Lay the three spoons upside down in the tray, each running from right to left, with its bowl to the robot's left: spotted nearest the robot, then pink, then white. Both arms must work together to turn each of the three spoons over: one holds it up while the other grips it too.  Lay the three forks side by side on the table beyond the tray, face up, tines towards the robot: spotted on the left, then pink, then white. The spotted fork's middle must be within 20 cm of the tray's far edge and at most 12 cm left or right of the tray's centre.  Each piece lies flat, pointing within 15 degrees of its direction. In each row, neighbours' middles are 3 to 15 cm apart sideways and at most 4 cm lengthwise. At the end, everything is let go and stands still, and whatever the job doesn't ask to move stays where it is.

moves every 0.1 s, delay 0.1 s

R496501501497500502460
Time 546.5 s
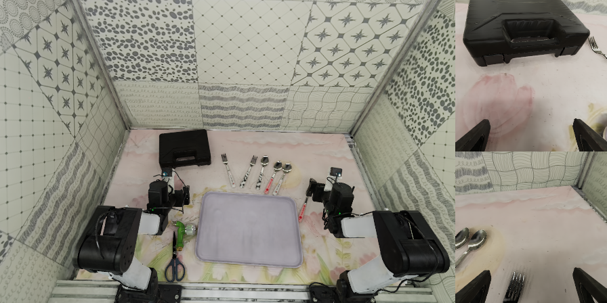C551 R601701373512538592599501486087 L454711371514551585599488490088

R491502503495500504460
R479502507488501510478
R468499512483502515500
R459499514475505519500
R455507511468508520500
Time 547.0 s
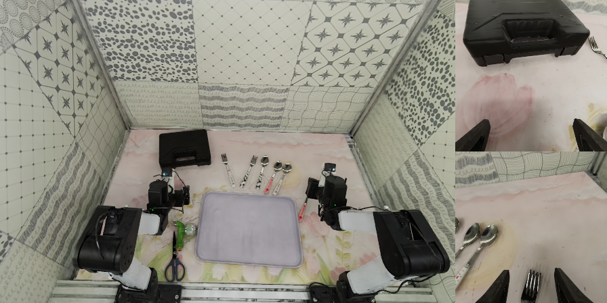C551 R594702377506549587599509488047 L454711371514551585599488490088

R454517504461512518500
R455530498455514515500
R458537491453517510500
R461534488454519506500
R468527485459518502500
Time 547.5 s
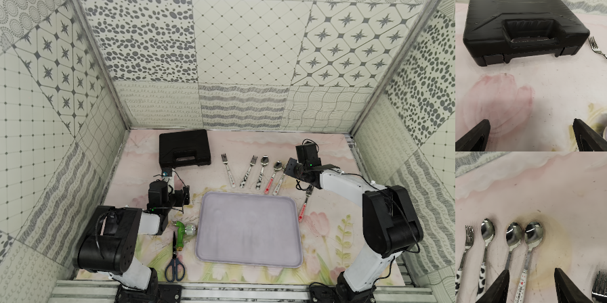C551 R572702388499578562593523473047 L454711371514551585599488490088

R476522483465517499500
R490517478473513498500
R499513478480510497500
R504509479487506497500
R503505486492504498500
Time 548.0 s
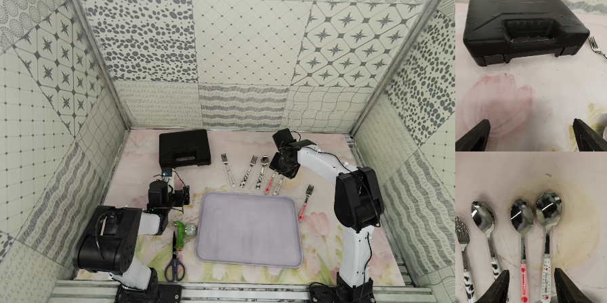C551 R562708388504594535587514453047 L454711371514551585599488490088

R501504491495502498500
R500503494496502499500
R499502496497501499500
R499502496497501499500
R499502497
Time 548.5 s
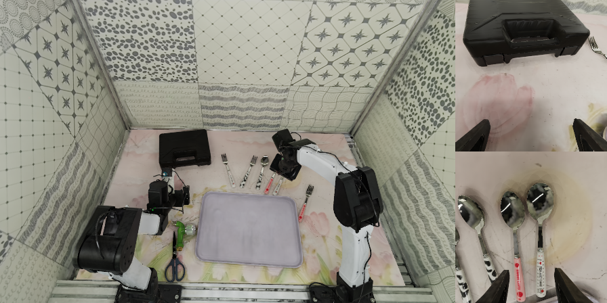C551 R563708386505595531586511451047 L454711371514551585599488490088

R500503498
R501502499
hold
hold
hold
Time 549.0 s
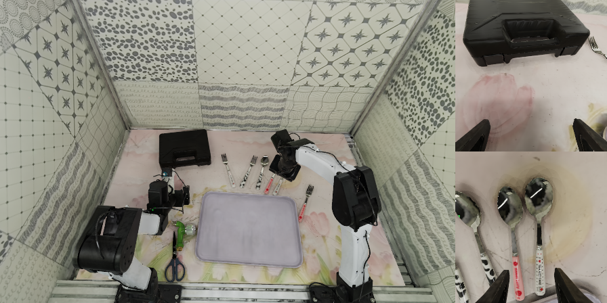C551 R563709385506596528586509450047 L454711371514551585599488490088

hold
R502501501500499500488
R504503501500498499488
R504510500499498499494
R505516499497498498500
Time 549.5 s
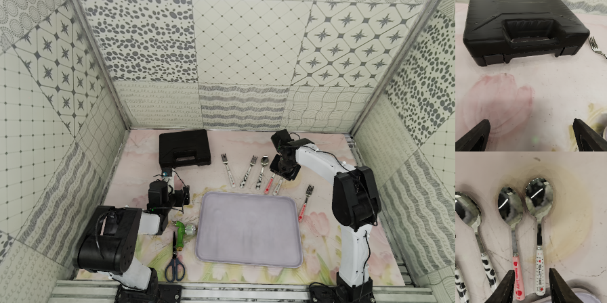C551 R563709385506596528586509450036 L454711371514551585599488490088

R504519499496498498500
R504519498496498498500
R502513498
R500507499
R500505499
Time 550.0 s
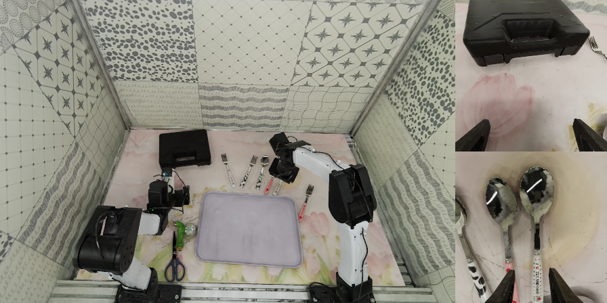C551 R563714384508597524587506451035 L454711371514551585599488490088

R501504500
R503504500
R503505499
R503505499
R502505499
R502504499
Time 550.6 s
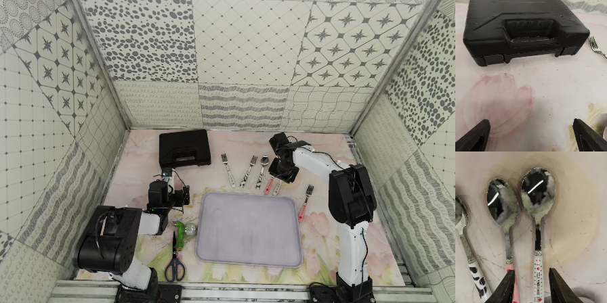C551 R563714384507597525587506451035 L454711371514551585599488490088

R501503499
hold
hold
hold
hold
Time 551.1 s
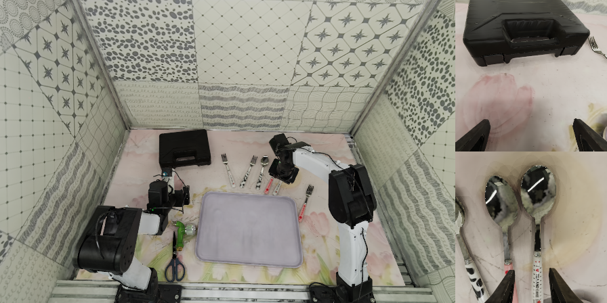C551 R563715384507597525588506452035 L454711371514551585599488490088

hold
R503502499499501500500
R506504499
R506511497497501499500
R506516497496500498500
R504517497496500498500
R503515497496500499500
R501510497
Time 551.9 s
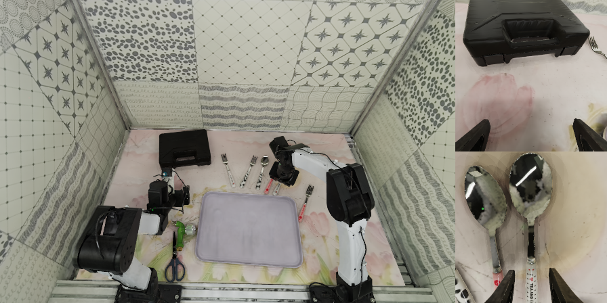C551 R564720383509597521588502452035 L454711371514551585599488490088

R499506498498500500500
R499504499
R499503499
hold
hold
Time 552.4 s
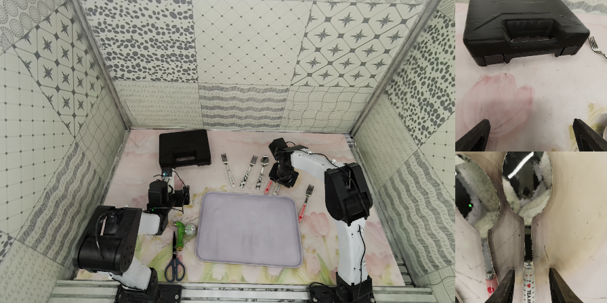C551 R565722382509598520588501452035 L454711371514551585599488490088

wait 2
R499501500499501500465
R499502500499501500465
R500502499499501499486
R501502498499501499489
R500499502501501500489
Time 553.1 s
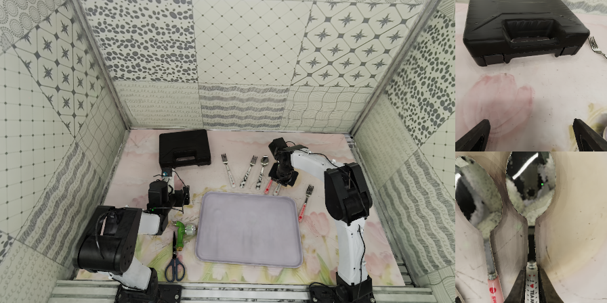C551 R564722382509598520588502452012 L454711371514551585599488490088

R499495506503501501489
R496479513509501503490 L504498500502504502460
R493464520514501505490 L509496500503509503460
R492450521517500507490 L521490501509521509475
R492437522520500508490 L534484502514532513495
R486430517520498514490 L547476503523544519500
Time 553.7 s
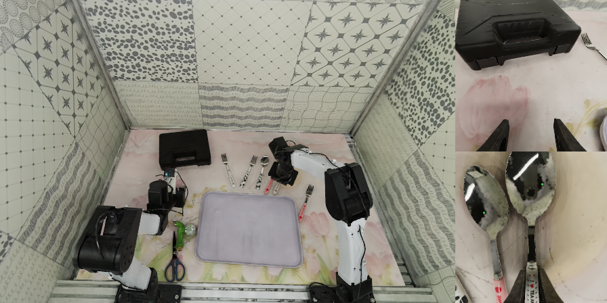C551 R564719384508597524587505452012 L457710371520550584598493480046

R481432511518495519490 L556471503529552522500
R469445503513489531490 L561465503537556524500
R459455498509482540490 L564459504544558524500
R447458494508476550490 L566454504552558523500
R437454492509472556490 L567454501556557522500
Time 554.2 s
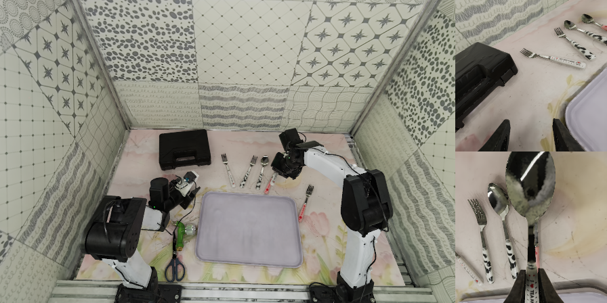C551 R556705385479592533585534459012 L475704372559535573568529432045

R429447491511469562490 L567455498560555519500
R425439490513468565490 L565457495563553517500
R426434489515468566490 L562459492565550513500
R430436487514468566490 L559463489566548510500
R441445487512470559490 L551469488559542506500
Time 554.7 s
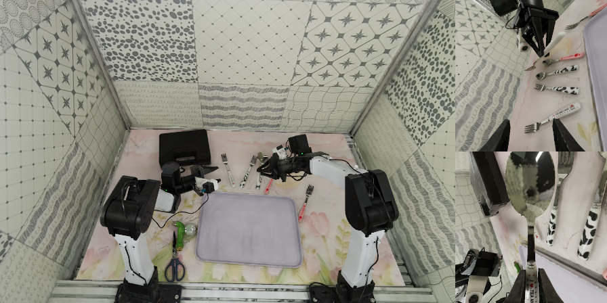C551 R534698382418553521550585481012 L499691375592510538513584447045

R451449485511473552490 L542475487552536503500
R464449485512478539490 L527484487536526501500
R474448485513482531490 L517491488524517500500
R484454485513486522490 L508497490513511500500
R491463486512489514490 L505499493507507500500
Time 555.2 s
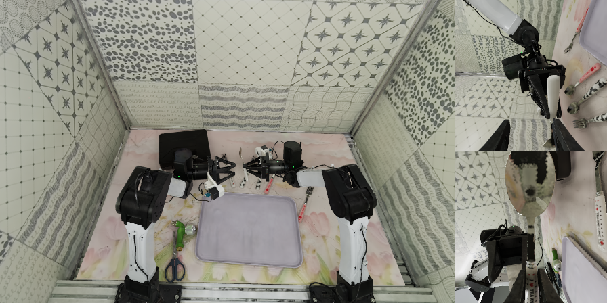C551 R520692382401509506508599488012 L512683373600501507500600495045

R496470487511492509490 L504499496503505500500
R498475490510495506490 L504499497501503500500
R498481491509496504490 L503500498
R498485492508497503490 L503500498
R498487492507497502490 L503500499
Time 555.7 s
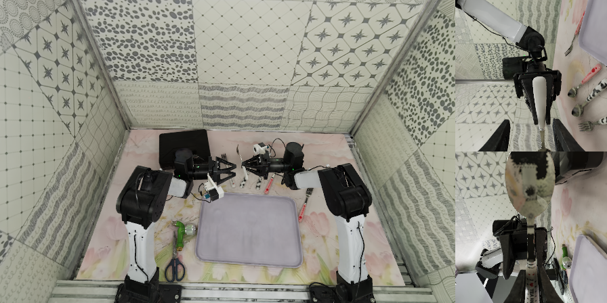C551 R519686380400500501500600492012 L512682372600500504500600500044

R498488493506498502490 L502501499
R499489495505498502490 L501502499
R500489497505499502490 L500502500
R500490500504500501490
R500492500
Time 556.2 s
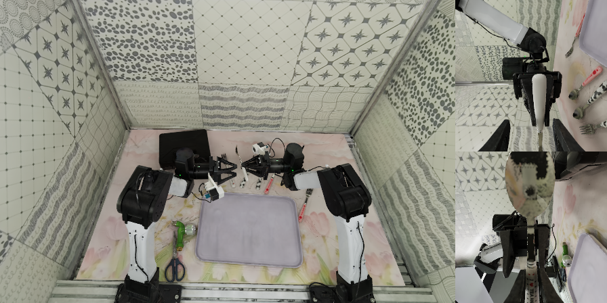C551 R518685378400499498499600497012 L513682371600500502500600500044

R500493501
R500494501
R500496501
hold
hold
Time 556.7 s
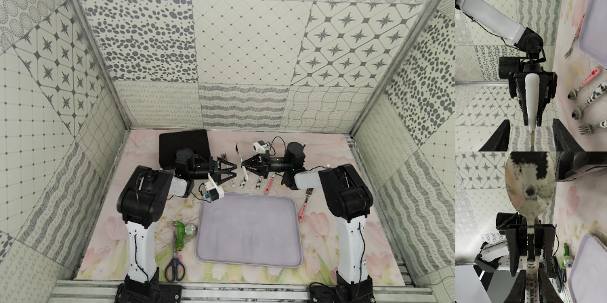C551 R518683378400498498498600499012 L513682371600500502500600499044

hold
hold
hold
hold
hold
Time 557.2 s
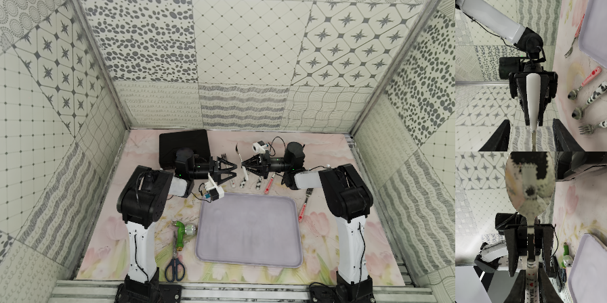C551 R518684378400499498499600498012 L513682371600500502500600499044

L505501498
L510501496500501500500
L522501491499502500500
L531501488499502500500
L528501490
L522501494500500500500
L509500501501498500486
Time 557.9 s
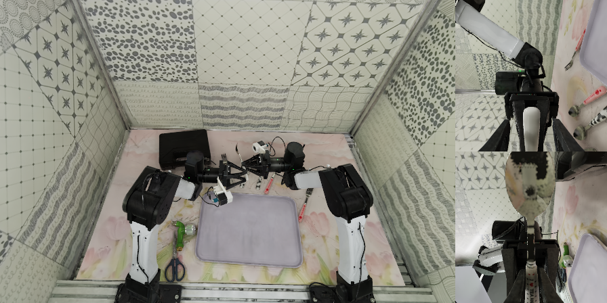C551 R518684378400499498499600498012 L523683366600501496499600497044

L503499504501497499486
L501499504501497499492
L500498503
L500498502
L500498502
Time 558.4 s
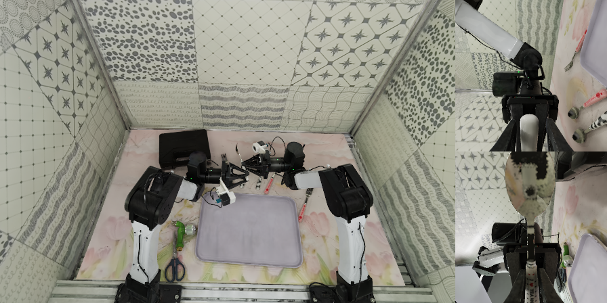C551 R518684378400499498499600498012 L524683366600501497499600496031

L497498501
L494499500
L495500500501500500470
L495501499500500500470
L496500499500500500484
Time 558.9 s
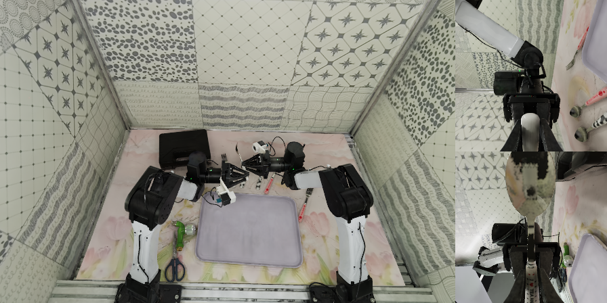C551 R518683378400499498499600498012 L524683366600500498500600498017

L496500499500500500484
L496500499500500500484
L496500499
L496500499
L496500499
L497500499
L498500499
R502500500
hold
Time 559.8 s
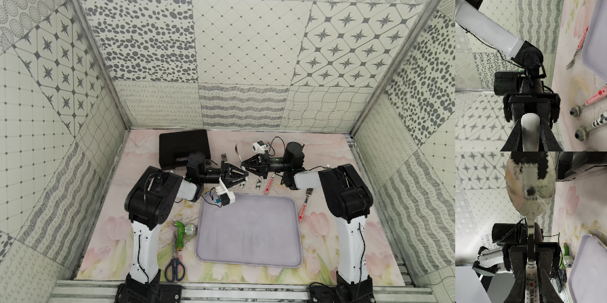C551 R518683378400499498499600499012 L523683366600500498500600498017

R502500500499500500528
R501500500499500500528
R503500500499500500522
R505500500 L502497499
R520498501499501498500 L504497499501500501490
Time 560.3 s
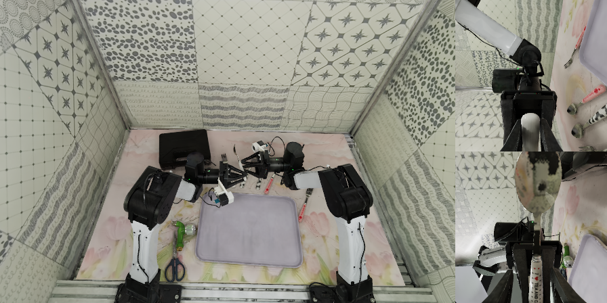C551 R518683378400499498499600498039 L522684366600501499499600497017

R536497501500502495500 L504497499500499501490
R555501502500507485500 L507501497494494506490
R566507502500511476500 L512505495489489510490
R569522500498517463500 L519514490478481519490
R574538501496523450500 L523524489470474526490
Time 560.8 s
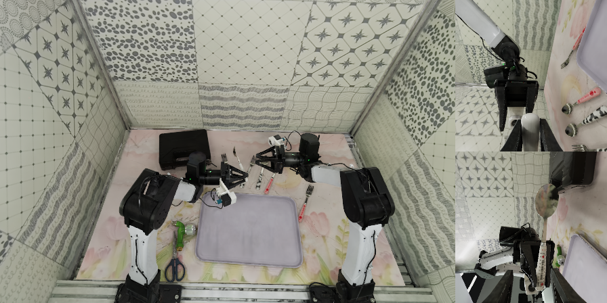C551 R533678382401508509508600503039 L524683365600507504494599489017

R583549499494529439500 L523534489462468532490
R592552497494533430500 L520543490457464536490
R599551495494534426500 L516549493454461539490
R595549494494532428500 L513546495455459540490
R588549496493530434500 L510543493455458540490
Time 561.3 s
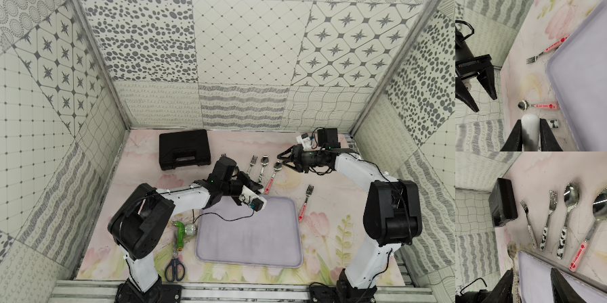C551 R560687387433561542564576489039 L537690356585548521470577444017

R584547498492530438500 L507548489454457541490
R572537498494526447500 L502557484454459541490
R562529498495522456500 L496558479455462541490
R544523496495516469500 L489555478463469536490
R530521494494511480500 L484550478470476531490
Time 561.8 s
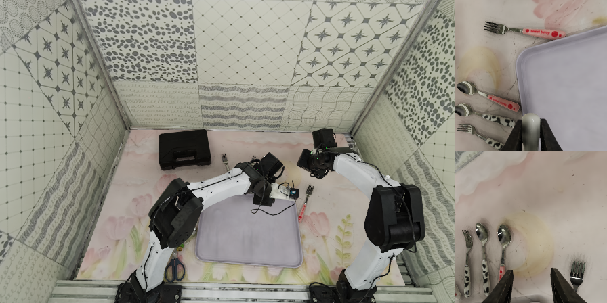C551 R585696388497585552589526463039 L548701354546587516480527406017

R517520493493507488500 L479545479479484524490
R510519492493504492500 L482539483486491518490
R505519492493503495500 L487531488491495512490
R503519492493502496500 L494525493495498509490
R502519492493501497500 L498520496497499506490
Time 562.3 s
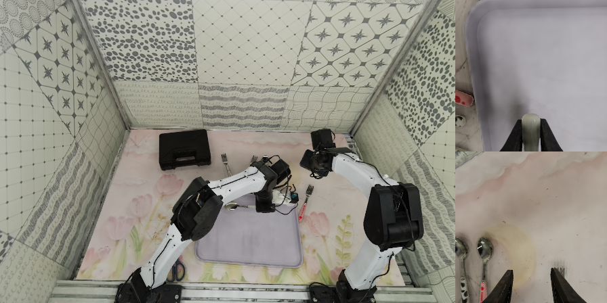C551 R590696388511585552589515457039 L543714349522597501493502400017

R502517492493501498500 L499518497498500505490
R502511494495501498500 L500516497498500504490
R501504496 L500516498498501504490
L500515498498501504490
L500514498499501504490
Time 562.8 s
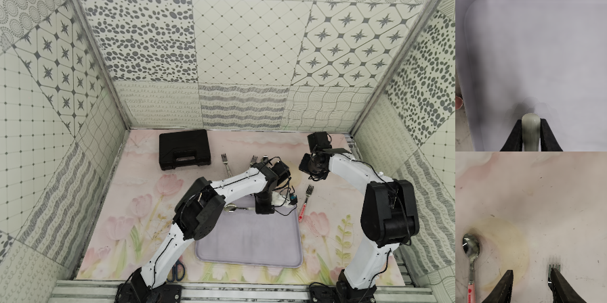C551 R591701386513588546589510455039 L542717348520598499494500400017

L500511498499501503490
R500499502 L501509499499501503490
R500498502 L501509498499501503490
R500498502 L501510498499501503490
R500499502 L500509498
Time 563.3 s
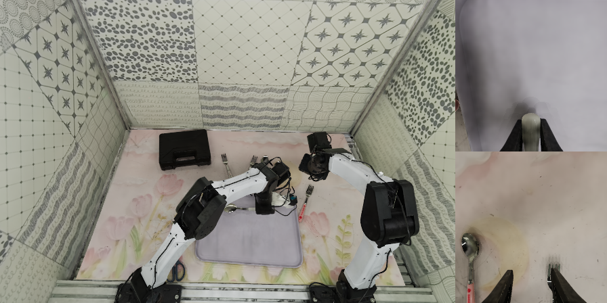C551 R591701386514588546589510455039 L542718348519598499494500400017

R500499502 L500507498
R500499502 L500502499
hold
L500498501
L501498501
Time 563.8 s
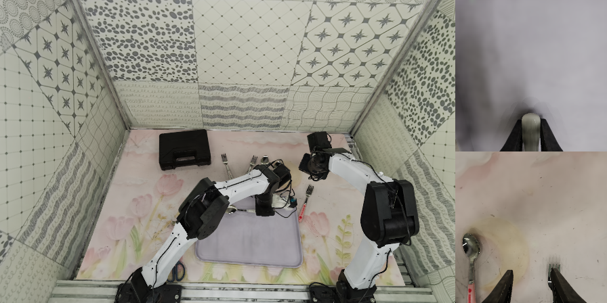C551 R591701386514588546589510455039 L542720348516599498494499400017

hold
hold
hold
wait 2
L500499500500500500523
L500499500500500500523
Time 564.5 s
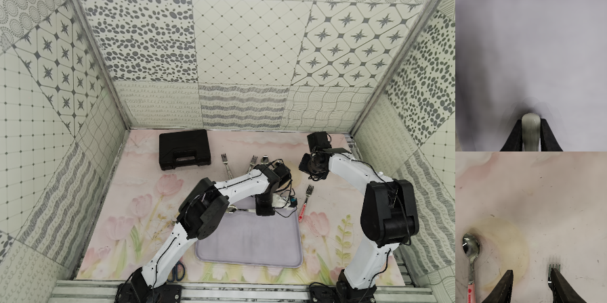C551 R591701386514588546589510455039 L542720348517599498494499400018

L502484502503500497519
L504469503505500494500
L505455504507500491500
L506442505509500489500
R492501500 L502441506512503487500
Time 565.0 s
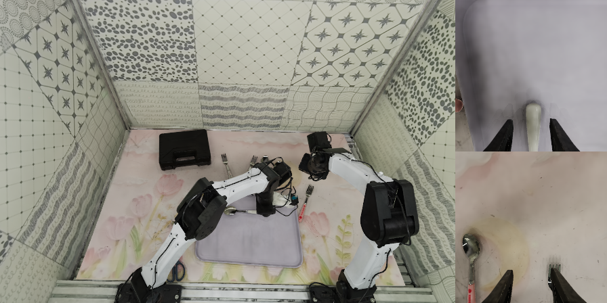C551 R591701386514588546589510455039 L543714349520598501494502400038

R485502500500500501500 L497449506513505486500
R465507500499500501500 L487465510520512483500
R448510500498500502500 L482475517526518480500
R432514499497501501500 L477476527535525473500
R426517496495503500500 L481468537542530466500
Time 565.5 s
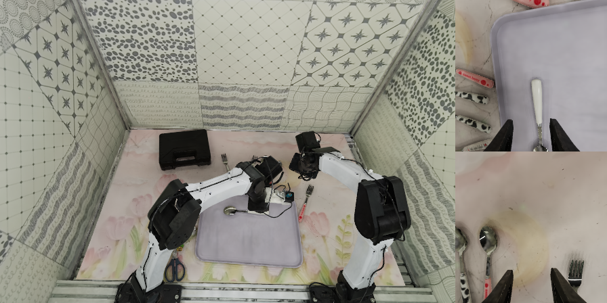C551 R578703388510588547590512458039 L536702348536592513484520403038

R437516494495505499500 L484461540548535462500
R451515493496506498500 L489454540552538460500
R477510491496507498500 L491450536555540459500
R493506492497506497500 L489448531556542459500
R505503493497506497500 L486445524557542460500
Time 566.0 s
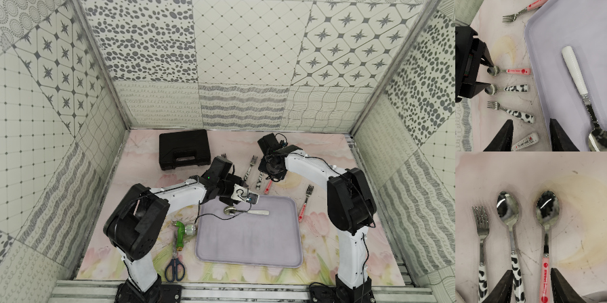C551 R552708389508589545590513459039 L522699362574561528472566430038

R507502494498504496500 L484447518557543461500
R508503495498503496500 L485458507550539467500
R508504495498502496500 L486465497544535472500
R507504495497502497500 L492466491534526480500
R507504494497502497500 L497467489527519486500
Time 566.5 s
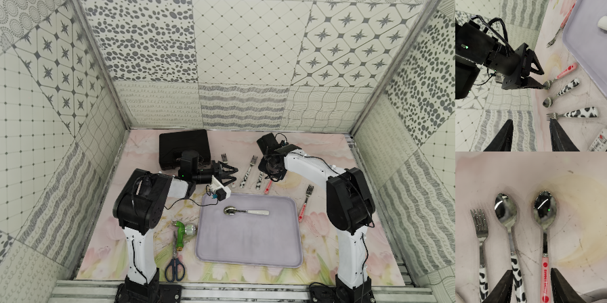C551 R552708389510589545589513456039 L514690373598513514490597479038

R506504495498501497500 L499473489518513491500
R504502496 L498483492511508495500
R503501498 L498493494506505497500
R502501498 L497497495503503498500
R501501498 L498499497
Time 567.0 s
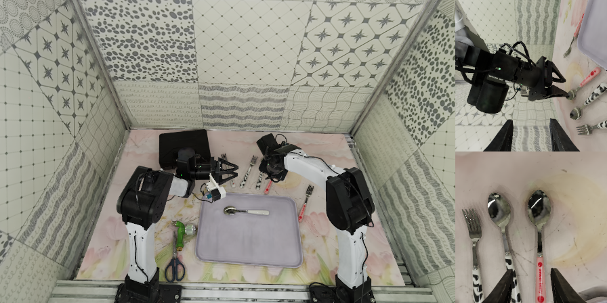C551 R554708388512589543588510455039 L514682371600502503498600498038

L498500498
L497502499
L498502500
L499502500
L500503499
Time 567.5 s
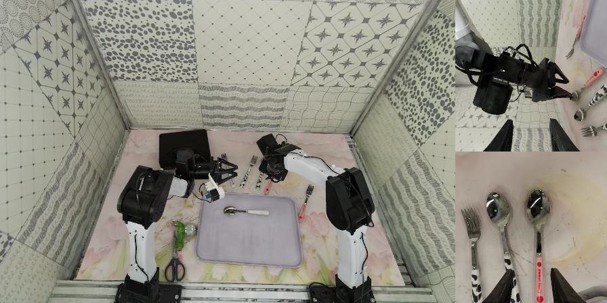C551 R554708388513589543589510454039 L514682371600500501500600501038

L500503499
L500503499
L500503499
hold
hold
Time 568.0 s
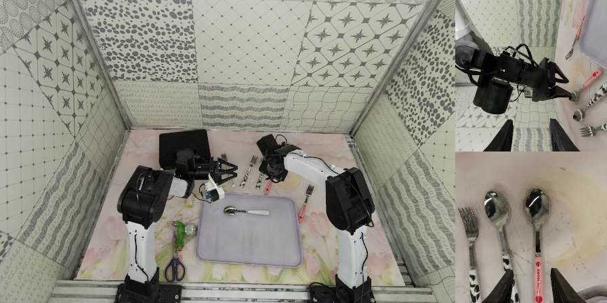C551 R554709387513590543589509454039 L514682370600500501500600500038

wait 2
R498504499499500500500
R496509498498499500500
R496517497497499499500
R497526495495499498500
R497530495494499497500
R498531495493499497500
R498525496495499498500
R497519497496499498500
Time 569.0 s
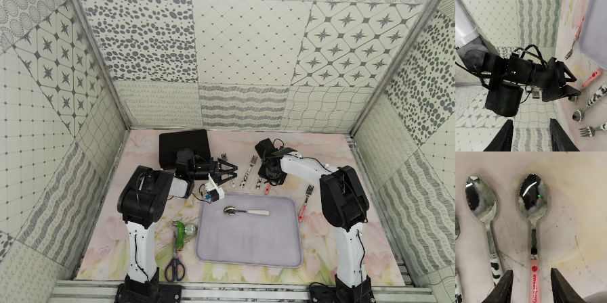C551 R554716386515591538589504454039 L514682370600500501500600500038

R497514498497499499500
R497514498
R498513498
R499512499498499499500
R499511499
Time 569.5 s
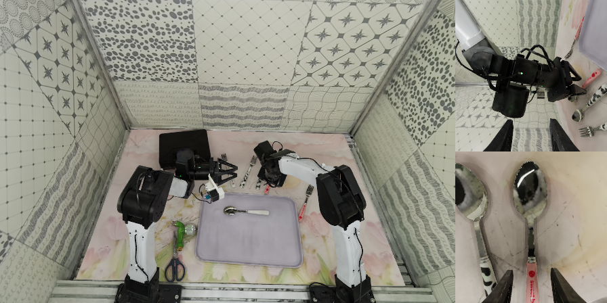C551 R555719385516592535589502454039 L514682370600500501500600499038

R499510500
R499508500
R498507500
R498507500
R499508500
R498506500
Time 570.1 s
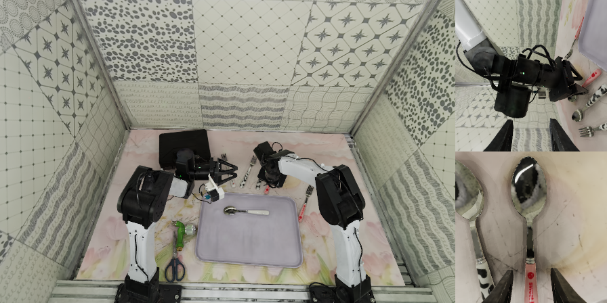C551 R555720385517592535589501454039 L514682370600500501500600499038

R498503501
R498501501
R498501501
R498501501
hold
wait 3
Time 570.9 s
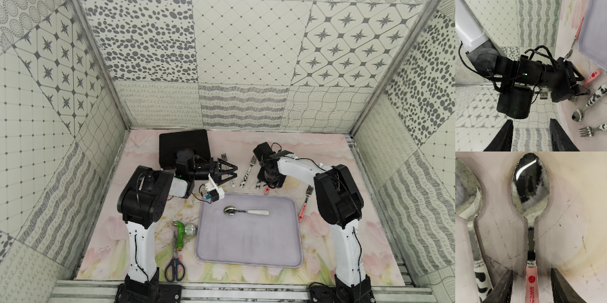C551 R555721385517592535589501455039 L514682370600500501500600499038

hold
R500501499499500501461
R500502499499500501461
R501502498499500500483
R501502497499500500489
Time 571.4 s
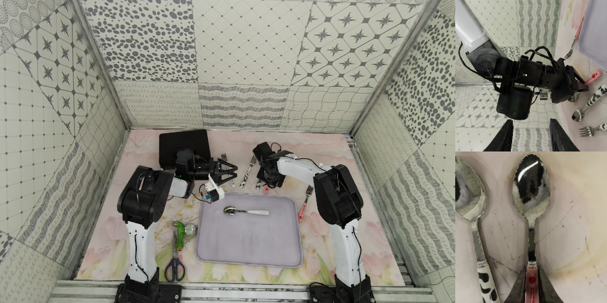C551 R554721386516592535589501455012 L514682370600500501500600499038

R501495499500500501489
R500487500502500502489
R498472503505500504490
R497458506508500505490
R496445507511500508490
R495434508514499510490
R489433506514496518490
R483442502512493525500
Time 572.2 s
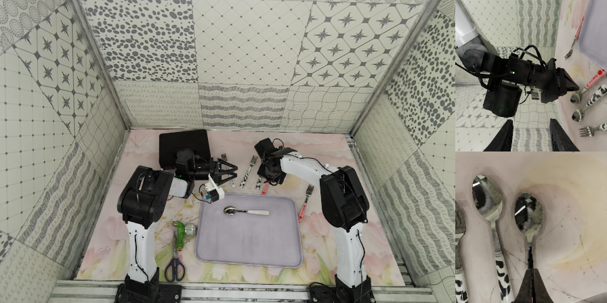C551 R553713386511591540589509456000 L514682370600500501500600499038

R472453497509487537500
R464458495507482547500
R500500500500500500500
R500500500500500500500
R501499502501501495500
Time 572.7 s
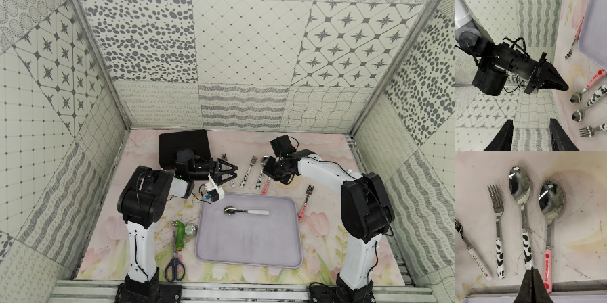C551 R548706384483589542587534463000 L514682370600500501500600499038

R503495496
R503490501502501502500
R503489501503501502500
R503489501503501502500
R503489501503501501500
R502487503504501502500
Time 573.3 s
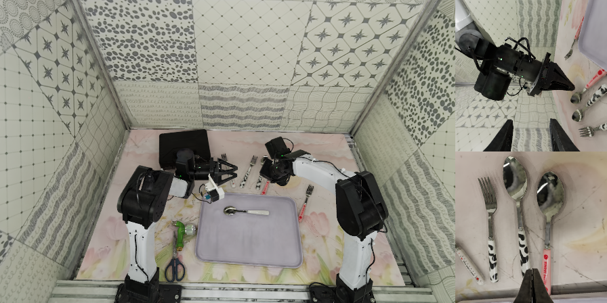C551 R548709382486591539588530463000 L514682370600500501500600499038

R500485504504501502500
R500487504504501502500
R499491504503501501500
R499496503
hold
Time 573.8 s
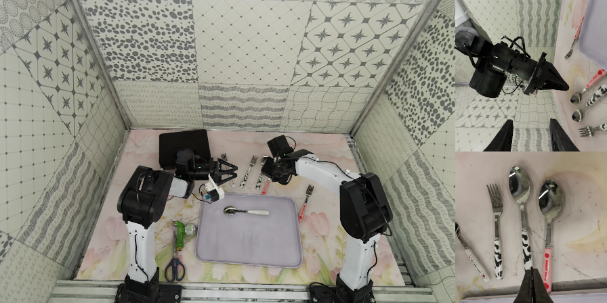C551 R548706383485589542587532464000 L514682370600500501500600499038

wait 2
R500502502498500498539
R500503502497501495539
R500507503493501490525
R502515502488502484500
R504523497485502482500
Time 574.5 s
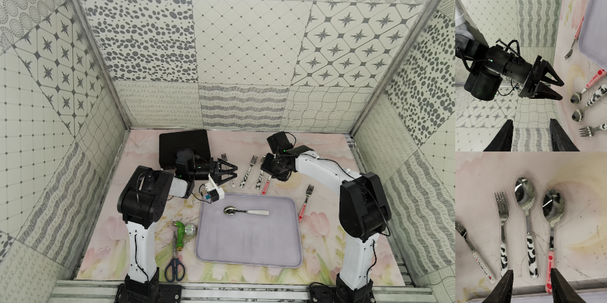C551 R548702386487589543587531462039 L514682370600500501500600499038

R506527489483502482500
R509523485486502486500
R509518487490501489500
R508515488492501492500
R505513491494500494500
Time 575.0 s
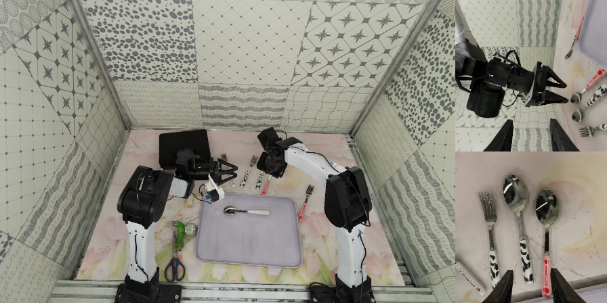C551 R548706387499594534589516458039 L514682370600500501500600499038

R502513493495500495500
R501513494495500496500
R501512495496500497500
R501508496497500498500
R501502498
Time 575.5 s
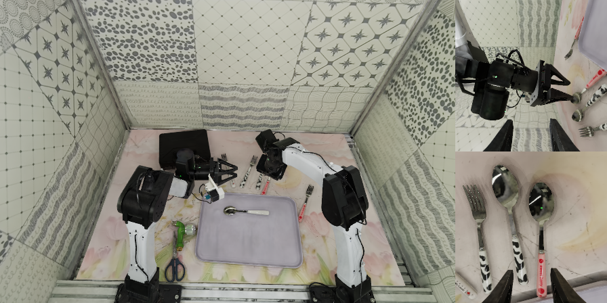C551 R549709385503595530590511457039 L514682370600500501500600499038

hold
hold
hold
hold
hold
R499502500500498500490
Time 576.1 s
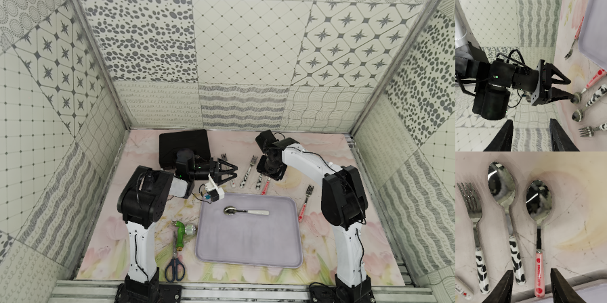C551 R549709384504596529590509457039 L514682370600500501500600499038

R499504499500497499490
R500509497499497499494
R500515496497497498500
R501518496497497498500
R502520496496498498500
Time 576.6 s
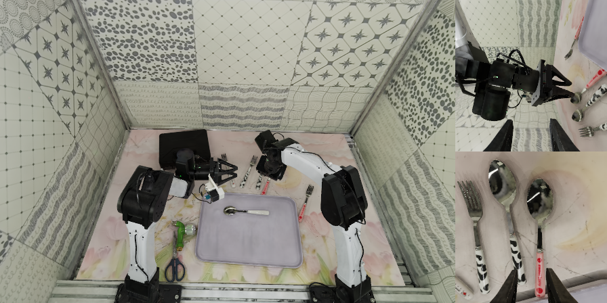C551 R549710384504596528590509458029 L514682370600500501500600499038

R502516497497498498500
R502512497498498499500
R502508498
R502506498
R502506498
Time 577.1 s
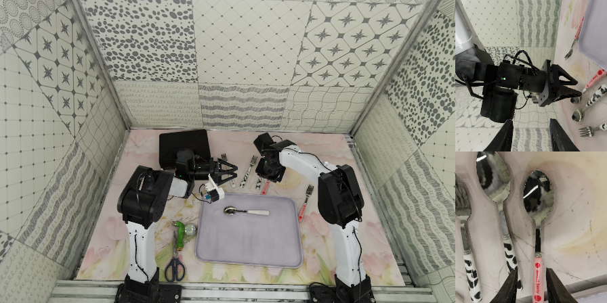C551 R549713384505597526591506458029 L514682370600500501500600499038

R502506498
R502506498
R502505498
R501503499
hold
hold
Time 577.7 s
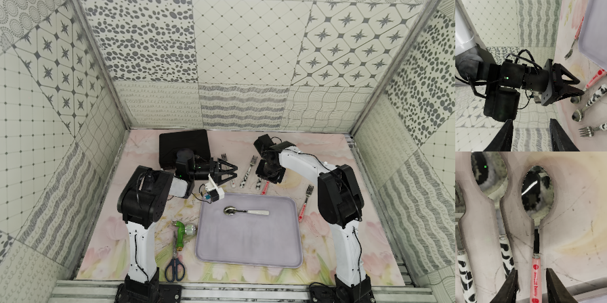C551 R549715383505597525591505460029 L514682370600500501500600499038

hold
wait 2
R499502498
R499505497499499500500
R500511495498499499500
R500516495497499498500
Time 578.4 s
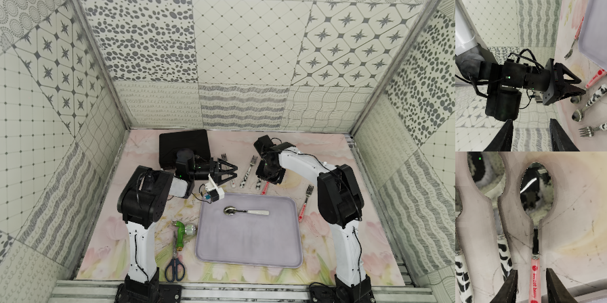C551 R550716383506597525592505460029 L514682370600500501500600499038

R500518496496500498500
R500519496496500498500
R500515497497500499500
R500509498
R500505499
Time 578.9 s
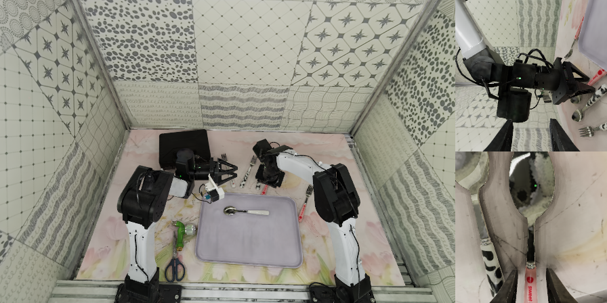C551 R550722381507598521592502460029 L514682370600500501500600499038

R500504499
R500504499
R500504499
R499503499
R499504499
R500504499
R500503499
R500503499
R500503498
R500503499
R500503499
R500503498
R499504498499500499471
R500504498499500499471
R500504498498500499489
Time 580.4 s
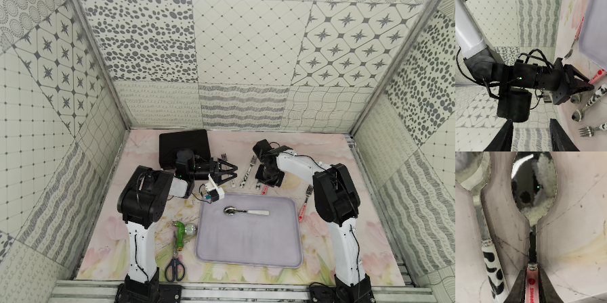C551 R550722382507597522592502460012 L514682370600500501500600499038

R500504498498500499490
R499501501500500500490
R497497504502500501490
R493481511507500504490
R490465517512500507490
R489452519515500508490
R489439519517500509490
R486430516517498515490
R483426513516495521490
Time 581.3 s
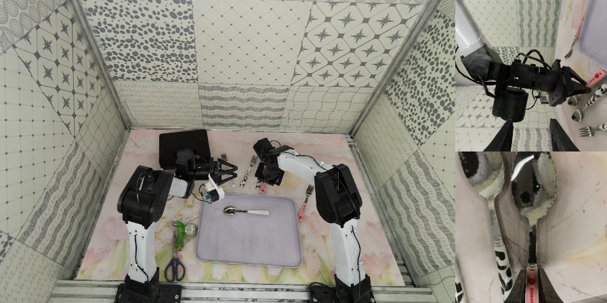C551 R549718384503596527592508461012 L514682370600500501500600499038

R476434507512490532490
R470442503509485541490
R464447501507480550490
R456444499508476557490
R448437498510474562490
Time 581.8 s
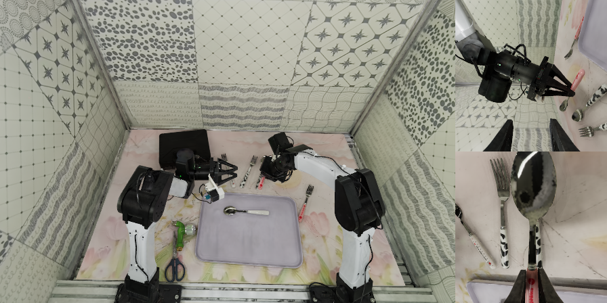C551 R543708382465589528585543469012 L514682370600500501500600499038

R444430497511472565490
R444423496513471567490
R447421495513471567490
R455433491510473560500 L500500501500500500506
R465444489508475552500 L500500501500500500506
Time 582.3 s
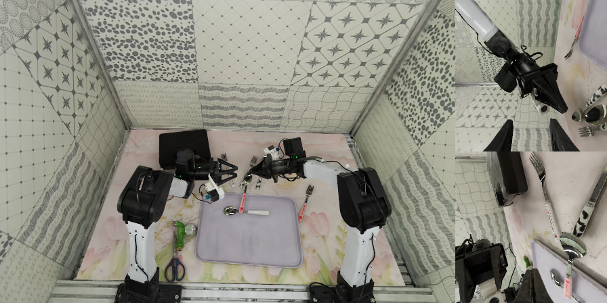C551 R526697381410540516538591487000 L514682370600500501500600499039

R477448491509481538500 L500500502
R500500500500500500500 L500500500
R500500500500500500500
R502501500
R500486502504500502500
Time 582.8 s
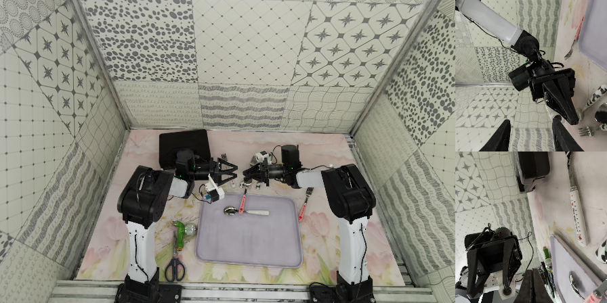C551 R521700380402518507517597482000 L514683370600500501500600499044

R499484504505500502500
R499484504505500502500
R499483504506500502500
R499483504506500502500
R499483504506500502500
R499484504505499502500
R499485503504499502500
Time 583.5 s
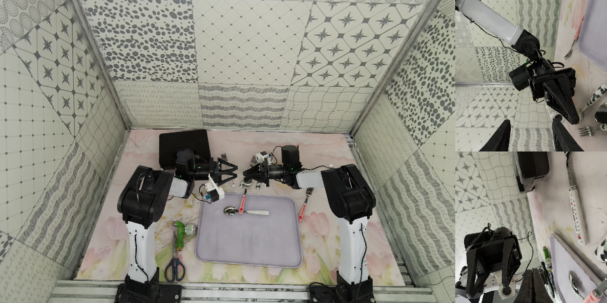C551 R521700379402518507517597483000 L514683370600500501500600499044

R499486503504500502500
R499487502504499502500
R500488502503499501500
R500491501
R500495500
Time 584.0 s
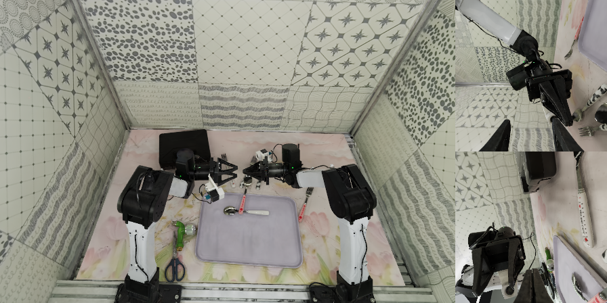C551 R521697381402516508515598486000 L514683370600500501500600499044

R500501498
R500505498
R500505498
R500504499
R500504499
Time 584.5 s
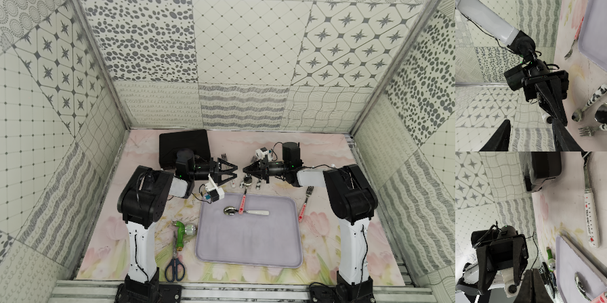C551 R521695380402516507515598487000 L514683370600500501500600499044

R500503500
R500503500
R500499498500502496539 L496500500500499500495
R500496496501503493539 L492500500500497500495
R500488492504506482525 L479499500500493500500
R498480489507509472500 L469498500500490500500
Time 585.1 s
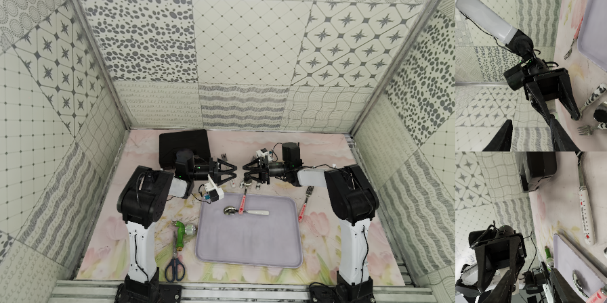C551 R521696380402520508519597485039 L512684370600501502499600498039

R497480484509512461500 L458492500502487500500
R499489481509515452500 L453485501505485499500
R505511479507518446500 L455483500506485499500
R512530479505520442500 L459486500506486499500
R519547480504522440500 L471488500504490500500
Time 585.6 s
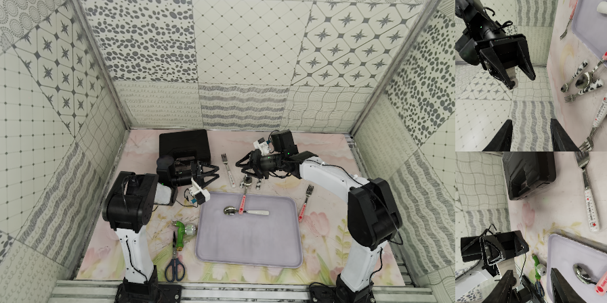C551 R515682373421556524557582495039 L495685372598502521499600496039

R524553483506523439500 L480488499504493500500
R526553488508522443500 L491488499504497500500
R527556493508522447500 L496491498503499500500
R529553497506520457500 L498493498
R530543500505517466500 L498493498
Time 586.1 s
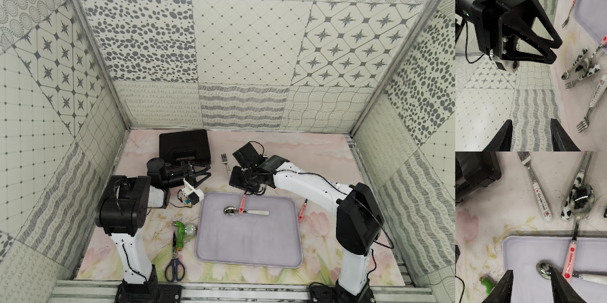C551 R513696363471588538593535488039 L489683372596501528499600497039

R526525504505513478500 L498493498
R520512507505510486500 L499493498
R514507506504507491500 L499493498
R510508504503506493500 L500494498
R509509502502505494500 L500497499
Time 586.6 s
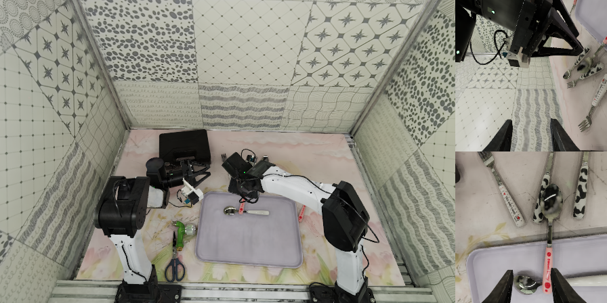C551 R518702363492590542596518480039 L488682372596501529500600498039

R508509502502505494500
R506509501501504495500
R505508500500502496500
R503504500
hold
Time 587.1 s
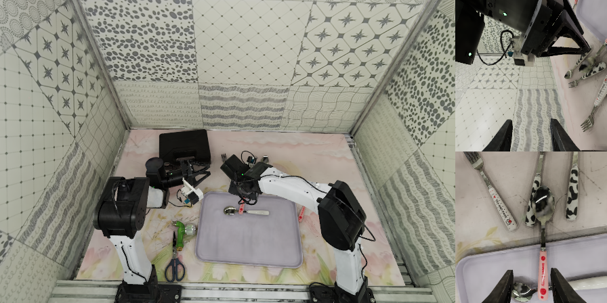C551 R520704364499590544596513477039 L488681372596501529500600499039

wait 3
R500504498499500500500
R501510496498500499500
R502520494496500497500
R504529493494500495500
R504533492493500494500
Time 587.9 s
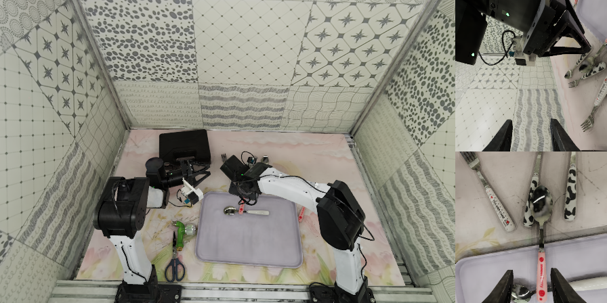C551 R521706364500590543596511476039 L488681372596501529500600499039

R505531492494500495500
R504524493495500496500
R503519494496499497500
R503517494496499497500
R503517494496499497500
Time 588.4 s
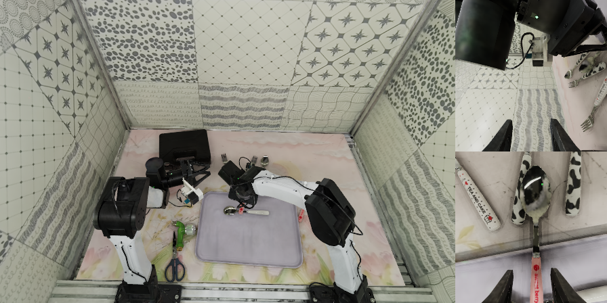C551 R522715362505592538597505475039 L488681372596501529500600499039

R504515494497499498500
R504513495497499498500
R503510495497499499500
R503510496497499499500
R503510496
R503509496
R503509496
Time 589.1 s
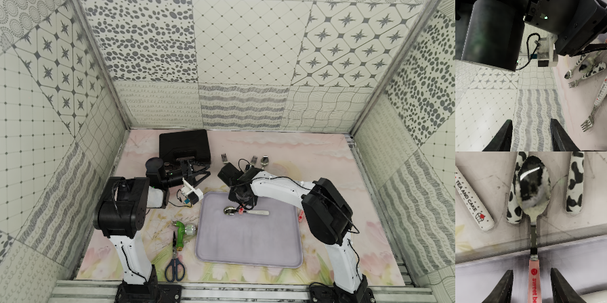C551 R522717362507593537597503475039 L488681372596501529500600499039

R503508496
R503508496
R502507497
R501505498
R499502499
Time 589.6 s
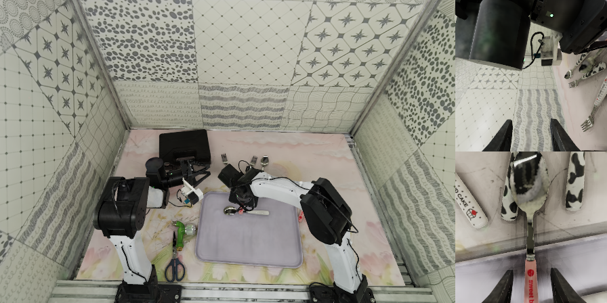C551 R523719361508593535597501476039 L488681372596501529500600499039

hold
hold
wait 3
R501500500500500499491
R501502500500500499491
R501503500500501499495
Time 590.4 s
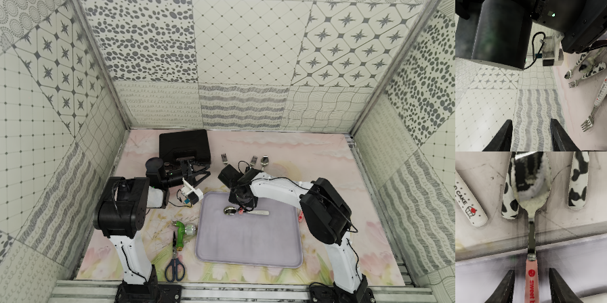C551 R523719361507594534597501476033 L488681372596501529500600499039

R501504499
R501504500
R502502500
R501501501
R501501501
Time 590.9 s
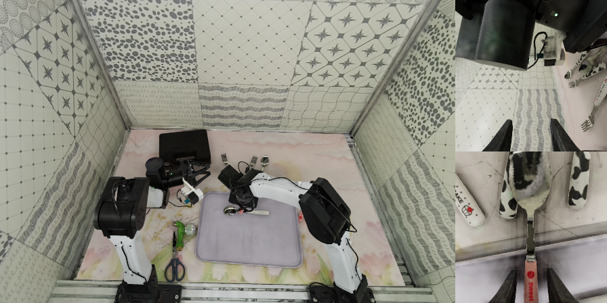C551 R523720360508594534597501476031 L488681372596501529500600499039

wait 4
R501499501500500499470
R501499501500500499470
R501499501500500499488
R500499501500500499488
R500499501500500500488
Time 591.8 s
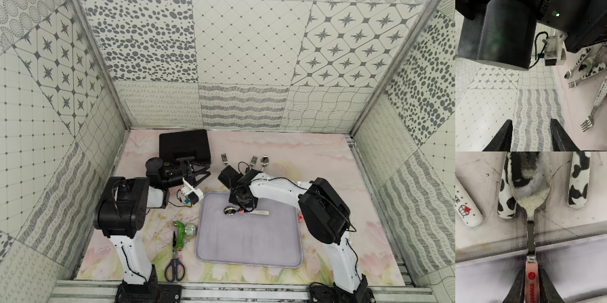C551 R523721360508594534597501476014 L488682372596501529500600499039

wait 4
R497484502503500503490
R495469504505500506490
R493454505508500509490
R492440507511500512490
R491433509511499517490
R493437509510498520490
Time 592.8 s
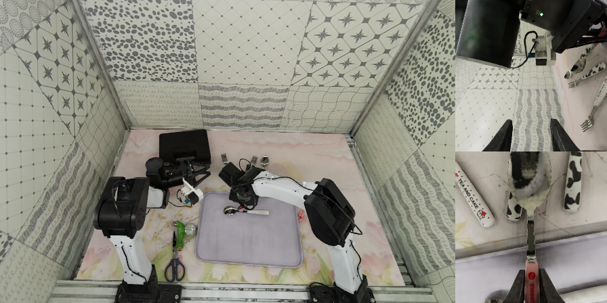C551 R522713361504592538597506476014 L488682372596501529500600499039

R493453509506493528490
R493467510502489535490
R489470513500484546490
R480464517502481555490
R472455518504477561490 L503500499500501500505
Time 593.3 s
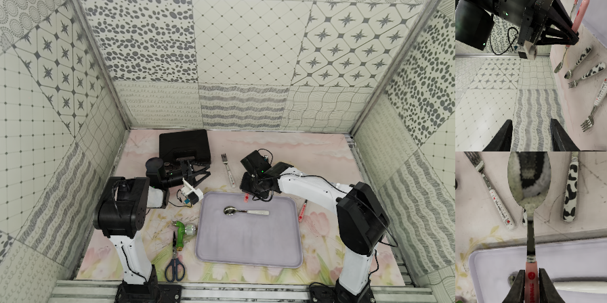C551 R526704365474589538590537477014 L488682372596501529500600499039

R467446517507475565490 L506500499500502500505
R465440515508473567490 L523501498500507500500
R467437512509473567490 L539501498500512500500
R471441509509473563490 L558499497500518500500
R477447503508474559490 L565498497500521500500
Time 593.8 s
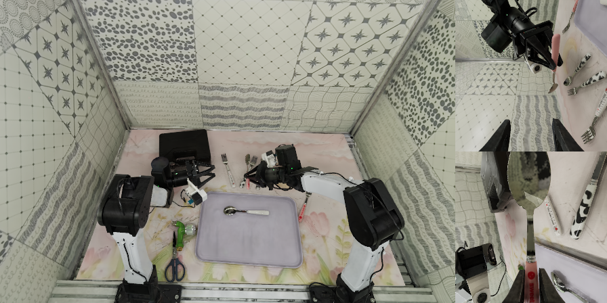C551 R523696375418549530547587486014 L495683371598501522499600499044

R483451495509477547490 L553498498500517500500
R488449492511481538490 L539500498499513500500
R493452489513485527490 L520501498498507500500
R497459486512488518490 L510500500498503500500
R500466487512491511490 L505498500
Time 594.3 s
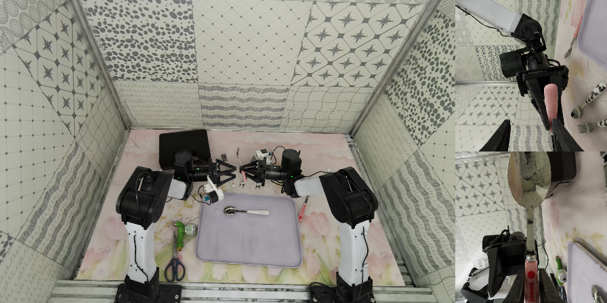C551 R517690379402507518506599489014 L512683370600500503500600500044

R501474488511493507490 L504497500
R501482490509494505490 L505497500
R501485491508495504490 L505497500
R501488492507496503490 L504497500
R501492495506498502490 L502498500
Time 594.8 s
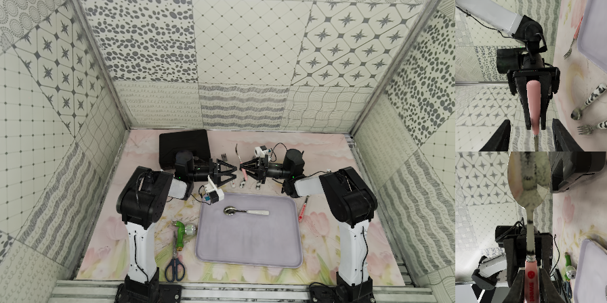C551 R517684377401500513499600495014 L513683370600500502500600500044

R501495497504499501490
R501497499
R501498500
hold
hold
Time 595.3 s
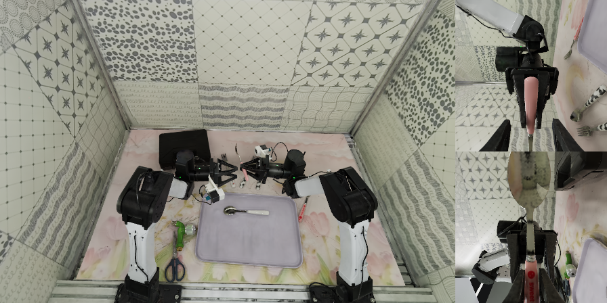C551 R517683375401498511498600499014 L513683370600500502500600498044

R500498501
R499498501
R500498501
R500498501
R500498501
R500498500
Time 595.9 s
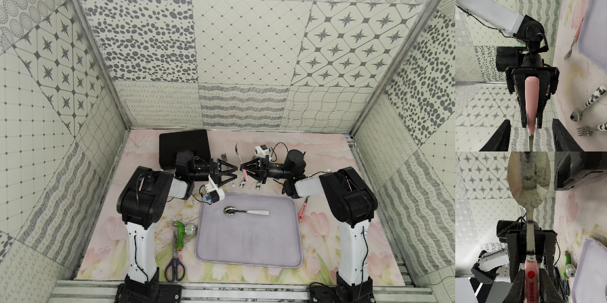C551 R517683375401498511498600500014 L514683370600500502500600498044

R500498500
R500498500 L505499498
R500498500 L510499496501501500500
R500498500 L521500491501502500500
R500498500 L530500487502502501500
L528500489
L521500493502500501500
L509500500502498500486
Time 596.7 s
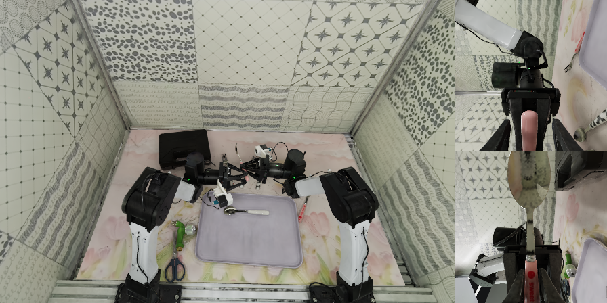C551 R517683375401498511498600500014 L523683364600501496499600498044

L502499504502497500486
L500499504502497500492
L500499504
L500499503
L500499503
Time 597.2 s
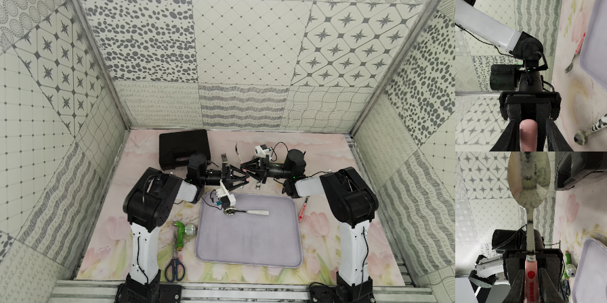C551 R517683375401498511498600500014 L524683363600501496499600498030

L497499502
L494499501
L494499500501499500470
L495499500501500500470
L496500500500500500484
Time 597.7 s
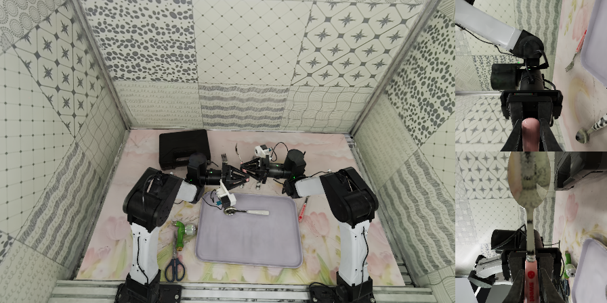C551 R517683375401498511498600500014 L524683364600501497499600500017

L496500500500499500484
L496501500500499500484
L496501500
L496500500
L496501500
L496501500
L497501500
L497501500
L498500501
hold
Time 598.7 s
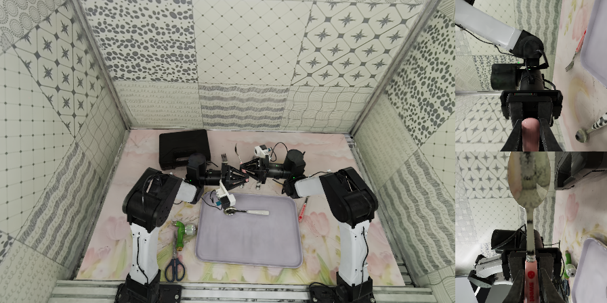C551 R517683375401498511498600500014 L524683364600501498499600500017

R501499501
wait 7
R501499501500500500526
R502500501500500500526
R503499501500500500521
R501499497 L508499494
R513498496501499497500 L512499491500503501490
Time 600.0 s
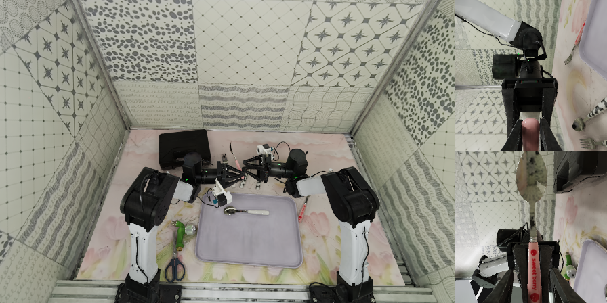C551 R519683377401498513498600498039 L520683366600501501499600499017

R526497496501500495500 L511500491499502501490
R542504500501504484500 L511504490492495506490
R551514504499506475500 L511508488486489511490
R548530507496510461500 L517515482475480519490
R546543511494512451500 L522523478467473526490
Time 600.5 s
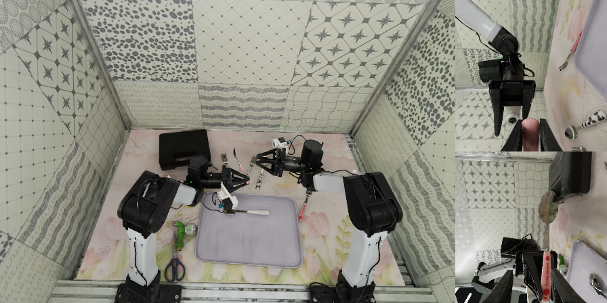C551 R534677381403508522509600504039 L525684361600508504492599491017

R548556513491517440500 L524535476459466532490
R556563513490520431500 L521545477453461537490
R564563511490522425500 L515552479449457540490
R569560509489522423500 L512550482449455541490
R568559504488520428500 L509544481451453541490
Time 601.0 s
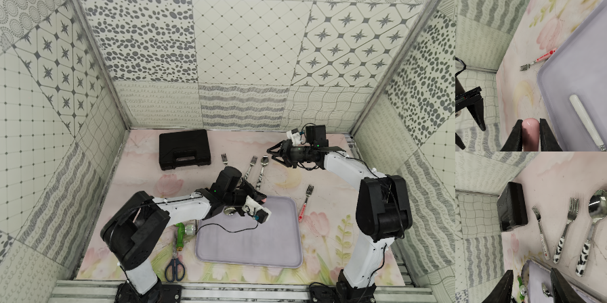C551 R550684394431557545561579492039 L539691346583552521467575443017

R560559500486518434500 L507549477451453542490
R550560496485514445500 L499557474453457541490
R543555493486512455500 L492558471457461540490
R531541489488507468500 L483555475466470534490
R519527489491503479500 L481549479474478527490
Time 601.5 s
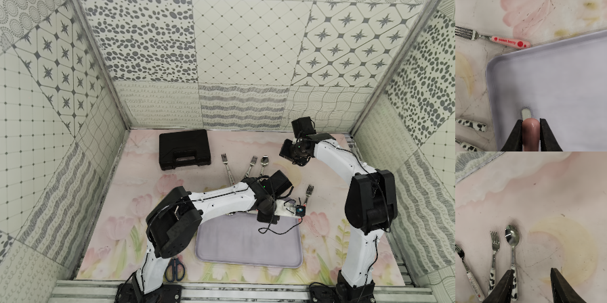C551 R568696399490587549591528469039 L549704338542590513480522405017

R509519490492499487500 L479541484483486520490
R503519490492498491500 L484533489489491514490
R499519489492497493500 L491523494493495509490
R498521489492496493500 L497519497495497506490
R497519489492497495500 L499516499497498504490
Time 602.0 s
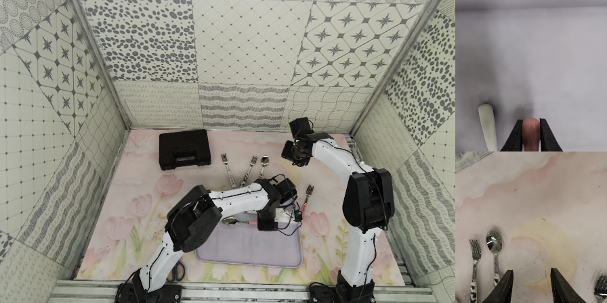C551 R572697398501588547592517466039 L543716333520598501492502400017

R498514492494497496500 L500515499497498504490
R500505496497499498500 L500512499498498503490
L500511499498499503490
R500497501 L501509500498499502490
R500498501 L501509500498499502490
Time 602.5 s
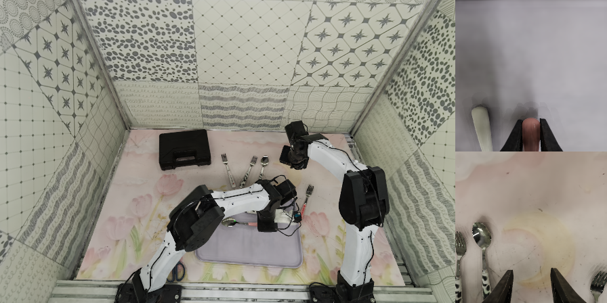C551 R571702396504591541594510467039 L543718333519598500493501400017

L501509500498499502490
L501509500498499502490
L500508499
L500504499
hold
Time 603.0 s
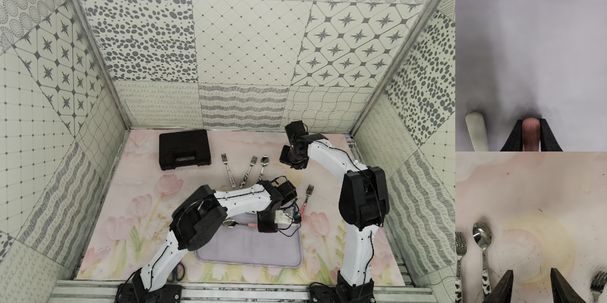C551 R571702396504591541594510467039 L543720333517599499493500400017

hold
hold
hold
hold
L500500499500500500523
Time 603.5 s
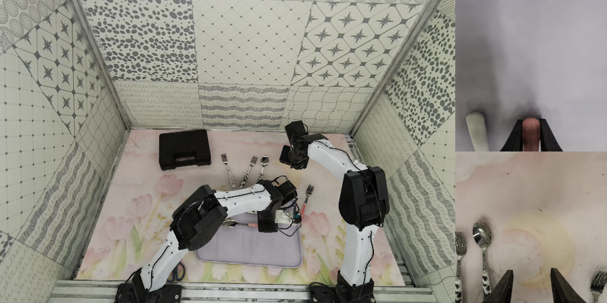C551 R571702396504591541594510467039 L543720333517599499494500400017

L500500499500500500523
L502485501502500497519
L505470503504500494500
R493501499 L507455504506500490500
R485503498499499501500 L509441505508500487500
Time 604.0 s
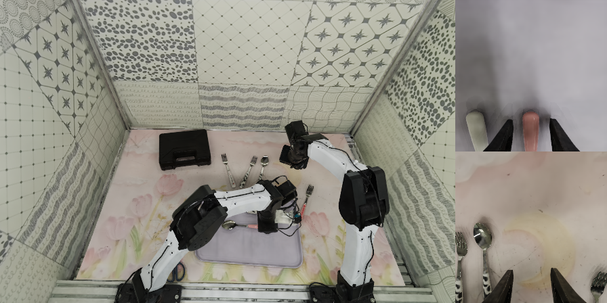C551 R571702396504591542594511467039 L543719333517598499494500400038

R465508496498499501500 L506436508512503484500
R448513495496498500500 L500441510514506483500
R436518494495498500500 L488458518522514480500
R435525491493499498500 L479471528528520478500
R454525489492501497500 L473475541538527473500
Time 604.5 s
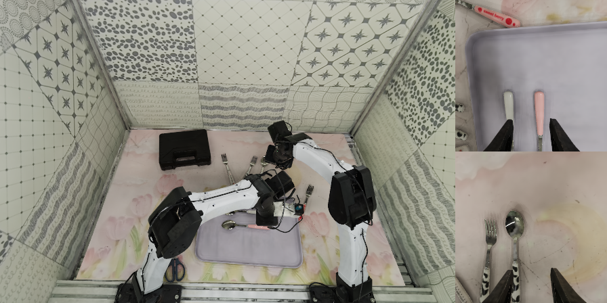C551 R553702396500591542595513473039 L541702335535593510488514402038

R472520491493503497500 L477466553546532466500
R492514493494504496500 L481458556552537461500
R503510496496504496500 L486450556557540458500
R507509498496503496500 L487445552560543458500
R507510498496502497500 L486442546562544458500
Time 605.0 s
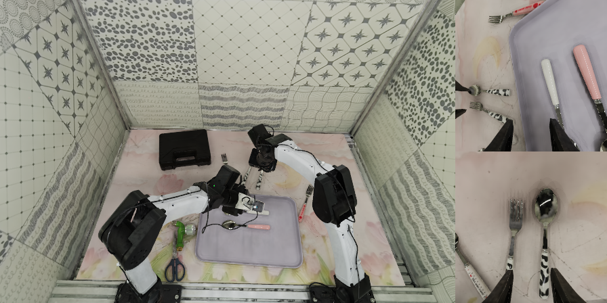C551 R541706394499592539595512473039 L523701353569567526474557422038

R506510498497502497500 L485442538562544460500
R505511498497502497500 L482450528560543463500
R505510498497501497500 L485457513551537470500
R504507498498501498500 L489456506545531475500
R502502499 L495457497535522483500
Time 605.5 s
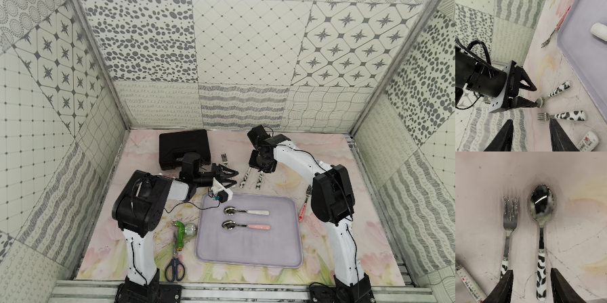C551 R541708393502593536595509471039 L514692372597517516488595472038

R501498501 L499466492526516489500
R501498501 L499477490516509494500
R500498501 L498486494509505496500
L498492496505503498500
L498495498504501498500
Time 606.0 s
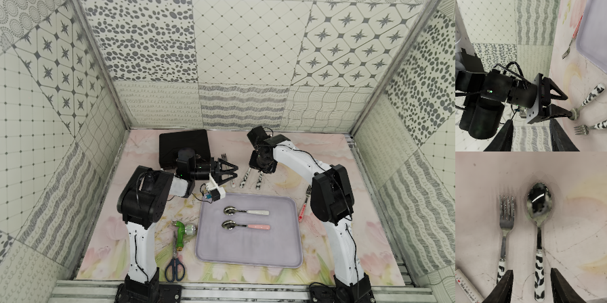C551 R542709393503593536595508471039 L514683371600502502498600496038

L498497499
hold
L498501500
L499503500
L499504500
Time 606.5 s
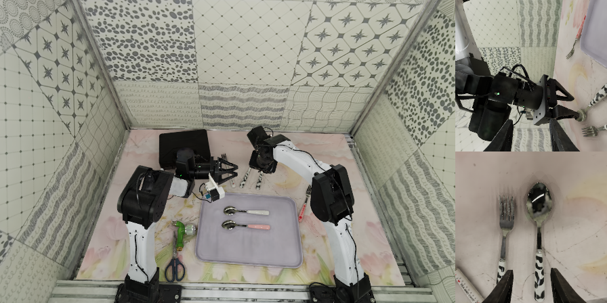C551 R542709393503593536595508471039 L514681371600500501500600501038

L499504500
L500504500
L500503500
hold
hold
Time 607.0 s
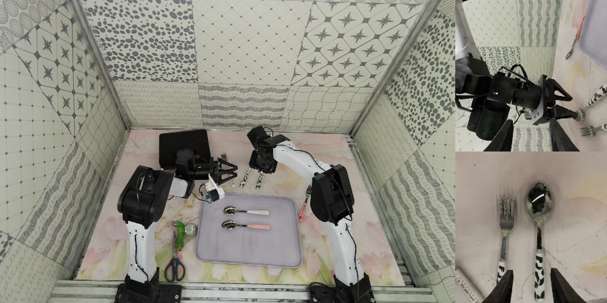C551 R542709393503593536595508471039 L514682370600500501500600500038

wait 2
R500504500499500500500
R501509500
R501518498497500499500
R502526497495500498500
R502532495494499497500
R503536494493499496500
R502531494494499497500
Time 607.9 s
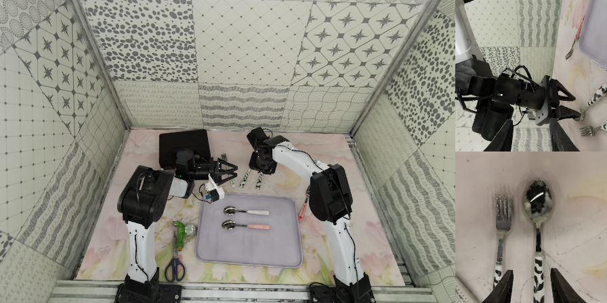C551 R542712393504594534595507470039 L514682370600500501500600500038

R502526495495499497500
R502522495495499498500
R502521495496499498500
R501520495496499498500
R501519495496499498500
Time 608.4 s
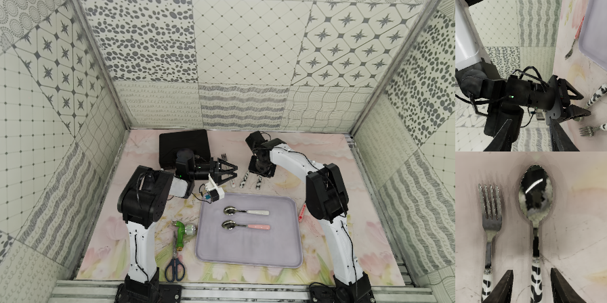C551 R543717393506595531595504470039 L514682370600500501500600499038

R501518495496499498500
R501516496497499498500
R501513496497499499500
R501512496497499499500
R500512496
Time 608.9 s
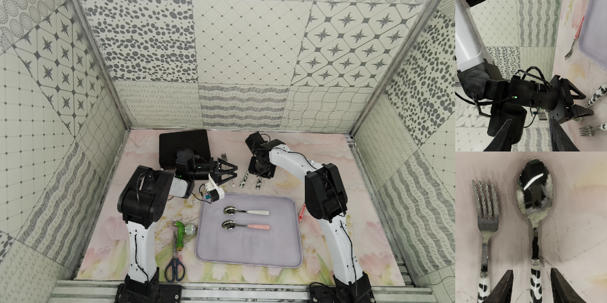C551 R543719392506595530595503470039 L514682370600500501500600499038

R500511496
R500509497
R500504498
hold
hold
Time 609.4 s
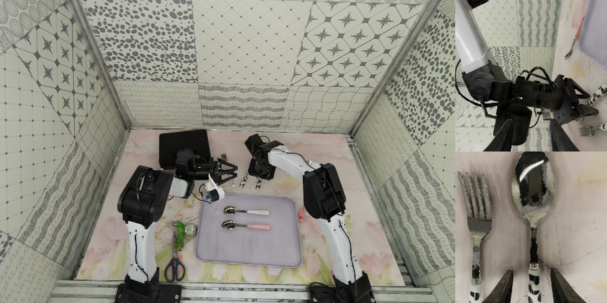C551 R543722392507596528595501470039 L514682370600500501500600499038

hold
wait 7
R500500499500500500461
R500500499500500500461
R501500499500501499483
R502501498500501499490
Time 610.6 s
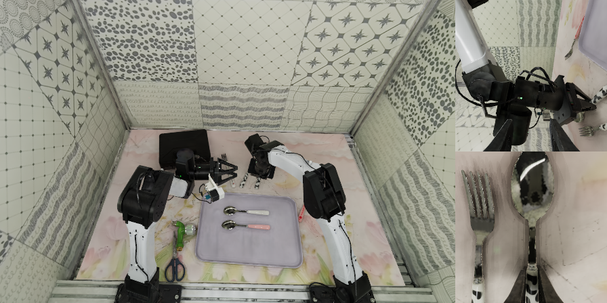C551 R543722392506596528596502471012 L514682370600500501500600499038

R502500498500501499490
R502501499500501499490
R502501499
R502501499
R502501499
R502501499
R502501499
R503501499
R502501499
R502500499
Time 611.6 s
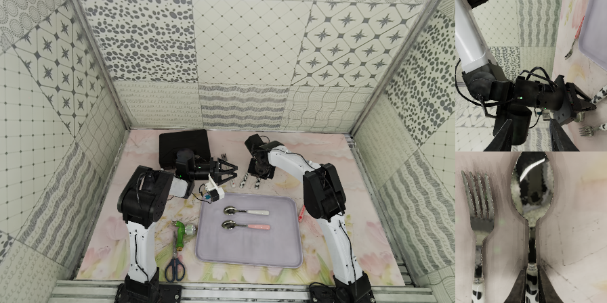C551 R543722392506596528595503470012 L514682370600500501500600499038

R501501498
R502500499
R502500499
R501500499
R500485501502500501490
R498470505506500503490
R496455507509500505490
R494441510512499507490
R489432512514498513490
R486429512515497517490
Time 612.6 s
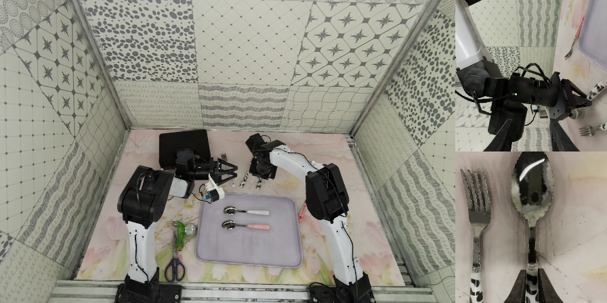C551 R544717390507595529595502470012 L514682370600500501500600499038

R479439507512493528490
R472450504509489537490
R464455500507484548490
R455452499507480557490
R447444499509478563490
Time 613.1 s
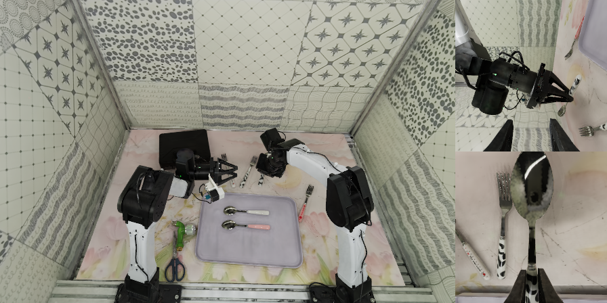C551 R543708386478593530591530473012 L514682370600500501500600499038

R442436499511476566490
R441429497513475568490
R443424495513475569490
R448421493514476567490
R453419492515476565490
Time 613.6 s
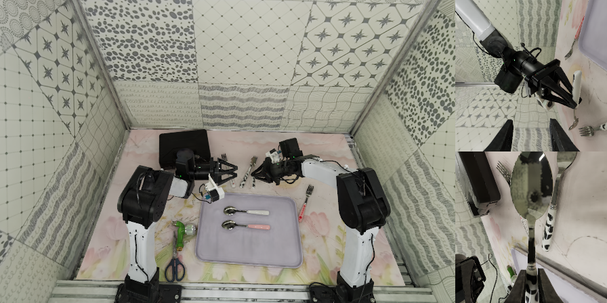C551 R530704380421557521554582480012 L514682370600500501500600499038

R463426493515478555490 L499500501500500500506
R471438491514480547490 L499500503500500501506
R480449489513483535490 L499500503
R487454488514485526490 L499499503
R492457488515487518490 L499497504
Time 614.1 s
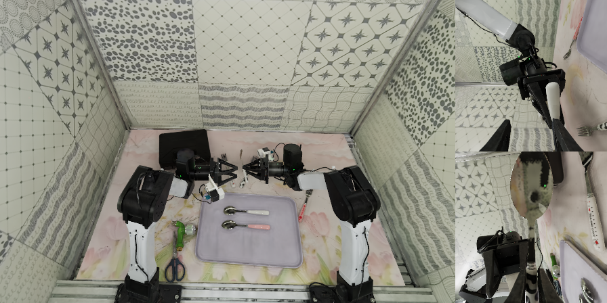C551 R520693381402513514511598485012 L514683370600501501499600498043

R494461490515489512490 L499495504
R495467491515491508490 L499494504
R495474492513493506490 L500494504
R495478494512494505490 L500494504
R496481495511495504490 L500495503
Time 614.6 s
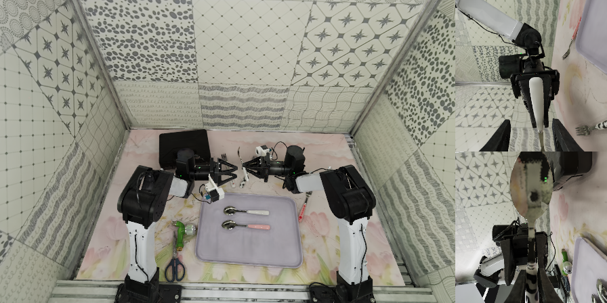C551 R519687379400502509501600490012 L514683371600501501499600498043

R496484497510496503490 L500497501
R498488500507498502490 L500498500
R499492502505500502490
R500497502
L500498500
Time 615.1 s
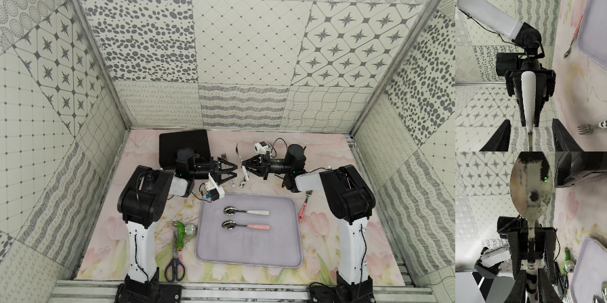C551 R518683378400498505498600499012 L513683371600501502499600499043

R500502502
R500503502
R500503502
R500503501
R500503501
R500503501
R500502501
hold
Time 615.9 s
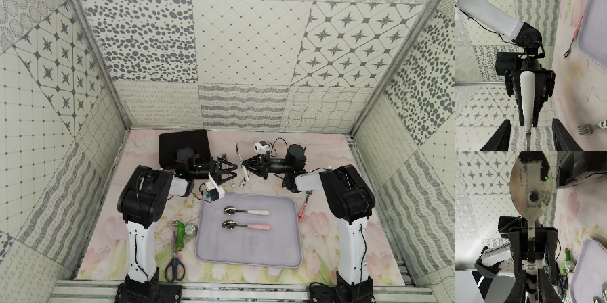C551 R518682378400498505498600500012 L514683371600501502499600499043

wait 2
L505498498
L509498496500501500500
L520498491
L531497486500502500500
L531497486
L524497489499502500500
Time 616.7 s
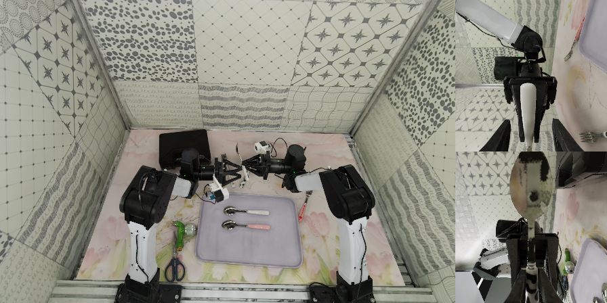C551 R518683378400498505498600500012 L519683369600502500498600499043

L511498496499500500486
L505498499499499500486
L503498499499499500492
L503498498
L503497498
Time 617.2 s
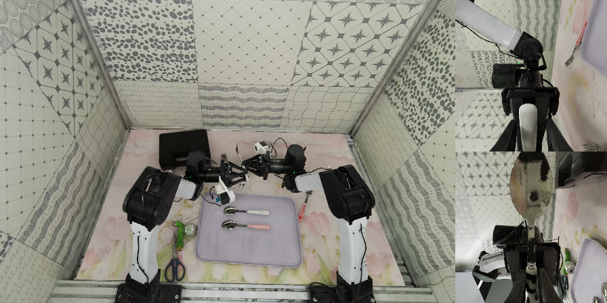C551 R518683378400498505498600499012 L523683368600502500498600499030

L503498497
L500498497
L496499498
L495500498499501500470
L495502498499501500470
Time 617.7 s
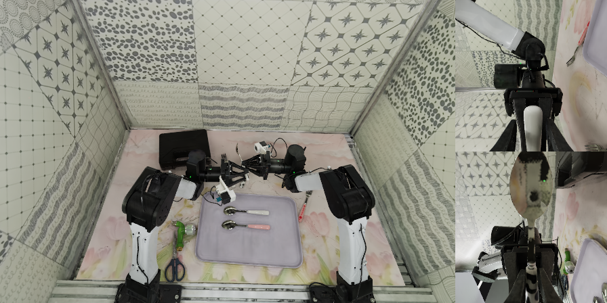C551 R518683378400498505498600499012 L523682367600502500498600499023

L497501497500501499484
L497501497500501499484
L497501497500501499484
L497501497
L497501497
L498501497
L498500498
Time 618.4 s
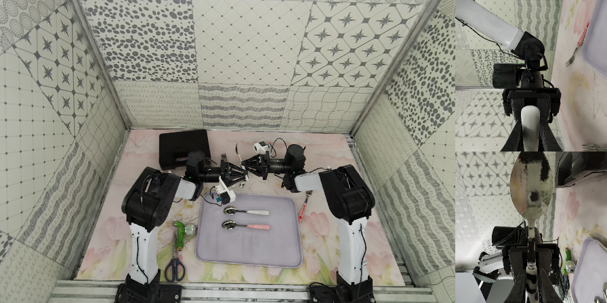C551 R518683378400498505498600498012 L523682367600502501498600498017

L499500498
hold
hold
hold
R501500500501500500529
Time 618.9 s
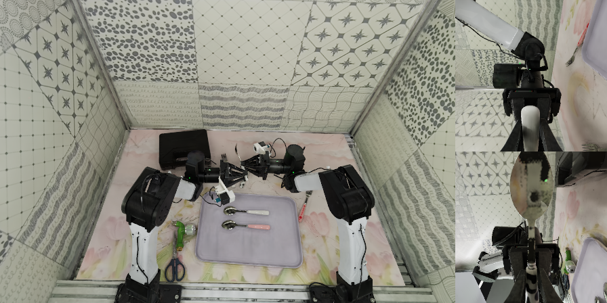C551 R518683378400498504498600498012 L523682367600501501499600498017

R501500500501500500529
R503500500500500500521
R505499500 L501504503
R519498501499501498500 L501505503497497502490
R532497501499501495500 L502506502496496503490
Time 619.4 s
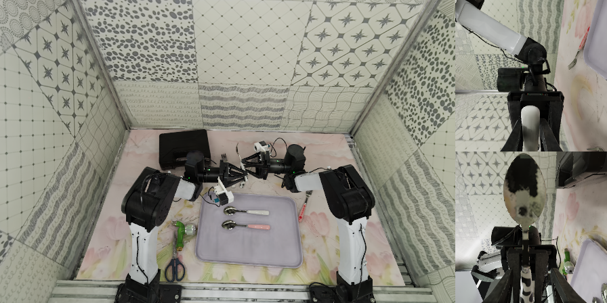C551 R519683379400498505498600501039 L522681366600500497500600500017

R543498505498506485500 L507511493489491508490
R547497508499509477500 L510514484484486513490
R541504511498513464500 L518518468473478521490
R537518517496519454500 L524522460466472528490
R537534519493524443500 L525532455458465534490
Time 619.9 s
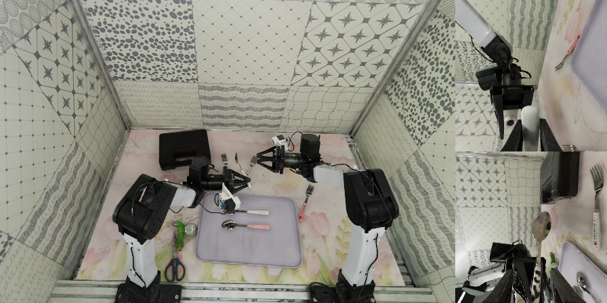C551 R534681385403516519517599504039 L526684358599513508488598482017

R542542519491528436500 L520544456452460539490
R546542516491529433500 L513555456448456543490
R546538512491529434500 L507557458447453545490
R547536511491529438500 L504549459450452545490
R549537514492530440500 L501548456452453545490
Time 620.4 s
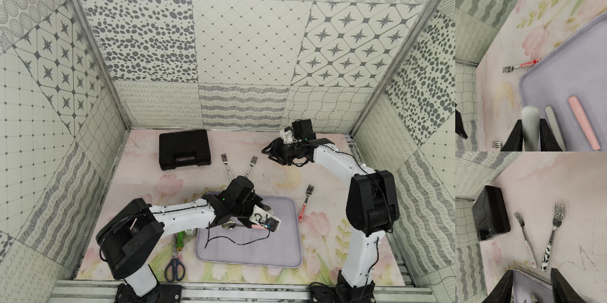C551 R545689397445571544574566486039 L542693335576562519467562428017

R547540511491527448500 L492554458457458544490
R544537505491524456500 L484554460462463541490
R536525498493518470500 L476549470472473534490
R527512495495514481500 L475542478481481527490
R517503494497509489500 L477531486489489519490
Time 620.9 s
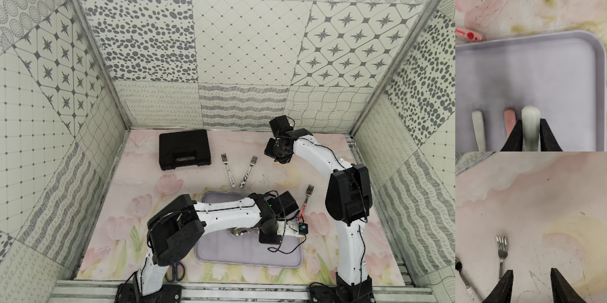C551 R557699403500588547592519465039 L546710321534594505487510401017

R508501495498507494500 L483523491493494514490
R504504495497505497500 L490515494497497510490
R502505494497504498500 L494511496498499507490
R500506494497504498500 L495509497499500506490
R500505495497503499500 L495508497499501506490
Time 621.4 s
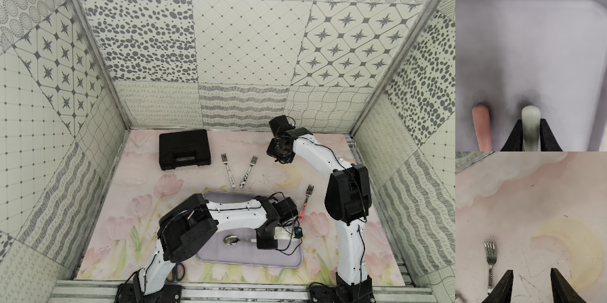C551 R560699402508588546591513460039 L541718319521598499494500400017

R499504497498502499500 L496506497500501505490
R500502498 L496504498500501504490
L497502498500501504490
L497502498500501504490
L497502498500501504490
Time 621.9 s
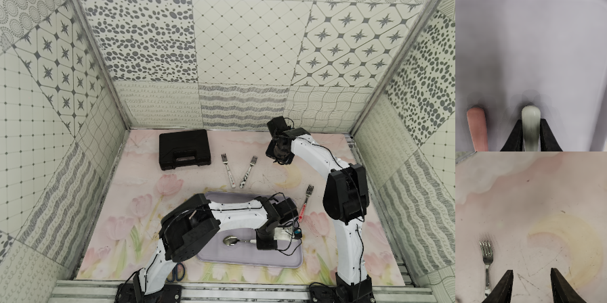C551 R560700401510589544590511458039 L541719319520598498494500400017

L496502498500501504490
L496502497500501503490
L497501498
L498500498
L499500500
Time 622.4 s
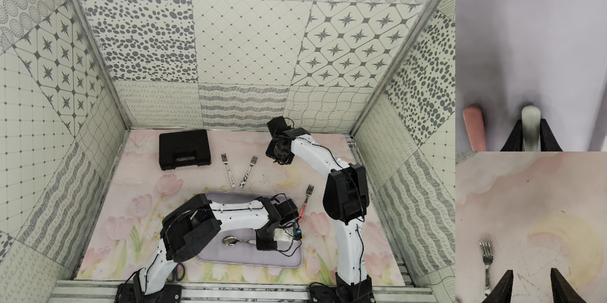C551 R560700401510589544590511458039 L540720318517598498494499400017

hold
hold
hold
L501500500500500500523
L501499500500500500523
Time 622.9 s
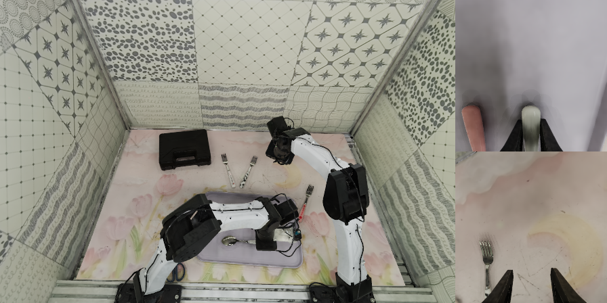C551 R560700401510589544590511458039 L540720318517599498494499400018

L504484502502500496519
L506470503504500493500
L507456503506500489500
L509442504507500486500
L502441508507497485500
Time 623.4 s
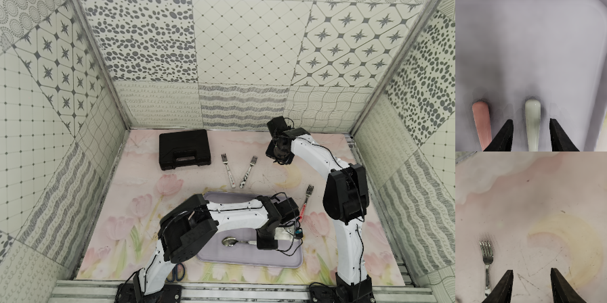C551 R560700401510589544590511458039 L541715319521598501494502400038

L493449511506495487500
L473468521505487490500
L454485530503480493500
R493501499 L437493542502471494500
R486503497 L432492550503467493500
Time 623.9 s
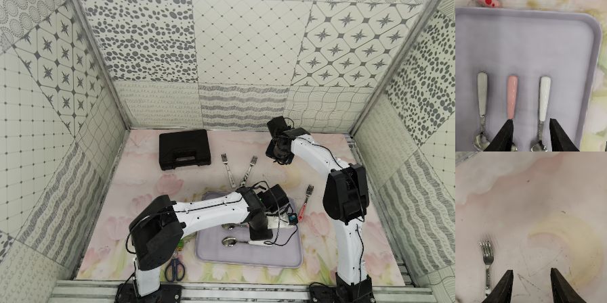C551 R560700401510589544590511458039 L533701324532594509506507400038

R467508493499500500500 L432489552504465491500
R451513490 L432488553505465490500
R436519486 L432489552506465491500
R431524481496503499500 L431491551506466491500
R445522482496504498500 L430492550507466492500
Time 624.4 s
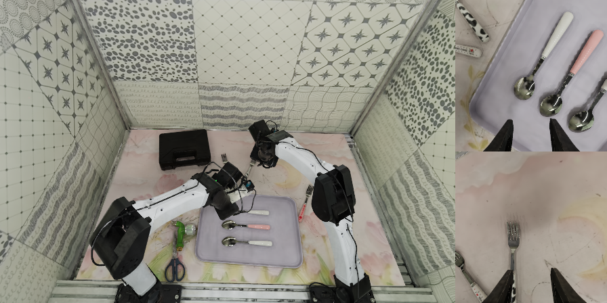C551 R540702399507589546592513462039 L504700345529592525550508414038

R461518486496505498500 L430492550507466492500
R487513490496506497500 L430491550508466493500
R501508495497507497500 L430491550509467493500
R510506498498506497500 L438491545509470494500
R510505499498505497500 L446492541508474495500
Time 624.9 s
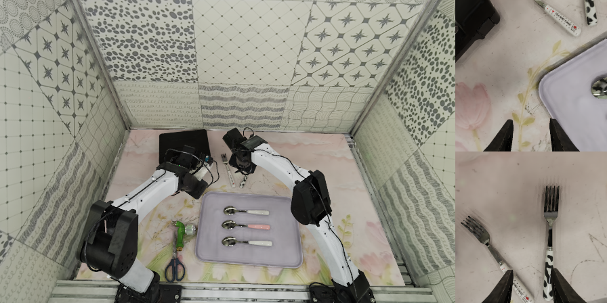C551 R523707395506589544592512463039 L474699365519589541584507446038

R510505500498504497500 L464494532507481496500
R509505500498504497500 L478493526507487496500
R509506500498503498500 L490491517506493497500
R509507500498503498500 L495490513506496498500
R507507499498503498500 L498491511506497498500
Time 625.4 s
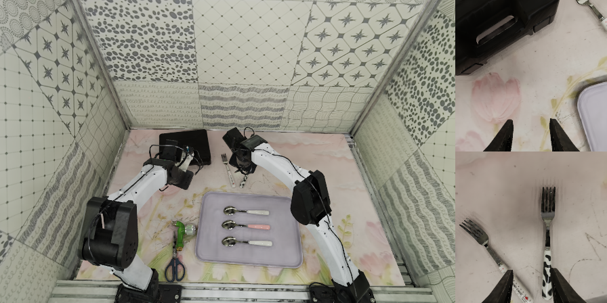C551 R524706394507589544591512461039 L462699372512588546593506463038

R506507499498502498500 L497493510505497498500
R504505500 L497493509505498499500
R502500501 L497493508505498499500
R500495502 L498494507504498499500
R499495502 L499495505503499499500
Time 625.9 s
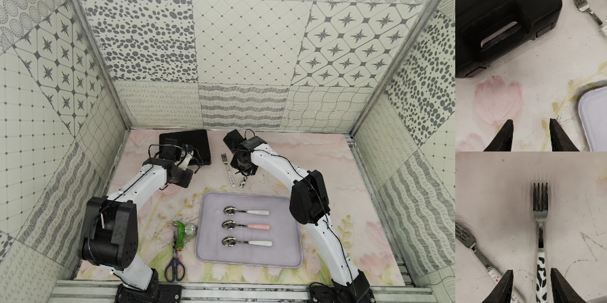C551 R526709394510590541591508459039 L462698374513587548593506465038

R499496501 L499496503
R499497501 L499497501
R499497501
R499497500
R499497500
R499497500
R499497500
R499497500
R499497500
R499497500
R499497500
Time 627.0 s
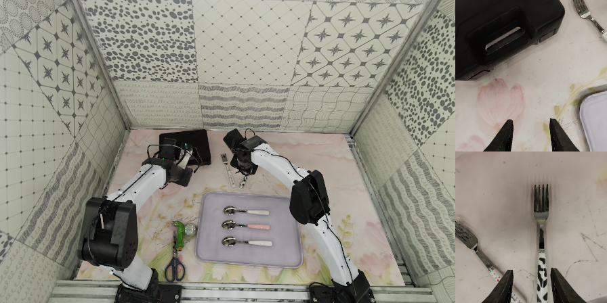C551 R526709394510590542591509459039 L462697375513586550594506466038

R500497500
R500497500
R500498500
R500498500
R500498500
R500502498
R500507496499500499500
R501515495498500498500
R501521497497500498500
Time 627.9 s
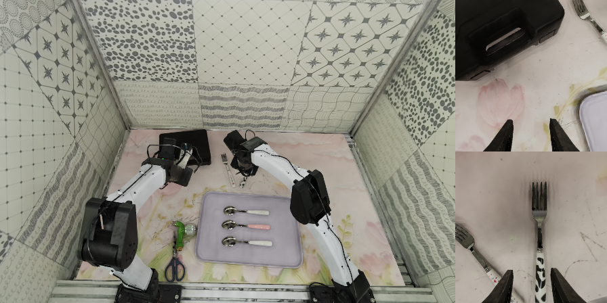C551 R526710393511591541591508459039 L462697375513585550594506466038

R503525497496500497500
R502527497496500497500
R502529497496500496500
R503532496495500496500
R504534495494500495500
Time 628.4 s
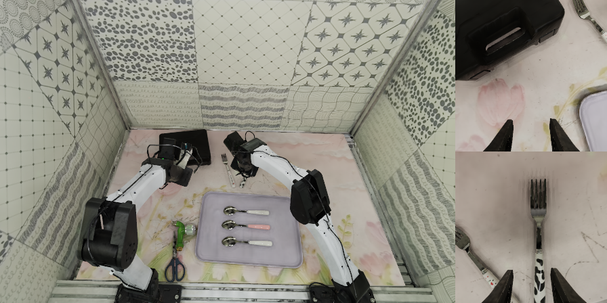C551 R526712393511591541591508459039 L462697375513586550594506466038

R504536495494500495500
R504536495494500495500
R504533495494500495500
R504529496495500496500
R504527496495500496500
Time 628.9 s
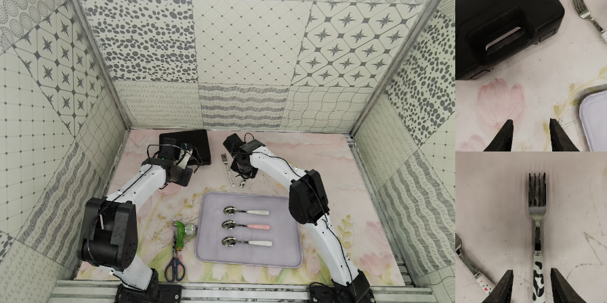C551 R527715393512591539591506458039 L462697375513586550594506466038

R504525496496500496500
R503525496496500496500
R503525496496500496500
R503523496496500497500
R502515497497500498500
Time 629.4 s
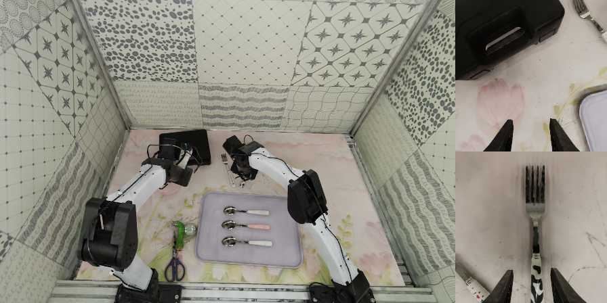C551 R527719392514592537591503458039 L462697375513586550594506466038

R501504499
hold
hold
R500500500500500500461
R500500500500500500461
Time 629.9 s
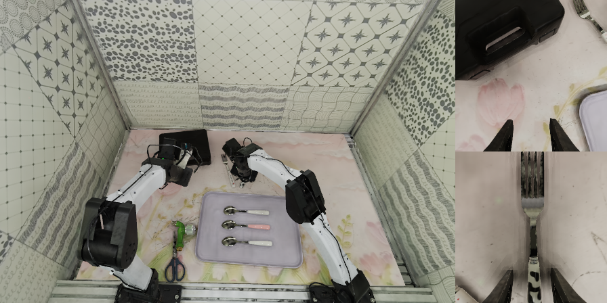C551 R528721392515592536591501458028 L462697375513586550594506466038

R500500500500500500484
R500500500500500500489
R500500500500500500489
R500500500500500500489
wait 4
R498485502502500502490
R497470504505500504490
R496455505507500506490
R494441506510500508490
R500434504510505510490
R507434501510511510490
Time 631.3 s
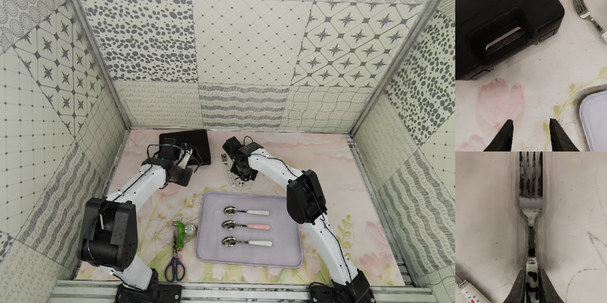C551 R527717392514592538591504458012 L462697375513586550594506466038

R526455493505527510490
R543477483500541508490
R559497477496553506490
R565504474496558503490
R552505477498549501490
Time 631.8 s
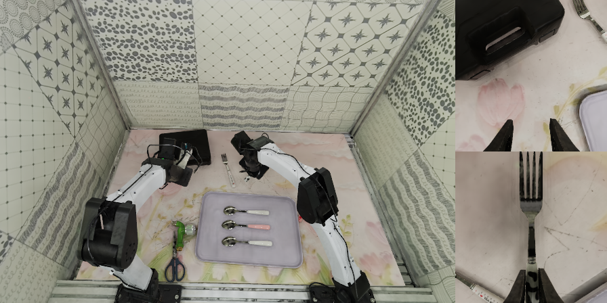C551 R538711388521592532568510428012 L462697375513586550594506466038

R538503481500539499490
R521502487500524498490
R511505490499513497490
R508508491497507496490
R507512492496504496490
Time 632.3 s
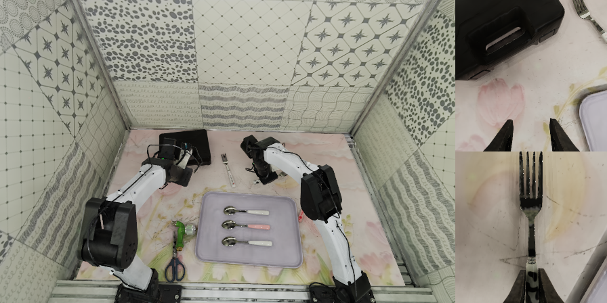C551 R550716384531593520536508407012 L462697375513586550594506466038

R506511492496502496490
R505507494497501497490
R505503495498501497490
R505504495498501497490
R505503495498501497490
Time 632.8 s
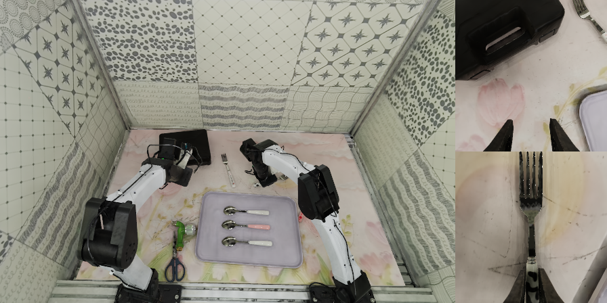C551 R551720382533593517534505406012 L462697375513586550594506466038

R505502495498501497490
R504500496499501497490
R504499496
R504499496
R504499496
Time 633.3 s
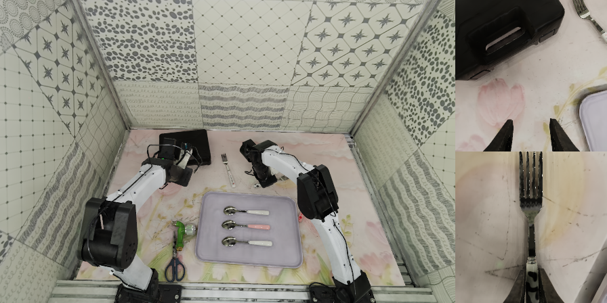C551 R551721382534593516534504406012 L462697375513586550594506466038

R504499496
R503499496
R502500497
R500500498
hold
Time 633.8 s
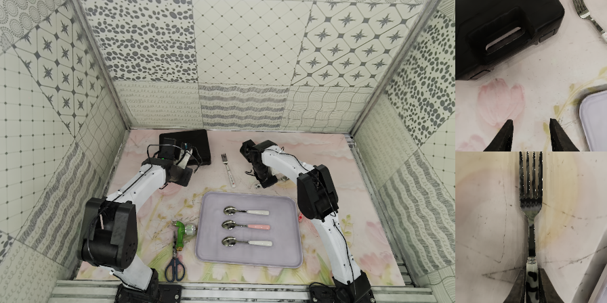C551 R552721382536592515533503406012 L462697375513586550594506466038

hold
hold
hold
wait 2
R500500500500500501528
R500499500500500501528
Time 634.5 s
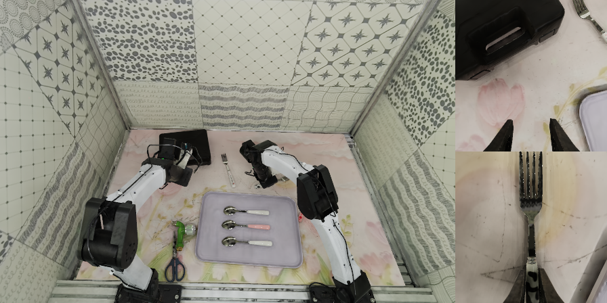C551 R552721381536592515533502406015 L462697375513586550594506466038

R498484503503500503521
R496468506507500505500
R495454508510500507500
R494440510513500509500
R494436510511494509500
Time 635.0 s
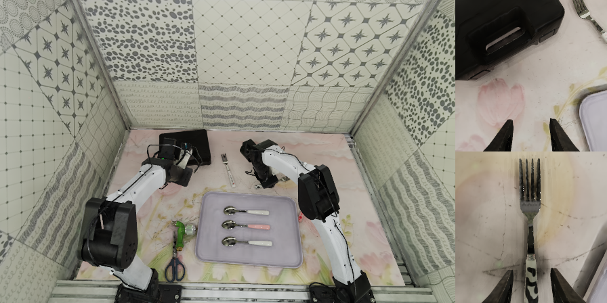C551 R552718381535592517533505406039 L462697375513586550594506466038

R495442508508489508500
R497462505497473505500
R498478503489460503500
R497488502483443503508
R498489503480432504508
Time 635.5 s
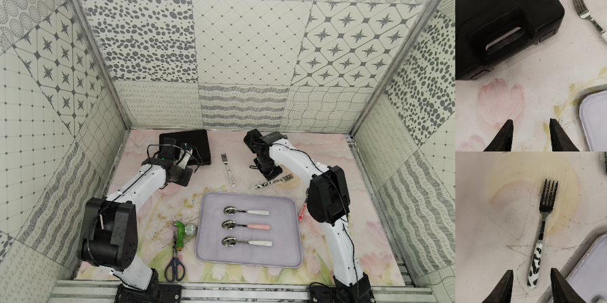C551 R551706383526594523555505417041 L462697375513586550594506466038

R496489504482423506505
R493489503483418508500
R490490503487415510500
R489490503491414513500
R489492504495413515500
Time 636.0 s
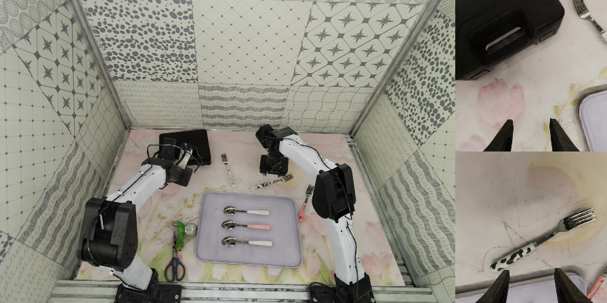C551 R553707383508599510599493490047 L462697375513586550594506466038

R489493504498413517500
R490494504503413518500
R489496503506413520500
R488497502511414522500
R487496504515414525500
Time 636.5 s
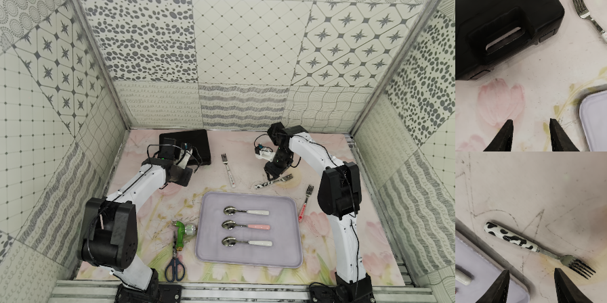C551 R553709382488599499562508578047 L462697375513586550594506466038

R486494505518421525500
R485490507521428526500
R485495506517445523500
R486499504513459519500
R487504503507475515500
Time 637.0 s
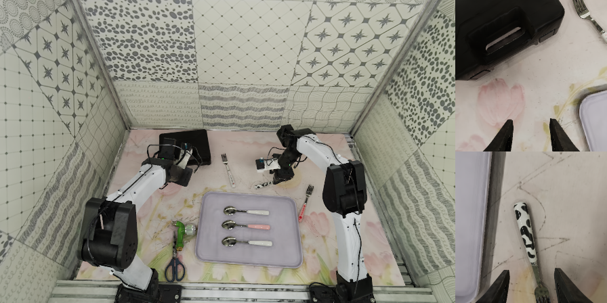C551 R553712382471595493483502599047 L462697375513586550594506466038

R488514500502485511500
R490518499498492509500
R492520498496495508500
R492514499497497507500
R492509500498498507500
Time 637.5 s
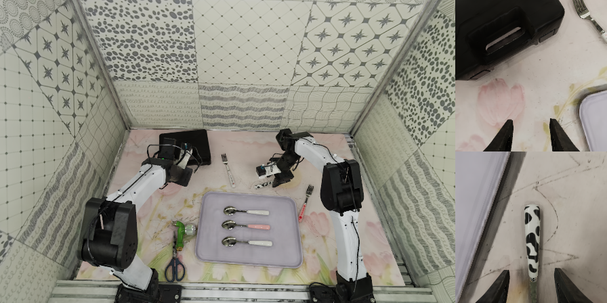C551 R552718381469594488467501594047 L462697375513586550594506466038

R492504502499499508500
R492504502499499508500
R492504501498500508500
R493503501498500507500
R493501502499500508500
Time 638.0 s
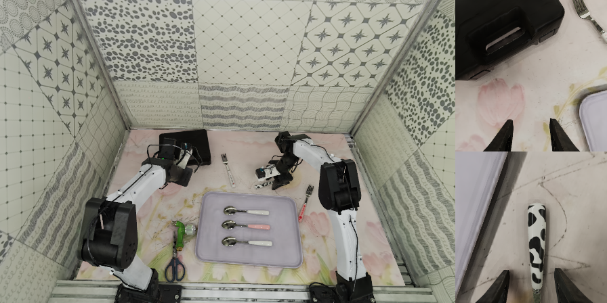C551 R552721380469594486466503594047 L462697375513586550594506466038

R493500502499500507500
R492500502499500507500
R492500502499500507500
R492500502499500507500
R493500502500500507500
R495500502500500505500
R496501501500499503500
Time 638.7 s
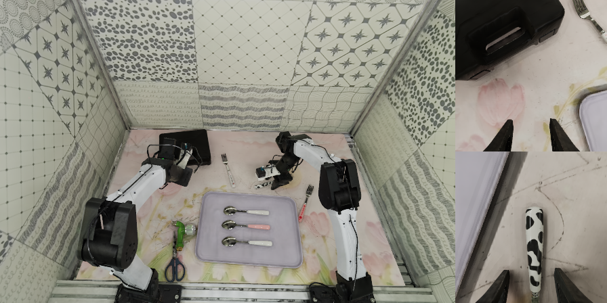C551 R551721381465592485467502594047 L462697375513586550594506466038

R498500500
hold
hold
hold
R501501500500500499460
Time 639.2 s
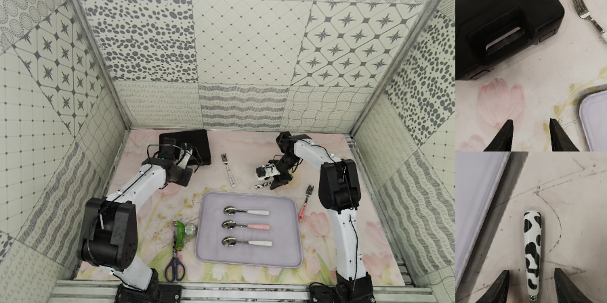C551 R550721381462591485466502594047 L462697375513586550594506466038

R501500501500500499460
R501500501501500499474
R502501502501500499489
R502501501501500499489
R502501501501500499489
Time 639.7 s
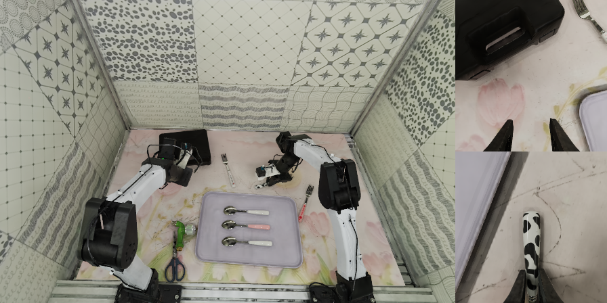C551 R550721381462591485466502594012 L462697375513586550594506466038

hold
hold
hold
hold
R502501499
R502500499
R502500499
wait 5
R500485502503500500490
R499470505507500501490
R499456507511500502490
R498441510514501504490
R493435512514506504490
R489435513512510504490
R484453515506525500490
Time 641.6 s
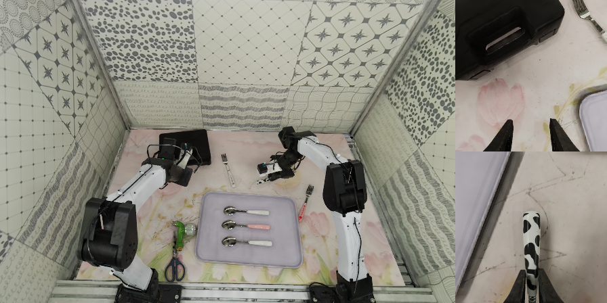C551 R551713384463593495468493594012 L462697375513586550594506466038

R478469516500539497490
R470478520497555496490
R466480526498566497490
R466485531500575501490
R469493532501580504490
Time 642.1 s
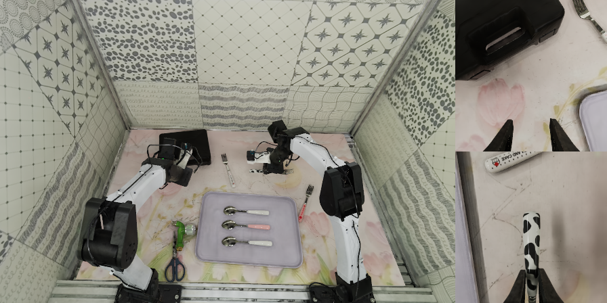C551 R543707388474596510517494598012 L462697375513586550594506466038

R472498532503583509490
R471496534507585513490
R472494533511580517490
R472492533514574520490
R478497528513559518490
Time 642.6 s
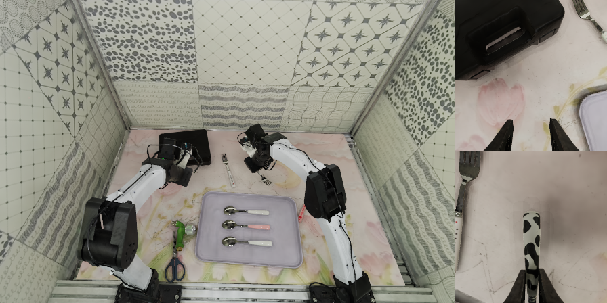C551 R534712396491595530589494546012 L462697375513586550594506466038

R483501525511545515490
R489503520508529510490
R493503515505518506490
R493499512505510505490
R491496510504506504490
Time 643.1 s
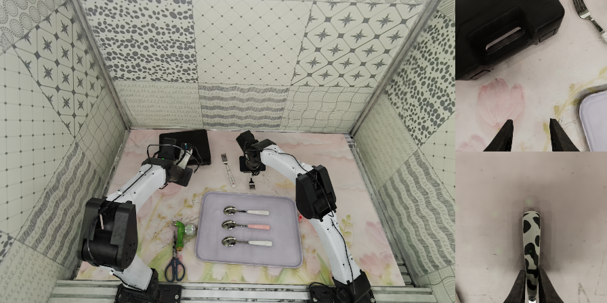C551 R532720399500593537600499503012 L462697375513586550594506466038

R491494509504503504490
R492496508503502503490
R492497506503501503490
R492499505502501502490
R492499505502501502490
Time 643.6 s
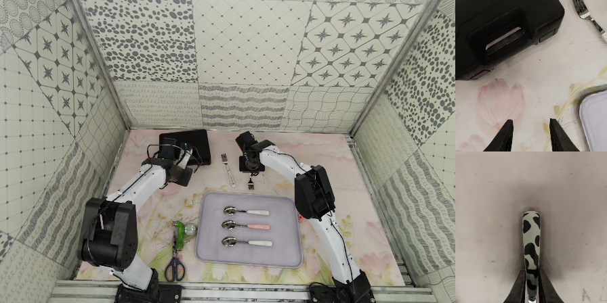C551 R532721401500592538600500500012 L462697375513586550594506466038

R493498504
R493498503
R493498503
R493498503
R493498502
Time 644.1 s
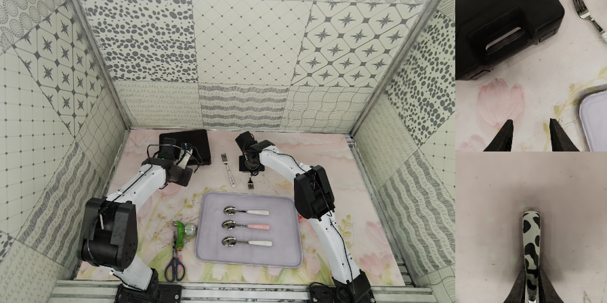C551 R531721401500592540600499500012 L462697375513586550594506466038

R494498500
R496498500
R497498500
R497498500
R498498500
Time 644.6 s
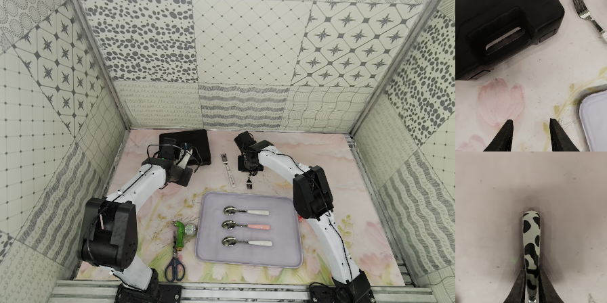C551 R530721402500592540600500499012 L462697375513586550594506466038

R498498500
R499498500
R500498500
R501498500
R501498500
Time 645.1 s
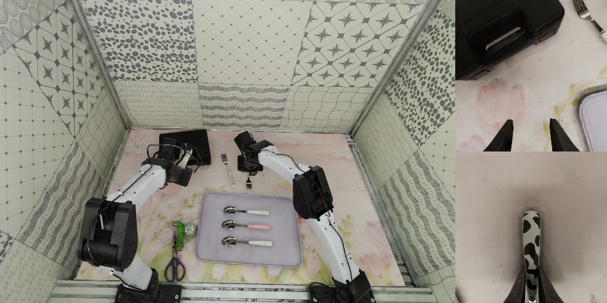C551 R530721402499592540600501500012 L462697375513586550594506466038

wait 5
R501498500500500500528
R501497500500500500528
R499482502503500502522
R497467505506500504500
R497452507508500505500
R496438508511500507500
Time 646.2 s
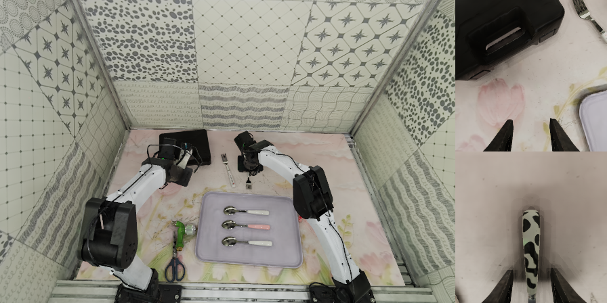C551 R530720402499592540600501500039 L462697375513586550594506466038

R490437505512498507500
R484443501512496506500
R468469491509490504500
R453493482507484501500
R448506479506481499500
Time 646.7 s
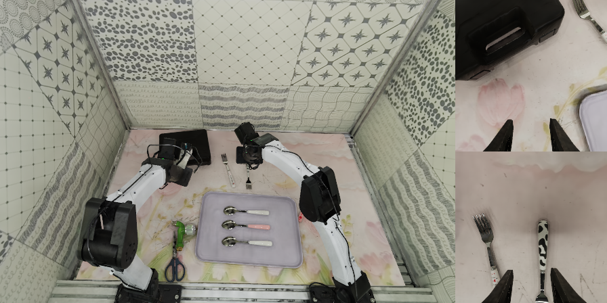C551 R524705401492587548600507505039 L462697375513586550594506466038

R449508481506481499500
R464503492506486500500
R480504501504492501500
R492506505503496500500
R498507507
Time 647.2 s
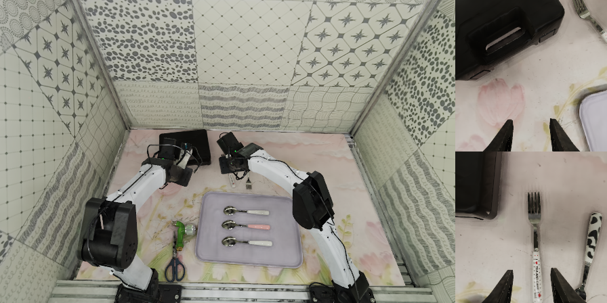C551 R507706393483586549597505525039 L462697375513586550594506466038

R499506507
R499506507
R499506507
R500506507
R500506506
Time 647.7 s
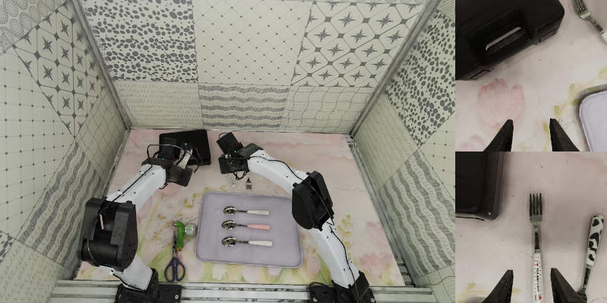C551 R507707394482585549596505526039 L462697375513586550594506466038

R501503504
R501501503
R502501501
hold
R501501499
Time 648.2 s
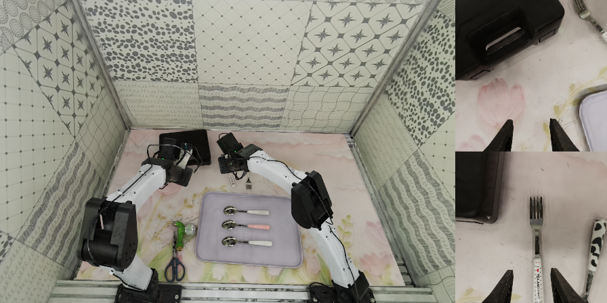C551 R507708395482584551596505526039 L462697375513586550594506466038

R502501499
hold
hold
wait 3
R502504499
R503509498499499499500
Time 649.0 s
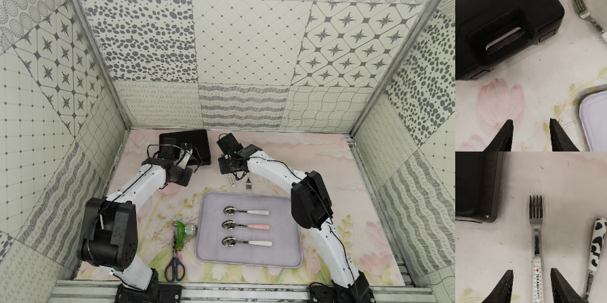C551 R507708395482585550596505526039 L462697375513586550594506466038

R503516498498499498500
R502517500498499498500
R500519500498499498500
R500523499497499498500
R500521498497499498500
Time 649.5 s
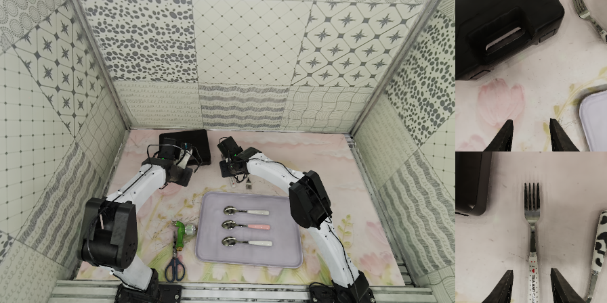C551 R508714394485587547596503527039 L462697375513586550594506466038

R500517499
R500512499
R499510499498500500500
R498508500
R497507500
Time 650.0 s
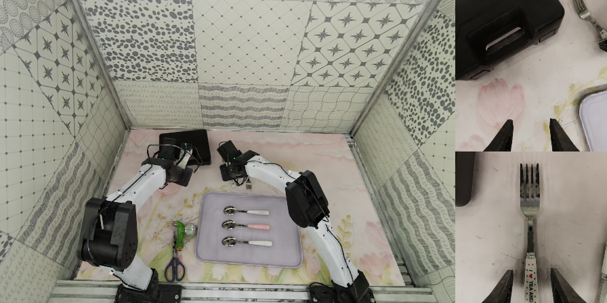C551 R509720393487588545596501527039 L462697375513586550594506466038

R496503500
R496500501
R496500500
R496500501
R496500501
R496500501
R496500501
R497500500
R497500500
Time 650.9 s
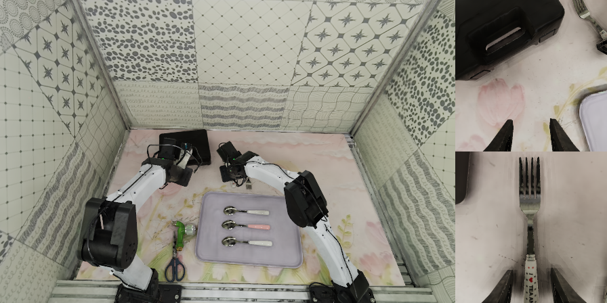C551 R509721393487589545596501527039 L462697375513586550594506466038

R498500499
hold
hold
hold
R500500500500500500461
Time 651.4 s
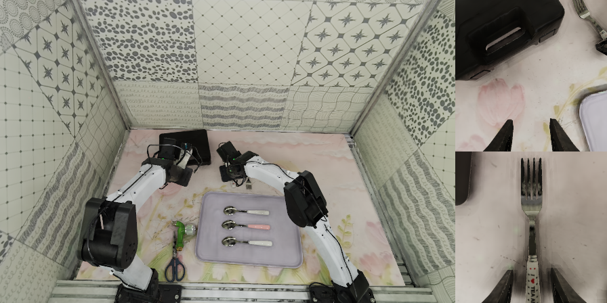C551 R509721393486589544596502527039 L462697375513586550594506466038

R500500500500500499461
R500500500500500499483
R501500500500500499489
R502500500500500499489
R502500499500500499489
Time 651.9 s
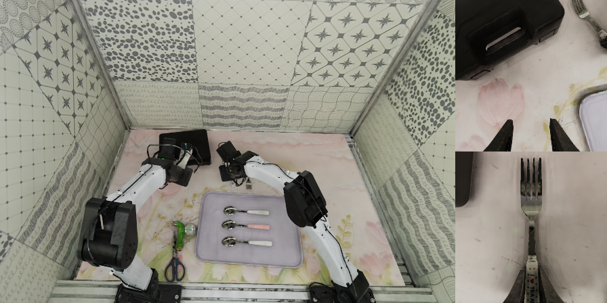C551 R509721393486588544596502527013 L462697375513586550594506466038

R502500499
R502500499
R502500499
R502500499
R502500499
R502500499
R502500499
R502500499
R502500499
R502500499
R502500499
R502500499
hold
R500485501502500501490
R498470503504500503490
R497455504506500506490
R494441506509500508490
R498434508510495507490
R502433509509490505490
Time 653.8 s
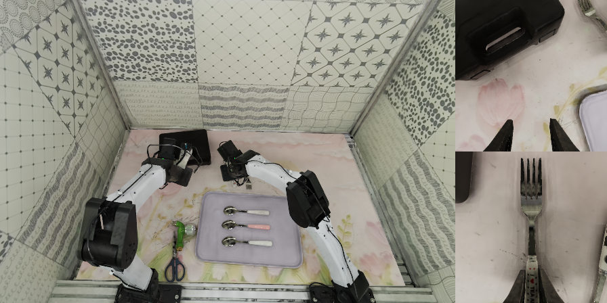C551 R510717392486588545596501527013 L462697375513586550594506466038

R522451504504477497490
R539470498498466490490
R558486492494453486490
R565491488492442486490
R566490484494435492490
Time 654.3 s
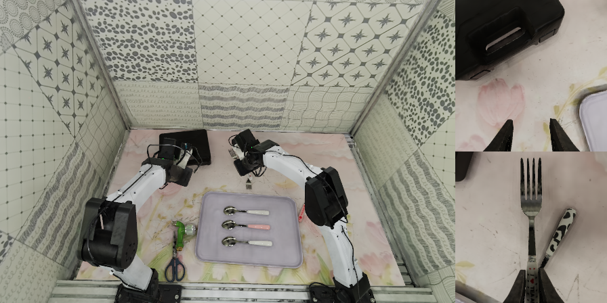C551 R526709392485592537584492554013 L462697375513586550594506466038

R563487483495430498490
R558485481500429506490
R555485482503429513490
R545491481505436517490
R535494483507444520490
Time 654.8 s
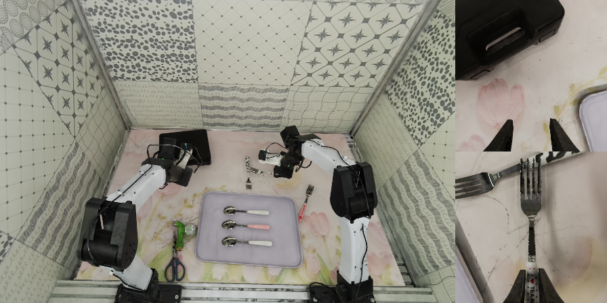C551 R560712386473596510527498596013 L462697375513586550594506466038

R514502484504458518490
R498510485501469516490
R486516487497480513490
R485519489494488510490
R487515491494494508490
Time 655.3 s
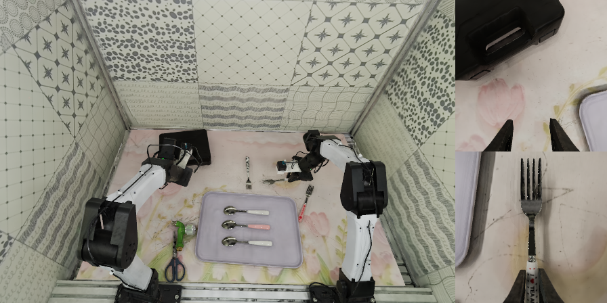C551 R571716382461592498487497599013 L462697375513586550594506466038

R488509494495496508490
R489504496496498508490
R489504496496499508490
R489502496496499507490
R490502497497499506490
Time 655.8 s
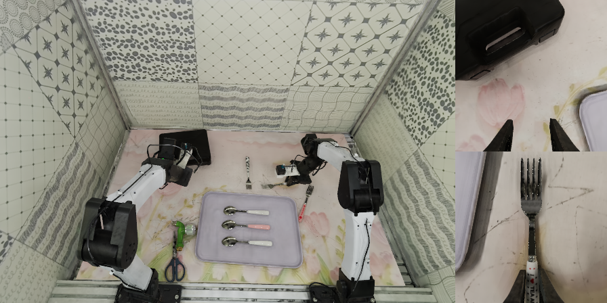C551 R570720381459591494484500599013 L462697375513586550594506466038

R491501497497499506490
R491501497497499506490
R491501497497499506490
R491501497497499506490
R493501498497500505490
R495499500498500503490
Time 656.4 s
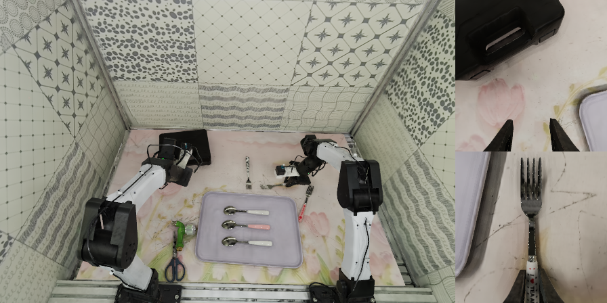C551 R569721380456590492483501599013 L462697375513586550594506466038

R497498501
R498498501
R499498501
R499498501
R499498501
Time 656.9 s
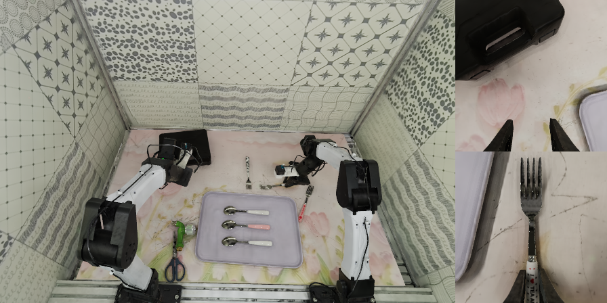C551 R568721380455589490483502599013 L462697375513586550594506466038

R499498501
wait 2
R500498501501500500528
R500498501501500500528
R499483504505500500521
R499468507509500501500
R499454510513500501500
R499440511517500501500
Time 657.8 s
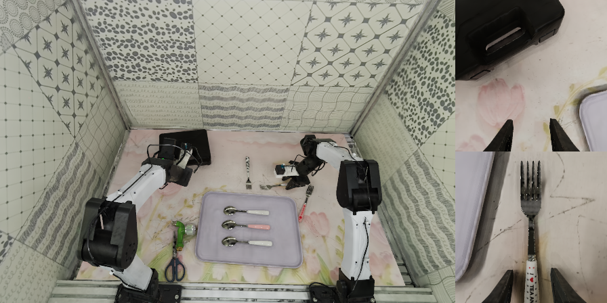C551 R568719380454589492483501599039 L462697375513586550594506466038

R499441510514505500500
R500449507509510499500
R500471503496526496500
R501486501486539493500
R502494501479555489508
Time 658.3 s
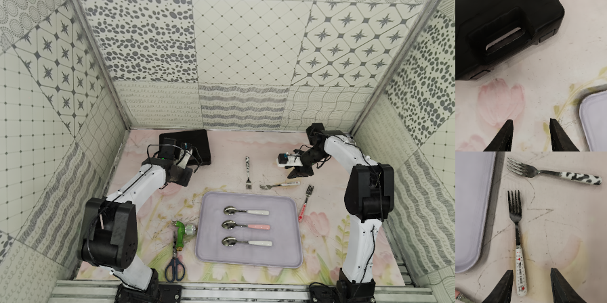C551 R567704383454589504495493600039 L462697375513586550594506466038

R504496502476566487508
R506499502476575486505
R508503502477580485500
R510506502481583485500
R510507503484585484500
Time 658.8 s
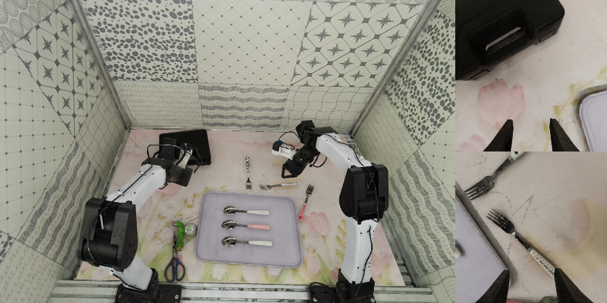C551 R565703382470595505566517573047 L462697375513586550594506466038

R511510504489586485500
R511510505493587485500
R512509506498587485500
R512509506502587486500
R512508508507587486500
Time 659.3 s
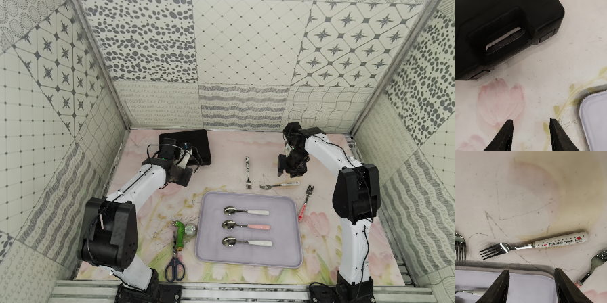C551 R565706381491599507598510483047 L462697375513586550594506466038

R512506508512587487500
R512505509515581488500
R513504509518575489500
R514509508516559489500
R514514508513545489500
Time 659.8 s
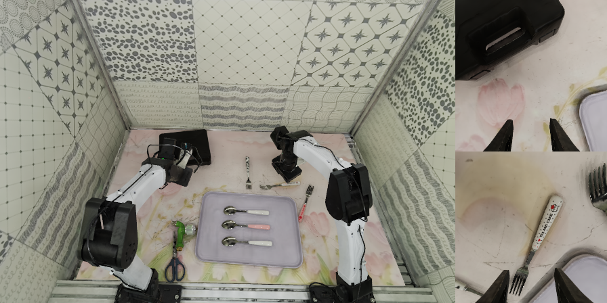C551 R565708380513598512546505411047 L462697375513586550594506466038

R514522506507528489500
R514527504503517490500
R513526503501509490500
R513522503501505491500
R512517503501503491500
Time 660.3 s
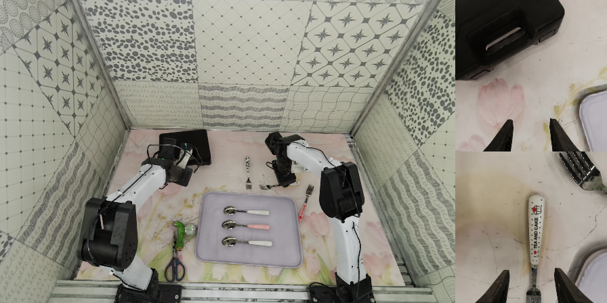C551 R566716380521597508518504402047 L462697375513586550594506466038

R512515503501502492500
R511513503502502492500
R511511503502501492500
R511509503502501492500
R511509503502501492500
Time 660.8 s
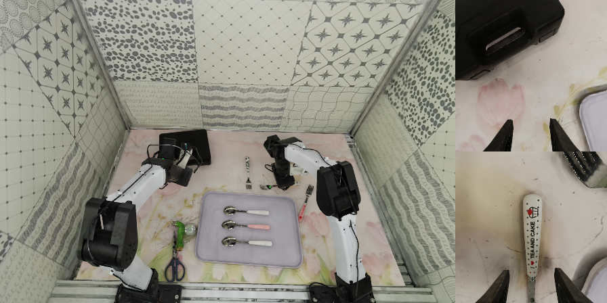C551 R566720379523597505517502401047 L462697375513586550594506466038

R511508503502501492500
R511506503503501492500
R511504504503501493500
R511503504503500493500
R511503504503500493500
R511503504503500493500
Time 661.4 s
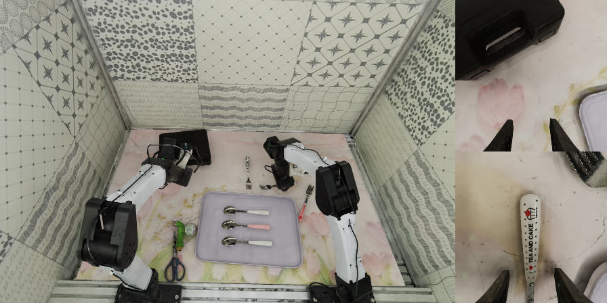C551 R566721379523597504517501401047 L462697375513586550594506466038

R510503503503500493500
R508502502502500495500
R505501502502501496500
R503501501
hold
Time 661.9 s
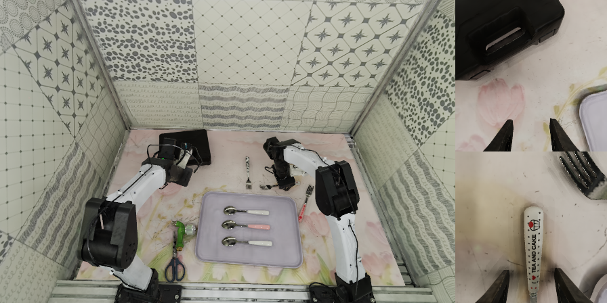C551 R569722380529595507517502401047 L462697375513586550594506466038

hold
R499501499
R498501498
R499501498
R499501499
R499501499
R499501499
R499501499
R499501499499499501460
R499501499499499501460
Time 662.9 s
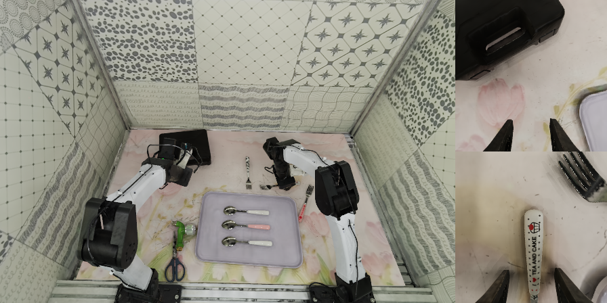C551 R569721380530595507516503401037 L462697375513586550594506466038

R498501500499500501473
R498501499499500501489
R498501500499500501489
R499501500499500501489
R499501500
hold
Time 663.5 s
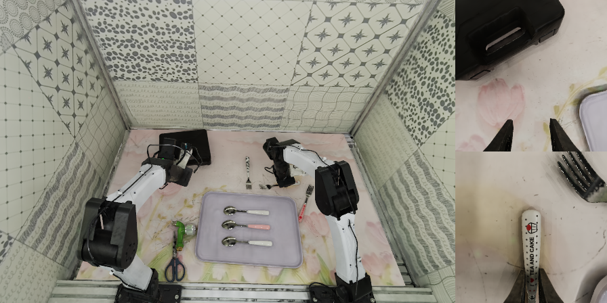C551 R569722380531595507516502401012 L462697375513586550594506466038

hold
hold
hold
R498486503504500503490
R497470506508500504490
R496456508511500506490
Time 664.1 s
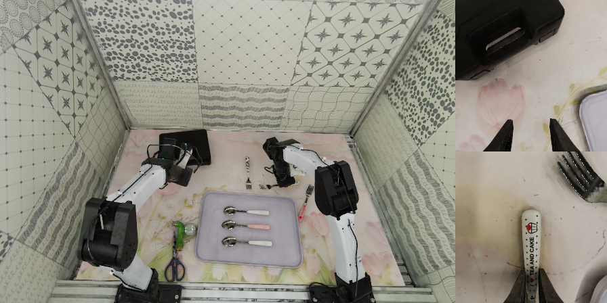C551 R569721380530595507516502401012 L462697375513586550594506466038

R496441511515500507490
R496435515517494506490
R496436518517488505490
R492454523512472502490
R489472527507458499490
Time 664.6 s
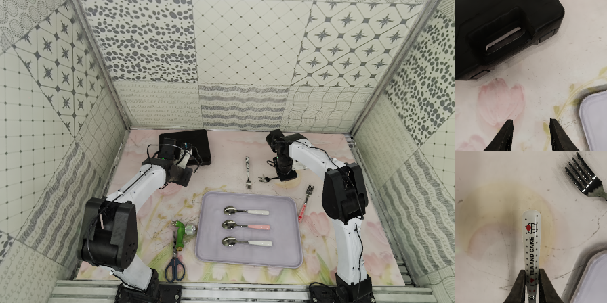C551 R566710383522596517522512403012 L462697375513586550594506466038

R483484534505442496490
R478487542507430494490
R475492546509425492490
R476495546511423490490
R480499542511433490490
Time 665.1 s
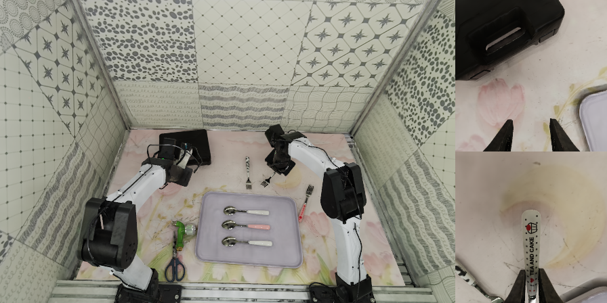C551 R558711391507596526581510442012 L462697375513586550594506466038

R484500538512443491490
R490502529509461493490
R494504522507475495490
R498501518506487497490
R500498516506493499490
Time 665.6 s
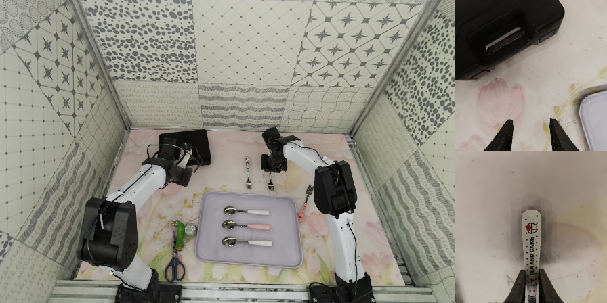C551 R554720397498597526600503495012 L462697375513586550594506466038

R500494516507497500490
R502496513506499500490
R502497512505499499490
R503499510504500499490
R503498509503500499490
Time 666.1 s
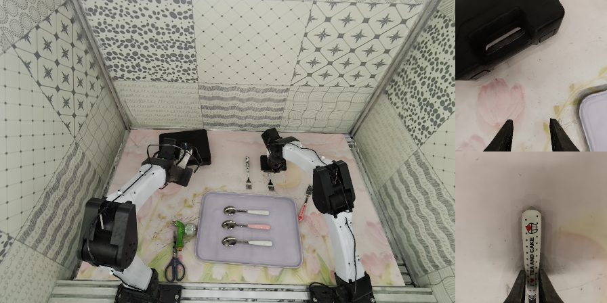C551 R553721399498596528600503499012 L462697375513586550594506466038

R504498508503500499490
R504498507
R504498506
R505498506
R505498505
R504498505
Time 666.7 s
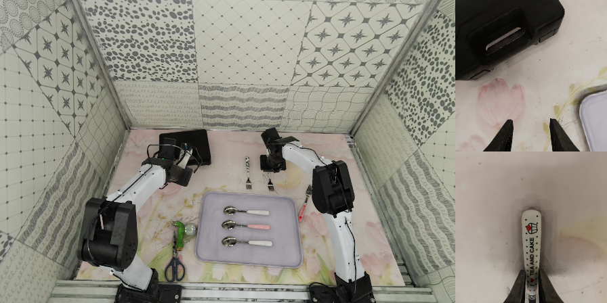C551 R553721400497596528600503500012 L462697375513586550594506466038

R503498504
R502498503
R502498502
R501498502
R501498502
R501498502
R501498502
R501498501
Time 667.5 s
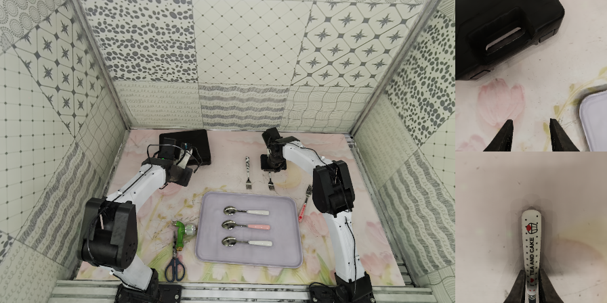C551 R554721400498596529600502500012 L462697375513586550594506466038

R501498501
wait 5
R500498500500500500528
R500497499500500500528
R498482502503500502522
R496467504506500503500
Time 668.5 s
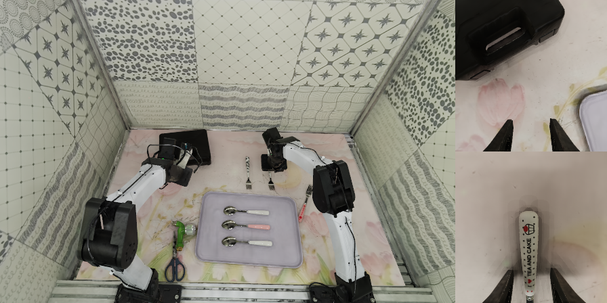C551 R555721401499595530600501499038 L462697375513586550594506466038

R495453505509500504500
R494439507512500506500
R498436502512501506500
R502441496511503506500
R514463477506508506500
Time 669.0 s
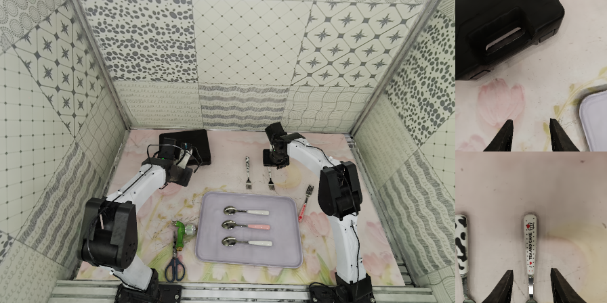C551 R555710401497593537600504499039 L462697375513586550594506466038

R523481462501513506500
R534493447498519507500
R538494443498523508500
R540492440500525508500
R539491442501526509500
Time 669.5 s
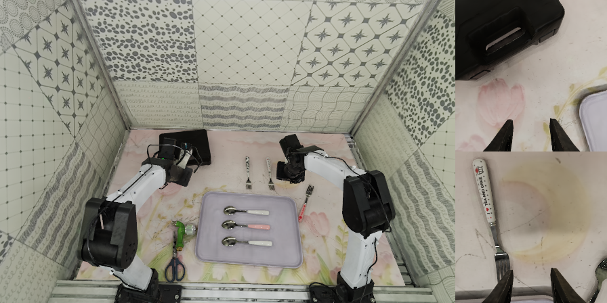C551 R568710378501595531598505481039 L462697375513586550594506466038

R533492451502524508500
R527493460501521507500
R515493477502515506500
R507493487502510505500
R500492497503506505500
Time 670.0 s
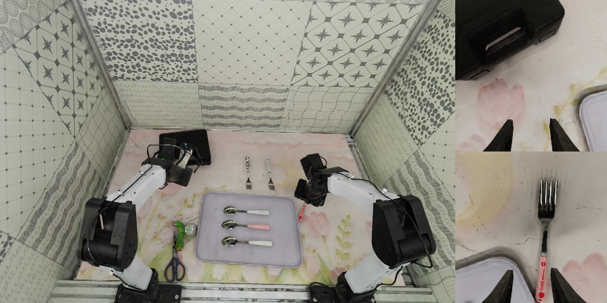C551 R582711358504596527590508457039 L462697375513586550594506466038

R497492501503503504500
R495491503503502504500
R494490503503502504500
R494490503503501504500
R495491503503501504500
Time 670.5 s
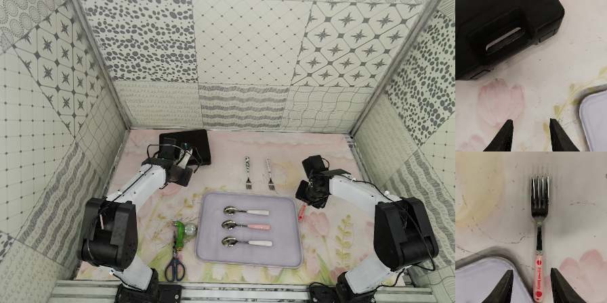C551 R583711357504596528588509454039 L462697375513586550594506466038

R495492502502501503500
R496494502
R498497501
R499498501
R499498501
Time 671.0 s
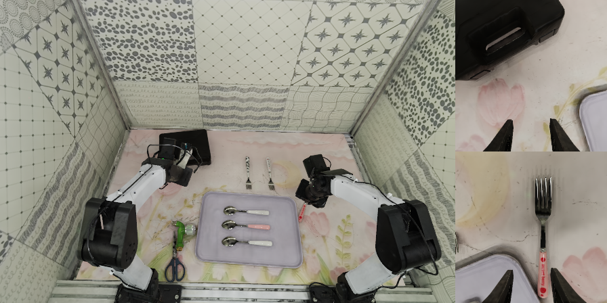C551 R582709357502596529587513453039 L462697375513586550594506466038

R499498501
R500498501
R500498501
hold
hold
hold
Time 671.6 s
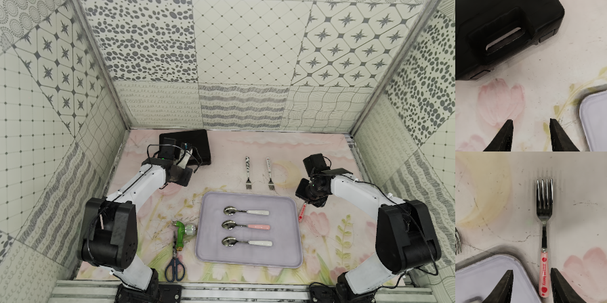C551 R582709357502595530587513453039 L462697375513586550594506466038

hold
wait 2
R505502502500499499492
R508504503500498499492
R508511501498498499495
R507518500495498498500
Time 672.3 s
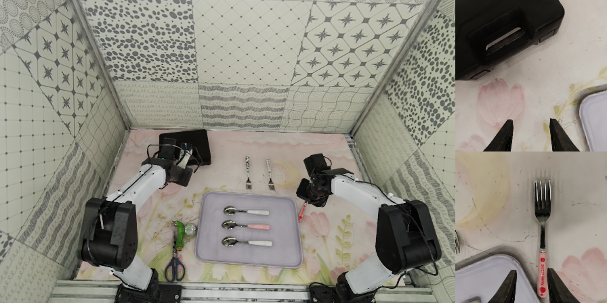C551 R583709357502596529587512453032 L462697375513586550594506466038

R504522498494497498500
R502524497493497499500
R499518498495498499500
R497514498497499500500
R497511499
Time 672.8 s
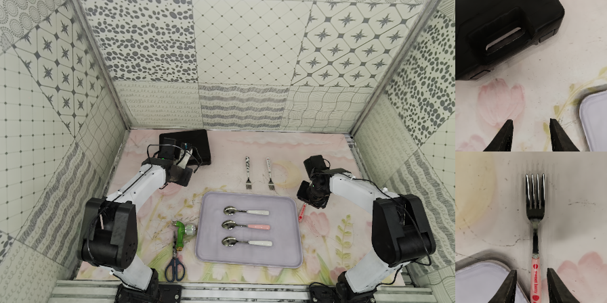C551 R584713356503597524588508453031 L462697375513586550594506466038

R498510500
R498510499
R499510499
R499510499
R499510499
R499509498
R499506498
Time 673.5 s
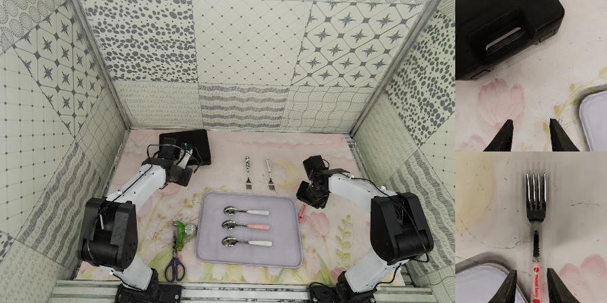C551 R584715357503597523588508453031 L462697375513586550594506466038

R499504497
R500503497
R500503497
R500501498
hold
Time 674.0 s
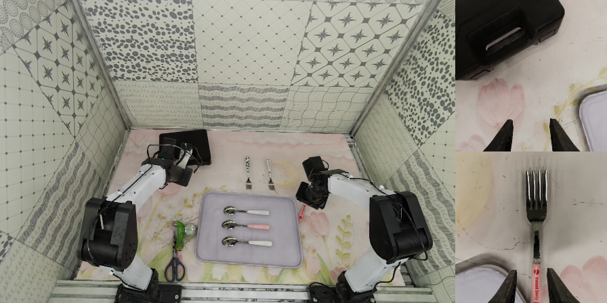C551 R584716357503597523588508453031 L462697375513586550594506466038

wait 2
R499503498499499499500
R499505497498499499500
R500511495496500499500
R501515494494500498500
R502516494494500498500
R502513494495500498500
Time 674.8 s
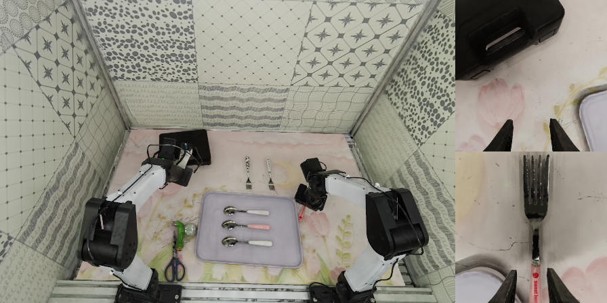C551 R583719355504598519588505454031 L462697375513586550594506466038

R502508496497500499500
R502505498498500499500
R502504498
R502504498
R502504498
R502504498
R502504498
R502504498
R502504498
R502504498
R502503498
R502504498
R502504498
R502504498
R502504498
R502504498498500499469
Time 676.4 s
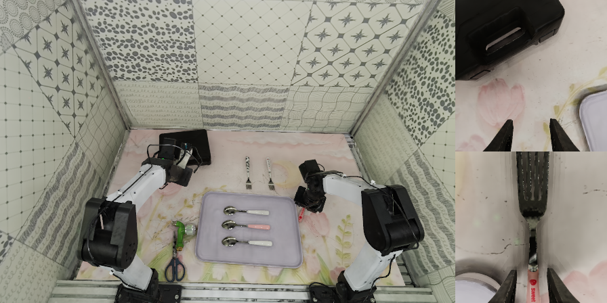C551 R584722354504599516589503454031 L462697375513586550594506466038

R502503498498500499469
R501503499499500500488
R500503499499500500490
R500503499499500500490
R500503499498500501490
R500503499
R500503499
R500503499
R500503499
R500503499
R500503499
R500503499
R500503499
R500503499
R500503499
R500503499
R500503499
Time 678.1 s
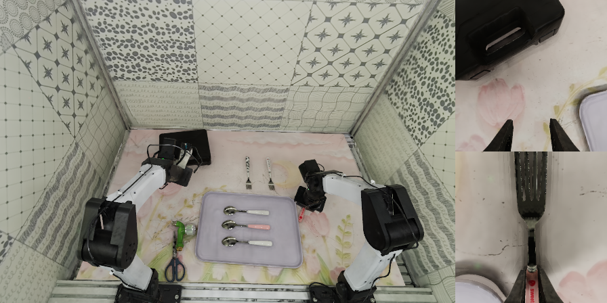C551 R584722354506599515589502454012 L462697375513586550594506466038

R500503499
R499503498
R505500502501500496490
R511497505503499493490
R511492507505499494490
R510486509507500494490
R508471512513500496490
R507456516518501498490
R505444518521502500490
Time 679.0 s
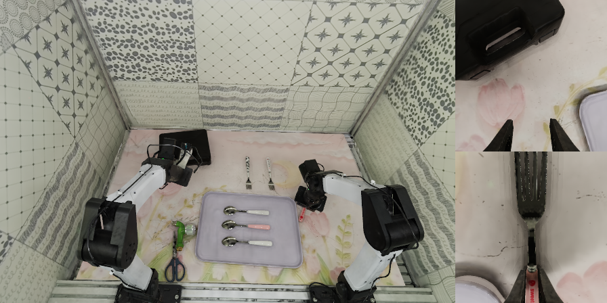C551 R585721355507598517589501454012 L462697375513586550594506466038

R503439520523503501490
R502452523517513503490
R502465526511522506490
R501481536503541510490
R500495542497555513490
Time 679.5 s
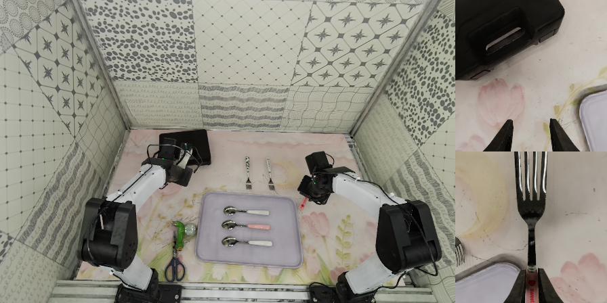C551 R584706362505594533583514446012 L462697375513586550594506466038

R500508539492561512490
R502514530490563510490
R504516515489551505490
R505517505490539502490
R507515496491524499490
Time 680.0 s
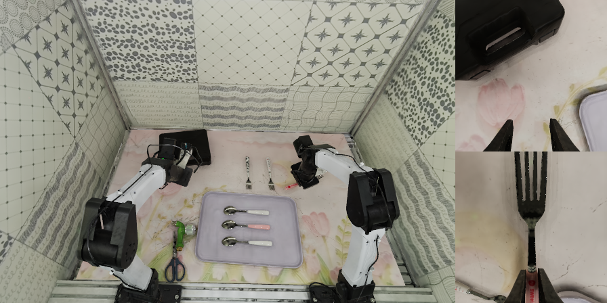C551 R582715377510598517533513406012 L462697375513586550594506466038

R507512492493515498490
R506506494496509498490
R505501498498505498490
R505499499498504498490
R505500499498503498490
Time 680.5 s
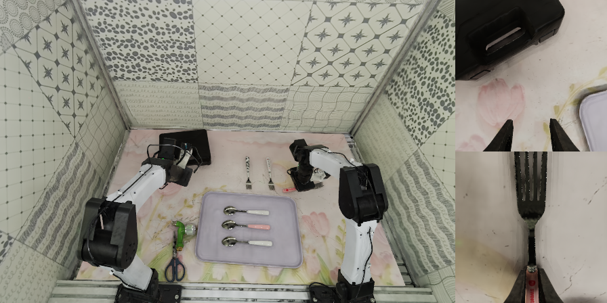C551 R583721375513599507519504402012 L462697375513586550594506466038

R505500499498502498490
R505500498
R505500498
R505499498
R505499498
R505499498
R505499498
R504499498
R504499498
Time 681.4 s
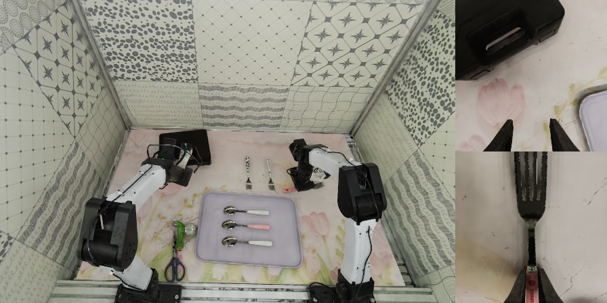C551 R583722375513599505518503402012 L462697375513586550594506466038

R502499499
R502498499
R501499500
hold
hold
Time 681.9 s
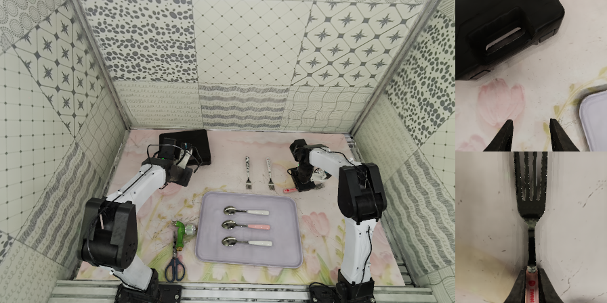C551 R584722374514599504517502401012 L462697375513586550594506466038

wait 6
R500498501501500500529
R499498501501500500529
R499483505505500501521
R498468509510500503500
R497454511514500503500
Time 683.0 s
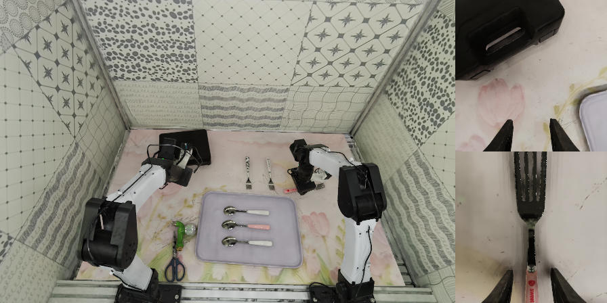C551 R584722374515599504517501401039 L462697375513586550594506466038

R497440513518500504500
R497441511516494504500
R498450508513488503500
R498471504505471501500
R498484502500457499500
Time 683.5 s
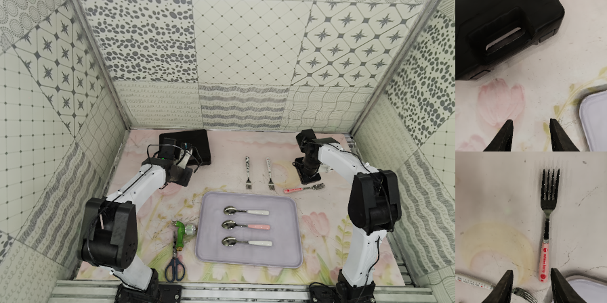C551 R584706378512597519522516404039 L462697375513586550594506466038

R496491501497439499508
R493493501496427499508
R491494502498419500505
R489496503499414500500
R489500502501412501500
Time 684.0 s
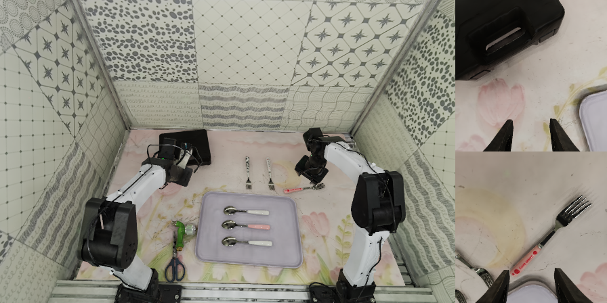C551 R585705377502599517581508441047 L462697375513586550594506466038

R489502502502411502500
R489503502505411503500
R488502503507411504500
R487502503511411506500
R486501503513411507500
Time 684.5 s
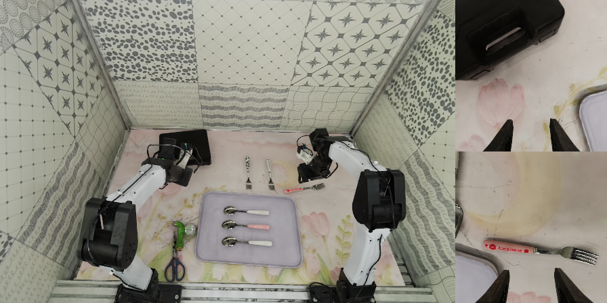C551 R585707377489599510592506538047 L462697375513586550594506466038

R486501502515412508500
R486501502517413509500
R486502502517423510500
R486503503517432511500
R486508502512451511500
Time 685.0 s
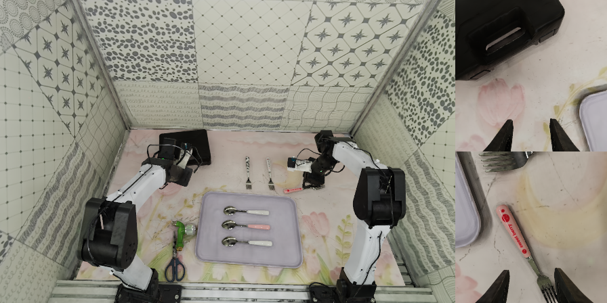C551 R585710376477597505520500598047 L462697375513586550594506466038

R485513501506466510500
R486518499501479509500
R487520498498488508500
R488516499498493508500
R488512500498496507500
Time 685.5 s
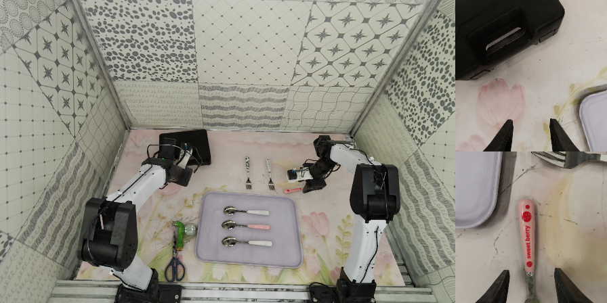C551 R584718375473596496486500599047 L462697375513586550594506466038

R488508501499497507500
R489506501500498507500
R489503501500498507500
R488503501500498507500
R489502501500499507500
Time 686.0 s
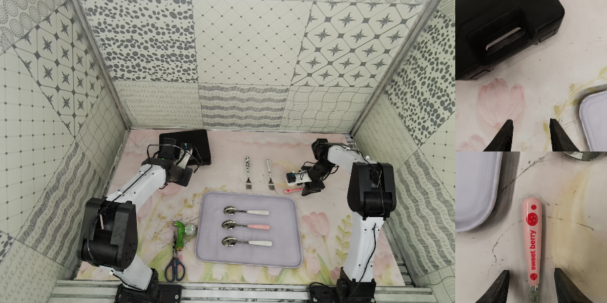C551 R584721374473596493484503599047 L462697375513586550594506466038

R489502501500499507500
R489502500500499507500
R489502500500499507500
R489502500500499507500
R489502500500499507500
R490502500500499506500
R492502499500499504500
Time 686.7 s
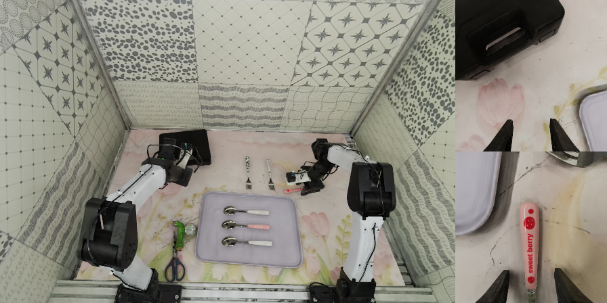C551 R583721375470595493484502599047 L462697375513586550594506466038

R495502499
R498502499
R500502498
R500502498
R501502498
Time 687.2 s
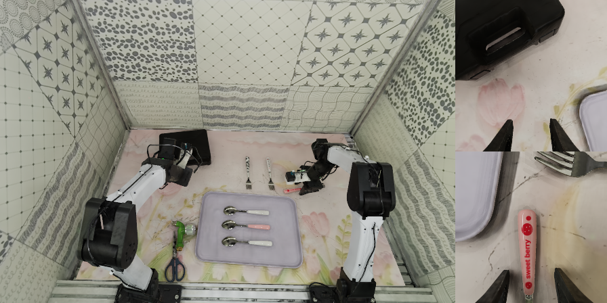C551 R581721375467594494484501599047 L462697375513586550594506466038

R501502498
R501502498
R501502498
R501502498
R501502498
R501502498
R501502498499500499460
R501502498499500499460
R502502500500500499473
R502502501500500499489
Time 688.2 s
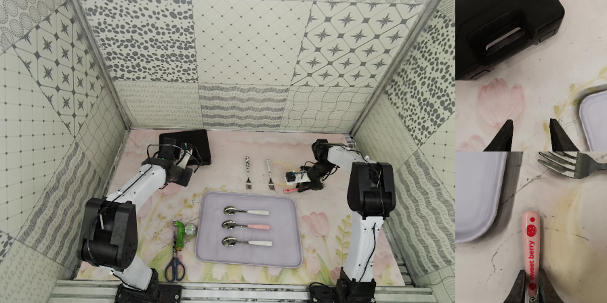C551 R581721374466594493484502599012 L462697375513586550594506466038

R502502501500500499489
R502502500500500499489
R502502501
R502502500
R502502500
R502502500
R502502500
R502502500
R501502500
R501502500
R501502500
R502502500
R502502500
R502502500
R502502500
R502487504504500499490
R501471508509500499490
R501457510513500499490
R502442513517500499490
R497435516518505499490
R491434518516509499490
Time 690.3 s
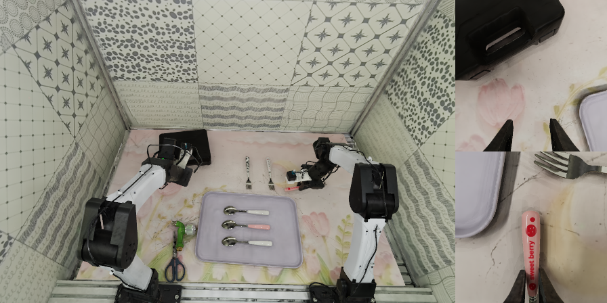C551 R582717376467595499484496599012 L462697375513586550594506466038

R479451520509523498490
R467467522502535498490
R456475529499551499490
R452478537499562500490
R451485540500571502490
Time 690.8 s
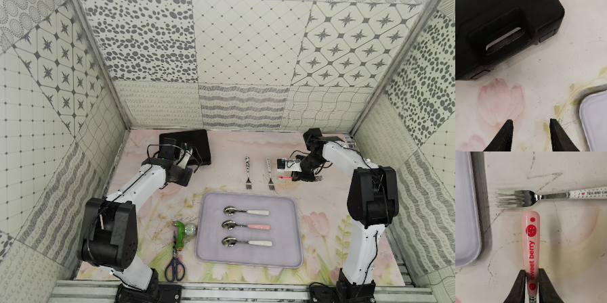C551 R571709381475596510514493599012 L462697375513586550594506466038

R453489540501575505490
R453488540504578509490
R453484542508579512490
R456483541511575514490
R459484539513570516490
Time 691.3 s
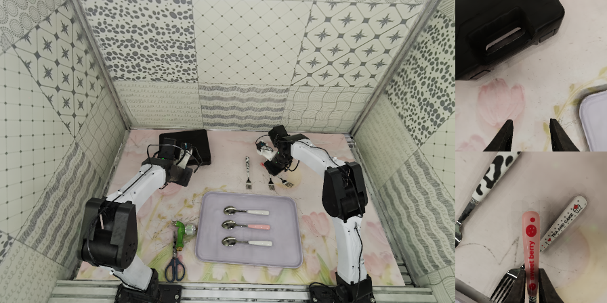C551 R551713393489597523582496557012 L462697375513586550594506466038

R471489532511555513490
R480493526509543511490
R491495520507528507490
R496495515506518504490
R497491513506510503490
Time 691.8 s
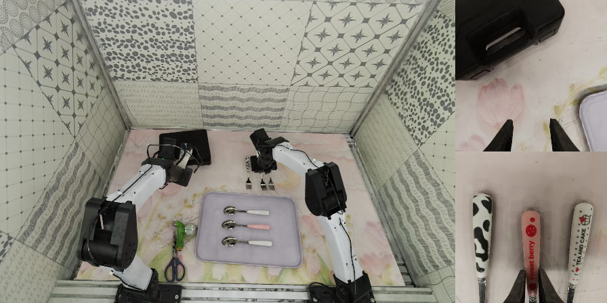C551 R543721399497595530600501506012 L462697375513586550594506466038

R496491511505506502490
R496493509503504501490
R497495507502503501490
R497496504
R498497501
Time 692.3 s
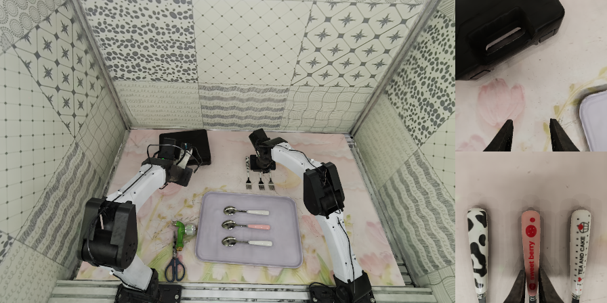C551 R543721401498594533600501501012 L462697375513586550594506466038

R498497501
R499497501
R499498501
R498498501
R499497501
R498497501
R499497501
R499498501
R499498501
R499498501
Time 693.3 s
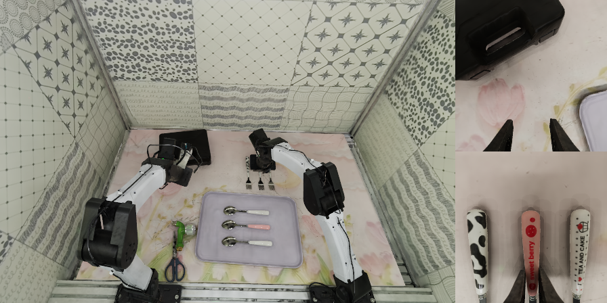C551 R543721401498594533600502499012 L462697375513586550594506466038

R499498501
R499498501
R499498501
R499497501500500500528
R499497501500500500528
R498481503503500501522
R498466506506500503500
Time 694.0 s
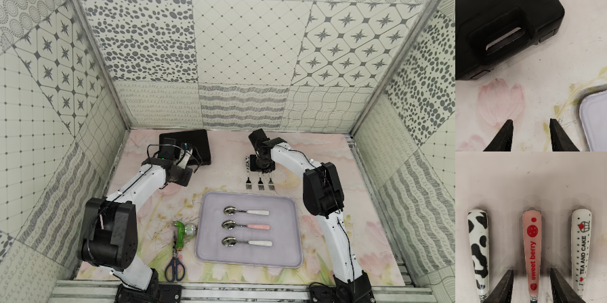C551 R542721401499594533600502499039 L462697375513586550594506466038

R497452507509500504500
R497437509511500506500
R500425505513500506500
R504417499514500507500
R515420483511500506500
R525426471509500504500
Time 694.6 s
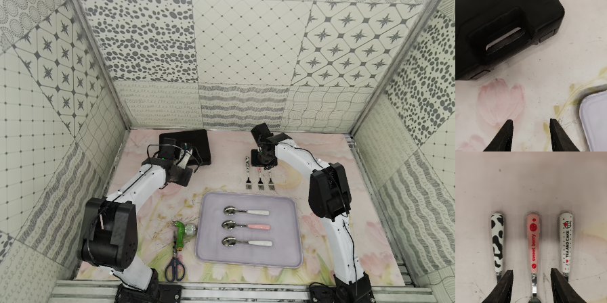C551 R542709400496592539600505499039 L462697375513586550594506466038

R532431464507500503500
R534433462507500503500
R530442471506500503500
R524453477505499503500
R514468487504498502500
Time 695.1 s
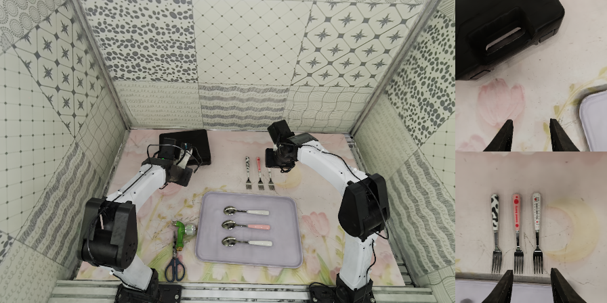C551 R552690386495590543600507498039 L462697375513586550594506466038

R508481491502498502500
R504484494502498502500
R503483496502498502500
R503482497503498502500
R503481498503498502500
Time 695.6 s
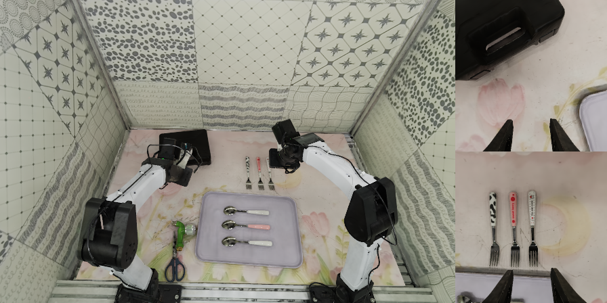C551 R554688384495590543600506499039 L462697375513586550594506466038

R503482499503499503500
R502485499503500502500
R501492500
hold
R499503500
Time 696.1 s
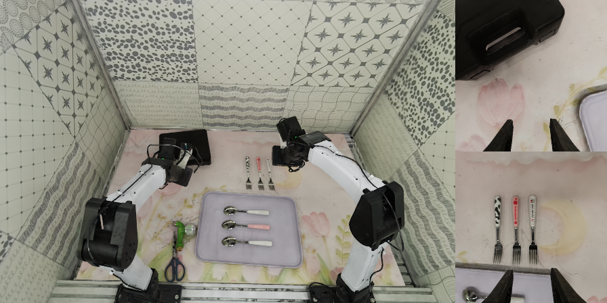C551 R555683383493588546600508500039 L462697375513586550594506466038

R499503500
R499503500
R500503500
R500503500
R500503500
R500503501
R500503501
R500502501
R500502500
R500502501
R500502501
R500502501
R500502501
R500502500
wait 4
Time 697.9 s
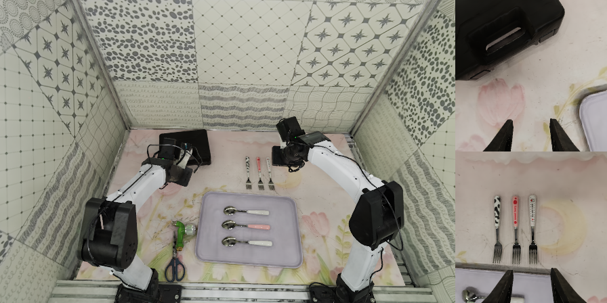C551 R555683383493589546600508500039 L462697375513586550594506466038

done
